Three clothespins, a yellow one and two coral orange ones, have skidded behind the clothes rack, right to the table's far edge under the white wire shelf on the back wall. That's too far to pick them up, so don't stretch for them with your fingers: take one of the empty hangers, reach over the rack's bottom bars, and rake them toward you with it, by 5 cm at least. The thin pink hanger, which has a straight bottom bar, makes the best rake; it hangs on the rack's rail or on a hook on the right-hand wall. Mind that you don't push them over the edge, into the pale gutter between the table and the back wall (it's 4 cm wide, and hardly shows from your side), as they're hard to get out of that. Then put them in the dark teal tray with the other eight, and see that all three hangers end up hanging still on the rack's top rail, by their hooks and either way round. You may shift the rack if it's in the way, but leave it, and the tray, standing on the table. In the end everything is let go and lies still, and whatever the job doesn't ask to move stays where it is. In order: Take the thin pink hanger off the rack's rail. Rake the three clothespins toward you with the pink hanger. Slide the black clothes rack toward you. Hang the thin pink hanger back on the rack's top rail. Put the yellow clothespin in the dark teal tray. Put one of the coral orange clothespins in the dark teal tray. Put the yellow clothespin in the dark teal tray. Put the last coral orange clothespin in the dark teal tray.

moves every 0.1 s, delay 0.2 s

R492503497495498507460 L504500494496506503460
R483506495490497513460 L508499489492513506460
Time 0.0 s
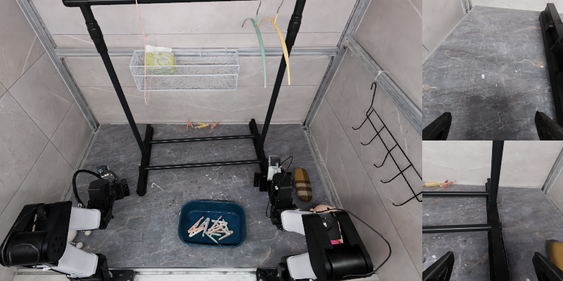C549 R560688374503533594600495499091 L397705367474552581596504528091

R475497497490495519468 L511486486492519508466
R468485500492494522489 L511476485494522510486
R462476502494492525494 L510462486497524511493
R459473502494491526500 L511454489500526512500
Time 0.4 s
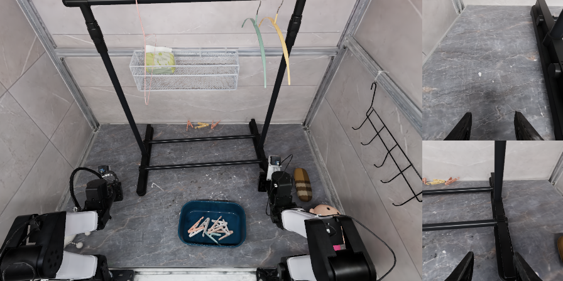C549 R555687374496539592600507501041 L399700364481554582598510516038

R463476501494492524500 L510450493502524512500
R467478500494493522500 L510453494503523511500
R470480500494494520500 L510459494502521510500
R478485499496495514500 L509473495500516507500
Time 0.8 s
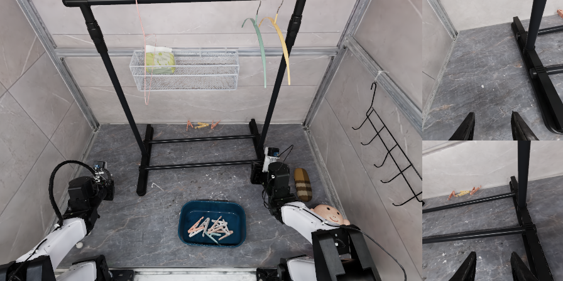C549 R545679375480539590595529508040 L400684362492548587598521497038

R478482500497495514500 L509469495502516508500
R477479500497494515500 L509463495504517509500
R474474502498494516500 L507454494506517510500
R469468503498493519500 L510446493509520513500
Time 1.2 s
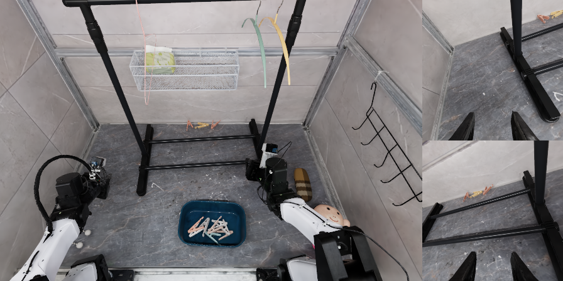C549 R539675375472539587590542510040 L401676360501548588595528484038

R465467502497492521500 L514445489509523514500
R463466502496491523500 L519450485509525516500
R462466502496491524500 L522454483508526516500
R462469502495491524500 L527461481507526517500
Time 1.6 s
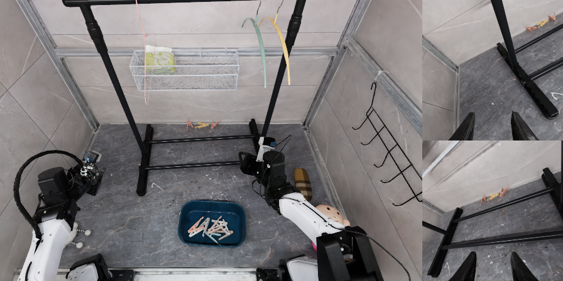C549 R530665377459533585580558516040 L402659358511540591587541472038

R462471502494490524500 L528464480507526516500
R462468503495490525500 L530469479507526517500
R462464504496491525500 L529471478507526517500
R462462503497491525500 L531475477507525517500
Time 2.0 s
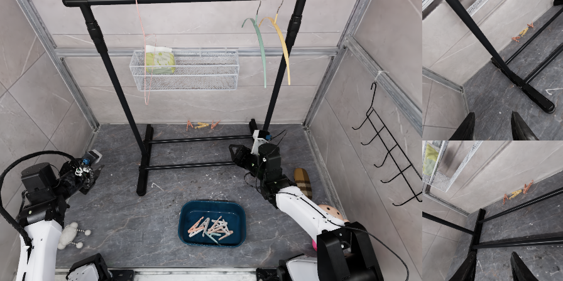C549 R520658378446527580564575518040 L408649354525537589570556457038

R462460503497490525500 L531477476507525517500
R463460503497490525500 L533481475507525516500
R463460503497490525500 L534482475507525516500
R463460503497490525500 L537484475507525516500
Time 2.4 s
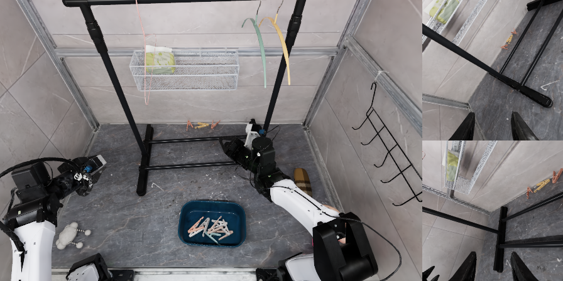C549 R509649379435517574544588518040 L415642348538537585549570448038

R464460502497491525500 L537485475507525517500
R464459502497491526500 L537487475506524517500
R465459502498491526500 L535490475506523517500
R465459502498491525500 L534492475505522517500
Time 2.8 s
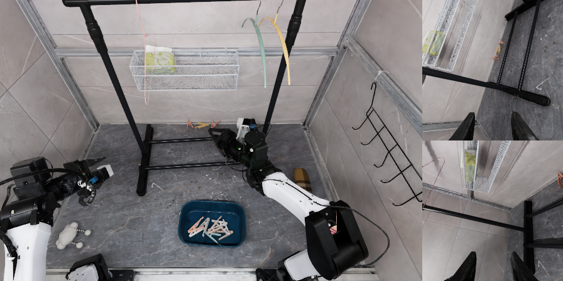C549 R499640381427504568521596516040 L425638342550540577523579444038

R466459502498491525500 L531494476505520517500
R466458502497491525500 L530493477505519518500
R467458502497491525500 L528494478505519518500
R467459503496491525500 L527496480505519518500
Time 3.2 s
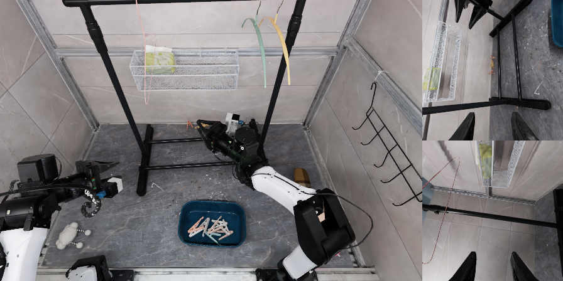C549 R488631382422490562497599513040 L437635335561544566496584447038

R467461504496492524500 L526497481504518518500
R466464507494493523500 L527497480504518517500
R465466509493493521500 L528495480505518516500
R467467511494495515500 L523494483504516513500
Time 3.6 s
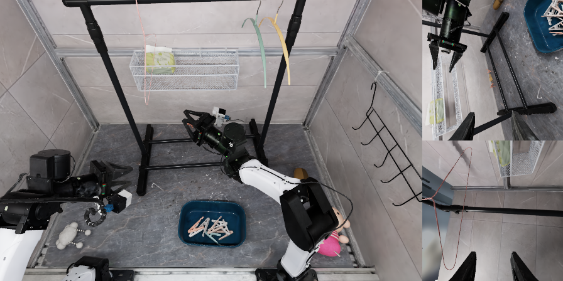C549 R476621383421475555475596507040 L448633329567552553470584455038

R471470511495497509500 L518495486504513511500
R476476510496498504500 L512495490503509508500
R484481508497499502500 L508496491502506505500
R489489508 L505495493502504503500
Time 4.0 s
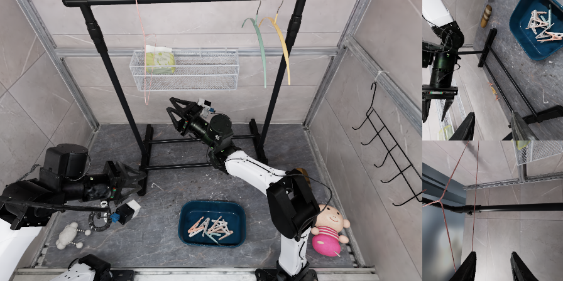C549 R466610385422466552462592503040 L456632324569558543454581465038

R491494507497500500500 L503495495502503502500
R492496506498500500500 L503495495501503501500
R492497504 L503495496501503501500
R493498504499500500500 L503494496501503501500
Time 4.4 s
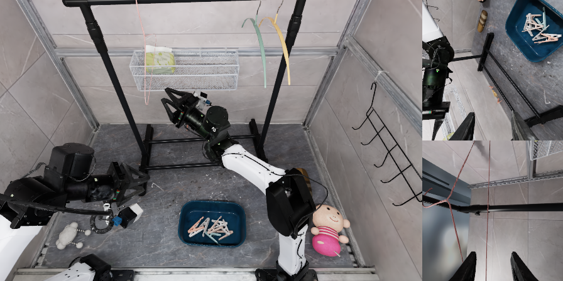C549 R465604386422464551460591503040 L457632323569560541450580467038

R493497503 L503494495501503501500
R493496503500500500500 L502494495501503500500
R493495503 L502494495
R493498503 L502495495
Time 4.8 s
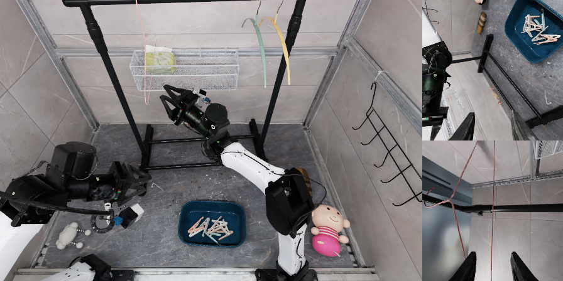C549 R464601387422463551459591504040 L458632323569560540449580468038

R494501503 L502494495
R494504503 L501495496
R494505503 L500495497
R494505503 L500495497
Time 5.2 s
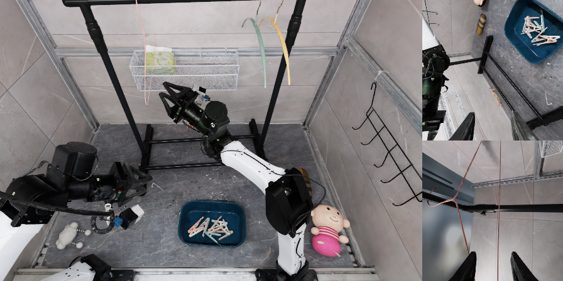C549 R464600387422462550459591505040 L458632322569560539449580469038

R494504503 L500495497
R495504502 L500495497
R497503502 L500497498
L500499498
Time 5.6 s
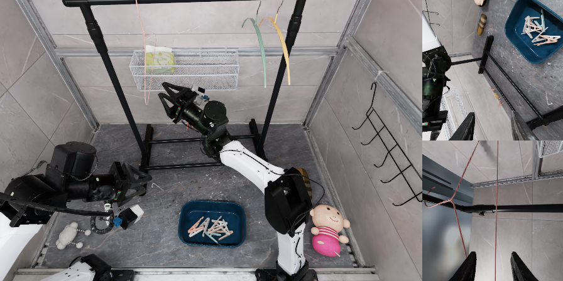C549 R463601387422463551459591504040 L458631322570560540449580469038

hold
hold
hold
hold
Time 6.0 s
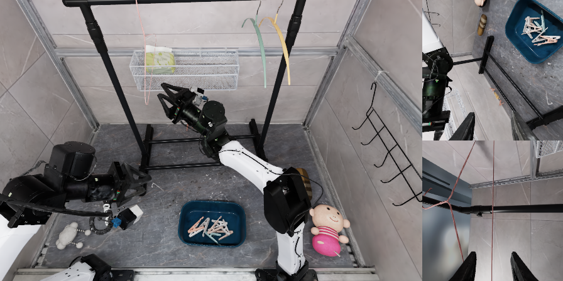C549 R463601387422464551459591503040 L458630322570560539449580469038

hold
R494501504499501499500
R488503509496501498500
R482499511496500498500
R479498510496500498500
R481496509497499498500
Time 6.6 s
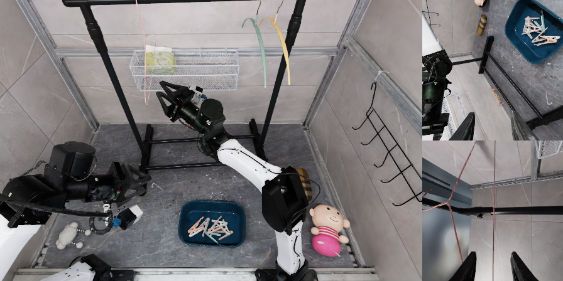C549 R460600389422464552459591503040 L458630322570560539449580469038

R483496507
R487497506499500499500
R491497504
R494501502
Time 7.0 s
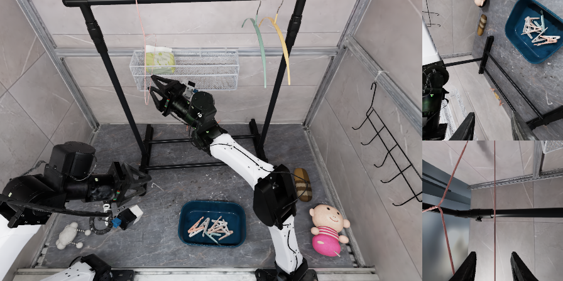C549 R454596392422464551459591502040 L458630322570560539449580469038

R497503502
R498504501
R498503501
R499503501
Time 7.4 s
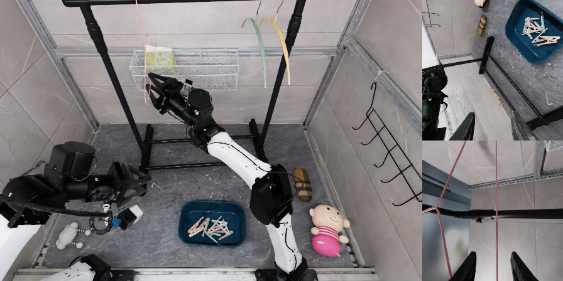C549 R453596392422465552460591501040 L458630322570560539449580469038

R499503501
R499503500
R499502500
R499502500
R499502500
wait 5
R500501500500499500460
R500501501500499500460
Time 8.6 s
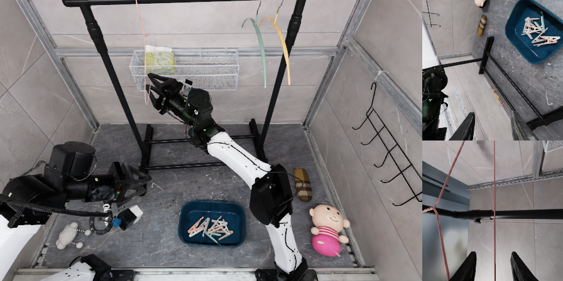C549 R453596392422465552460592501040 L458630322570560539449580469038

R500501501500500500483
hold
hold
hold
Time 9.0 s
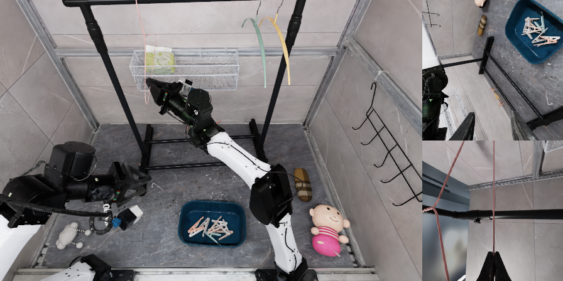C549 R453596392422465552460592501003 L458630322570560539449580469038

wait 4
R498498502499499498498 L501500501501500500494
R496496504498499496498 L501500502501500500494
R497483504500500497497 L502501503
R500471502502500499497 L502502503
R505461495509500502497 L502503503
R509455488515500505497 L502504503
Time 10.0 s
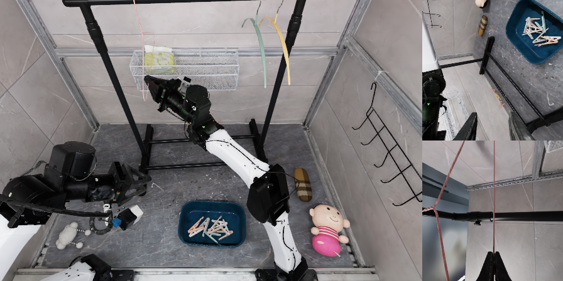C549 R451593394421466552461592501003 L459630322570559539449581470033

R509459485516500505497 L501505504
R508469482519500505497 L501506504
R507478479521501504497 L501507505
R509486473525501506497 L501509505499498501500
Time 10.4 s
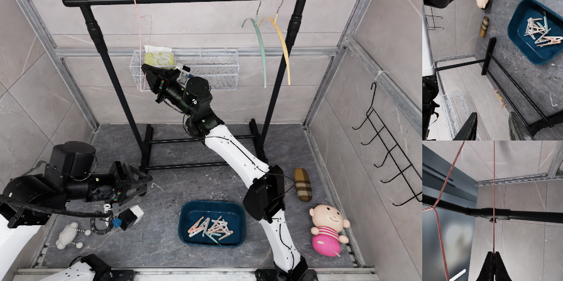C549 R452582392423457548457590511003 L460629322571558539449581472033

R512488468527501508497 L501510505498497502500
R514492468523500508497 L501510505498497502500
R516490469520500508497 L501509505498497502500
R517494471515499508497 L500509506498496501500
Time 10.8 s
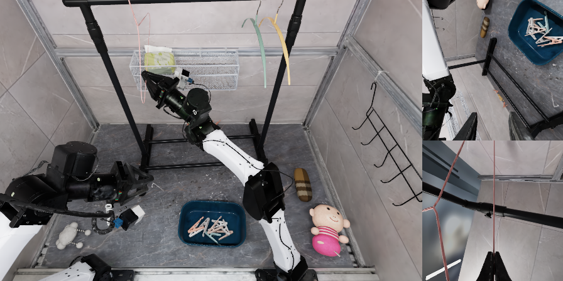C549 R451592391423452542458588524003 L461630322572558539449581473033

R517485473513499507497 L500509506498496501500
R516487474512499507497 L500510506498496501500
R515490476511499507497 L500509506498497501500
R514501479510499506497 L500509506498497502500
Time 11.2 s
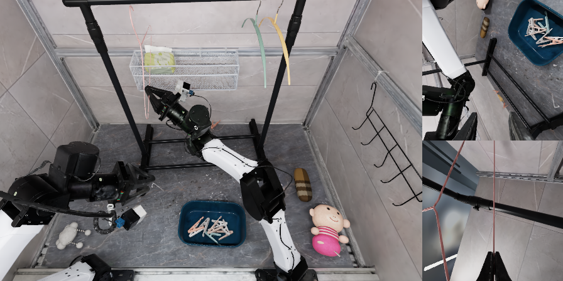C549 R451603390424449540457586528003 L461630322572558539449582473033

R512494481508499505497 L500509505498497502500
R511497481509498503497 L500509505498497502500
R509504480509497501497 L500509505498497501500
R507517481509496499497 L500509506498497501500
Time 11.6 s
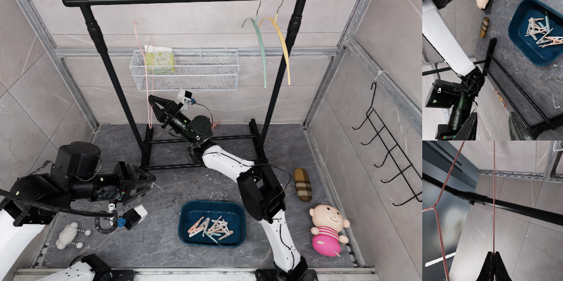C549 R452610388424447539456585529003 L462630322572558539449581473033

R507511484508496499497 L500509505498497501500
R510511483509495497497 L500509505498497501500
R512518482510494495497 L500510505498497502500
R515529483509494491497 L500510505498497502500
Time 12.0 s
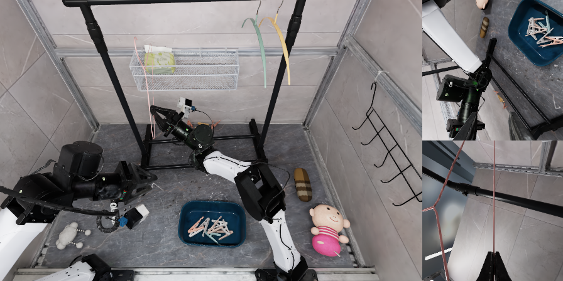C549 R452618384421449533458585530003 L462631323572558538448581472033

R515518486508496494497 L500509505498496501500
R519513484510495493497 L500509505498496501500
R522509480511494492497 L499509505498496501500
R526515478512493490497 L499509505498497501500
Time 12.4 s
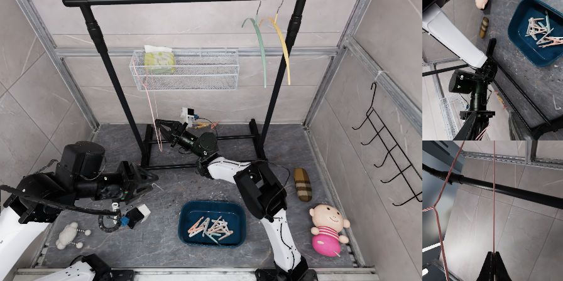C549 R454632382414457528465589529003 L463632324571559538448581472033

R524502480511494493497 L499508505498497501500
R526494477513494493497 L499509505498497502500
R528493474514493492497 L500509505498497502500
R531497473514492491497 L500509505498497502500
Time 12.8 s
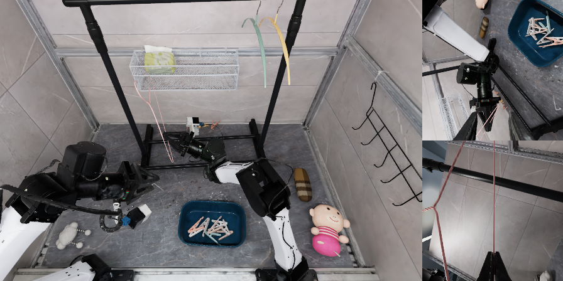C549 R460646380408469523476593528003 L463632324571559538448581472033

R533502474514491489497 L500509505498497501500
R533507475514491488497 L500509505498496501500
R531509474513491487497 L500510505498496501500
R530511473512490487497 L499509504498497501500
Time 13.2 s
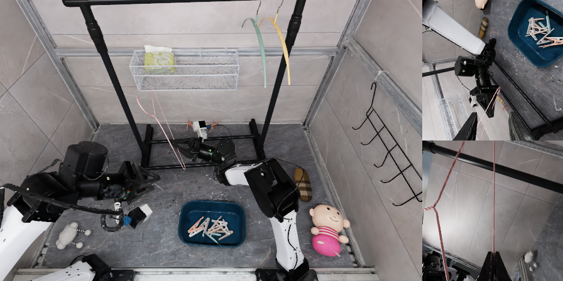C549 R469652375403480513485593533003 L464633324571559538448581472033

R530513473511490487497 L499509505498497501500
R531517474511490486497 L499508505498497501500
R523510480509492490497 L499508505498497501500
R524510479508492490497 L499508504498497502500
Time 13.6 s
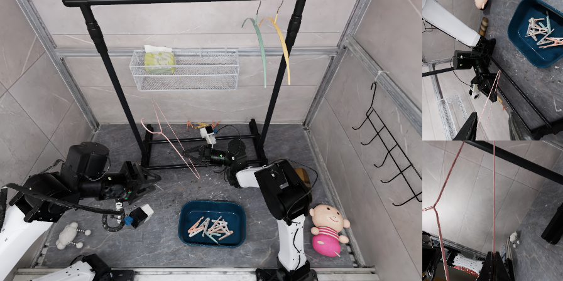C549 R478661369400493504496592538003 L464633324571559538448581472033

R527512478507492489497 L499509504498497502500
R533516475506493488497 L499509504498497502500
R534514474507493488497 L499508504498497501500
R531513473507493489497 L500505503
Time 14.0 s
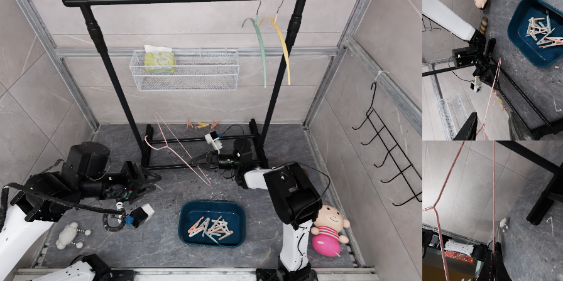C549 R485667365400505499504591542003 L464634325571560538448580471033

R524511475506493492497 L501503502
R521508476505493493497
R519505478505493494497
R518499480505493495497
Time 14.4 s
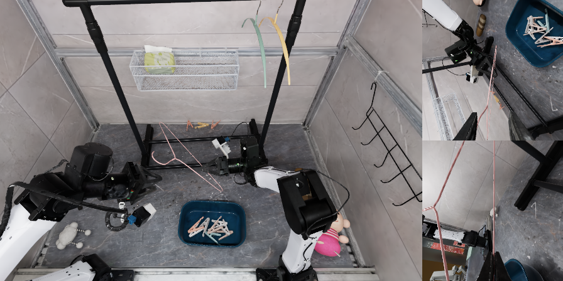C549 R493673360401516496512588546003 L464636325570560539448580469033

R514491484506494498497
R513487486507495499497 L501501500
R512486488507495499497
R512484490507495500497
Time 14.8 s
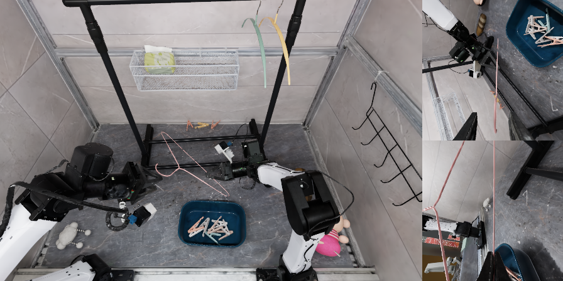C549 R497677358403523492517586549003 L464636326570560539448580469033

R510482492507496501497
R510485494505497501497 L501501500
R509485496504498501497
R508484498504499501497
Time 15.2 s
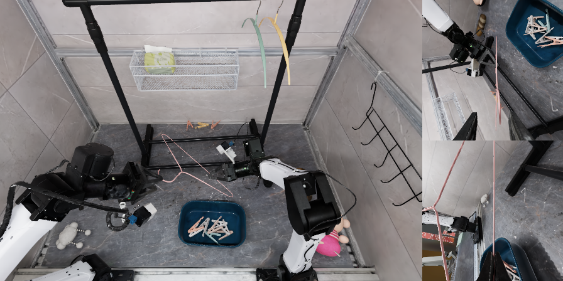C549 R500677357404526491518583553003 L465636326570560539448580469033

R506486497503499502497
R504488496
R503488496
R502488497
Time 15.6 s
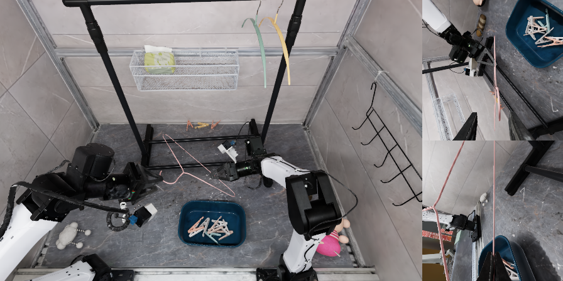C549 R501676357404527491518581555003 L465636325570560539448580469033

R502487497
R502487498
R501487498
R500489498
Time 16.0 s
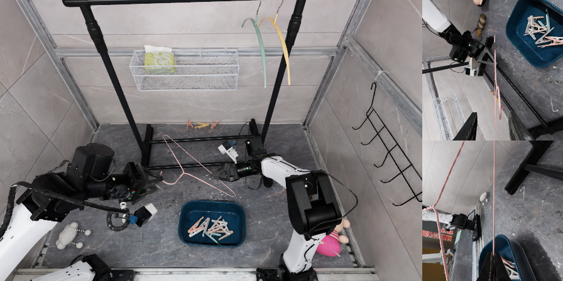C549 R502676357404527491518582555003 L465636326570560539448580469033

R500493498
R500497498
hold
hold
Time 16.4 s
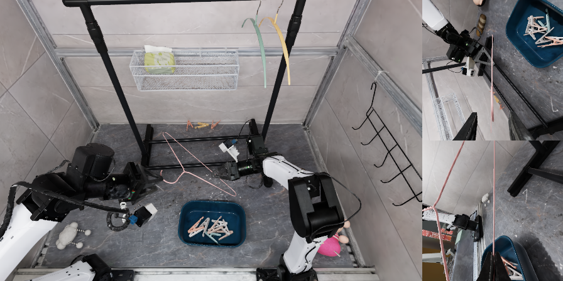C549 R502673356404526491516581557003 L465636326570560539448580469033

hold
hold
L508501507502499499500
L516501515504499497500
L521507517504499497500
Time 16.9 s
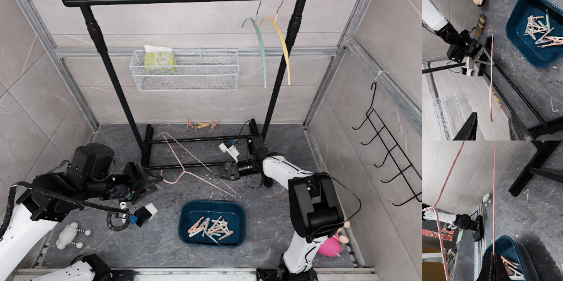C549 R502673356404525490516581556003 L465636326570560539448580469033

L520509516503500498500
L516508511
L513505509502500499500
L510504507
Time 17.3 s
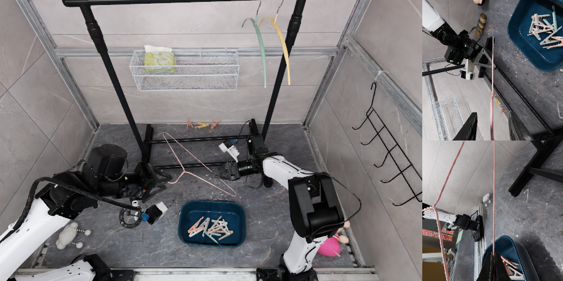C549 R502673356404525490516581556003 L471641329570560539448580471033

L509504506
L507504505500500499500
L505502504
L504503503500500500500
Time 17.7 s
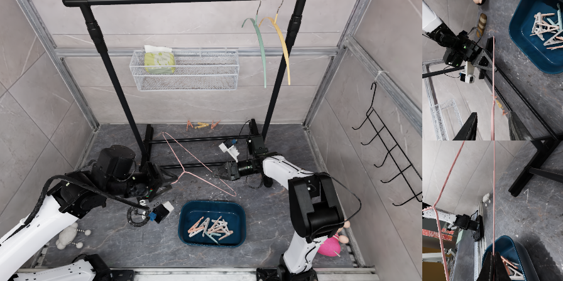C549 R502673356404525490516581556003 L474643331570559539448580471033

L504505502
L505507501499501501500
L504505501
L502501502
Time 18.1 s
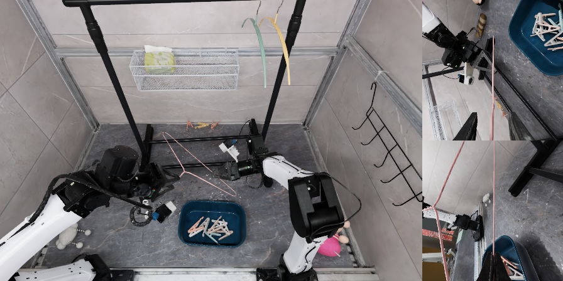C549 R502673356404525490516581556003 L475645331570560538448580471033

L501499501
L500498501
L500498501
L500498501
L500498501
L500498501
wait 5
L501498500500500500467
L501498500500500500467
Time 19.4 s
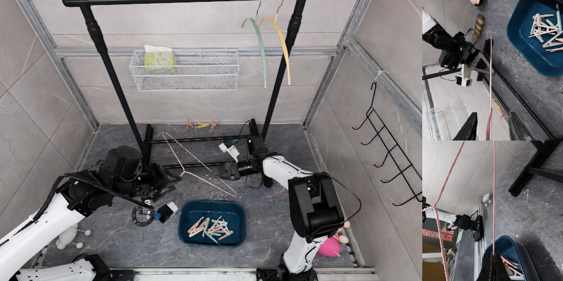C549 R502673356404525490516581556003 L476646331570561537447580470033

L501498500501500499488
hold
hold
hold
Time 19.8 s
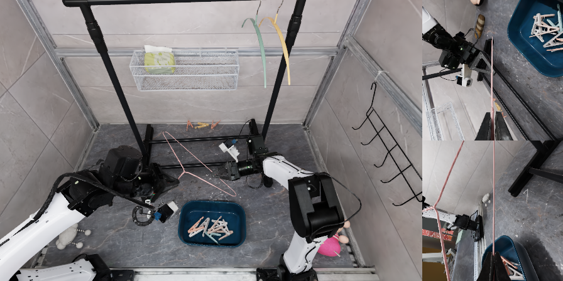C549 R502673356404525491516581557003 L476646332570560538447580471003

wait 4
R499500500500500500533
R500501500500500499533
R500501500500500499523
L499502499
L499504500
L500504499
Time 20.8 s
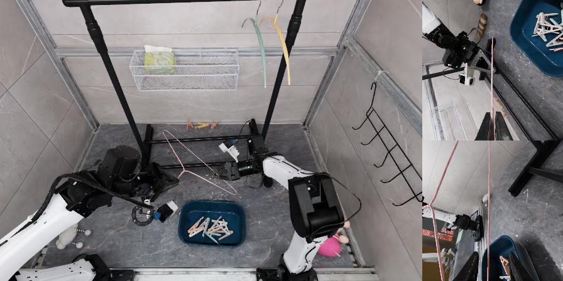C549 R502673356404525490516581556036 L476644332571559539448581472003

R509500492499498499500 L500502500
R518499483497496499500 L500502500
R528495485497496500500 L500502500
R534492488497497501500
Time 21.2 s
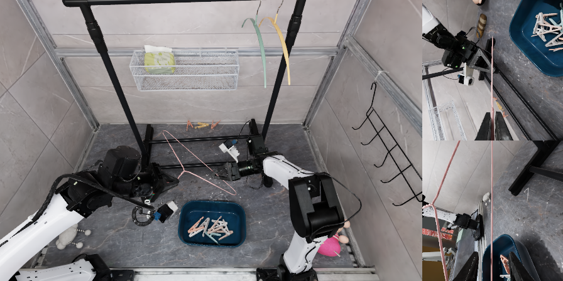C549 R503672355404526489516581557036 L476645332571559539448581471003

R533493492496498501500 L500499515502498497497
R530495493495499502500 L501497530505495492497
R522497492494498502500 L502496533506495491497
R516498496495499502500 L502499539505493491497
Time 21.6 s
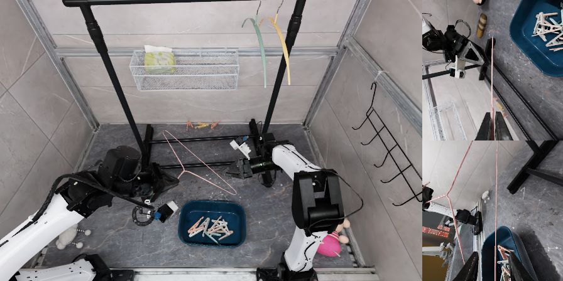C549 R514668356404527490516578560036 L476645334571558541450582471003

R513500501495500502500 L502499541504493491497
R513501505495502501500 L500502546503491492497
R511502505495502501500 L500502536502493493497
R507504501494502501500 L503500536502493493497
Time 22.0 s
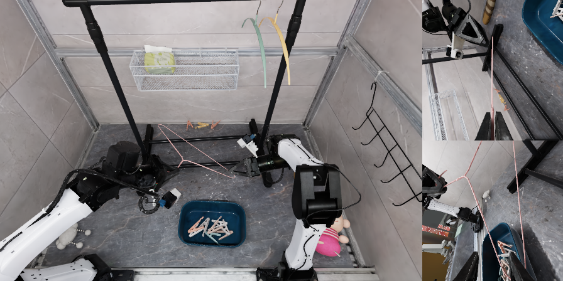C549 R519667358404526491515577561036 L475648346569553549458585469003

R503505498493500501500 L504498539502492493497
R501505497493500500500 L505499547502491493497
R501505498493500500500 L503497538502492494497
R501505498493501500500 L504490540504492494497
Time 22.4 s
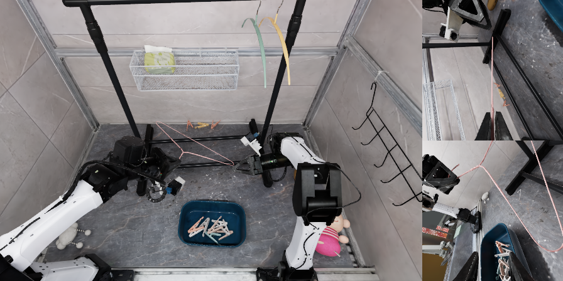C549 R521666359404526492516577562036 L475652357567551554463586464003

R501505498493501500500 L505483543505491493497
R501505498494501500500 L506484552505490493497
R501505498495500500500 L504487542505491494497
R501503499496500500500 L503489542504491494497
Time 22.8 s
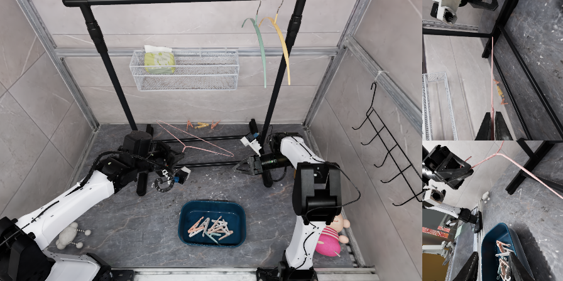C549 R521667359404526491516579560036 L477654368565549558469587461003

R500502499 L504487544505490494497
L505487553505489493497
L502488543505491494497
L501491543504491494497
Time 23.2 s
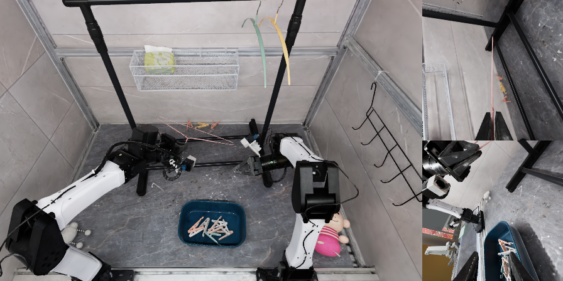C549 R521668358404525490516581556036 L480655379561547563475588459003

L502490545504491494497
L504490553504489494497
L501491542504491495497
R500505502506497497510 L500494541503491495497
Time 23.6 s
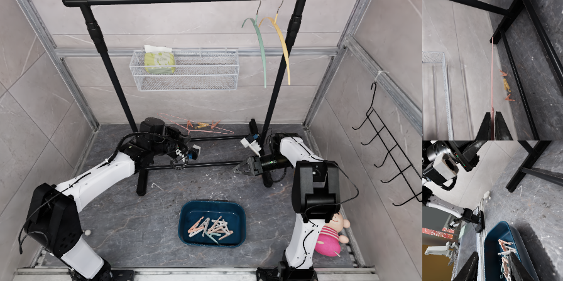C549 R521668358404525490516581556036 L482657391558545568481589458003

R500511504511494493510 L500495543504492495497
R500514504512493492506 L502494544504492496497
R499520508515491489500 L500497541504493496497
R498525511518490487500 L499497537503493497497
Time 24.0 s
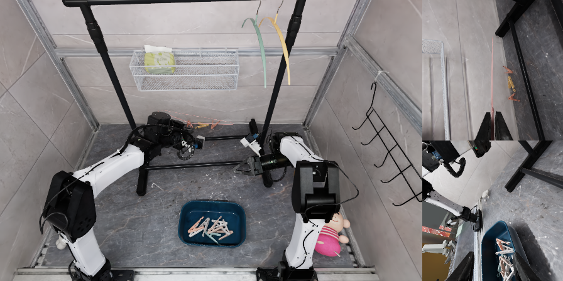C549 R521668359405529490517577562045 L483659402554543572487589457003

R496527515521487485500 L498494534504494496497
R495528516523486484500 L498493532504494496497
R496529518523486483500 L497494528504494497497
R496530517523486483500 L498494526503495497497
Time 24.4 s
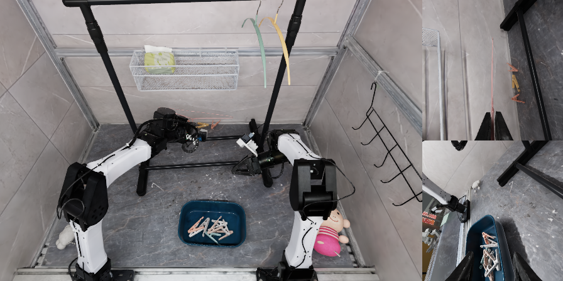C549 R521674362410541487518563575046 L484661410552542575490589456003

R497530519524486483500 L497494524503495497497
R496530520524486483500 L497494523503495497497
R496530522525486483500 L496495522503495498497
R496530524525486483500 L496495522503496498497
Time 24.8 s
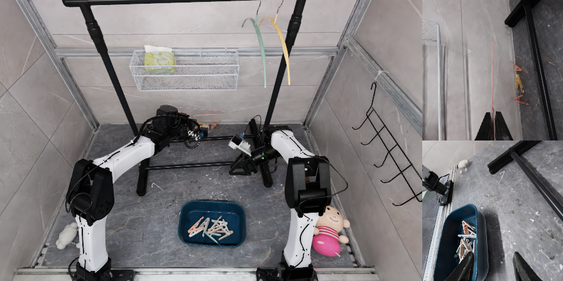C549 R519680366419557486515544589046 L485661415550541576493590457003

R495530526525486483500 L496496521503496498497
R494530528525486483500 L496496520503496498497
R492530531524487483500 L496497519503496498497
R490530534523487484500 L496496519503496498497
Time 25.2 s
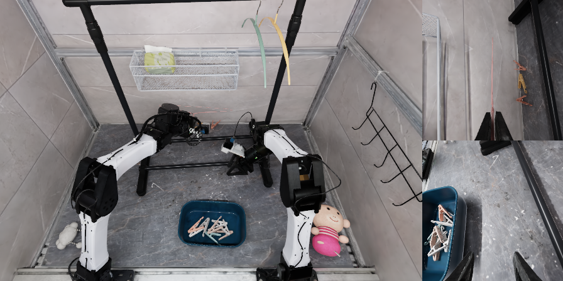C549 R517688371430571489506522597046 L485661418549540578495590457003

R484528535517490487500 L496496518503496498497
R479527535512492491500 L496495518503496498497
R483520526507496494500 L496495516503497498497
R485516524505498496500 L495495515503497498497
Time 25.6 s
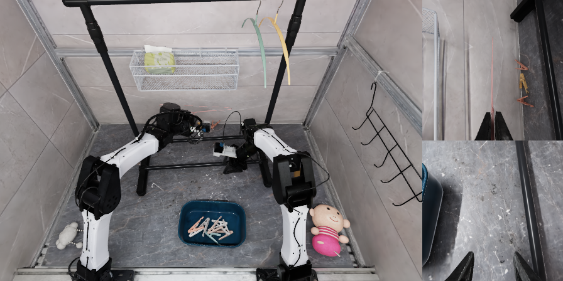C549 R512695380440580493496506600046 L486662421548539579496590457003

R488512522503499497500 L495495514503497498497
R488509524503500498500 L495495514503497498497
R489511519 L496495514503497498497
R490512512 L496494514503498499497
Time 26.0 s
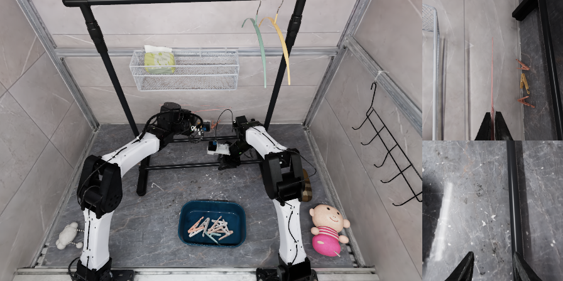C549 R508698387442581496494501600046 L486662422547539579497590457003

R491511510 L496494514503498499497
R491509509500500498500 L495494513503498499497
R493508507 L495497511502498499497
R494508507 L495498511
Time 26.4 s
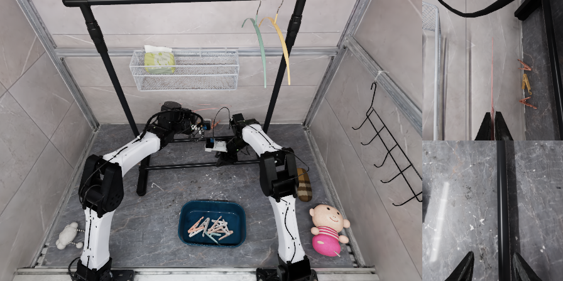C549 R506700391442581496493500600046 L486661423547538580498591458003

R494508507 L496498511
R493509508501501498500 L496498512502498499497
R493509507 L496499509
R494508505 L497499506
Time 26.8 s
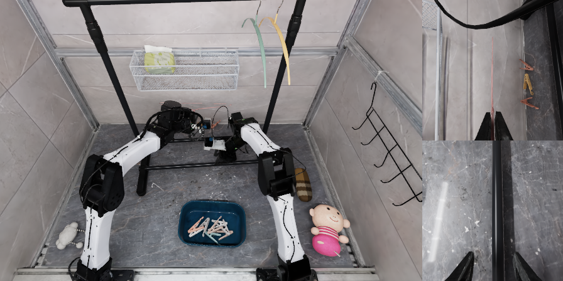C549 R505700393442581496493500600046 L486661425547537580499591458003

R495507505 L499497504
R496507504 L500497503
R496507503 L499497503
R496507503 L499498502
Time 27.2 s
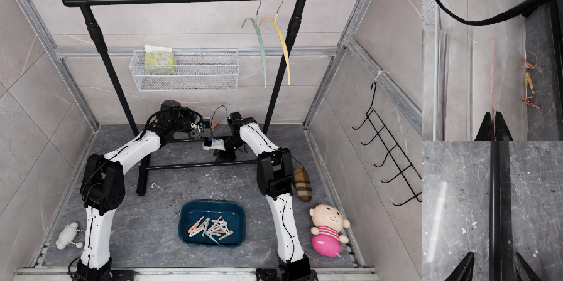C549 R505700394442581496492499600046 L485661426546537581499591459003

R496508503 L499499502
R497507502
R498504503
R499501503
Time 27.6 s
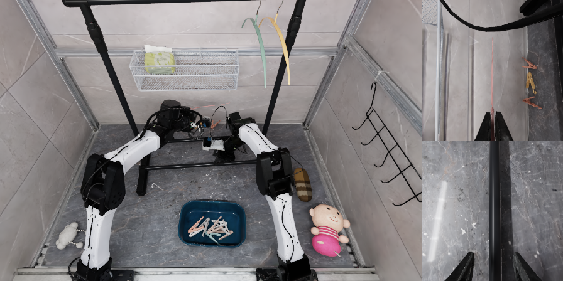C549 R504702393443582496493500600046 L485661426546537581499591459003

R500499503
R500499502
hold
hold
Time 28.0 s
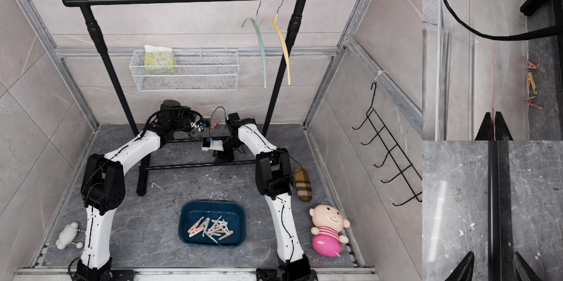C549 R504702394443582497494500600046 L485661426546536581500591459003

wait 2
R495504504502500501500
R490509508503501502500
R485518505
R481526500
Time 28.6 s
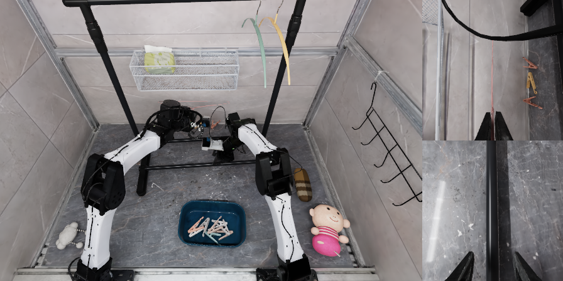C549 R503702396443582499494497600046 L485661426546536581500591459003

R483530492497499499500
R485529490496499499500
R492520493497500499500
R498512496
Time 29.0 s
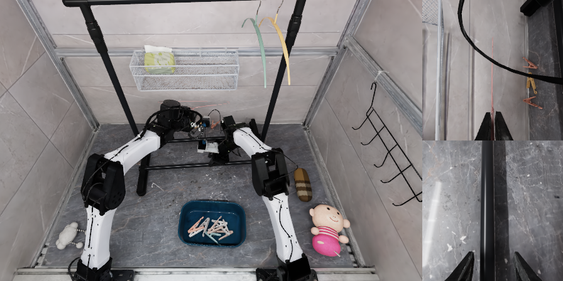C549 R497709395442582498493497600046 L485661426546536581500591459003

R501506498498501499460
R502505498498500499460
R502505497498500499475
R502505500499500500482
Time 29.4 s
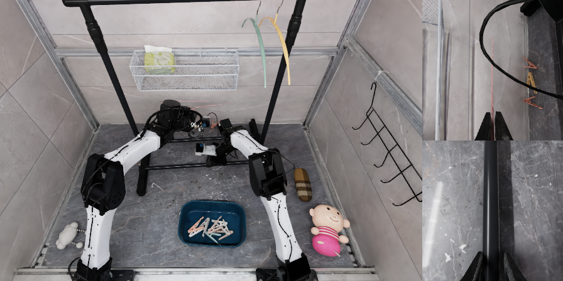C549 R496710394443582497493499600019 L485661426546536581500591459003

R502505500500500500481
R502505500499500500481
R500504498501501500490
R499503497502501501490
R499503492
R499503488502502500490
R499502477
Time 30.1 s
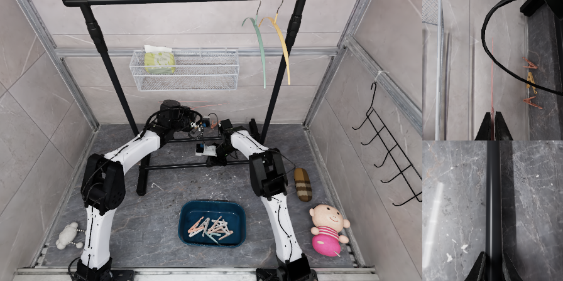C549 R496710394441581499493497600019 L485661426546536581500591459003

R500502466500502498490
R500502457497502496490
R500502452496502496490
R501502449496501495490 L501512503497500500497
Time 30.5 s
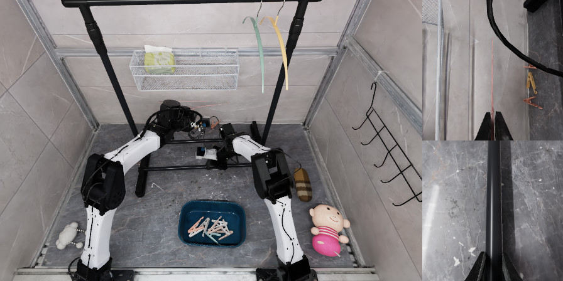C549 R496710388438579503495493600019 L485661426546536581500591459003

R502502446495500495490 L501524506494501499497
R502502458495500495490 L501524505494501500497
R503501462494500495490 L500530505493501500497
R503501464494500495490 L501528504494501500497
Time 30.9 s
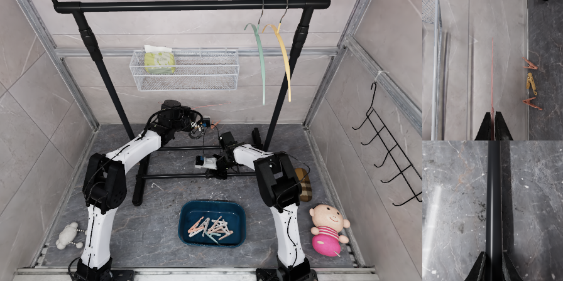C549 R495710377439579504496492600019 L485665428545538581500590457003

R505501462494500495490 L502524504494501500497
R505501466494499495490 L503517502496501500497
R505501468493499495490 L502515502496502500497
R505501469493499495490 L501513501496502499497
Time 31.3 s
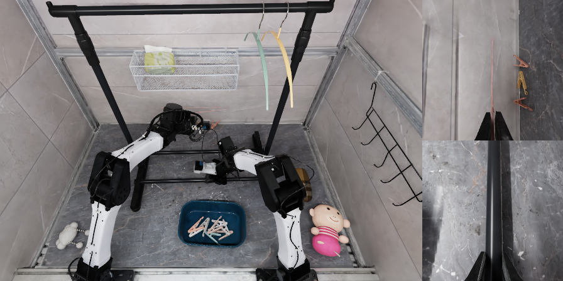C549 R495710372439579504496492600019 L484672430545542579500588453003

R505501468493499495490 L501513502496502499497
R505501467493499495490 L501515501496501500497
R505501469493499496490 L502514500496501500497
R506501469493499496490 L503513499496501500497
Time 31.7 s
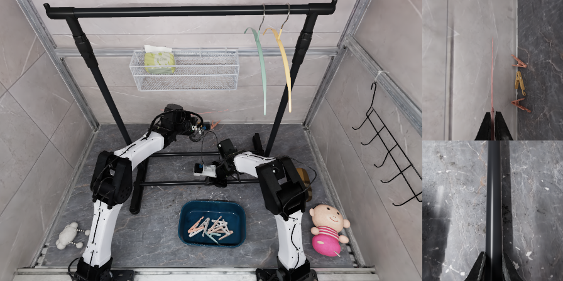C549 R495710369439579504497492600019 L484675432545543579500588452003

R506502469492498496490 L502512500496501500497
R506502469492498495490 L502512500496502500497
R505501471492498495490 L501511499497502501497
R505501472492498496490 L501510497497502501497
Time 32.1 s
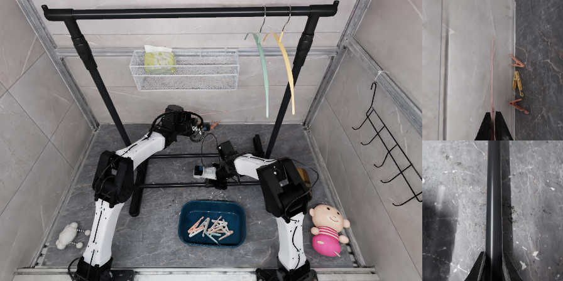C549 R495710368439579504497492600019 L484677433545543578501587451003

R506501473492498496490 L501508497497501501497
R506502473492498496490 L502507496497502500497
R505502473492498496490 L502507496497502500497
R505502473492498496490 L502507496497502500497
R505501475492498496490 L501507497
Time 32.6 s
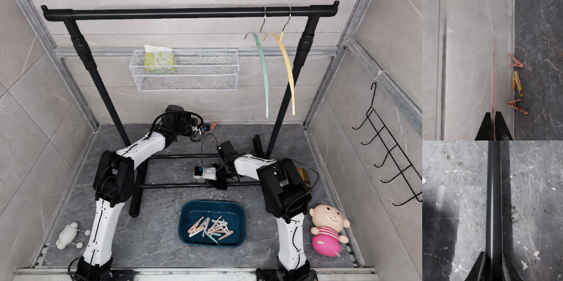C549 R495710367440580504496492600019 L484677433545544578501587450003

R505501479493499496490 L501506498
R505502483493499497490 L500505499
R505501486493500497490 L500503499
R504501490494500498490
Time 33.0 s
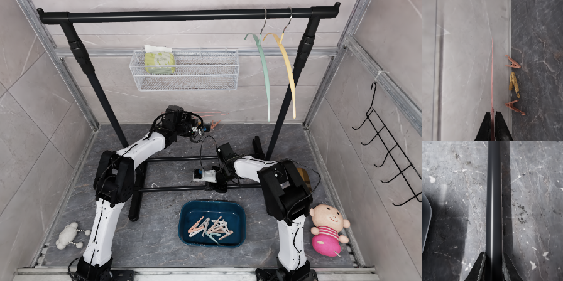C549 R495710363441581502495493600019 L485679432546546576500586449003

R504501492495501499490
R503501494495501499490
R502501496496501500490
R501501498497501500490
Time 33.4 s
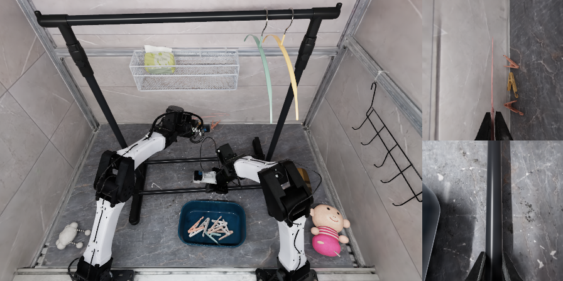C549 R496710361443582500493496600019 L485679432546546576500586448003

hold
hold
hold
hold
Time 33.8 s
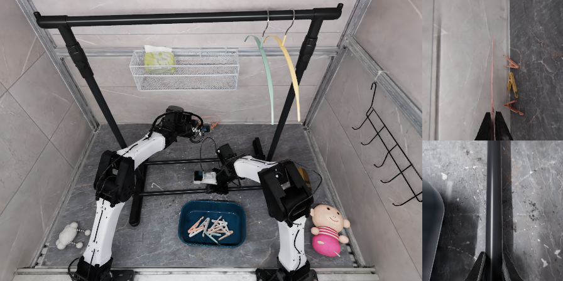C549 R497710360443582498493498600019 L485679432546546576500585448003

hold
R499501502
R499501502
R499501502500501501522
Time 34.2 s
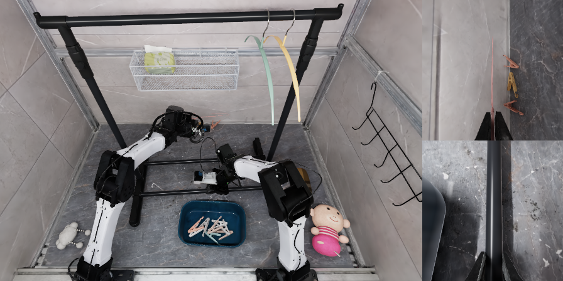C549 R497710360444582498493498600019 L485679432546546576500585448003

R499501502500501501522
R499501502500501501519
R496499512507499502500
R496499512508498502500
R496498512508497502500
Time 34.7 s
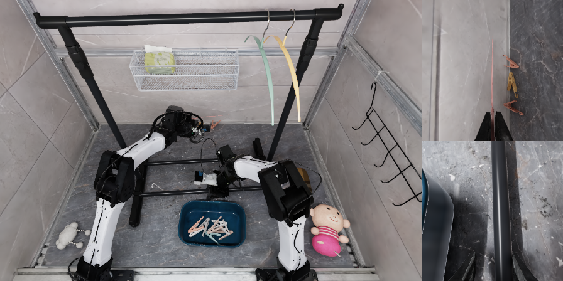C549 R497711357444583493497506600040 L485679432546546576500585448003

R505488504505496500500 L500501501
R514477496501495498500 L500502502
R514474493500495498500 L500502503501499500497
R513461498501498501500 L500504504
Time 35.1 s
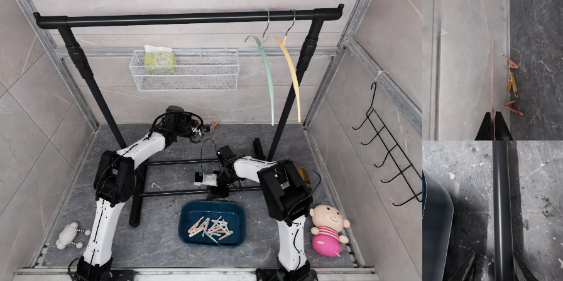C549 R498712357445583492494506600040 L485679432546546576500585448003

R510449506505500504500 L500506504
R507438512507502507500 L499509505
R503444513508502507500 L499510505
R508447513509506510500 L499515505
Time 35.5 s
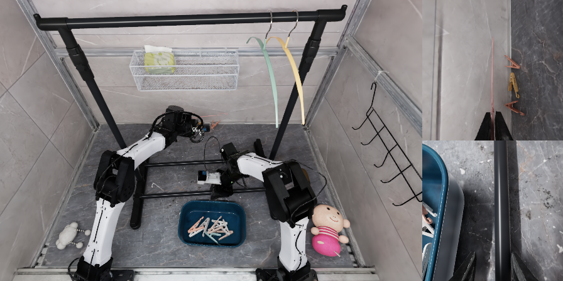C549 R502704356445583490495509600041 L485679432546545576500586449003

R515450511508511512500 L499517506499499500497
R516455509507511512500 L499515506
R519455508507515514500 L499516507
R519457507506517516500 L499516507
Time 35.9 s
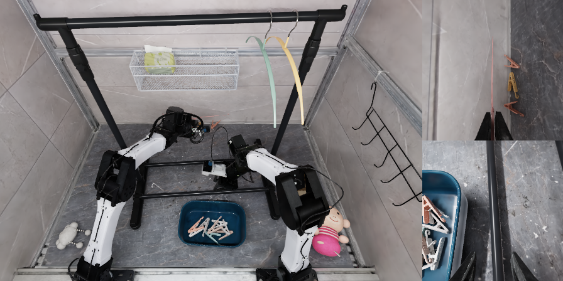C549 R507693358438578498503506600041 L485682433546545576500586449003

R523460504505519517500 L499515508500499499497
R524459506505521518500 L500514509
R523459506506521518500 L501511510503500498497
R522460505506521519500 L501507511505500498497
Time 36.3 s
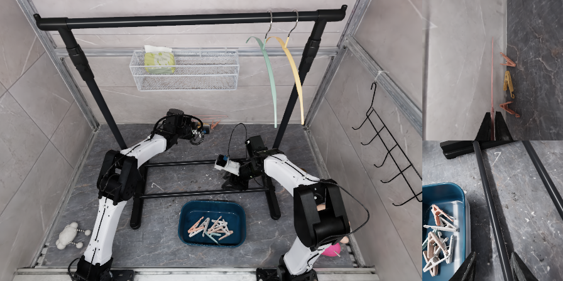C549 R515686357429570509522509597041 L484686435545547576501585448003

R522460505506521518500 L502504509507500498497
R523461506506521518500 L502505505508500498497
R524461506506521518500 L502510502507500499497
R525461505506521518500 L502515499506500500497
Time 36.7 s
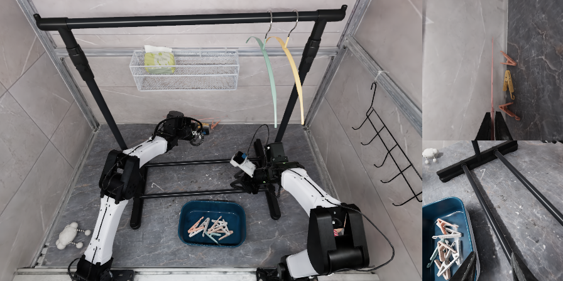C549 R524679355423558525542517589041 L484688437546542578503587452003

R525461505505521518500 L502514499506500501497
R524462505506520516500 L502514499506500501497
R517467506507515512500 L502511500505500502497
R515470505507513510500 L502510501504500502497
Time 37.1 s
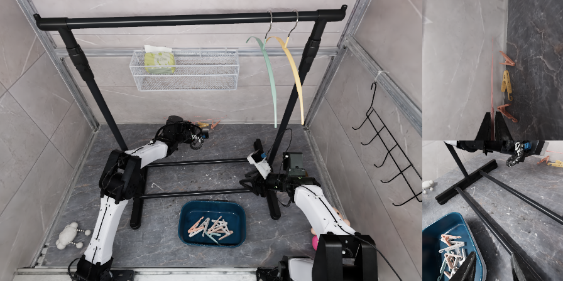C549 R532673353422546542558527577041 L483692436546539580504589454003

R514473505507511508500 L502510501504500502497
R515474505507511507500 L502511500503500502497
R514475505508510505500 L502514499502500503497
R510477505509507503500 L502513499501500503497
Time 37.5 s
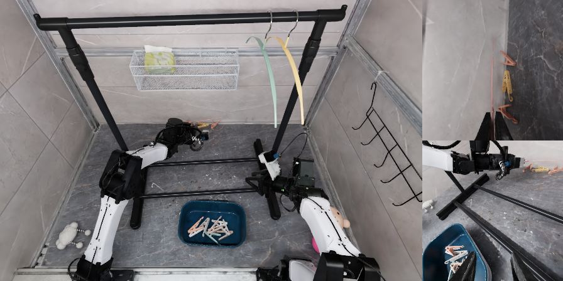C549 R537670353424540551564535569041 L483693436546536581504590457003

R509479504509506502500 L502512499501500503497
R509481504510506501500 L501512499
R511481503510506500500 L501513499
R512481502510506499500 L501514498500500503497
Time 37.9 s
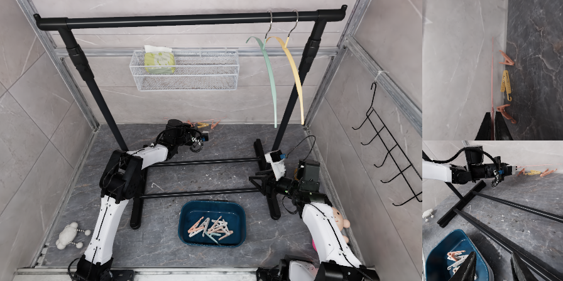C549 R539668352425537555566538564041 L483694436546536581504590458003

R511480503510506499500 L502514498500500503497
R508483503510504499500 L502513499500500503497
R505485504509503498500 L502511499
R504485505509502498500 L502511500
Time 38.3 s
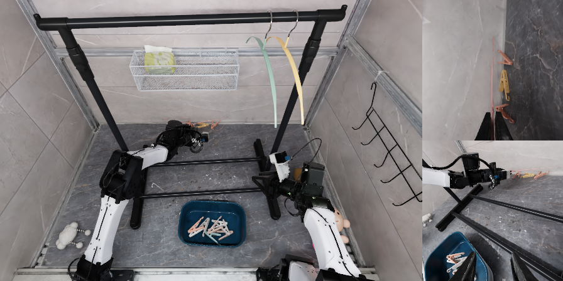C549 R541667351427535559569539562041 L483695435546536581504590457003

R504484505510502497500 L501510500
R504484505510502497500 L501510500
R503486505509502497500 L501509500
R503490504506502498500 L501505499
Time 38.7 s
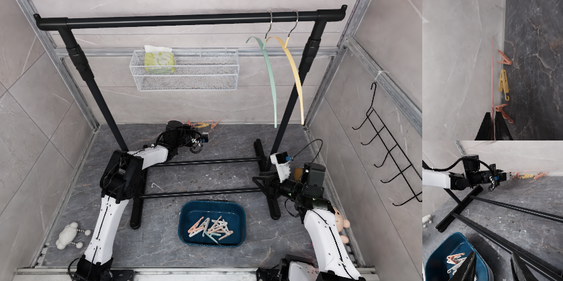C549 R542666352428533561569537562041 L483696435546537581503590457003

R503496504503501499500 L502501499
R502499503 L502499499
R502500502 L503498499
L502498499
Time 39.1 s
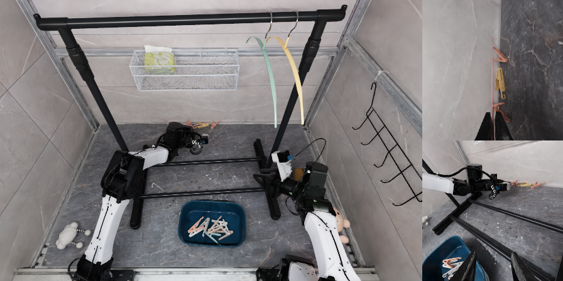C549 R542663352428530563570532564041 L482698436545537581502590457003

L502499499
hold
hold
hold
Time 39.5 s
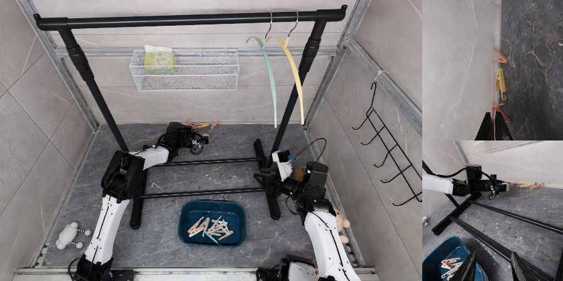C549 R542663353429530563570532564041 L483698435545537581502591458003

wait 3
L502500499
L503500499
L506500497499499500497
L508501496
L512501494
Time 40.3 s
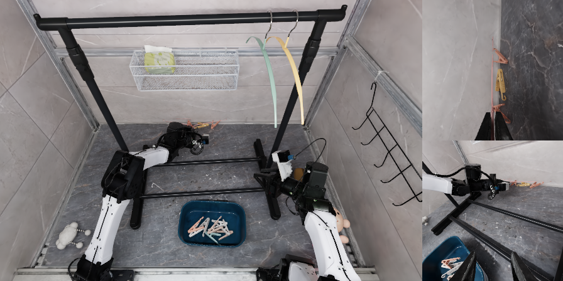C549 R542663353429531563570533563041 L483698435545537581502591458003

L515501493
L517501492
L517501491499497499497
L519501491499497498497
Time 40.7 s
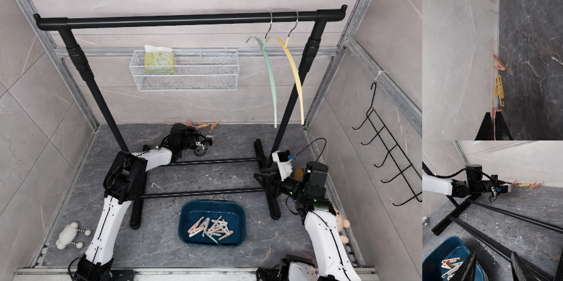C549 R542663353429531563570533563041 L489698433545537581500591458003

L519501490499497498497
L520503488497497499497
L521506485496498499497
L515504481492498499497
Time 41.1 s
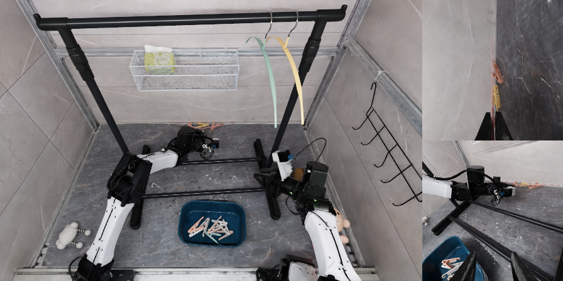C549 R542663353429531563570533563041 L496698429546537581501591458003

L508502477490498500497
L500497475487498500497
L495494470484498501497
L495493467482498501497
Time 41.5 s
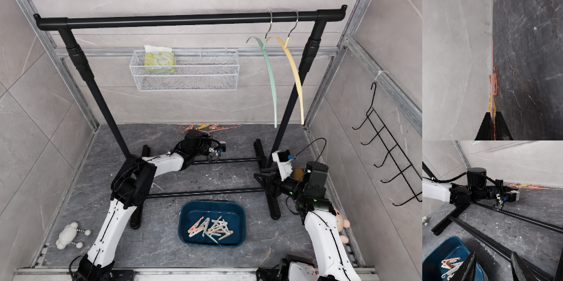C549 R542663353429531563570533563041 L502698424546539580501589455003

L495494465481498501497
L494495463480498502497
L493497461478498502497
L492496458477499502497
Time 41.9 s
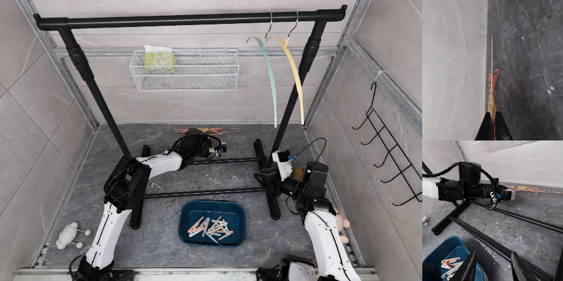C549 R542663353429531563570533564041 L502694416545548575502584445003

L492496456476499502497
L493501464480500503497
L494499464480500502497
L495495463480500502497
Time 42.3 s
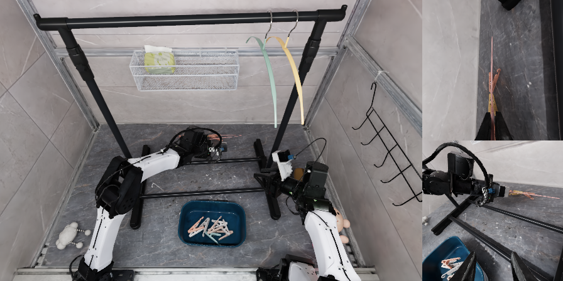C549 R542663353429531563570533564041 L501689407545558568503576435003

L497488466482501501497
L500481470485501500497
L500486477489501500497
L498489483492501500497
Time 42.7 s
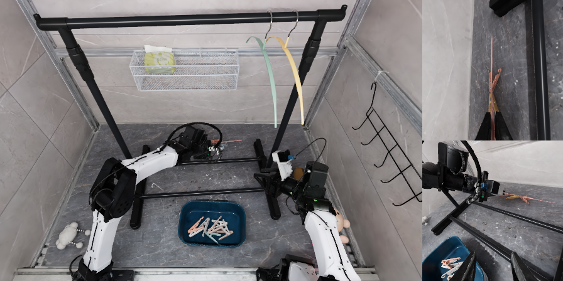C549 R542663353429531563570533563041 L502686402545564562503569427003

L497491487494501500497
L497492488495501500497
L497492489495501500497
L497492489495501500497
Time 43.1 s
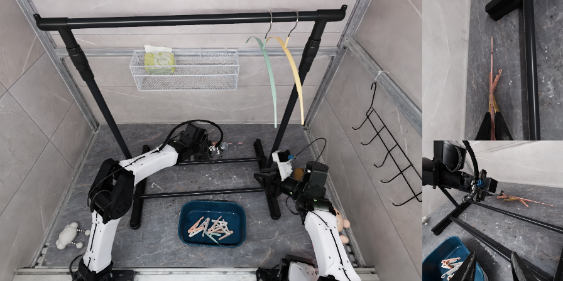C549 R542663353429531563570533563041 L502685400545566561503567426003

L497493490496501500497
L498495494497500500497
L499496497
L500497500
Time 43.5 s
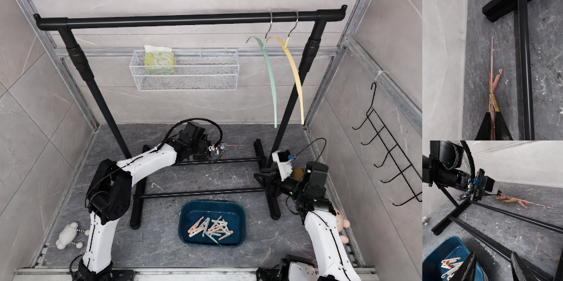C549 R542663353429531563570533563041 L501684397545568558502564423003

hold
hold
hold
hold
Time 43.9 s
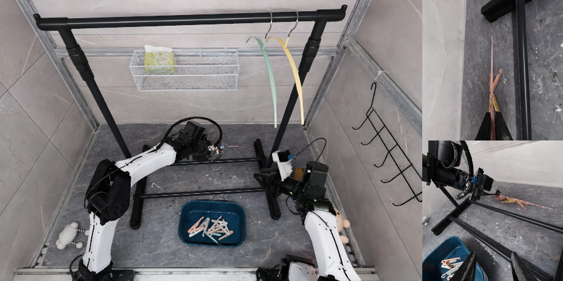C549 R542663353429531563570533564041 L501683397545569557502563422003

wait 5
L504485506506500497497
L507470511511500493497
L509463513513500492497
L507451507517505492497
L504445499519509494497
L502455497516509496497
L497467485513511500497
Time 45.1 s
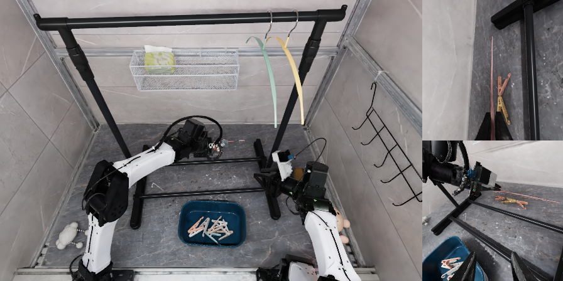C549 R542663353429531563570533563041 L503674398550561562504570429003

L491481476510512504497
L485491466507513507497
L490492474506511505497
L490490472506512505497
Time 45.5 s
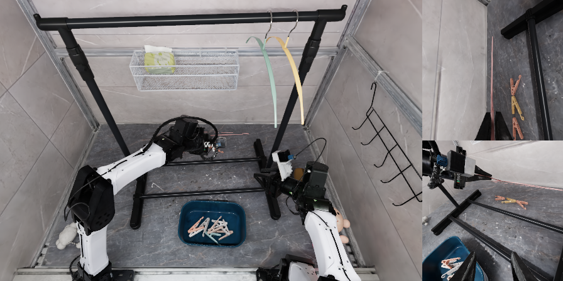C549 R542663353429531563570533564041 L500665391554556563496576436003

L488493469505512506497
L484498462504513509497
L487497468504512507497
L488496468504512507497
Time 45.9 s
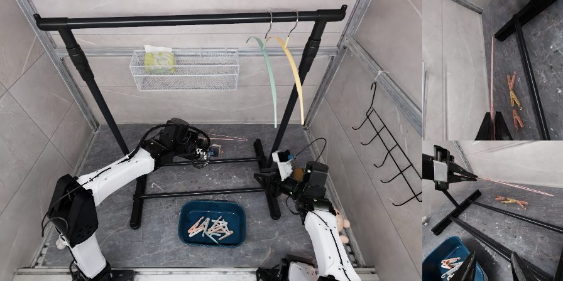C549 R542663353429531563570533564041 L495660381557556560486579440003

L486499466504512507497
L483502461503513509497
L487502468502511507497
L487500468503511507497
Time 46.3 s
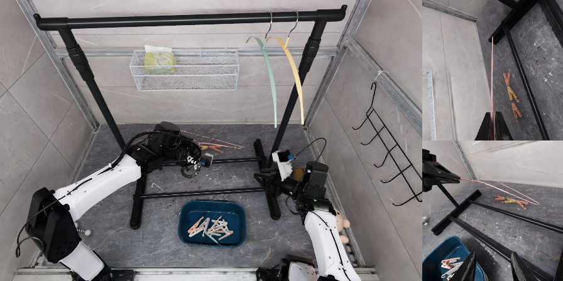C549 R542663353429531563570533564041 L490656371560557556475580445003

L486503466502511507497
L483506460502512509497
L487506468501510507497
R492504499495497499495 L487504468502510506497
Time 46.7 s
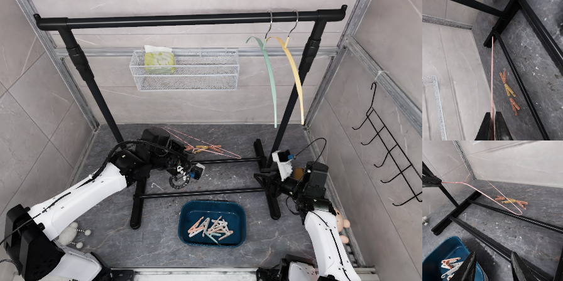C549 R542663353429531563570533564041 L484653360561559553466580451003

R485507498491494499495 L486506467502509506497
R479511497487491498500 L483507461501510507497
R483511495490493498500 L489506471501508505497
R476510496488490498500 L489504472501508505497
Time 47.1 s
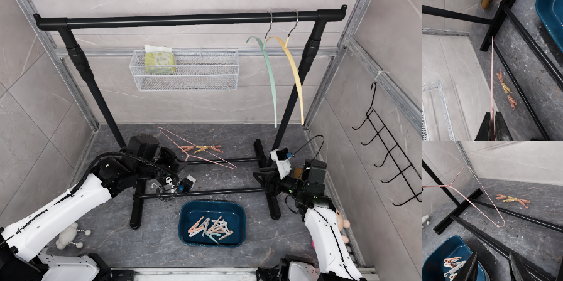C549 R539663353426534558567535565036 L479650349562560551459580457003

R469507497487486498500 L489508469501507505497
R471504499489487498500 L491511474500506505497
R469505498487486498500 L491509475501506504497
R466506495485484497500 L491508479501505504497
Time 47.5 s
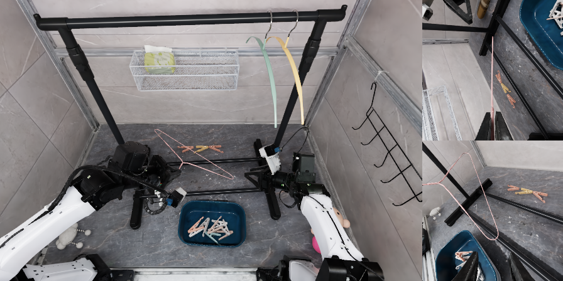C549 R531664354420541544559541569036 L475647338565559548454580462003

R459506496483480497500 L491512479501505505497
R458507494481479497500 L491511479501504505497
R458508491480479497500 L492511483501503505497
R458506489479478497500 L493511486500503505497
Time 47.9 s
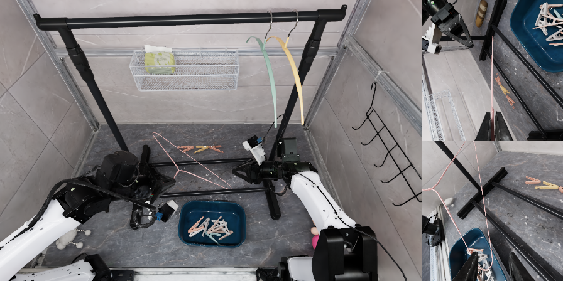C549 R519663357415548524548549573036 L472646331566559546451581467003

R459504489481479498500 L494512490500502505497
R464502490482481499500 L495513492500502505497
R474502487485486500500 L497513495500502504497
R479502488487489500500 L498512497500501504497
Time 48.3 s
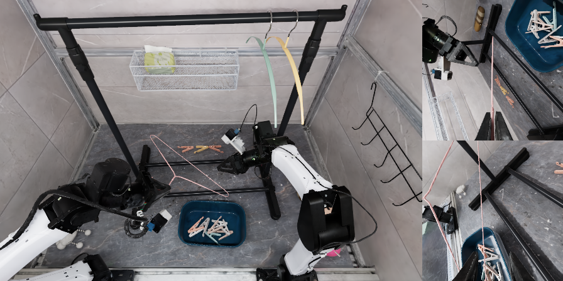C549 R506664359415553499535557574036 L470645325567559545449581470003

R482501488489490501500 L499511498500501504497
R482501491490491501500 L500510499500501503497
R485502490491492501500 L500510500
R488503490491494501500 L501510502
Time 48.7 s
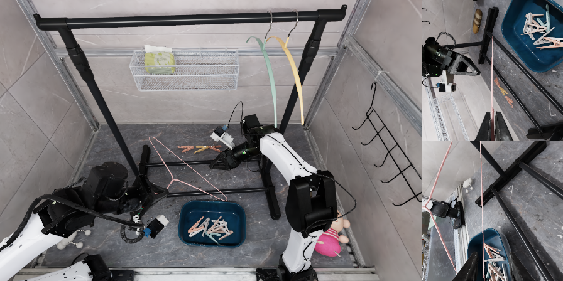C549 R500664361416554489529561574036 L469645323567560544448580471003

R490502491492495502500 L502510502
R489501493493496502500 L502510502
R488501494494496502500 L502510502
R488502495494495502500 L502509502500501502497
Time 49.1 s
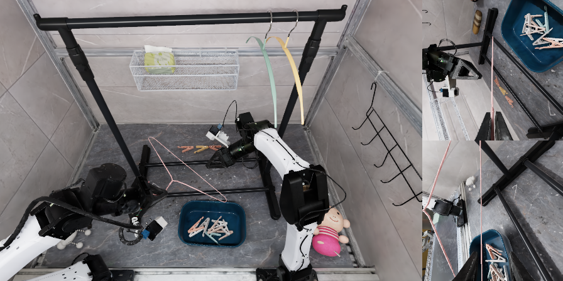C549 R498664361417554485527562573036 L469645322567560544448580471003

R489502494494496502500 L502509503
R492503492494496502500 L502509504
R494503490493497501500 L502510504
R495502490494497501500 L503510504
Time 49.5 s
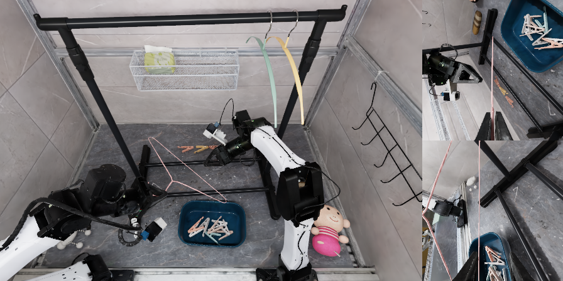C549 R496664363417554483525562574036 L468645321567559544447580472003

R495502491494498502500 L503508503
R495503490494498502500 L503504503
R495503490494498502500 L503501503
R496504491494498501500 L502498502
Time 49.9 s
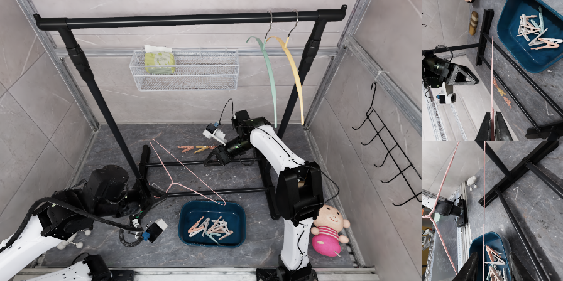C549 R496663363417553483525563574036 L469648322566562543445578471003

R498505493495499500500 L502498501
R499505496496499500500
R500503498
hold
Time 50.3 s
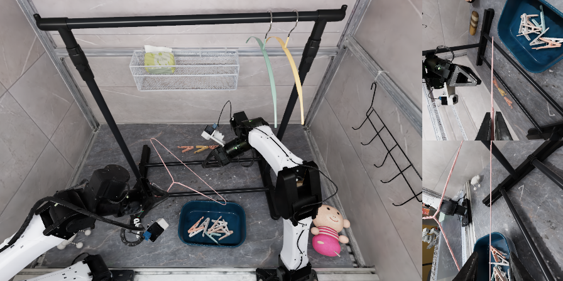C549 R495664361417551479523566571036 L469647322566561544446579472003

hold
hold
hold
R492503502502502500500
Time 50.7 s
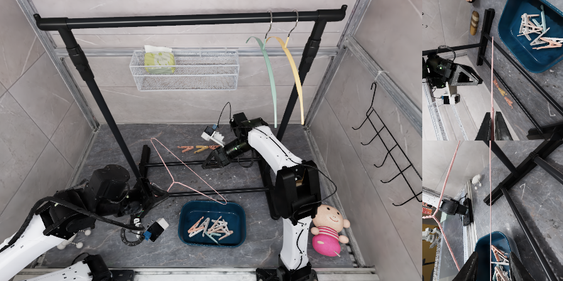C549 R495664360417551478522567571036 L469647322566561544446579472003

R484506505502503500500
R479508501502502500500
R479504500503502500500
R484503500503502500500
R488500500503502499500
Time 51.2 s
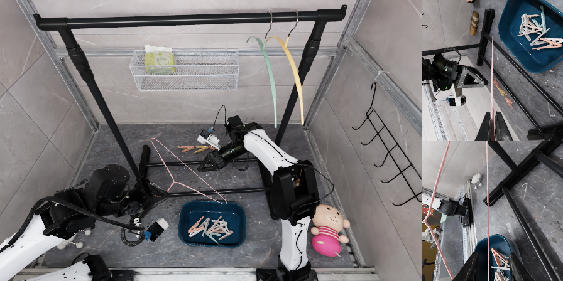C549 R489669358417551476522569569036 L469647322566561544446579472003

R491497502504502500500
R493496501504502499500
R494497500503502499500
R496495502504502499500
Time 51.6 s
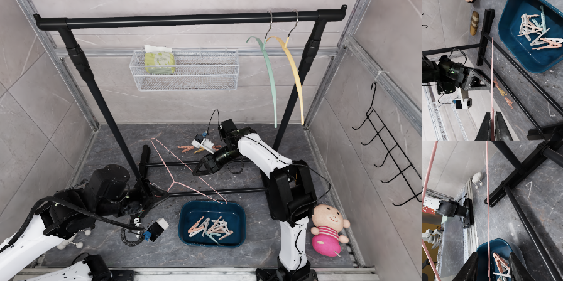C549 R486671357417550474522570568036 L469647322566561544446579472003

R497495501504502499500
R497495501504502499500
R497496499504501499500
R498493501504501499500
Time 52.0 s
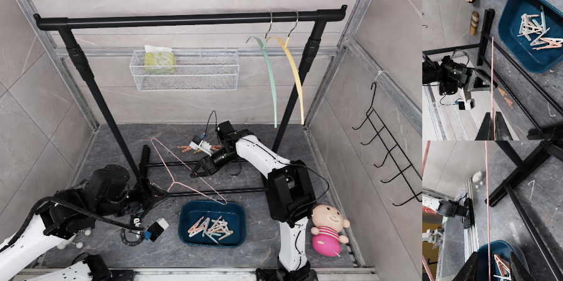C549 R484673355418550473522571567036 L469647322566561544446579472003

R499492503505502499500
R501492504505502499500
R501492504505502499500
R501492504505502499500
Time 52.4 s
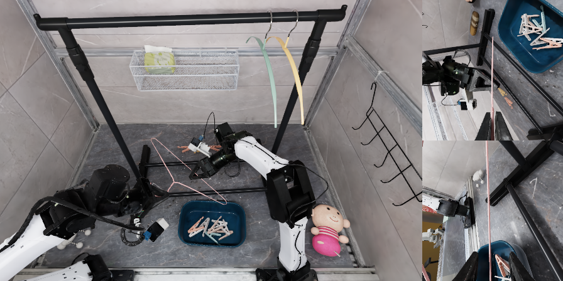C549 R483673355418550473521571567036 L469647322566561544446579472003

R501492504505502499500
R501492503505502499500
R501492502504502500500
R500495501
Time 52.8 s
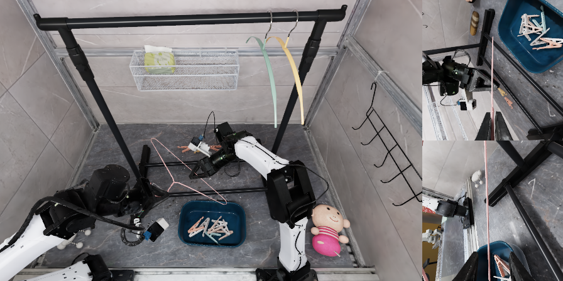C549 R484672355418551475523569568036 L469647322566561544446579472003

hold
R500502501
R500503500
R500503500
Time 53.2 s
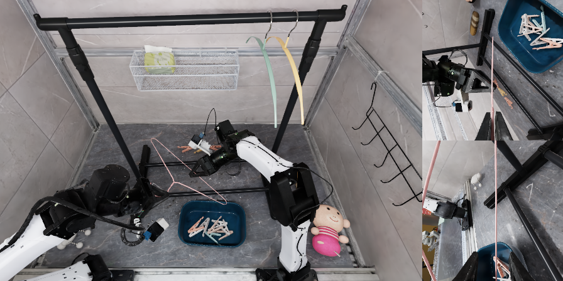C549 R484670356418552477523567570036 L469647322566561544446579472003

R500503500
hold
hold
R500501500499499500464
R500501500499499500464
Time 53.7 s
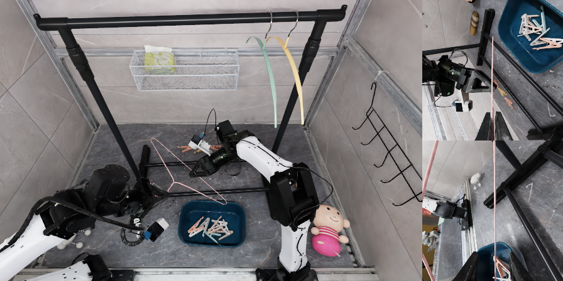C549 R484671355418552477523568570036 L469647322566561543446579472003

R500501500499499500486
hold
hold
hold
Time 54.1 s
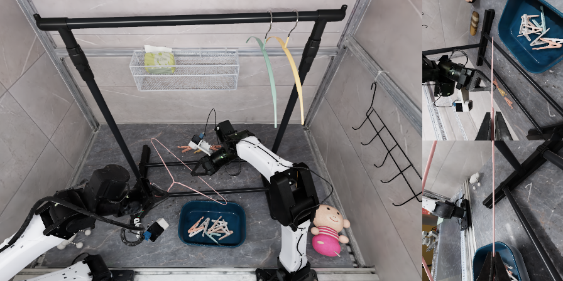C549 R484671356418552478524567571003 L469647322566561543446579472003

hold
hold
hold
hold
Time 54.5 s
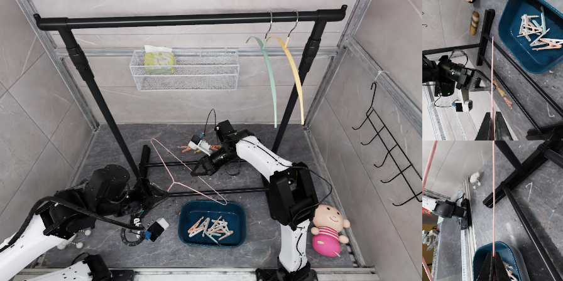C549 R484671356418552477523567570003 L469647322566561543446579471003

hold
L500500500501500500537
L500500500501500500537
L500500501500500500524
hold
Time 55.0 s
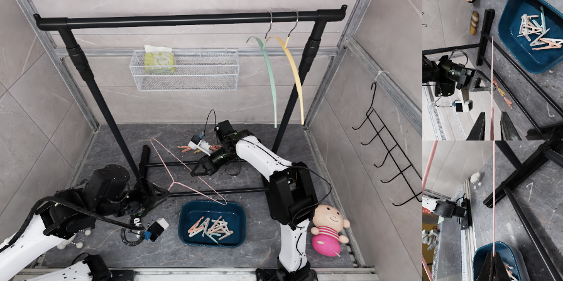C549 R484671356418552476522568570003 L469647322566561543446579471038

hold
hold
L489501489497502503500
L478501478494503506500
L478500478494503506500
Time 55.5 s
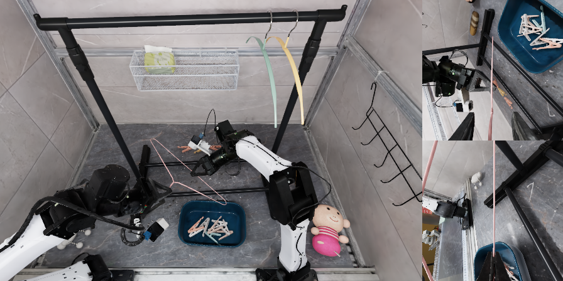C549 R483671355418552476522568570003 L469648322566561543445579472039

L475488477496503503500
L474481478497503501500
L476480480497502500500
L478474484500500498500
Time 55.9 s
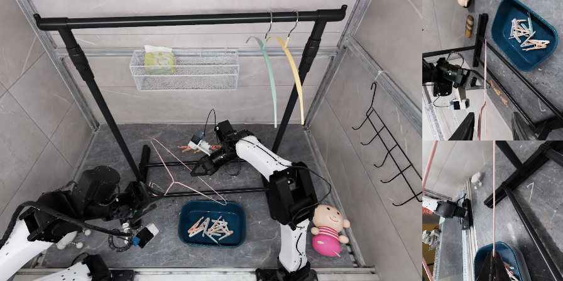C549 R483671355418552476522568570003 L462644317565564540443576470039

L480473489502498497500
L485481493501498498500
L491492495
L496502494
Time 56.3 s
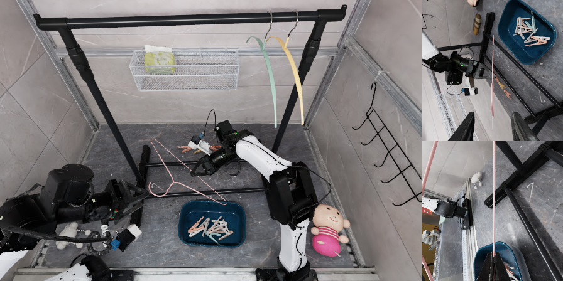C549 R483671355418552476522568570003 L456633314567559545448581473039

L498503495
R493488506498504505498 L499502496
R485475511495508511498 L499501497
R485474511495508512498 L499501497
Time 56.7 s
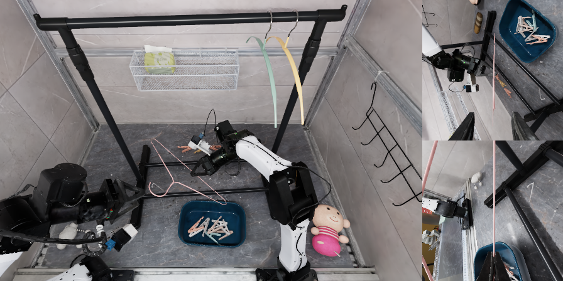C549 R483671356418551476523569569003 L455634313567560544447580472039

R483465510494508515498
R483456508494509518498
R485456505496507516498
R483449502496508519498
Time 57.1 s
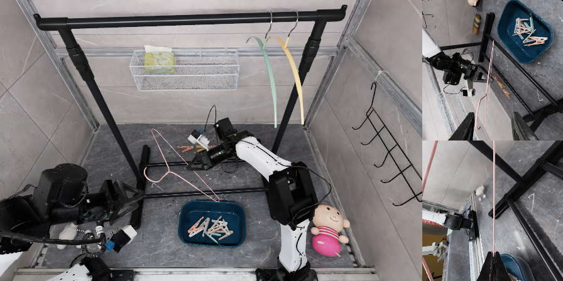C549 R479666361411541482523577560003 L455634312567561543446579471039

R482444500496509520498
R486456497497507516498
R486454499497507517498 L500503503496496495500
R487452500497508518498 L501507506492492490500
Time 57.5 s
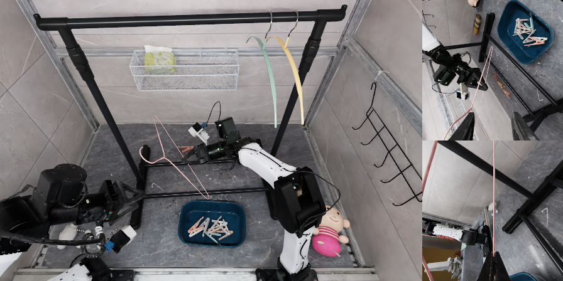C549 R475656361404526488516584552003 L455634312567560543446580472039

R487454499495510519498 L498518510487487488500
R486452499495511519498 L496529512484485487500
R486449502495513520498 L494533515483483487500
R487448505495514520498 L494532515483483487500
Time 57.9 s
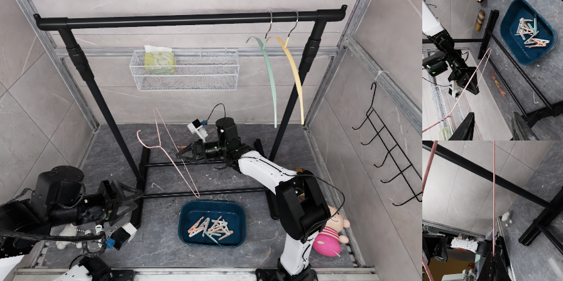C549 R471648361401513492508590542003 L453638315566559546457580459039

R488447506495515520498 L495530515484483486500
R489447507494516520498 L494530515484483486500
R490447507493517520498 L494531516484482486500
R490447508491517520498 L494530517484482486500
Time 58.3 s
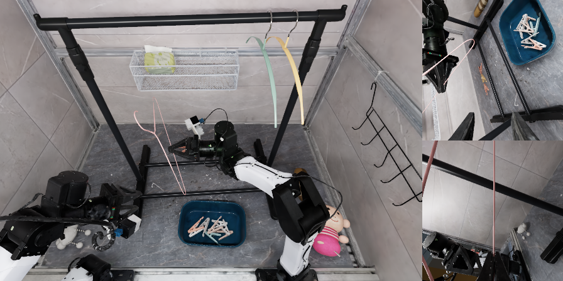C549 R465638361400498501499594533003 L449649319563560549476576439039

R490444508491517518498 L494529518484481486500
R491439507492516517498 L494529519485480486500
R492433505494514515498 L495528521485480486500
R494432502495512513498 L496527522485480485500
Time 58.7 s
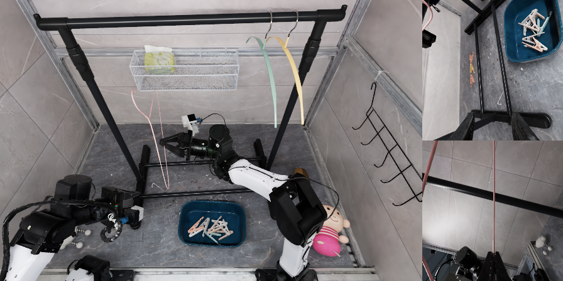C549 R459629362401488513491597521003 L445659324560561552498566425039

R498434499496510509498 L497525524485480485500
R502435497497508506498 L498525525485480486500
R506449497498507504498 L500519519489485489500
R508450497499506504498 L501517520490485489500
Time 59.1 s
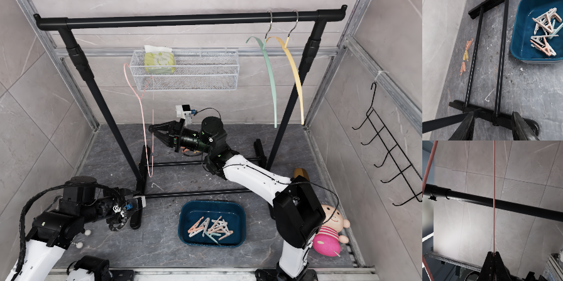C549 R455613362403482519485598516003 L444667330557562554521553418039

R507452496499505504498 L500517521490484490500
R506455496500505504498 L499518521490485491500
R506452496500504504498 L501521524488483491500
R506453497499504503498 L502521527487481490500
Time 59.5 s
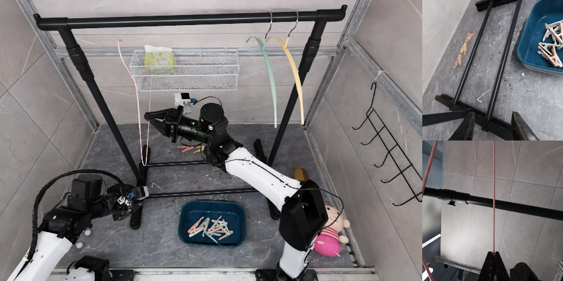C549 R456600361404481520484597515003 L445671335556562555536541416039

R506451502498504505498 L506522531485479489500
R505456507498503506498 L508521531485480488500
R501478511497503504498 L507515523490484491500
R498499519494504501498 L506512521492486492500
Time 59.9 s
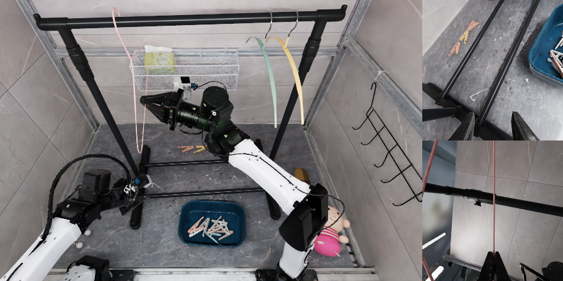C549 R458582358405475519479596517003 L446678343553566553553522419039

R496511522493504499498 L507510518493488493500
R498508522494504500498 L508514518492489494500
R501501518497504501498 L505510513494491497500
R504496515499504502498 L505505513497493497500
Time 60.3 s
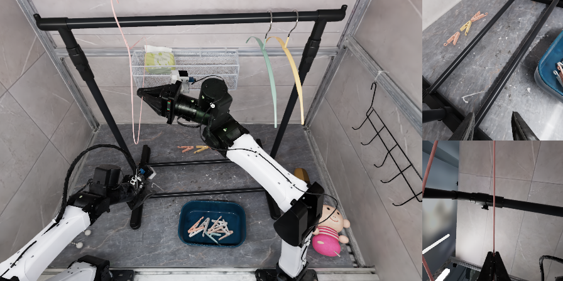C549 R455584362404478520480597510003 L448682348552568552564510424039

R504493512500504503498 L504502513498494498500
R504493513500504503498 L505503514498494498500
R503495514500504503498 L505503513498494498500
R503497513500504502498 L504501510499495499500
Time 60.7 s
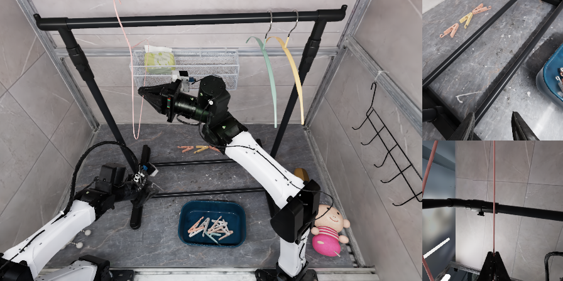C549 R456584364405479522480598508003 L449684350551570551568504427039

R503497513500504502498 L504502510499496499500
R503496512501504502498 L505503510499497500500
R504494511501504503498 L504503509
R504495510501504503498 L504502507
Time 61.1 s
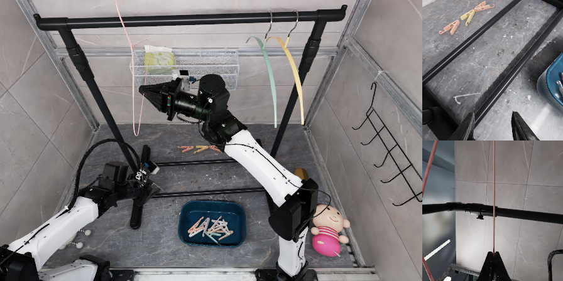C549 R456584366405480522481598507003 L450685352550570550570500429039

R503495508502504503498 L502499506
R503495508502504503497 L502499506
R503495508502504503498 L502499506
R503495506502503503498 L502500505
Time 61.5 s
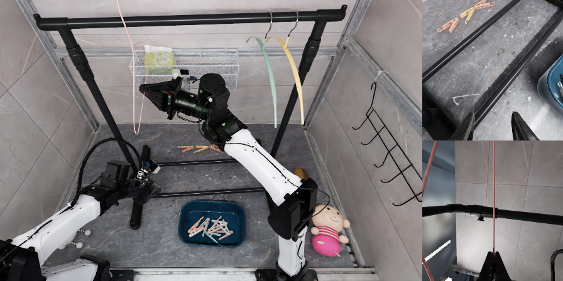C549 R456585367405480523481598506003 L450686352550571549571499429039

R503495505502503502498 L501499504
R503494503502502502498 L501499503
R502496502 L500499502
R501498501
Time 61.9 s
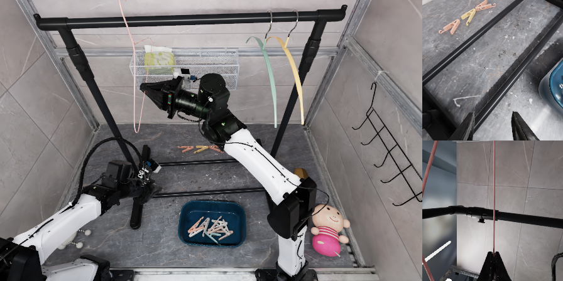C549 R456584368405478524479598508003 L450686353549571551571501430039

hold
hold
hold
hold
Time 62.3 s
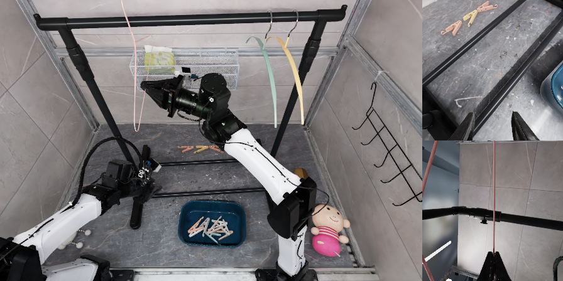C549 R457583368406477525478597509003 L450686354549570551572501430039

L508501513500502500512
R500502500500500500498 L515501526501503500512
L516500528502504500507
R500503501 L518500530501505500500
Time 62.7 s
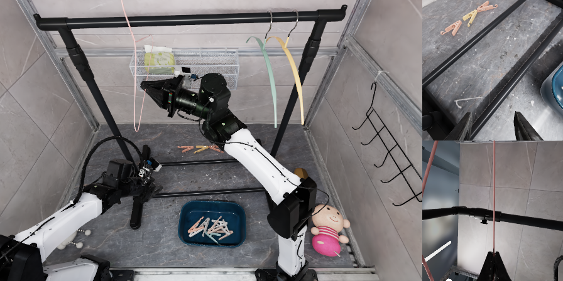C549 R457583368406477525478597509003 L452687357549571550571501430050

R499505502501500500498 L519501531500505501500
R499507502 L523503535499506501500
R499510503 L524507534498507502500
R498513503 L523508533498508502500
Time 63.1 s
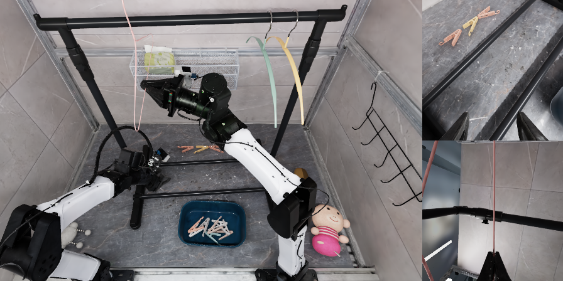C549 R457582368406475525477597510003 L458687368550572548569500428051

R499513503 L523508532497508502500
R499512501 L522510530496508502500
R499512501 L522511528495508502500
R499511500 L522513526494508502500
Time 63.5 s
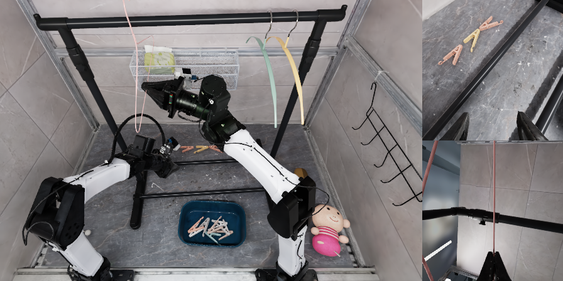C549 R456585370406476525478597510003 L465689383551573546566501425051

R500509498 L522514525494508502500
R501509498 L522516525493509503500
R501508497 L522517524492509503500
R502506496 L522518523492508503500
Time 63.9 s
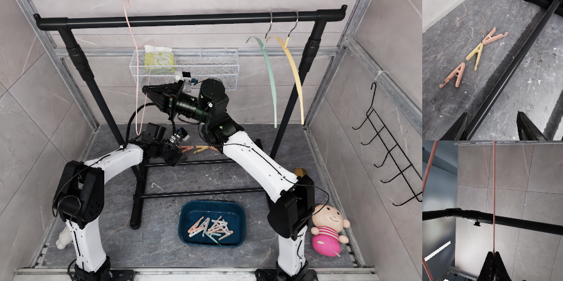C549 R456589371406477525478597509003 L473690396552574542562501421051

R503503495 L521520521492508503500
R503502494 L520522521492508503500
R504499493 L513520509492506502500
R504498493 L512520509494505501500
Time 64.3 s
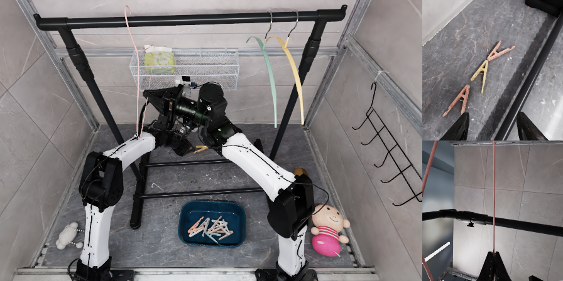C549 R455593372406477526479597509003 L481692409553576538558501418051

R505497492 L514519512495505501500
R505497492 L519516522498506500500
R505498492 L519521519499505499500
R505496492 L515527509497504500500
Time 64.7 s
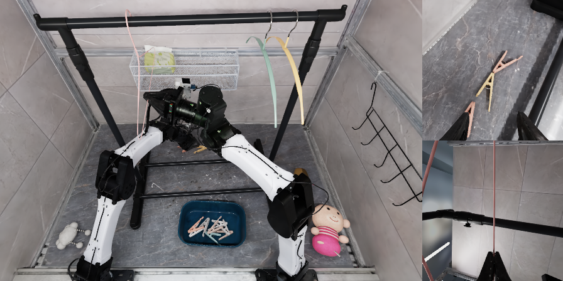C549 R455595372406478526479597508003 L485693419554575539556502417051

R505496492501499501498 L512528503497504500500
R505496492 L508522500497503500500
R505496492 L506521497497503500500
R505497492 L504520496496503500500
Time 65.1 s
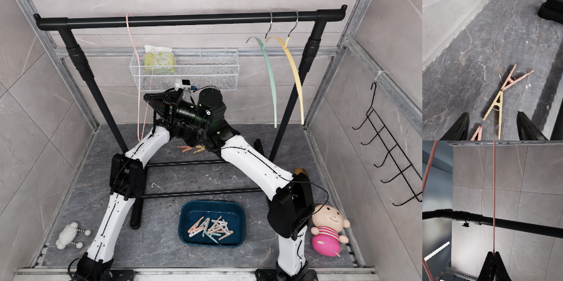C549 R455596372406477525478597509003 L490698423555574539555503416051

R505497492 L505520497497503500500
R505498492 L505521496497503500500
R505498492 L504521494496503501500
R505498492 L505520495496503500500
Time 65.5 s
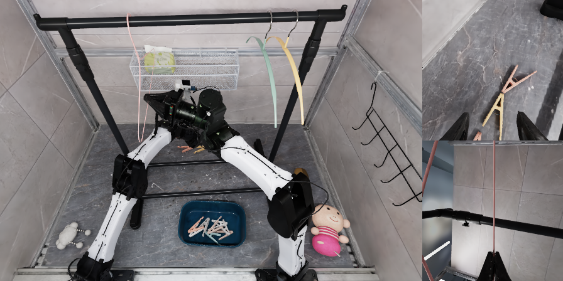C549 R455596372406476525478597510003 L490701424555574539555503416051

R505499492498499499498 L504521495496503500500
R505500492 L504522494496502501500
R505500492 L503519493496502501500
R504500493 L503516494497502500500
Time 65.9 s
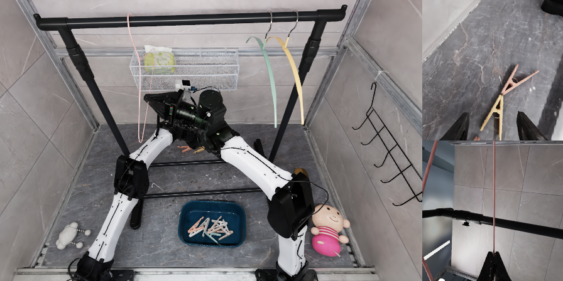C549 R455596372406476525477597511003 L491703424555574538554503416051

R504500493 L502515494497502500500
R504500493 L500515495497502500500
R503500494 L500516494496502501500
R502499496 L499515494496502501500
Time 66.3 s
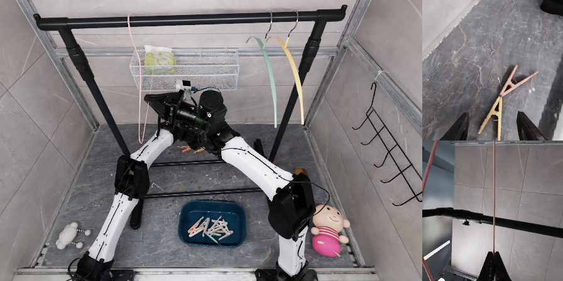C549 R456596371406476525478597510003 L492703424556574538554503416051

R501499497 L499515494496502501500
R500499498 L499512494496502501500
L499509495497501501500
L499505497
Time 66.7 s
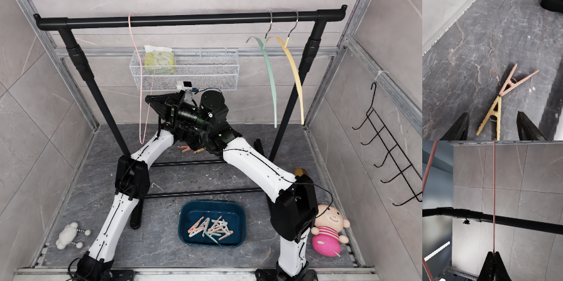C549 R456596370406477525478597509003 L492706423556575536553502415051

hold
hold
hold
hold
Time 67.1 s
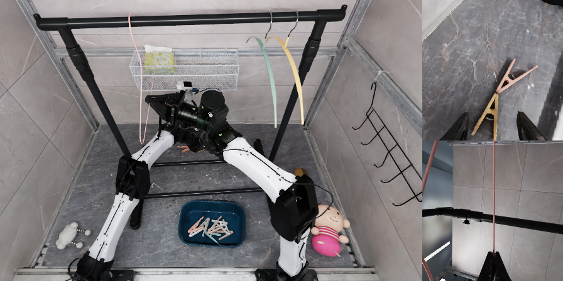C549 R456596370406477525478597508003 L492707422555576534553500415051

hold
R500499500500500500540 L500499502
R500499500500500500540 L500500502
R511499493502499501530 L500501502
R522497487504497502500 L501500503
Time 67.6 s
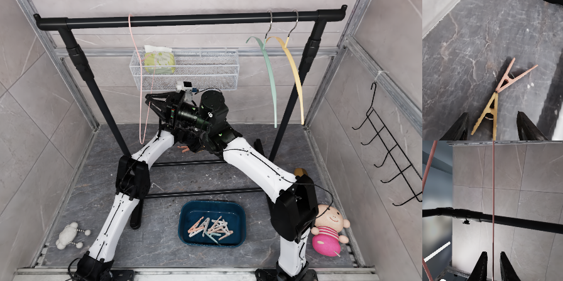C549 R456596370406478526479597508042 L492708422555576534553500415051

R533504485505497500500 L501499503
R539505485507499499500 L501499503
R531505488507499499500 L501499503
R524515489509500495500 L501499503502500499500
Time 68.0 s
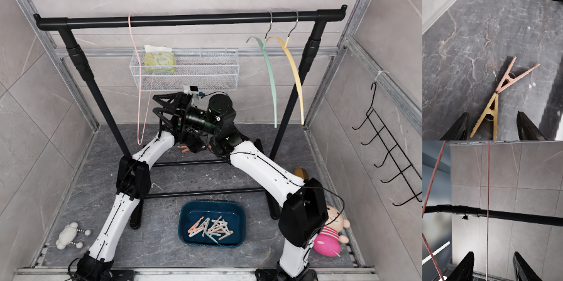C549 R465600368405480525481598507046 L492709422555576534553500415051

R520525492511501490500 L501500503
R520536494511502486500 L501500503
R519540494512502483500 L500501502
R518543493513502482500 L500502502
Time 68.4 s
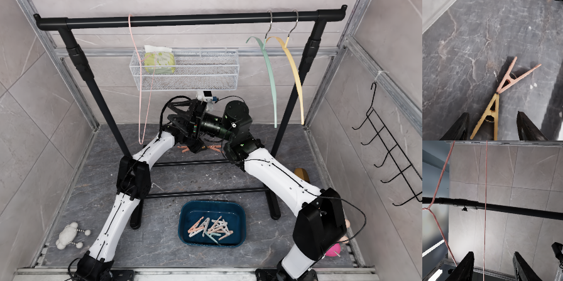C549 R473606365404485525488599512046 L492710423555576534553500415051

R514541492512501483500 L500503502
R516543494512501481500 L500502503
R518545497513502480500 L501503503
R517540498511501482500 L500503503
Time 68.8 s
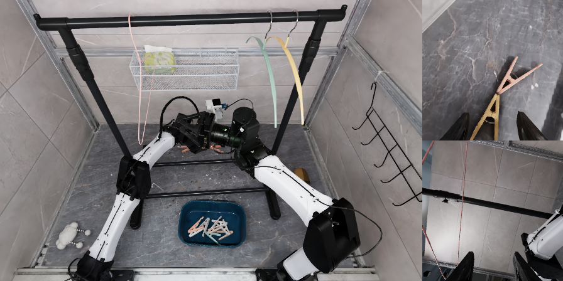C549 R479616362404498527504598521046 L492710423555576534552500415051

R519541500512501480500 L501503503
R521542502513501479500 L501501504
R518537501511501482500 L501501504
R520538503512501481500 L501503504
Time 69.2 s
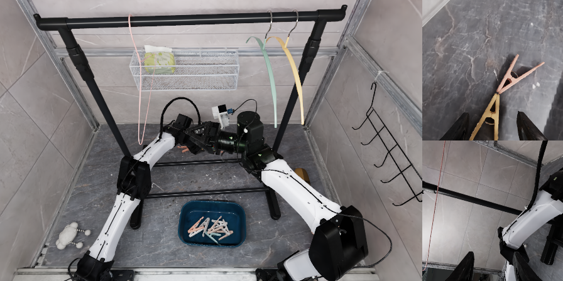C549 R486626362405512530522593531046 L492711423555576534552500415051

R523540505513501479500 L501503504
R519533507512502483500 L501501504
R523535509512502481500 L501499504
R524537510513503479500 L501499505
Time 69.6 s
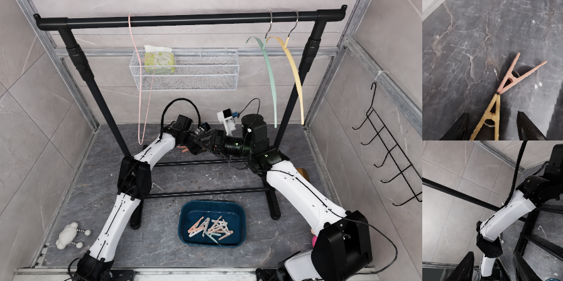C549 R493636363409525534537584539046 L492713423555576533552499415051

R521530509511502482500 L501499504
R523532511512503481500 L501500504
R526534512514503479500 L501501504
R521528510511502483500 L501501504
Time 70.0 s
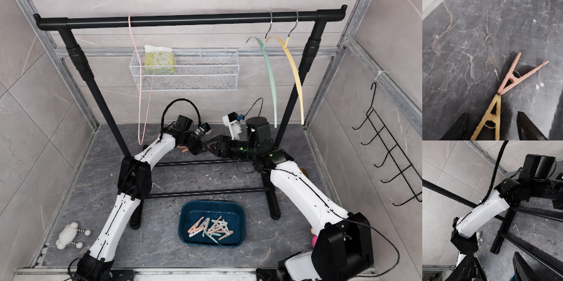C549 R499643366415535539551573546046 L492714423555576534552500415051

R524530512512503481500 L500501504
R525531514513503479500 L500501504
R530537516514504476500 L501499504
R532538517514504476500 L501499504
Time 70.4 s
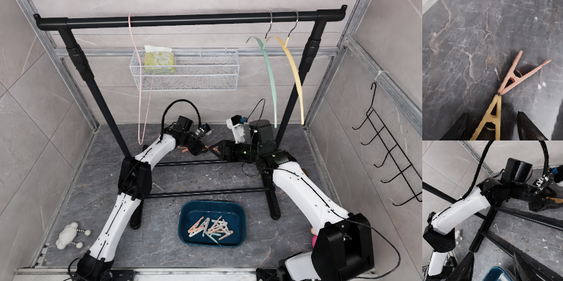C549 R506651369423544546564558551046 L492715423555576534552500415051

R524529513511502481500 L501499504
R521526511509502484500 L500501503
R517522510508501486500 L500501503
R517523510507502487500 L500500504
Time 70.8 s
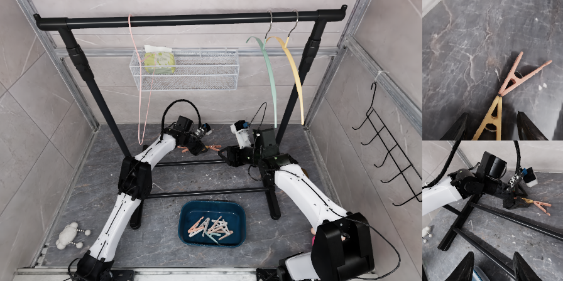C549 R514659372434552554575540554046 L492715423555576534552500415051

R515520509507501488500 L500500503
R512517509506501490500 L500501503
R510514508505501492500 L500500503
R508513508505501493500 L500500503
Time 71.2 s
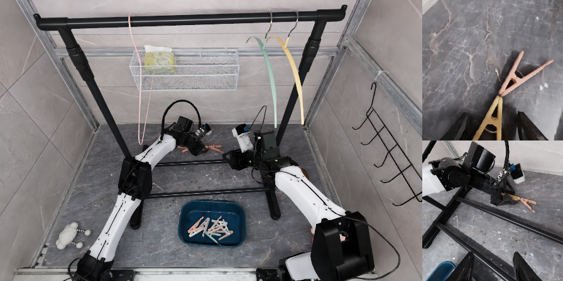C549 R518665373440557557579529554046 L492715423555576534552500415051

R506511507504501495500 L500501502
R506511506503500496500 L500502501
R505511505502500496500 L500503500
R506512505502500496500 L500504499
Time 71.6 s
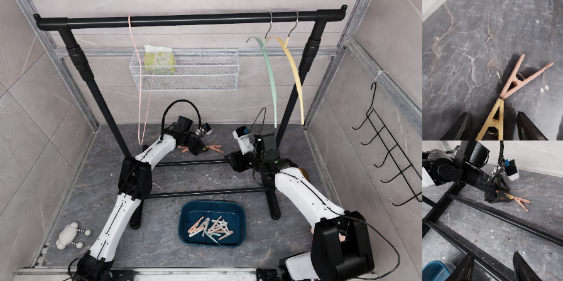C549 R520667374443558559581524554046 L493715424556575535552501415051

R504511504501500497500 L500504499
R503510504 L499503499
R502507504
R501507504
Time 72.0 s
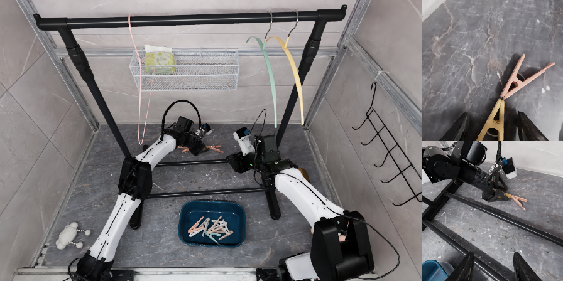C549 R521668374444558559581523554046 L493716424556575535552501415051

R501507504
R501507504
R501507504
R501506503
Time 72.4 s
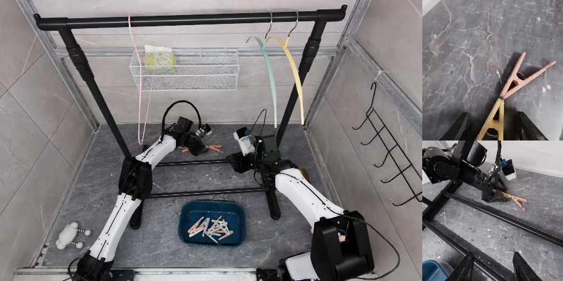C549 R521668374445558560581522554046 L493716424556575535552501415051

R501506502
R500503501
hold
hold
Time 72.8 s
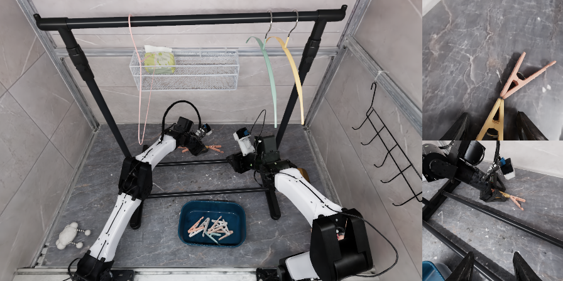C549 R521670375445559560582521554046 L493716424556575535552501415051

L500499500500501500460
L500499500500501500460
L500499500500501500468
L500500499500500500483
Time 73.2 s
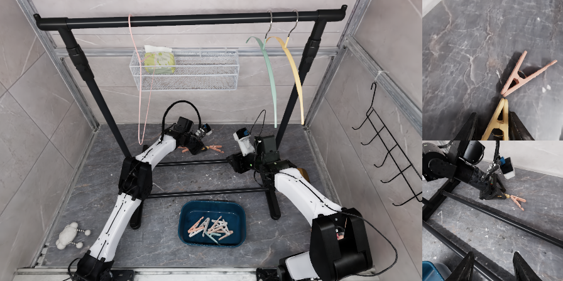C549 R521670375445559560582521554046 L493716424556575535552501414017

L501499500500500500484
L500500500500500500484
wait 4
L501484502503500499490
L501469503505500498490
L501470503505500498490
L501456505508499497490
L502441506510499496490
L502427508513499495490
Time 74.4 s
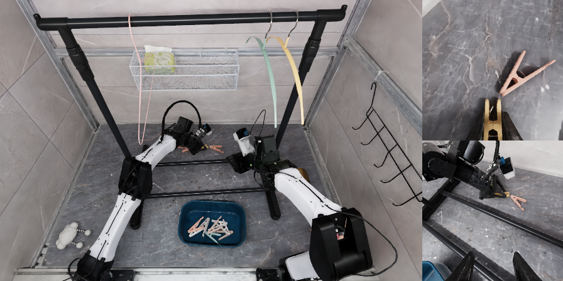C549 R521670375445559560582521554046 L493716423556575534551501414017

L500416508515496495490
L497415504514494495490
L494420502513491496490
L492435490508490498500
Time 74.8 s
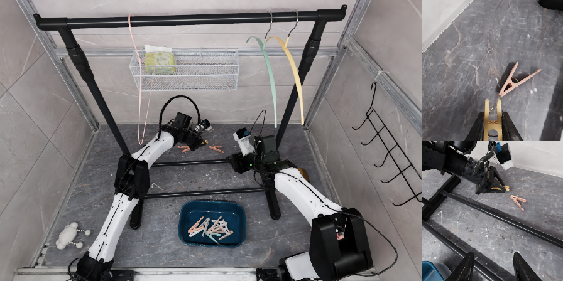C549 R521670375445559560582521554046 L492702423558572539552505415000

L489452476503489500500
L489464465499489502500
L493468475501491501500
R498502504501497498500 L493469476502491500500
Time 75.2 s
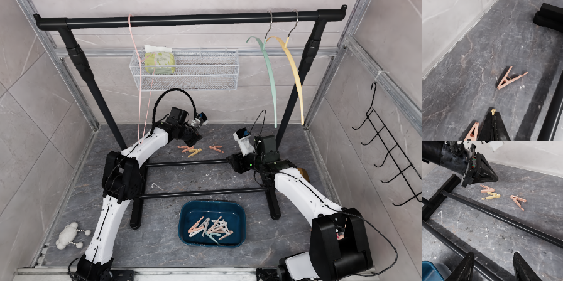C549 R521670375445559560582521554046 L489693416553573543558505419000

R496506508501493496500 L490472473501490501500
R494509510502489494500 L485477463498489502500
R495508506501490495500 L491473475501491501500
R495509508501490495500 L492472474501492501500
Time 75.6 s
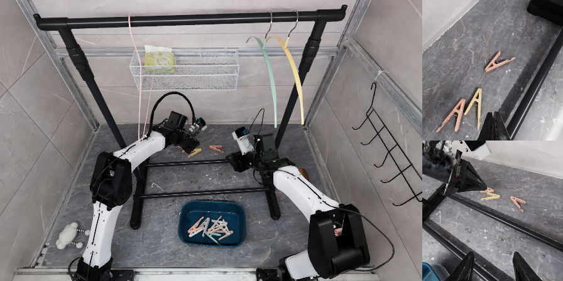C549 R520671378445560558580518557046 L486692405548577541563503422000

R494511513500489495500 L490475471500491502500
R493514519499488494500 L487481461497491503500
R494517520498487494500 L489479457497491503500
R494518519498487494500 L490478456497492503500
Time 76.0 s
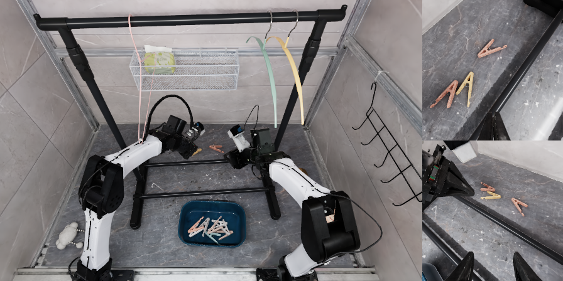C549 R518674384444563554576514564046 L484689395543581540566502425000

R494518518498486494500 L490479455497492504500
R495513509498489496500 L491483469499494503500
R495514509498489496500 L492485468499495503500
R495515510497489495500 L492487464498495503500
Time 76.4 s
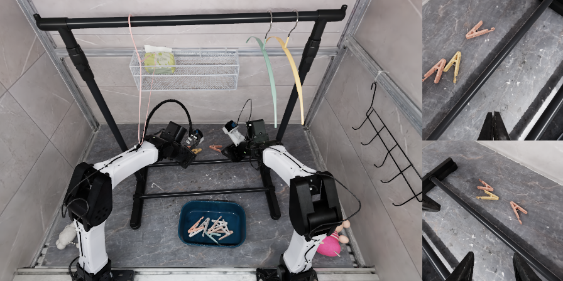C549 R516679392443567547570510571046 L483686382539584537569500427000

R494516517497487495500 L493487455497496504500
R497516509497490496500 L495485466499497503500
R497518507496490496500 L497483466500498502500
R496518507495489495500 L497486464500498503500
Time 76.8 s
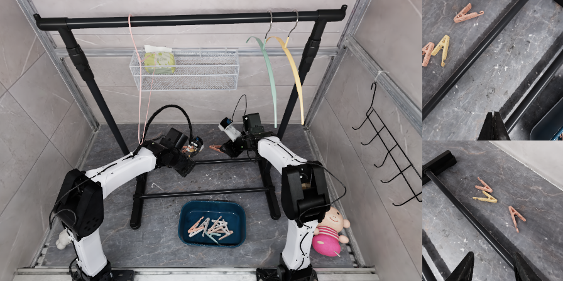C549 R514682399442570543564506577046 L483685370537587533568499427000

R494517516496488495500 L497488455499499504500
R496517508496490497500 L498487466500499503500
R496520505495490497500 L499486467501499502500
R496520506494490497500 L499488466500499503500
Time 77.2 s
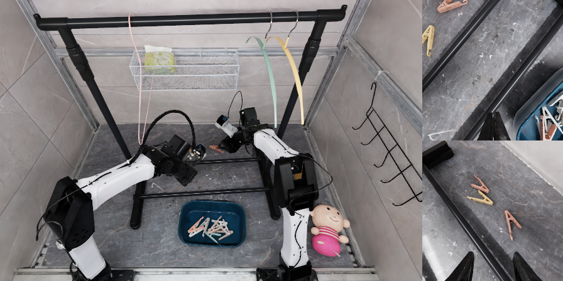C549 R513686406443573538558503582046 L485683359535589529566499425000

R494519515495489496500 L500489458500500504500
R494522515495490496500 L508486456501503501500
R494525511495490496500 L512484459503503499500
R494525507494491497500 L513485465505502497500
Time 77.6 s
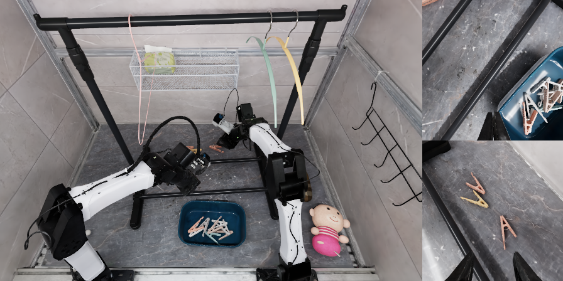C549 R510689414443575534551500586046 L489682347535590526562499421000

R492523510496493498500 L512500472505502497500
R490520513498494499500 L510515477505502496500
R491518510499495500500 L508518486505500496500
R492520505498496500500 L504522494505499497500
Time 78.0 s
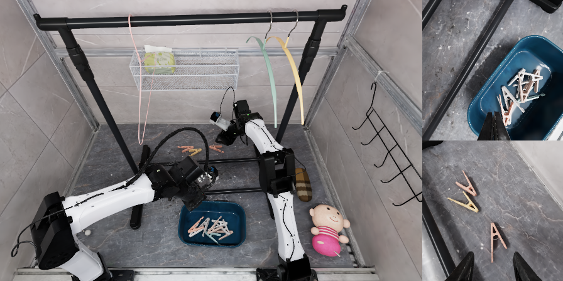C549 R509693421444576532547498588046 L494684335537590523555499417000

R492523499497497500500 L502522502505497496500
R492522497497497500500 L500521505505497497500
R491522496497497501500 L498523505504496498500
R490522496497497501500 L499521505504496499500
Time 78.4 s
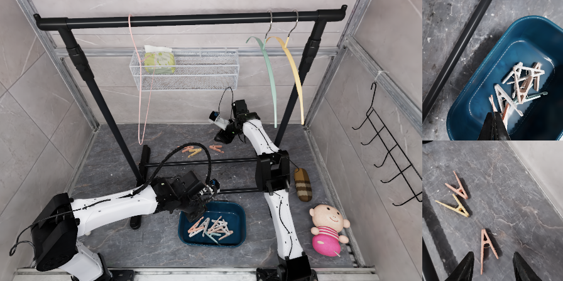C549 R508697425444576532546497589046 L494694331537590522554499416000

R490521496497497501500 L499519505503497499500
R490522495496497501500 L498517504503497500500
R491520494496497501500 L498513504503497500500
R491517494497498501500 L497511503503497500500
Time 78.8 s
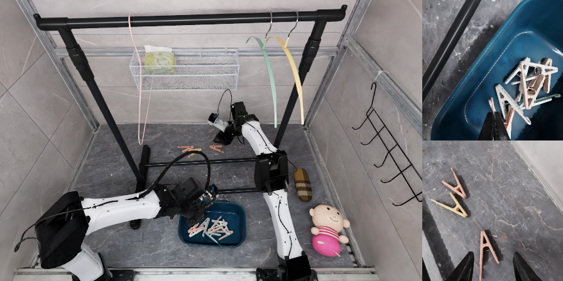C549 R507701425443576532546497589046 L493701331537590522554499416000

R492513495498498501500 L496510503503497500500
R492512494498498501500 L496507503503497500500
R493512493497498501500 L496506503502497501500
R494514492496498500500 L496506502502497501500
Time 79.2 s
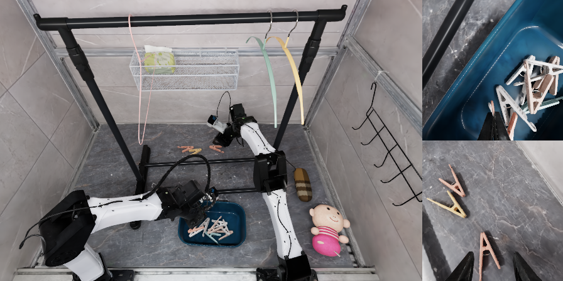C549 R506703426443576532545496589046 L493705331537590522554499416000

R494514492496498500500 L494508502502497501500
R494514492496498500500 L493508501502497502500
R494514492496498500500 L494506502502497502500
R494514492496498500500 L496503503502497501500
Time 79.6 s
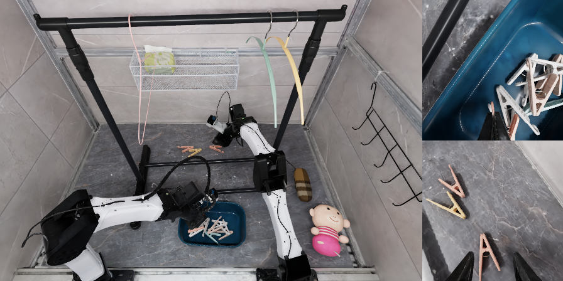C549 R506703426443576532545496589046 L493707331536591522554499416000

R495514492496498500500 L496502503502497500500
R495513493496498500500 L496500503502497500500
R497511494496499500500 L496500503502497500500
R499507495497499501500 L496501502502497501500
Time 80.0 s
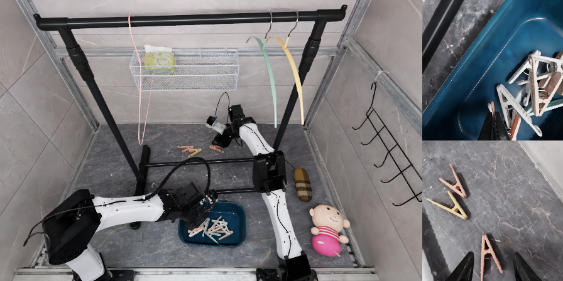C549 R505705425443576531544497590046 L493707331536591522554499416000

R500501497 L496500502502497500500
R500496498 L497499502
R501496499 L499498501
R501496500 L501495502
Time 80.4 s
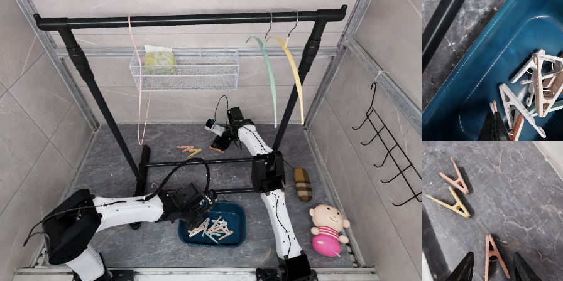C549 R504707424443577528544500590046 L491709331534591523556500417000

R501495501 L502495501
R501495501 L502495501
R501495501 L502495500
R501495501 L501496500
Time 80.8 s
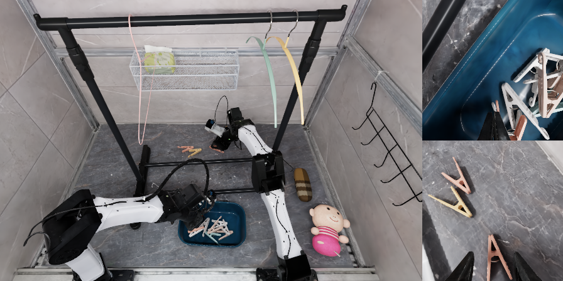C549 R504708423442577527543501590046 L491709331534591524557501418000

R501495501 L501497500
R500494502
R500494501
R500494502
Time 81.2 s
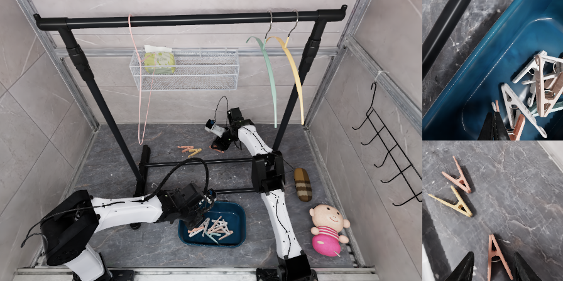C549 R504708423442577527543501590046 L491708332535591525557501418000

R501501504502500499506 L490491493497501505500
R501507506502501498506 L480482486493501510500
R501507506 L482481487494501510500
R502511506 L490471492496501506540
R503516506501501497500 L494468495498501504540
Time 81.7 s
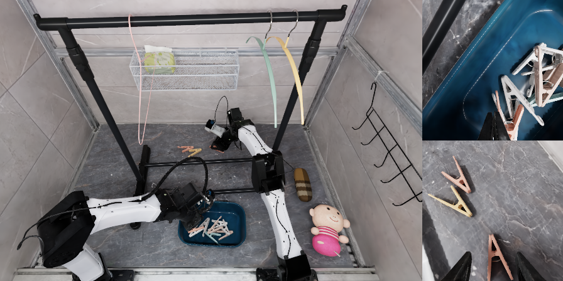C549 R504708423442577527543501590051 L489703330531593522557501418000

R503521505500501497500 L496465497498501503529
R503523504499501496500 L498467498499501502505
R503524504499501496500 L500473499500501500500
R504525504499501496500 L500480499500501500500
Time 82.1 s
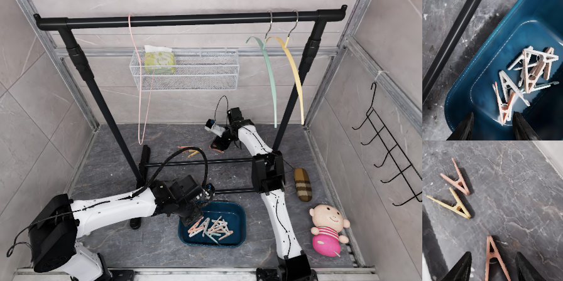C549 R504708424442576528543500590051 L489692330531593522557501418043

R504525503498501496500 L501484500
R504524503498501497500 L503484501501501499500
R504524502498501497500 L504485502
R504524501498501496500 L503487501501501499500
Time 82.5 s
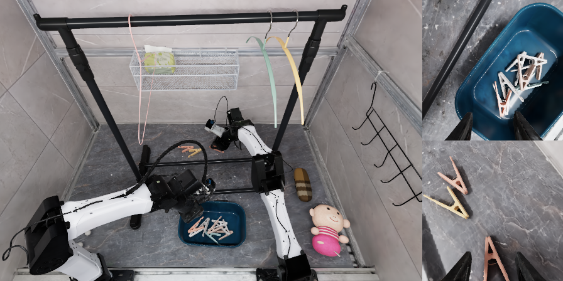C549 R504709425442577529543499590051 L490687331532592523557501418043

R503524500498501496500 L504487501
R504524501498501496500 L504487502501500498500
R504525501498501496500 L504488502
R504525501498501497500 L503489501
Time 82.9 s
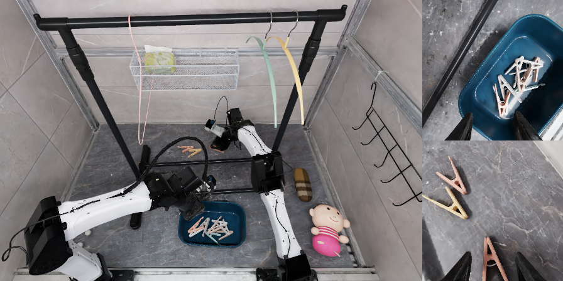C549 R504709425442577529543499590051 L491684331533591524557501418043

R504525501498501497500 L503491501
R504525500497501497500 L502493500
R504526500497501496500 L501496499
R504526499497501496500 L501496499
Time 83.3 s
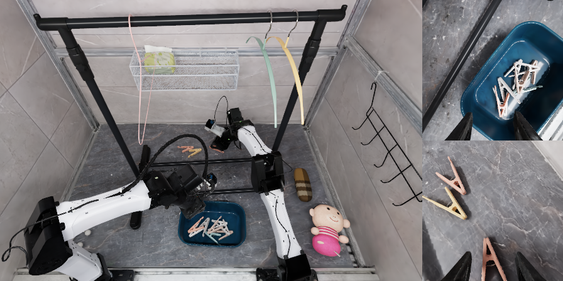C549 R504709425442576529543498590051 L491682332534591524557501418043

R504522500498501497500 L501496500
R503512501 L502496500
R501502502 L502497500
hold
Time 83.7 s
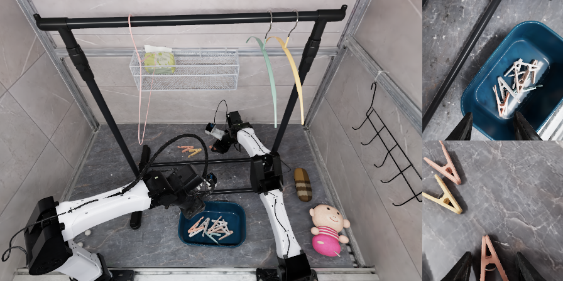C549 R505716425445579527544500590051 L491682332534591524557501418043

hold
hold
R500499499500500500460
R500500499499500500460
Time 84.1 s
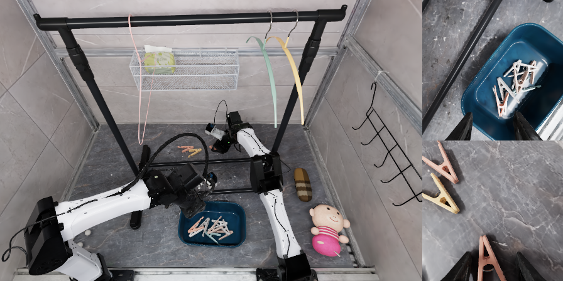C549 R505715425445579528544499590051 L491681332534591524556501417043

R500500499499500500467
R500500498498500500483
R500500498499500500484
R500500499499500500484
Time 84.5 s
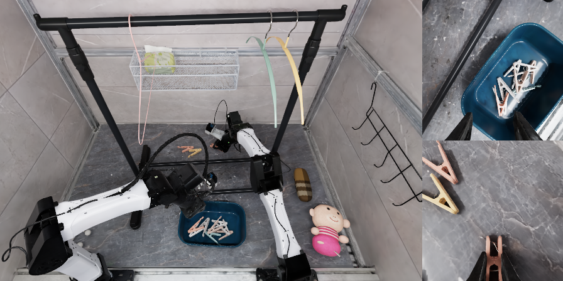C549 R505715425445579528544499590017 L491681332534591524556501417043

hold
hold
hold
hold
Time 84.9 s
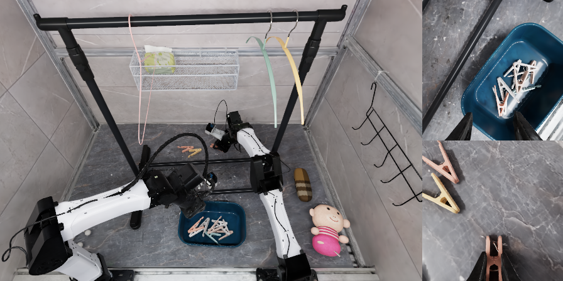C549 R505715425445579527544500590017 L491681332534591524557501418043

hold
R499485502503500501490 L497500515501500499500
R499470504506500502490 L493500529502499498500
R499470504506500502490 L493500528502499498500
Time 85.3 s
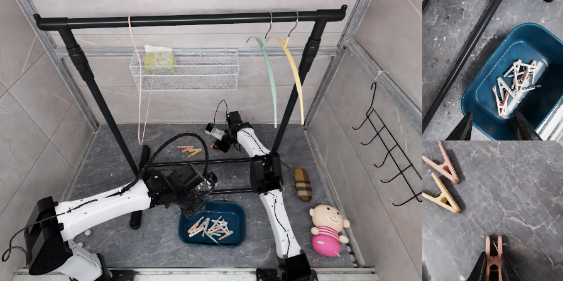C549 R505715425445579527544500590017 L491681332534591524557501417043

R498457505509501502490 L490500534502498498500
R498443507511501503490 L490499535502498498500
R498429510514501503490 L489499541502496497500
R498430512514501504490 L489499535502497498500
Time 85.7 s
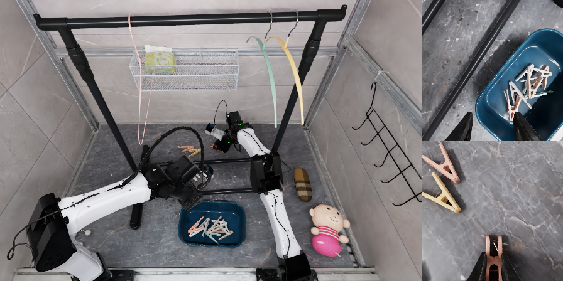C549 R505714424445579528544499590017 L488681341534590526560501420043

R501430507514503503490 L490500534502498498500
R504431501513505502490 L490500536502498498500
R506429497512507502490 L488501543502497498500
R505437500511507502490 L489501535502498498500
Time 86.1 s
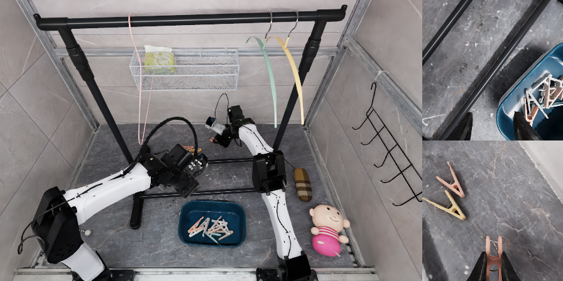C549 R505703425445576534545494589017 L484682353533590529565501424043

R507447490508508501490 L492501530
R511462476503508500490 L494501528502501498500
R514470464498509499490 L494501533
R509468474501508500490 L492503528
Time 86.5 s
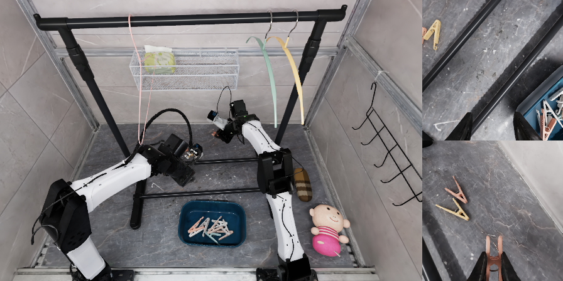C549 R508693420448576538550491586017 L481682363533589531568501427043

R509466475502508500490 L493504526
R509469470501508499490 L495504525501503499500
R512475461498509498490 L496504528501503498500
R508475472500507499490 L495504521501503499500
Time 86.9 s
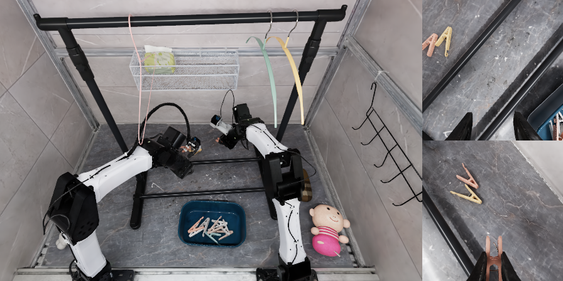C549 R513690410452580537556495583017 L479683372533589533569501428043

R508475471500507499490 L495505520501504499500
R509478467499507498490 L496504521501505499500
R512482457497507497490 L496505526501505498500
R508480469500506499490 L495506518500504499500
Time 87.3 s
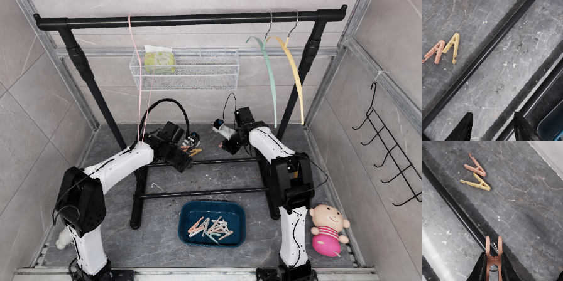C549 R516689400457583535561498580017 L478684379534588533568501427043

R507479469500505499490 L495508516499505500500
R507481465499505498490 L498508517499507499500
R508484455497505497490 L498508523500508499500
R506483451497504497490 L495511524499508499500
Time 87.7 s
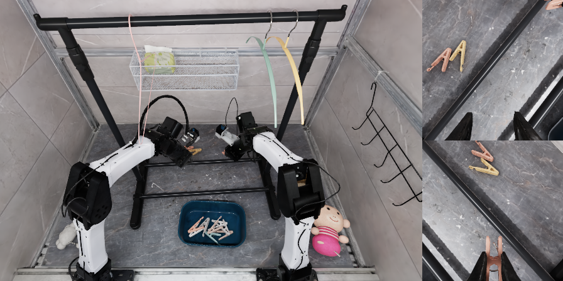C549 R519687389461586533564499577016 L478685386536588533566501425043

R506482451498503497490 L495512523498508500500
R506484451498503497490 L496512522498508500500
R505487465499502498490 L497510513498507500500
R503489464499501497490 L496511511498507499500
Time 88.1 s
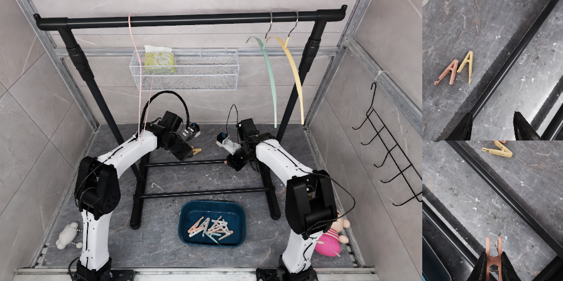C549 R520684375465589529565501576016 L478687395538587532563501422043

R501490461499500497490 L497512513498507499500
R501490451498500496490 L498512521499507499500
R501488462 L496512516499505499500
R501487464500500498490 L496514513498504499500
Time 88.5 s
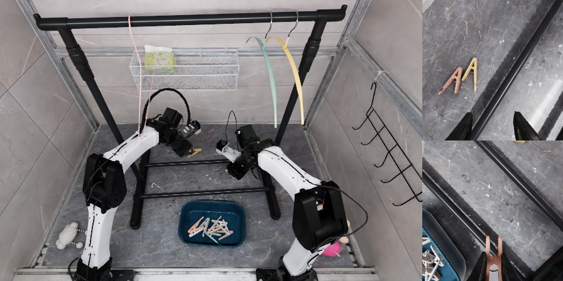C549 R520683363467591525564502577016 L478689401540586530559501419043

R501490461499500498490 L497514512498504499500
R499493452498498497490 L499513518500505499500
R500492462 L497513512499504499500
R495490465503498500490 L497516511499503499500
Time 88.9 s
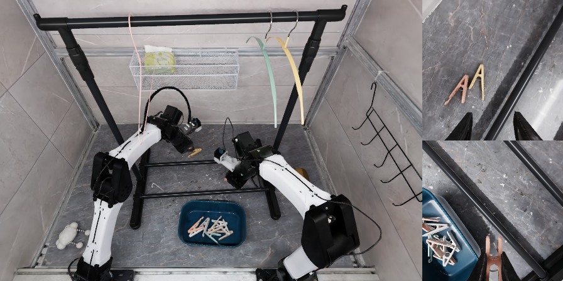C549 R519681352469592522561502579016 L479691407541586531557502418043

R490491466505498501490 L498517513499503499500
R488492467506497501490 L500515515500503498500
R488503474507497503490 L500518511
R490518482507497504490 L498521506
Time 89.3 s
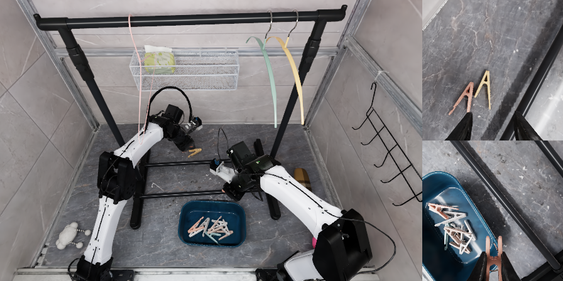C549 R515680340468592521556500583016 L479694412542585531556503417043

R492525487506498504490 L499518504
R494527494505499503490 L500517505
R496526501506501504490 L501516505
R497523504506502504490 L501514505
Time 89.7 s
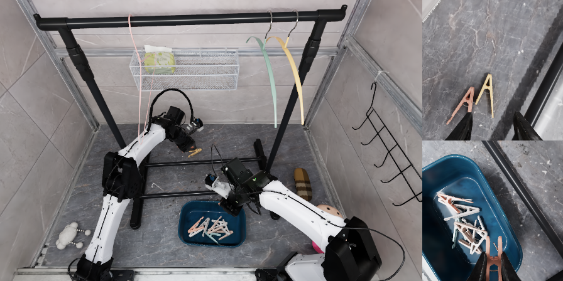C549 R513689333468593519552500586017 L480699412542586529556501417043

R498524502505501503490 L502515504
R497522503504501502490 L502516503
R498519503504501502490 L501517502
R499517502503501501490 L500520501
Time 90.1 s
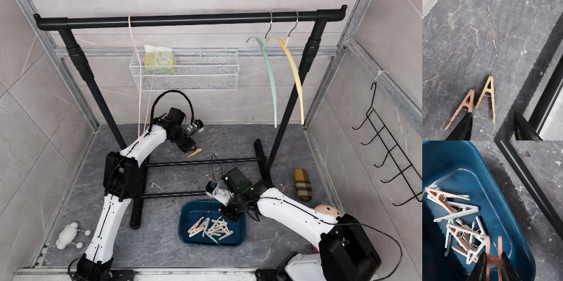C549 R514698333467592520552500585017 L480700414543585531556502417043

R499513501503501502490 L499521499
R499511501503501502490 L499521498497501500500
R500510500 L499521497497501500500
R500506501 L498519498497501500500
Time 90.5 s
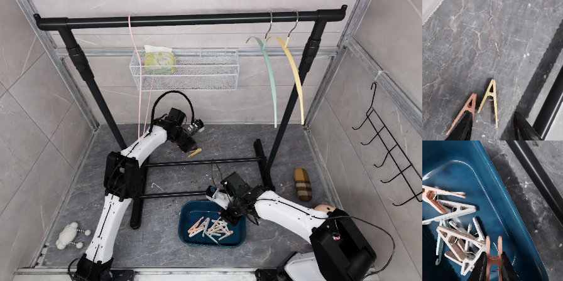C549 R514704332468593519552500585017 L481702415543585531556503417043

R500505500502501501490 L498518497497501500500
R501505499 L499518497497501500500
R502507497500501500490 L499518497497501500500
R503508496 L499518497497501500500
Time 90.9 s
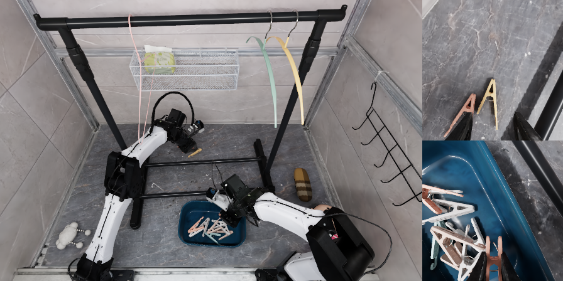C549 R514706332468593520552500585017 L481703415543585531556503417043

R502506497 L499518497497501501500
R502503498 L499517497497501501500
L498516497497501500500
L499514497497501500500
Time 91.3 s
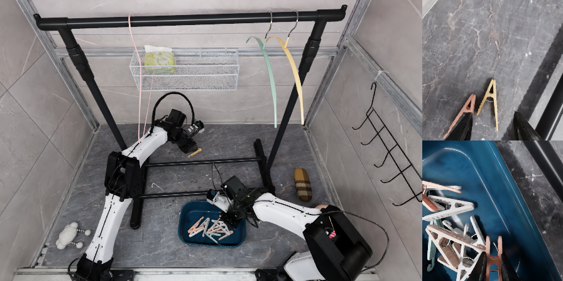C549 R515708331469593518552500585017 L481704415543585531556502417043

L499511497
L499509497
L499505498
R500497500 L499502499
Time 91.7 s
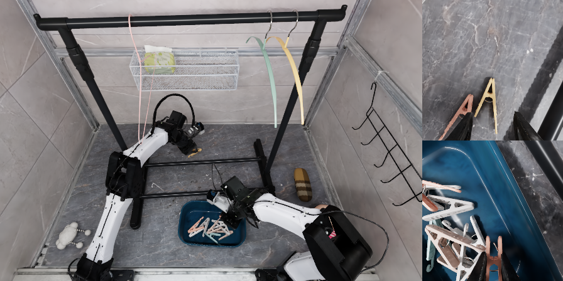C549 R515709331469593518552501585017 L481707414542586529556501417043

R500497500
R500497500
hold
hold
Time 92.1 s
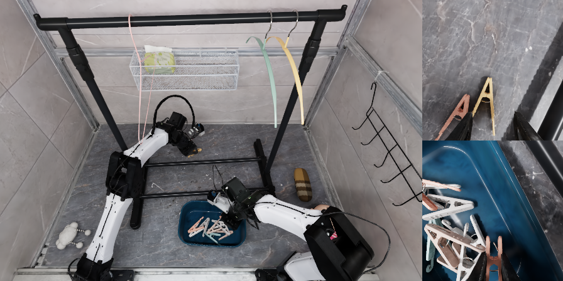C549 R515708331468593520553500585017 L481707414543586528555500417043

hold
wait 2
R500500500500500499520 L502502503
R500500500500500499520 L504505505
R507491491495500496516 L506510507
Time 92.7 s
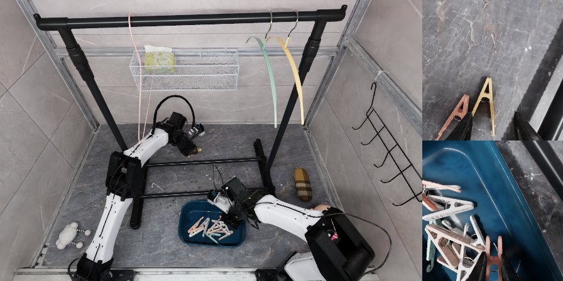C549 R515708331468593520553500585019 L481708413543586528555500416043

R515481481491500492500 L507512508
R515479482491500493500 L505508507
R509470489494500495500 L505504507
R505467493496500497500 L506501507
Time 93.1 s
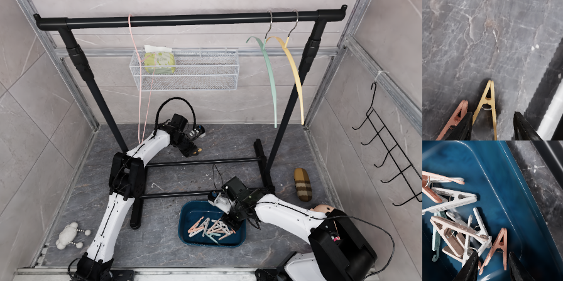C549 R517704329472594516553501585036 L482713415543586527555499416043

R502463498 L507503506
R501467499499500499500 L506503505
R500473500500500500500 L506501503
R501480500500500500500 L506498503
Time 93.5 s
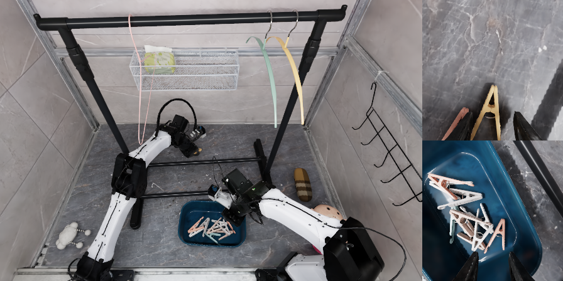C549 R516693329472595516553501585036 L482715417543586527555499416043

R499482502501500501500 L506496503
R497483504 L506496503
R497485504502500501500 L506497502
R497486505 L505498502
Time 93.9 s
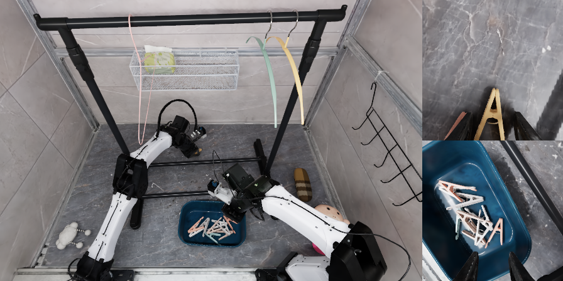C549 R516688329471594517553501585036 L483716417543586528555500416043

R497488504502500501500 L505498501502499500500
R497487504 L505498501
R497488504502500502500 L505498501
R497488504 L503497499
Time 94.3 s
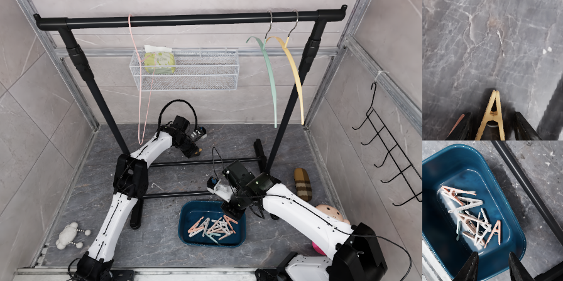C549 R516685330470594519553500585036 L483716418544585529554501416043

R497491503 L503497498
R498493503 L503497498
R498494502 L502498498
R498494502 L501497499
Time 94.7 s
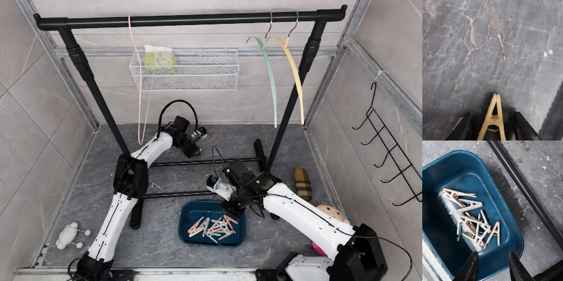C549 R515684331469593520553499585036 L484716418544585529554501416043

R498494502 L500497499
R498495502 L499498499
R499498501 L499498499
L499498499
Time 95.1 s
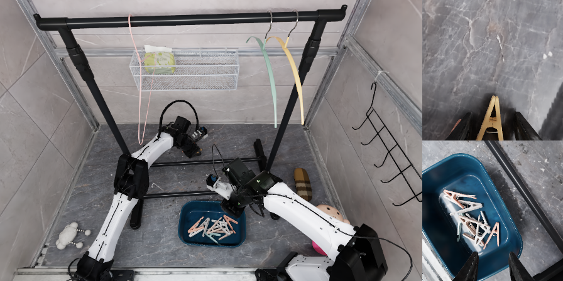C549 R515682331469593521553499585036 L484716418543585530555501416043

L499498499
L499498499
L499498499
L499498499
L499498499
L499498499499500500460
L499498499499500500460
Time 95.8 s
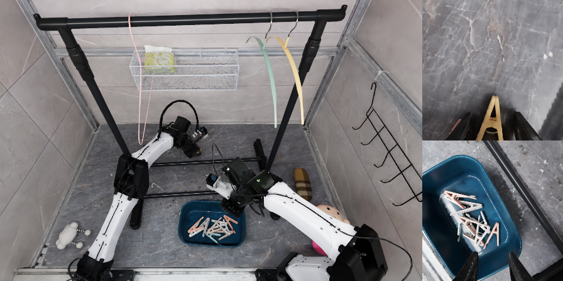C549 R515682331469593520553499585036 L484716418543585530555501417043

L500498500500501500478
L501499501501501499484
L501499502501501499484
L501499503501501499484
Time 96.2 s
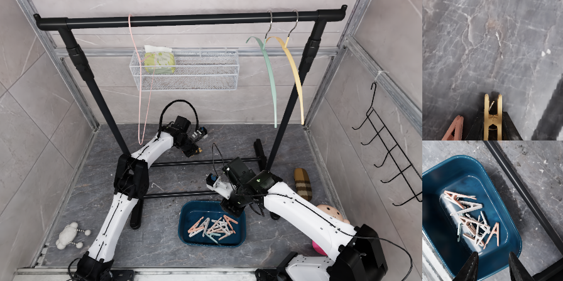C549 R515682331469593520553499585036 L484716417542586528555500417016

L501499503
L502499503
L502499504
L502500504
L502501503
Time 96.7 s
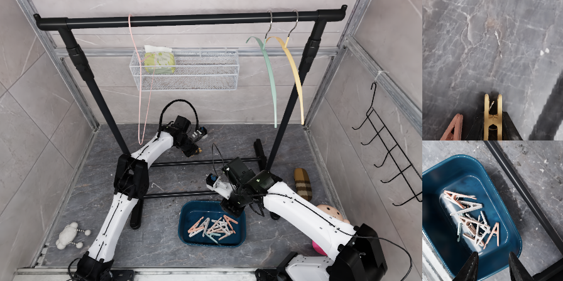C549 R515682331469593520553499585036 L484716417542586528555500417016

L501502502
L501503502
L500503502
L500504501
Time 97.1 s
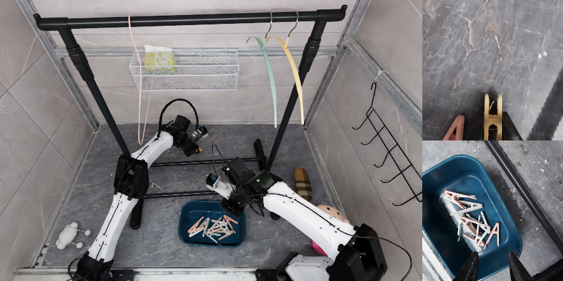C549 R515682331469593520553499585036 L484715417543586529555500417016

L499504501
L499504500
L499504500
L499503499
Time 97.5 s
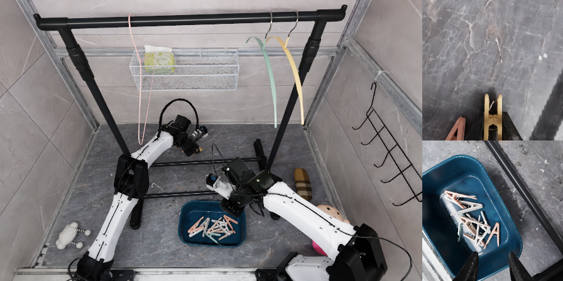C549 R515682331469593520553499585036 L485715418543585529555501416016

L500501500
hold
hold
R506493506505503504500 L500484501503499499490
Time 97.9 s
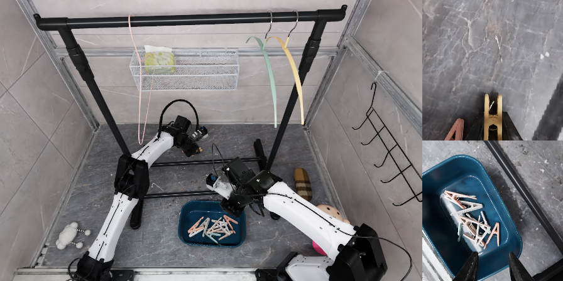C549 R515682331468593520553499585036 L485716418543585529555501416016

R513487513510507509500 L501469503506499498490
R512487511509506508500 L500470503505499498490
R516488509510507508500 L500454504508499497490
R517490507509507508500 L501440506510499496490
R522491507510509509500 L502427507513499495490
R525487509511510510500 L502421502514498495490
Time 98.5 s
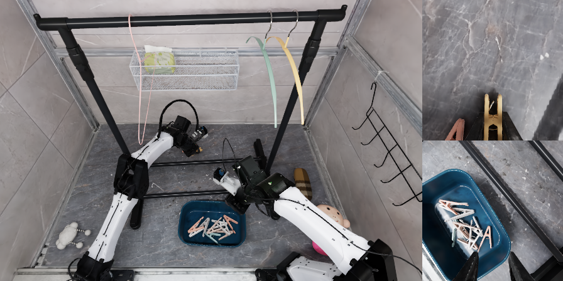C549 R519677335462587532560496580036 L485714418544585530555502416016

R524484511513510511500 L502423494513497496490
R521486510512509510500 L501432489511496497490
R520488510511508510500 L503445478507496499490
R519487510511508510500 L504458468503497500490
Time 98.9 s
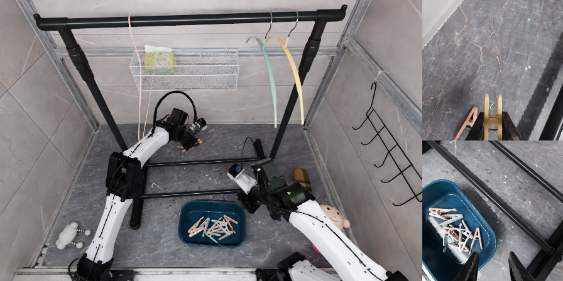C549 R528672338459578547571494570036 L485696417547580539555508417017

R520487511512508510500 L503467459500497501490
R513490508510505507500 L501472470501496501490
R513491507509505507500 L500473470502496501490
R516491508509506506500 L499474468502495501490
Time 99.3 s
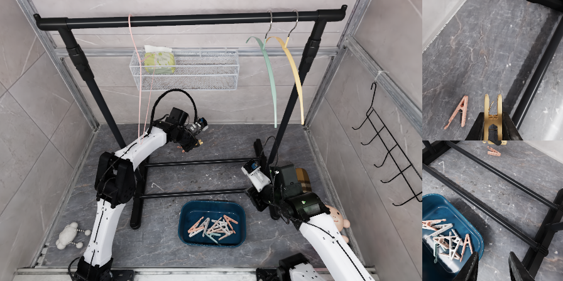C549 R535668341458569559579495562036 L486690406546581537555507416017

R523492509510509507500 L498476460500495502490
R520492508510508506500 L500474457500495502490
R515493507509506505500 L501473456500496502490
R512493506508505505500 L498477455499495502490
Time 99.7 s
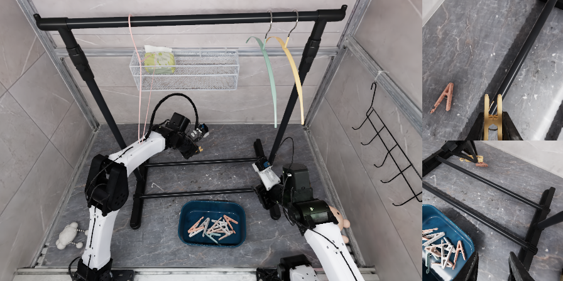C549 R542665343460562568584496553036 L487689394543584534555506417017

R511495506507505504500 L497480454498495503490
R510496505506504504500 L495484453497494503490
R509497504505504503500 L495485452497494504490
R506499503504503503500 L493487465498494503490
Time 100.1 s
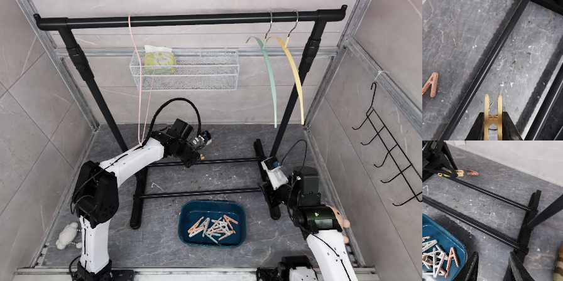C549 R546663345462556573587496548036 L489685380541585532555505417017

R505499502504502502500 L493487465498494503490
R505499502504502503500 L492488462498494503490
R506498503504503503500 L492489453497494504490
R504499503504502502500 L494487462498495503490
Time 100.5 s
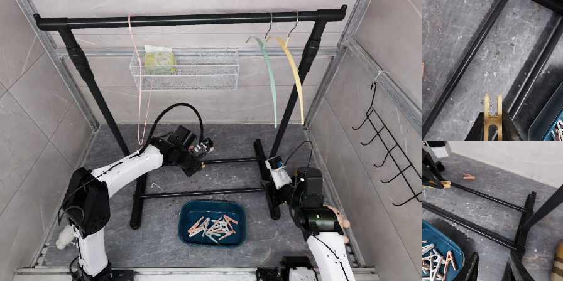C549 R548662346463554576589496546036 L489684369538588530557503418017

R504499503504502502500 L494486464498495502490
R505499503504503502500 L492489463498494503490
R506499503504503502500 L491492455497494504490
R506498503504503502500 L497491450498495502490
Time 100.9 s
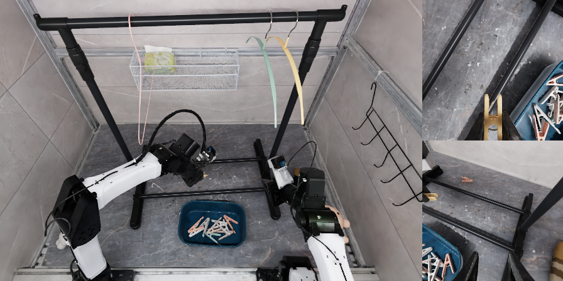C549 R549662346464552578590497544036 L490682358536589527557502418017

R506498503504503502500 L501490451500495500490
R506499502504503502500 L500492458501494500490
R506499502504503503500 L502504466502497499490
R506499502504503503500 L504515473503499497490
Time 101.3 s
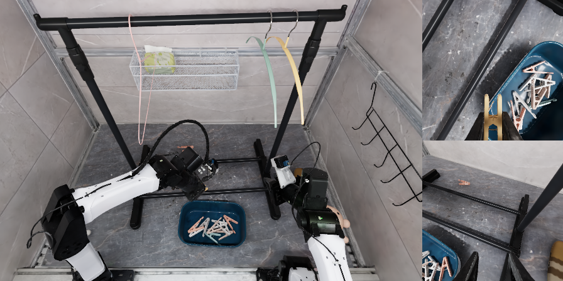C549 R551661347465549580591497542036 L494681342535591524556500417017

R505499502503502502500 L503518482504499497490
R504499502503502502500 L500522491504498498490
R504499502503502502500 L499522499504497497490
R503499502503502501500 L496521502504496498490
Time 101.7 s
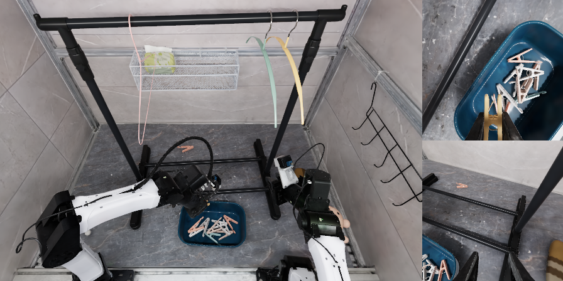C549 R553660347466548581592499539036 L495690333535591521553499415017

R504500502503502501500 L495523502503496499490
R504500502503502501500 L496522503503497500490
R504500502503502501500 L496521502502497501490
R504500502503502502500 L494520501502497502490
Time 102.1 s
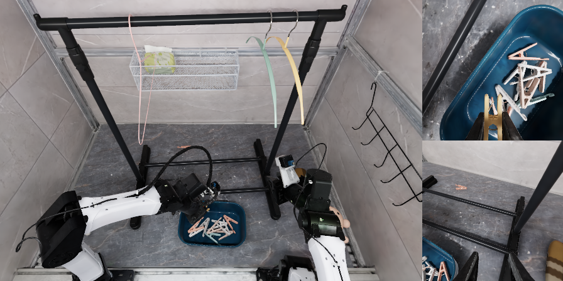C549 R553660348467546582592499538036 L494698332536591522554499416017

R504500502503502502500 L494516501502497501490
R504500502503502502500 L494514501502497501490
R503500501503501501500 L494513501502497502490
R502501501503501501500 L494509501501497502490
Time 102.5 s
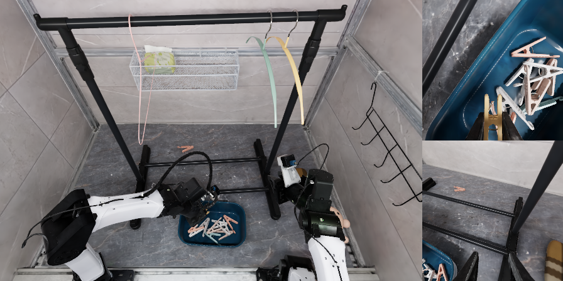C549 R554659348467545583593500537036 L494703332536591521554499416017

R502501501503501501500 L493509500501497502490
R503502501503502500500 L491509499501497503490
R504501501503502500500 L490511498501497503490
R504500501 L489512498500497504490
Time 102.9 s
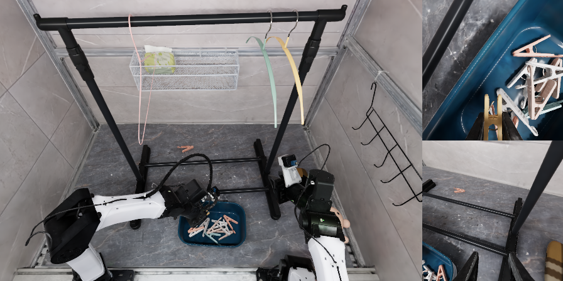C549 R555659348467544584593500536036 L494705332535591521554499416017

R504500501 L490509499501497503490
R502500501 L492506500501497503490
L492504500501497502490
L492503500501497502490
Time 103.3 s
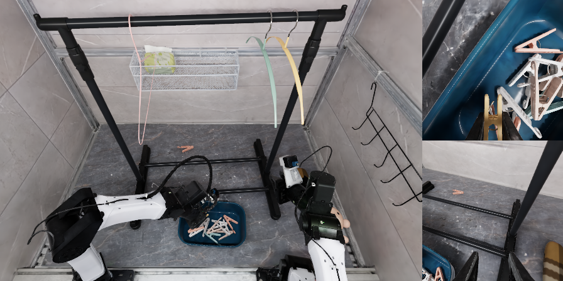C549 R555659348468542585594499535036 L493707331534592521554499416017

L493503500501497502490
L492503500501497502490
L493502500501497502490
L495500500
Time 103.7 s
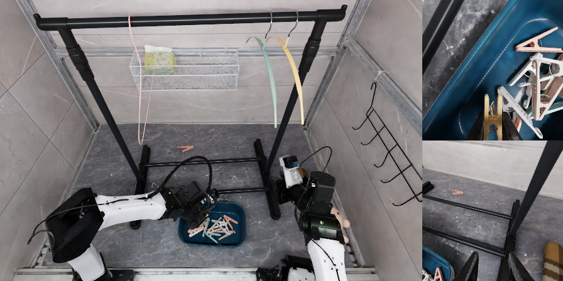C549 R555659348468542585594499535036 L492708331533592521555499416017

L498498501
L500497500
L500497500
L501497499
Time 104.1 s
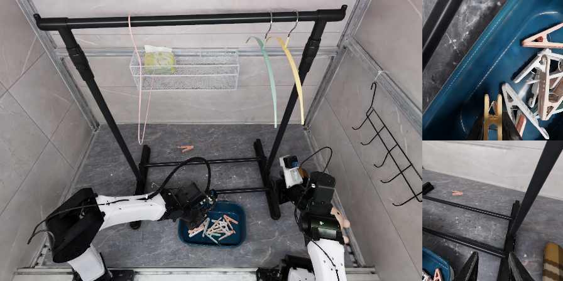C549 R555659348468541585594499535036 L491709332531592522556501417017

L501497499
L501497499
L501497499
hold
hold
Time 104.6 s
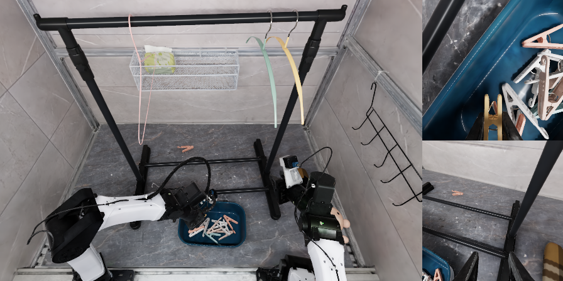C549 R555659348468541585594499535036 L491708332531592523556501417017

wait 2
L499500500500500500520
L499501500500500500520
L500500500500500500516
hold
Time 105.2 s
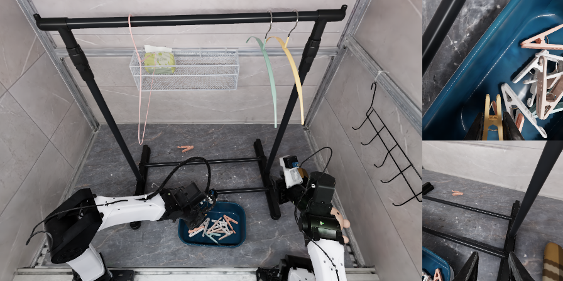C549 R555659348468541585594499535036 L491708331532592523556501417035

hold
hold
L490490493497500505500
L480479487494500509500
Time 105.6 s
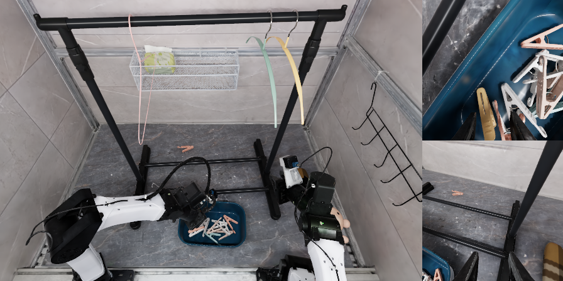C549 R555659348468541585594499535036 L491708331532592523556501417035

L489455491496503506500
L503434498500506500500
L508437521503506495500
L504450539504506494500
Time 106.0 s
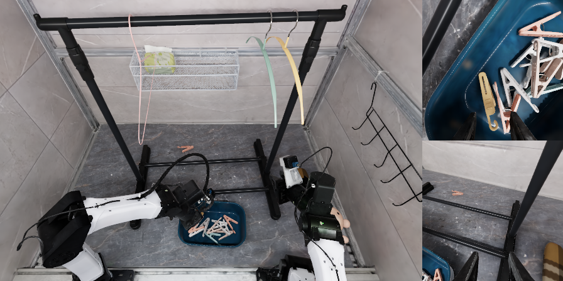C549 R555659348469541585594499535036 L489697330528594520556501417035

L494476546502504496520
L489493548501503499520
L491505543499504500511
L497507529498505500500
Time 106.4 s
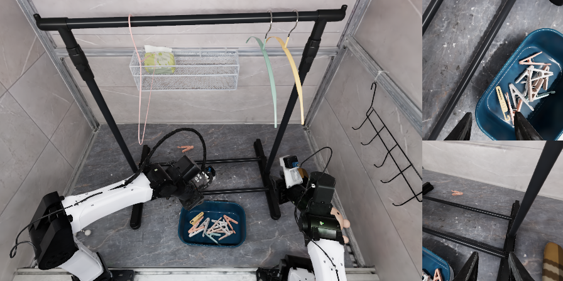C549 R556659348469541586594499535036 L488682344535590526556502417054

L497506532499504499500
L496504535500504498500
L495505544500503498500
L496506537500502498500
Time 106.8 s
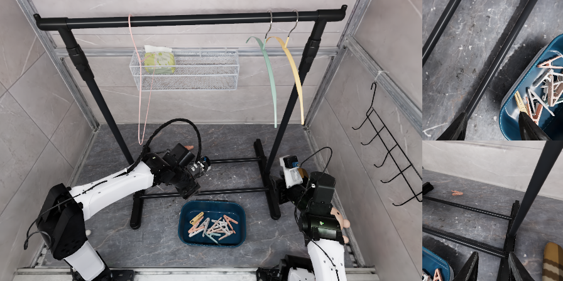C549 R556659348469541586594499535036 L485684353535590525555502417055

L496507536500503498500
L496508536500503498500
L494508544500503497500
L494508536500502498500
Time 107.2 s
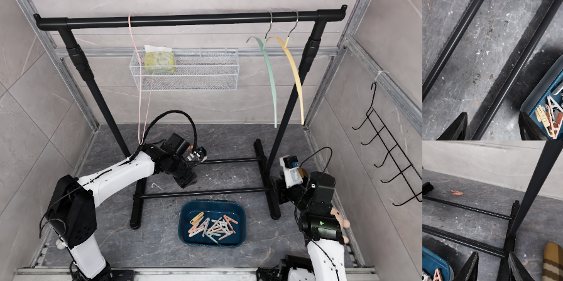C549 R556659348469541586594499535036 L482685364535590526556502417055

L494509535499502498500
L495509536499503497500
L494509543500502497500
L493510534499502498500
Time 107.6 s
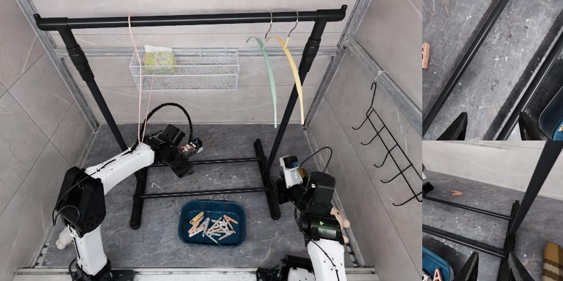C549 R556659348469541586594499535036 L479687376536589527557502418055

L492513533498502498500
L494513534498503498500
L493514541498502497500
L492514531498502498500
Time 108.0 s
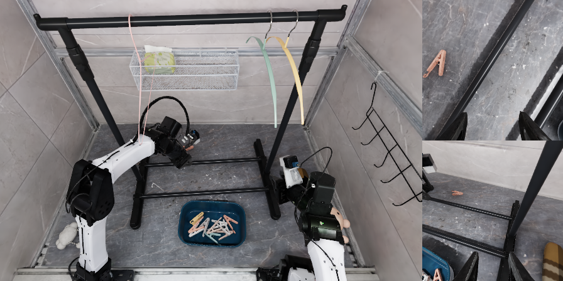C549 R556659348469541586594499535036 L476688387537588528559501419055

L491517530497502498500
L493517532497502498500
L493518541498502497500
L492519530497501498500
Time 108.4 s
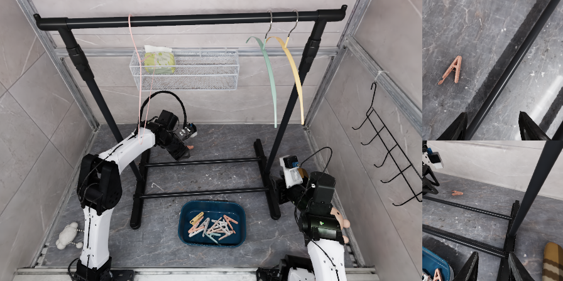C549 R556659348469541585594499535036 L473690399538588529560501420055

L491521528497501498500
L494520530498501498500
L498519537501501497500
L499525532501501497500
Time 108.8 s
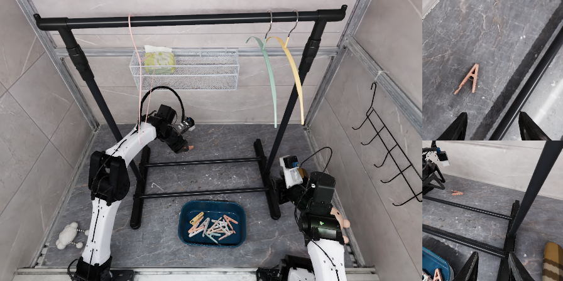C549 R556659348469541585594499535036 L471692410538587531561501421055

L499530524500501498500
L502529519500501498500
L503522513
L503521509
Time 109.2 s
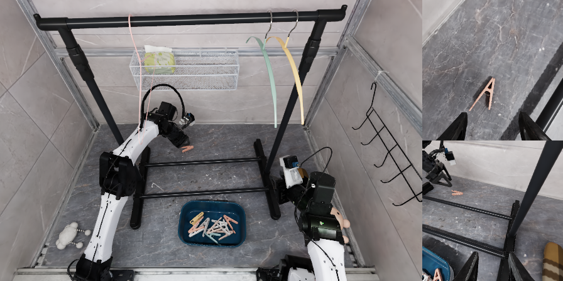C549 R556659348469541585594499535036 L471697419539586534562503422055

L503519507
L504521507
L504524507499502498500
L503527505497502499500
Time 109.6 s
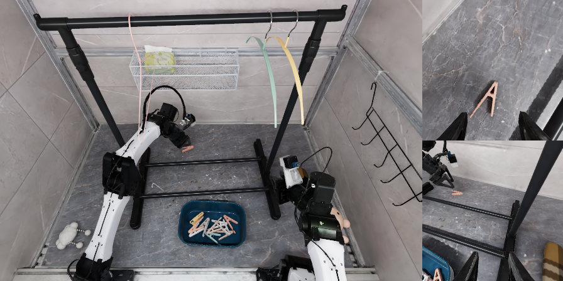C549 R556659348469541585594499535036 L471698420539585535562504422055

L503529503496502499500
L503526502497502499500
L503522500497502499500
L502519501498502498500
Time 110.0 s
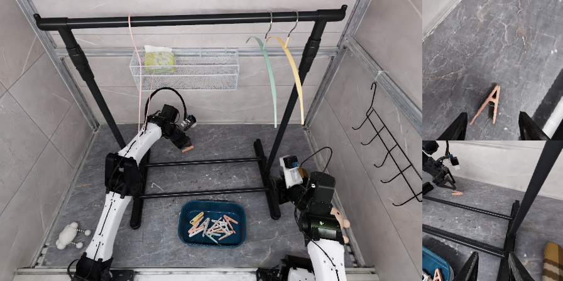C549 R556659348469541585594499535036 L472703421539586534562503422055

L502518502498502498500
L502519501498502498500
L501518501498502499500
L501518501498502499500
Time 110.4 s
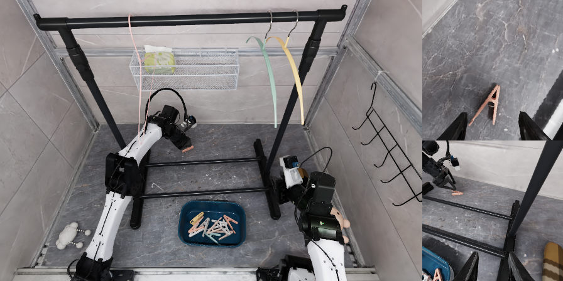C549 R556659348469541585594499535036 L472703421539586534562503422055

L501518501498502499500
L502516501
L502511501
L501503501
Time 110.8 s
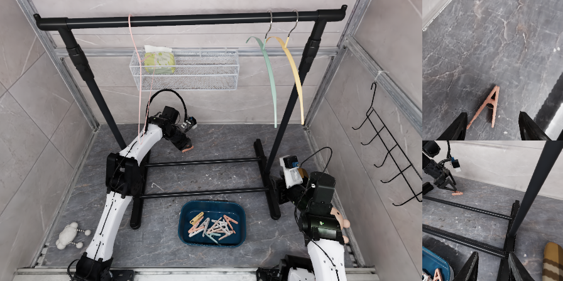C549 R556659348469541585594499535036 L472707421540586532561501421055

L501494503
L501492503
L501492502
L500495501
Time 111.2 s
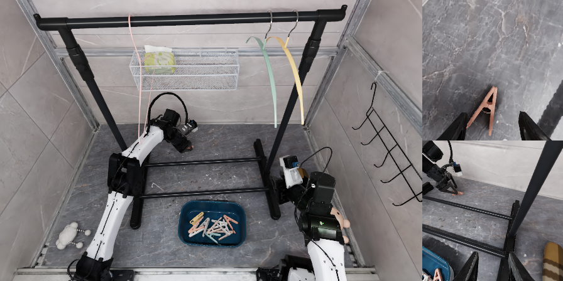C549 R556659348469541585594499535036 L473709421540586531560500420055

L500496501
L499496501
L500496500
L499498499
hold
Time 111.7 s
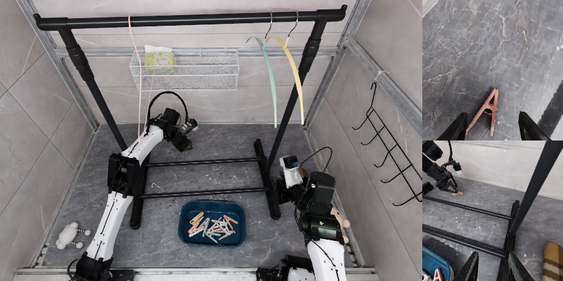C549 R556659348469541585594499535036 L473708422541586532560501420055

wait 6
L500498499
L500497500
L500496501
L500496500
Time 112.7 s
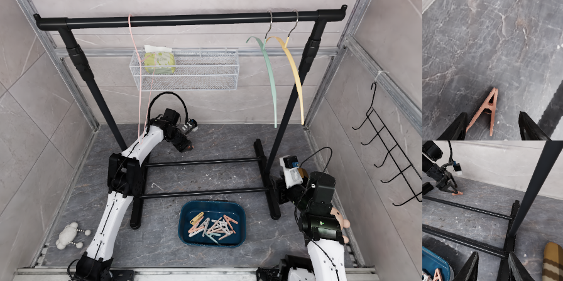C549 R556659348469541585594499535036 L473709421540586531560500420055

L500502504
L501506507502500499500
L501507508
L501513508
L501518507
L500521507
L500524507
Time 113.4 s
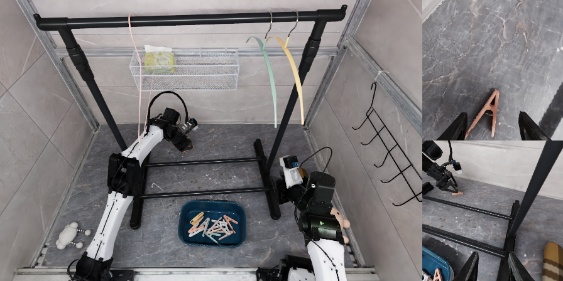C549 R556659348469541585594499535036 L473707422541585533560502420055

L500525506
L499529505
L499531505
L499531505497500501500
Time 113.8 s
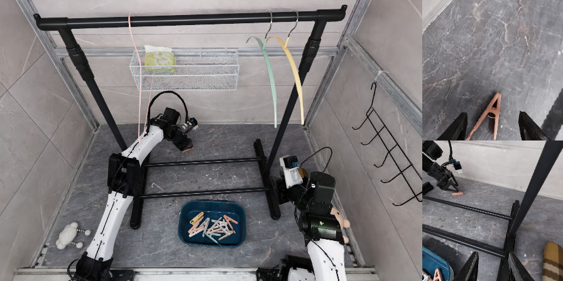C549 R556659348469541585594499535036 L474708423541584534560502420055

L498529504
L498526502497500501500
L496525498496500501500
L497524499496500501500
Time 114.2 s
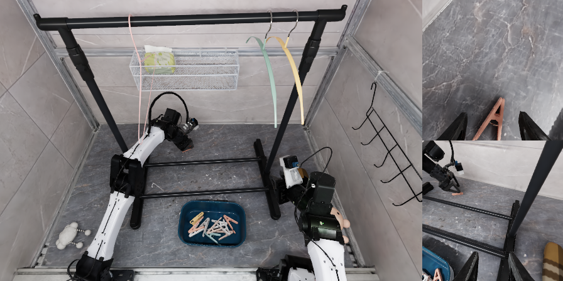C549 R556659348469541585594499535036 L474709425542584535560503420055

L497524499496500501500
L497522499497500501500
L498516498
L499506499
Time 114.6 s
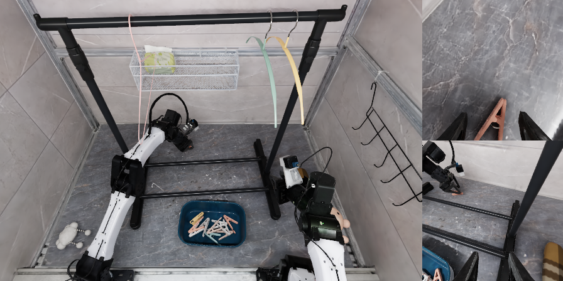C549 R556659348469541585594499535036 L473714425541585533561502420055

hold
L501501500500500499460
L501500501500500499460
L501501500500500500464
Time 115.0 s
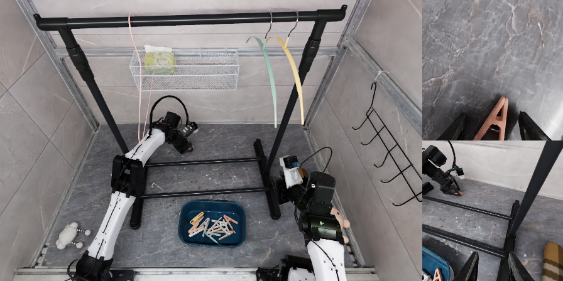C549 R556659348469541585594499535036 L473715424541586532561501420036

L500501499499500500480
L500501499499500500484
L500501499500500500484
L500501499500500500484
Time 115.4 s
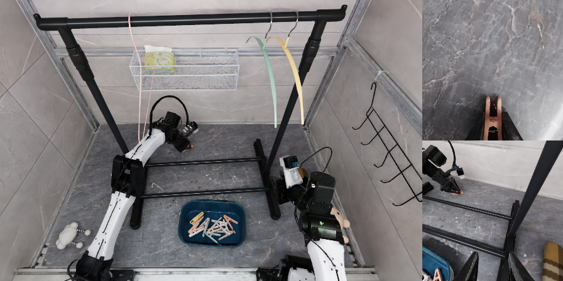C549 R556659348469541585594499535036 L473715425541585532560501420017

hold
L500501498
L499501498
L499501498
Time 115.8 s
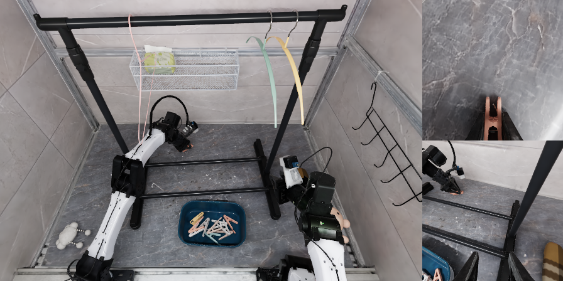C549 R556659348469541585594499535036 L473715425542585533560502420017

L499501497
L499501497
L499501497
L499501498
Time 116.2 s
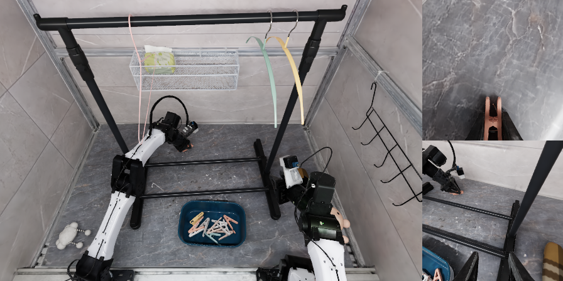C549 R556659348469541585594499535036 L473715425542585533560502420017

L499501497
L499501498
L499501498
L499501498
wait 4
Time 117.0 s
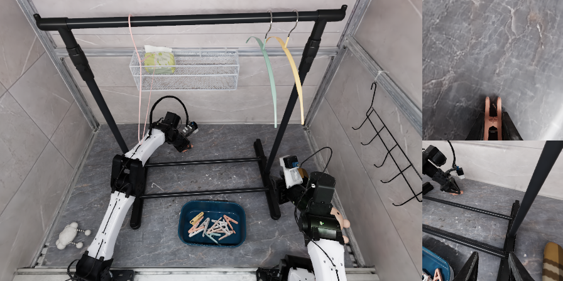C549 R556659348469541585594499535036 L473715424541585532560501420017

hold
L501501502
L501501503
L501501503
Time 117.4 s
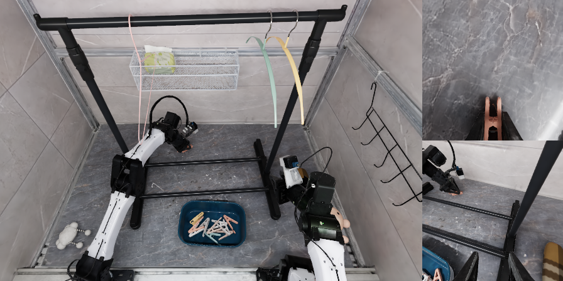C549 R556659348469541585594499535036 L473715424541586531560500420017

L502485505504500499490
L502470506507500498490
L503447509512499497490
L503424513516499495490
L504425514516499495490
L510413505518500495490
L510427503516500496490
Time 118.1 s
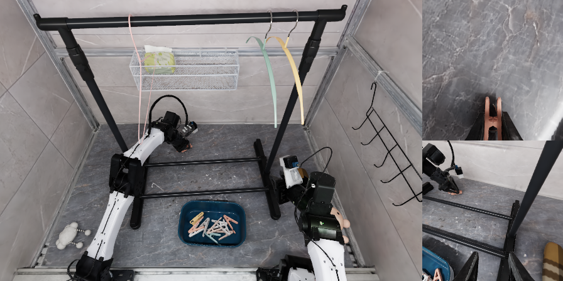C549 R556659348469541585594499535036 L473710424541585534560502420017

L513423493516500496490
L519431485514501496490
L524442472510502497490
L526447467509502497490
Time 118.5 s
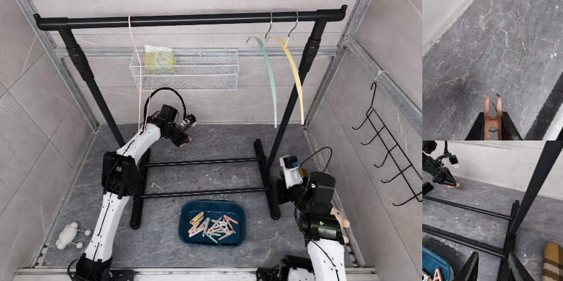C549 R556659348469541585594499535036 L473698420541583539561507421016

L521453478509502497490
L519457478508501497490
L518460476508501498490
L517463467505501498490
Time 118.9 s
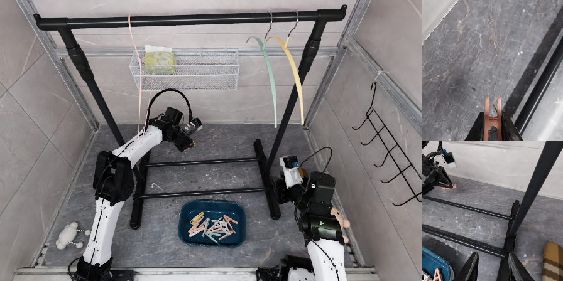C549 R556659348469541585594499535036 L480693409542583537557507418016

L518461475507501497490
L520459475507501497490
L518462472507501497490
L518466466505501498490
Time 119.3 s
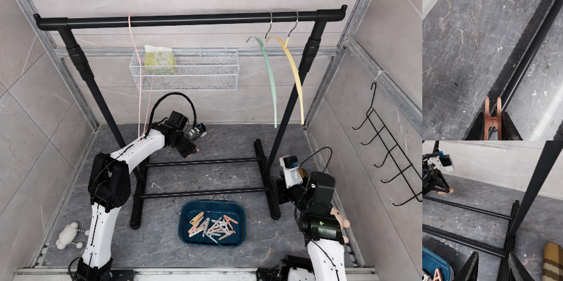C549 R556659348469541585594499535036 L484691399540585533555506417016

L516467473506501497490
L518466474506501497490
L516469471505500497490
L518470464504500498490
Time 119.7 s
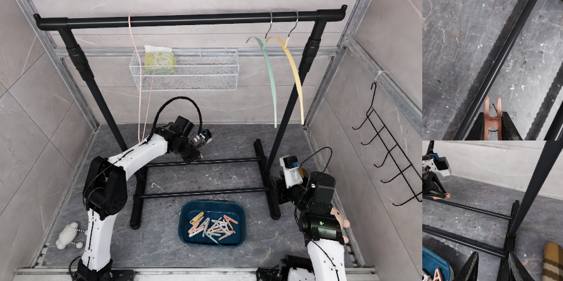C549 R556659348469541585594499535036 L489690388539587530552506415016

L516470471504500497490
L516469471504501497490
L514471470504500497490
L515474462502500498490
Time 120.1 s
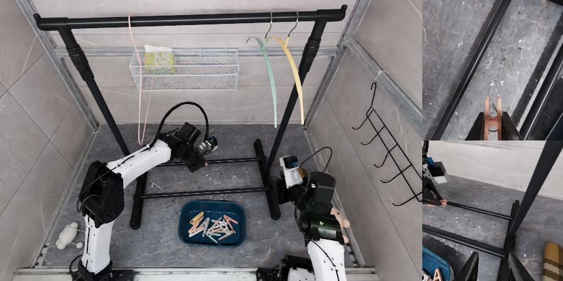C549 R556659348469541585594499535036 L494688377539588528550505414016

L513474469503500498490
L515473468503501497490
L513474468503500497490
L514475462502500498490
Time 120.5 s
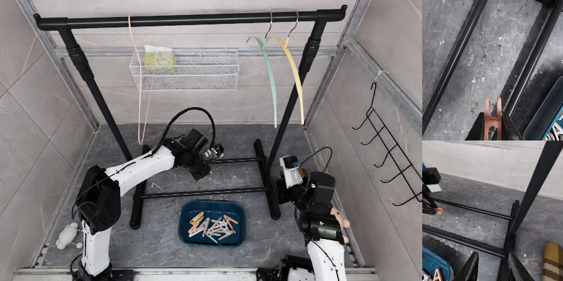C549 R556659348469541585594499535036 L499687367537589525548505412016

L512475470502500497490
L514475469502500497490
L513476467502500497490
L514477462501500498490
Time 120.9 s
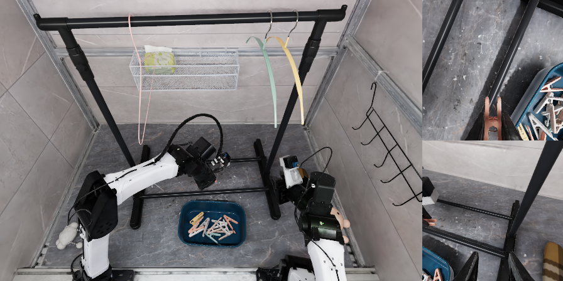C549 R556659348469541585594499535036 L504686356536591521545503411016

L511477469502500497490
L512477469502500497490
L513477468502500496490
L515477463502500497490
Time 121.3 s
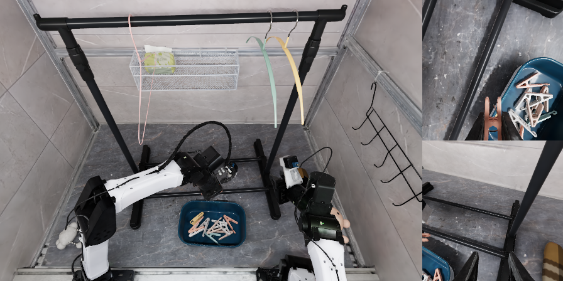C549 R556659348469541585594499535036 L508685345534592518542502409016

L513477470502500496490
L514478469502500495490
L516478471502500494490
L520478467502500493490
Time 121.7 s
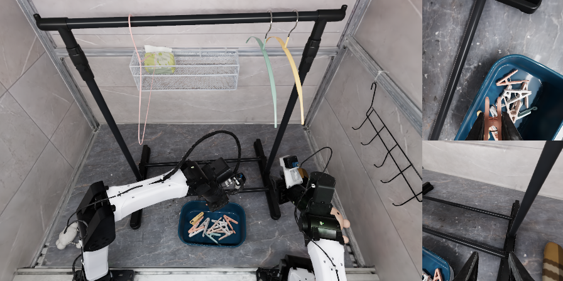C549 R556659348469541585594499535036 L513686334532593515540501408016

L517478473503500493490
L521483475503502491490
L525489479504503490490
L530495478505504488490
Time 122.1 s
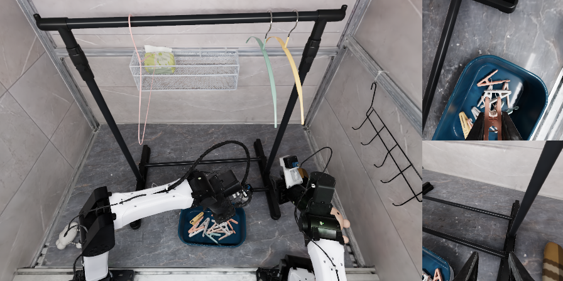C549 R556659348469541585594499535036 L518686324533593513537500407016

L522508483504503491490
L513521490503501493490
L506523499502499495490
L505523503502498496490
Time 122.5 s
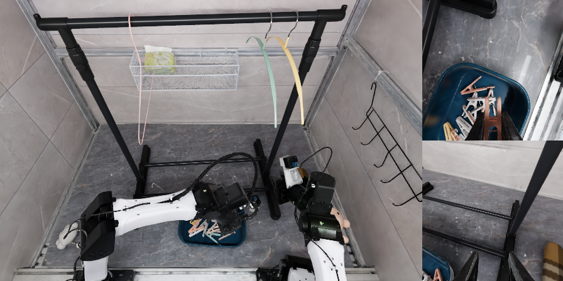C549 R556659348469541585594499535036 L522691317537592513532500405016

L507518504503498495490
L507513505503498494490
L506510504503499495490
L507507504503499495490
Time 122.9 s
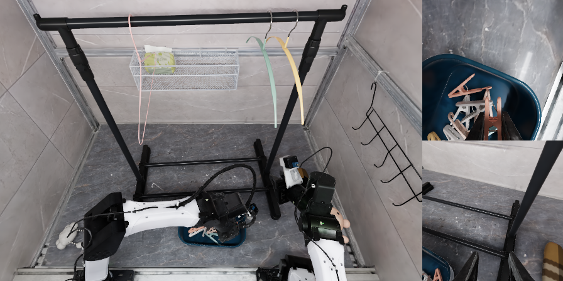C549 R556659348469541585594499535036 L521701316535593512532500405016

L506505504503499495490
L505504503502499496490
L505501503502499496490
L505500503502499496490
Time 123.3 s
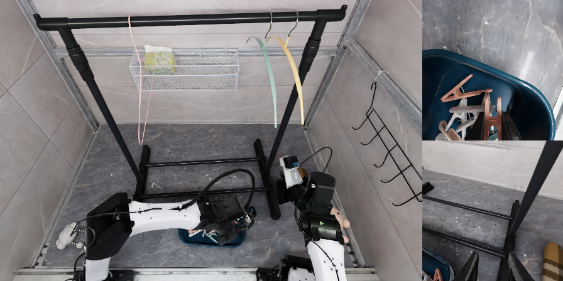C549 R556659348469541585594499535036 L521705316535593512532500405016

L503500502502499497490
L502502502502499497490
L501502502502499498490
L502500502502499497490
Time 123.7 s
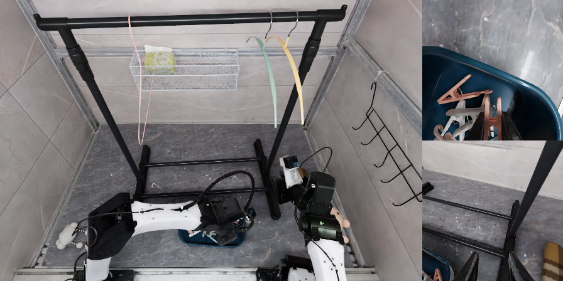C549 R556659348469541585594499535036 L520707316534593512532500405016

L504497502502499497490
L504495503502499496490
L504495503502499496490
L504494503502499496490
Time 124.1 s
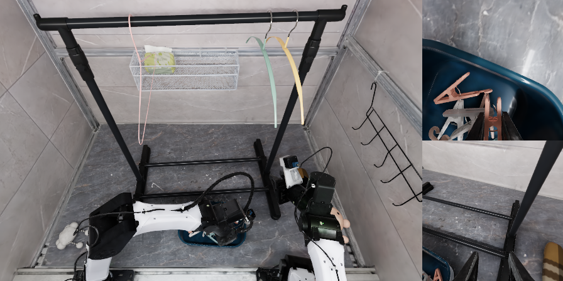C549 R556659348469541585594499535036 L520708316534593512533500405016

L504495503502499496490
L504494502502499497490
L504493502502499497490
L503493502
L502494501
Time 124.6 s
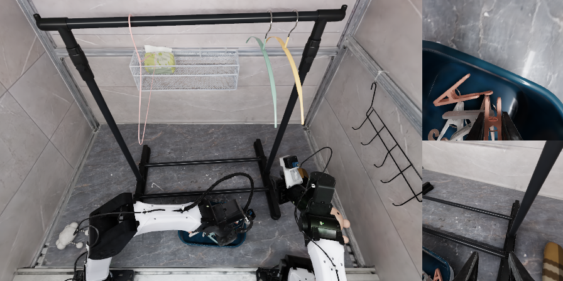C549 R556659348469541585594499535036 L520709317535593513533501406016

L501494500
L500495499
L500494499
L500495500
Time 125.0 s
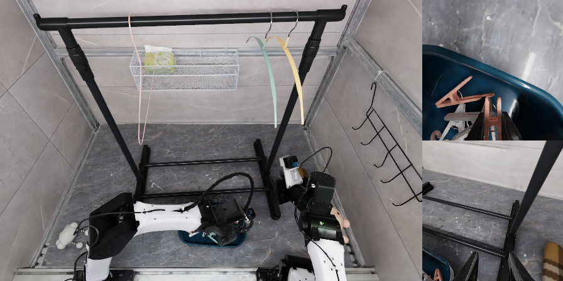C549 R556659348469541585594499535036 L521708317536592514534501406016

L500496500
L500498500
hold
hold
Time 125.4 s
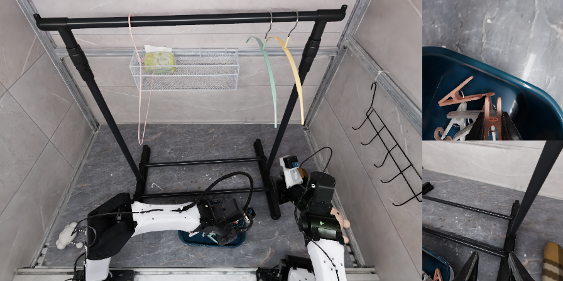C549 R556659348469541585594499535036 L521707317537592514534501406016

hold
L500501500499500500522
L500500500499500500522
L500500499499500500518
hold
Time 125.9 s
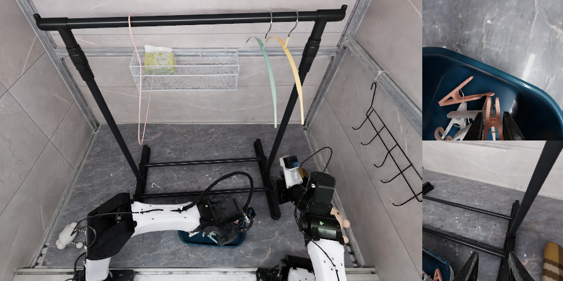C549 R556659348469541585594499535036 L521707317537592514534501406037

hold
hold
L486489495498500505500
L473477490496500510500
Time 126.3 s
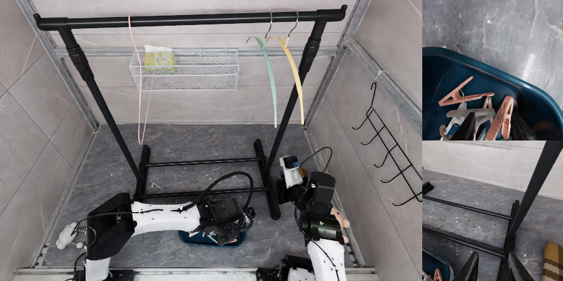C549 R556659348469541585594499535036 L521707317537592514534501406037

L473454490497500508500
L480433492499500504500
L494427497501500497500
L502433500502500494500
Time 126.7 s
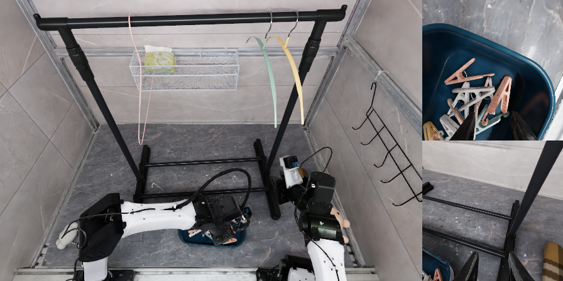C549 R556659348469541585594499535036 L515696315531594512534501406037

L501462500501500497500
L498487499
L496502499499500503500
L497503499
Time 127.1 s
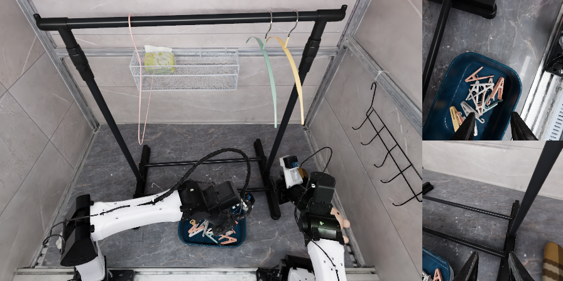C549 R556659348469541585594499535036 L516679315538591515534501406037

hold
hold
hold
L502501501
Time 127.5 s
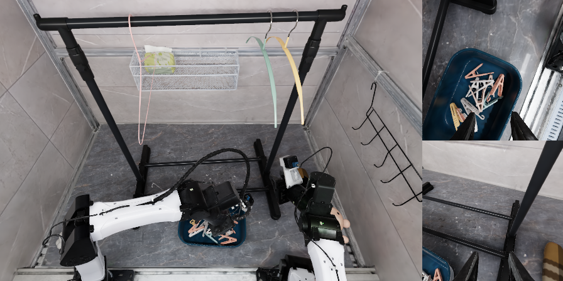C549 R556659348469541585594499535036 L515679315536592514534501406037

L502501501
L502501501
L502501501
L502501501
L502501501
L501502500
L500503500
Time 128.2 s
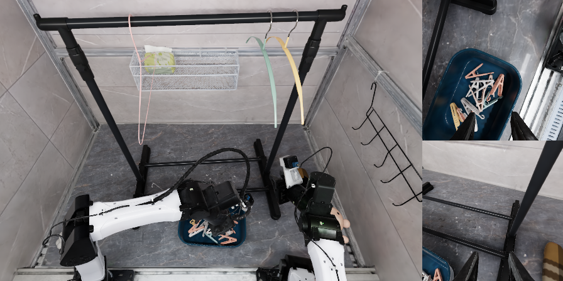C549 R556659348469541585594499535036 L516679315537592515534501406037

L500503500
L500502500
hold
hold
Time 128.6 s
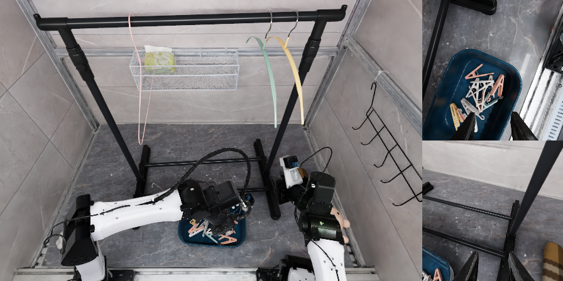C549 R556659348469541585594499535036 L516679315536592514534501406037

hold
hold
hold
hold
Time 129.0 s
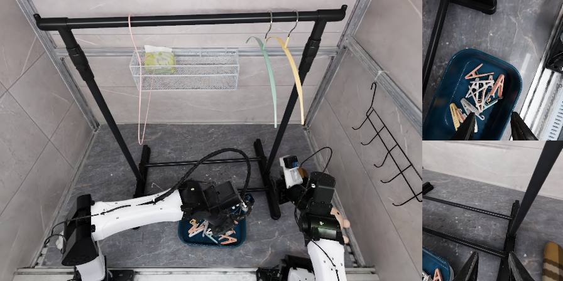C549 R556659348469541585594499535036 L516679315536592514534501406037

hold
hold
hold
hold
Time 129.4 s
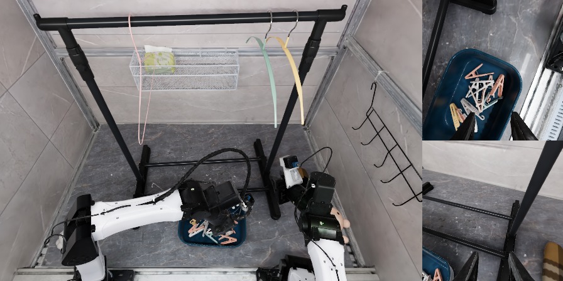C549 R556659348469541585594499535036 L516679315536592514534501406037

hold
hold
hold
hold
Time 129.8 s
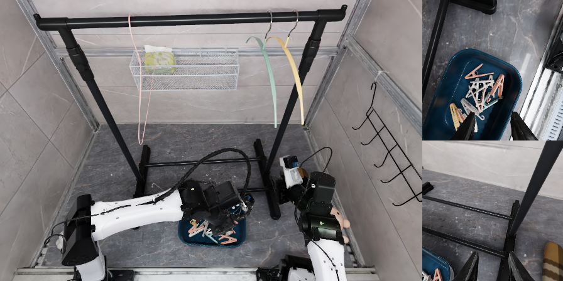C549 R556659348469541585594499535036 L516679315536592514534501406037

done
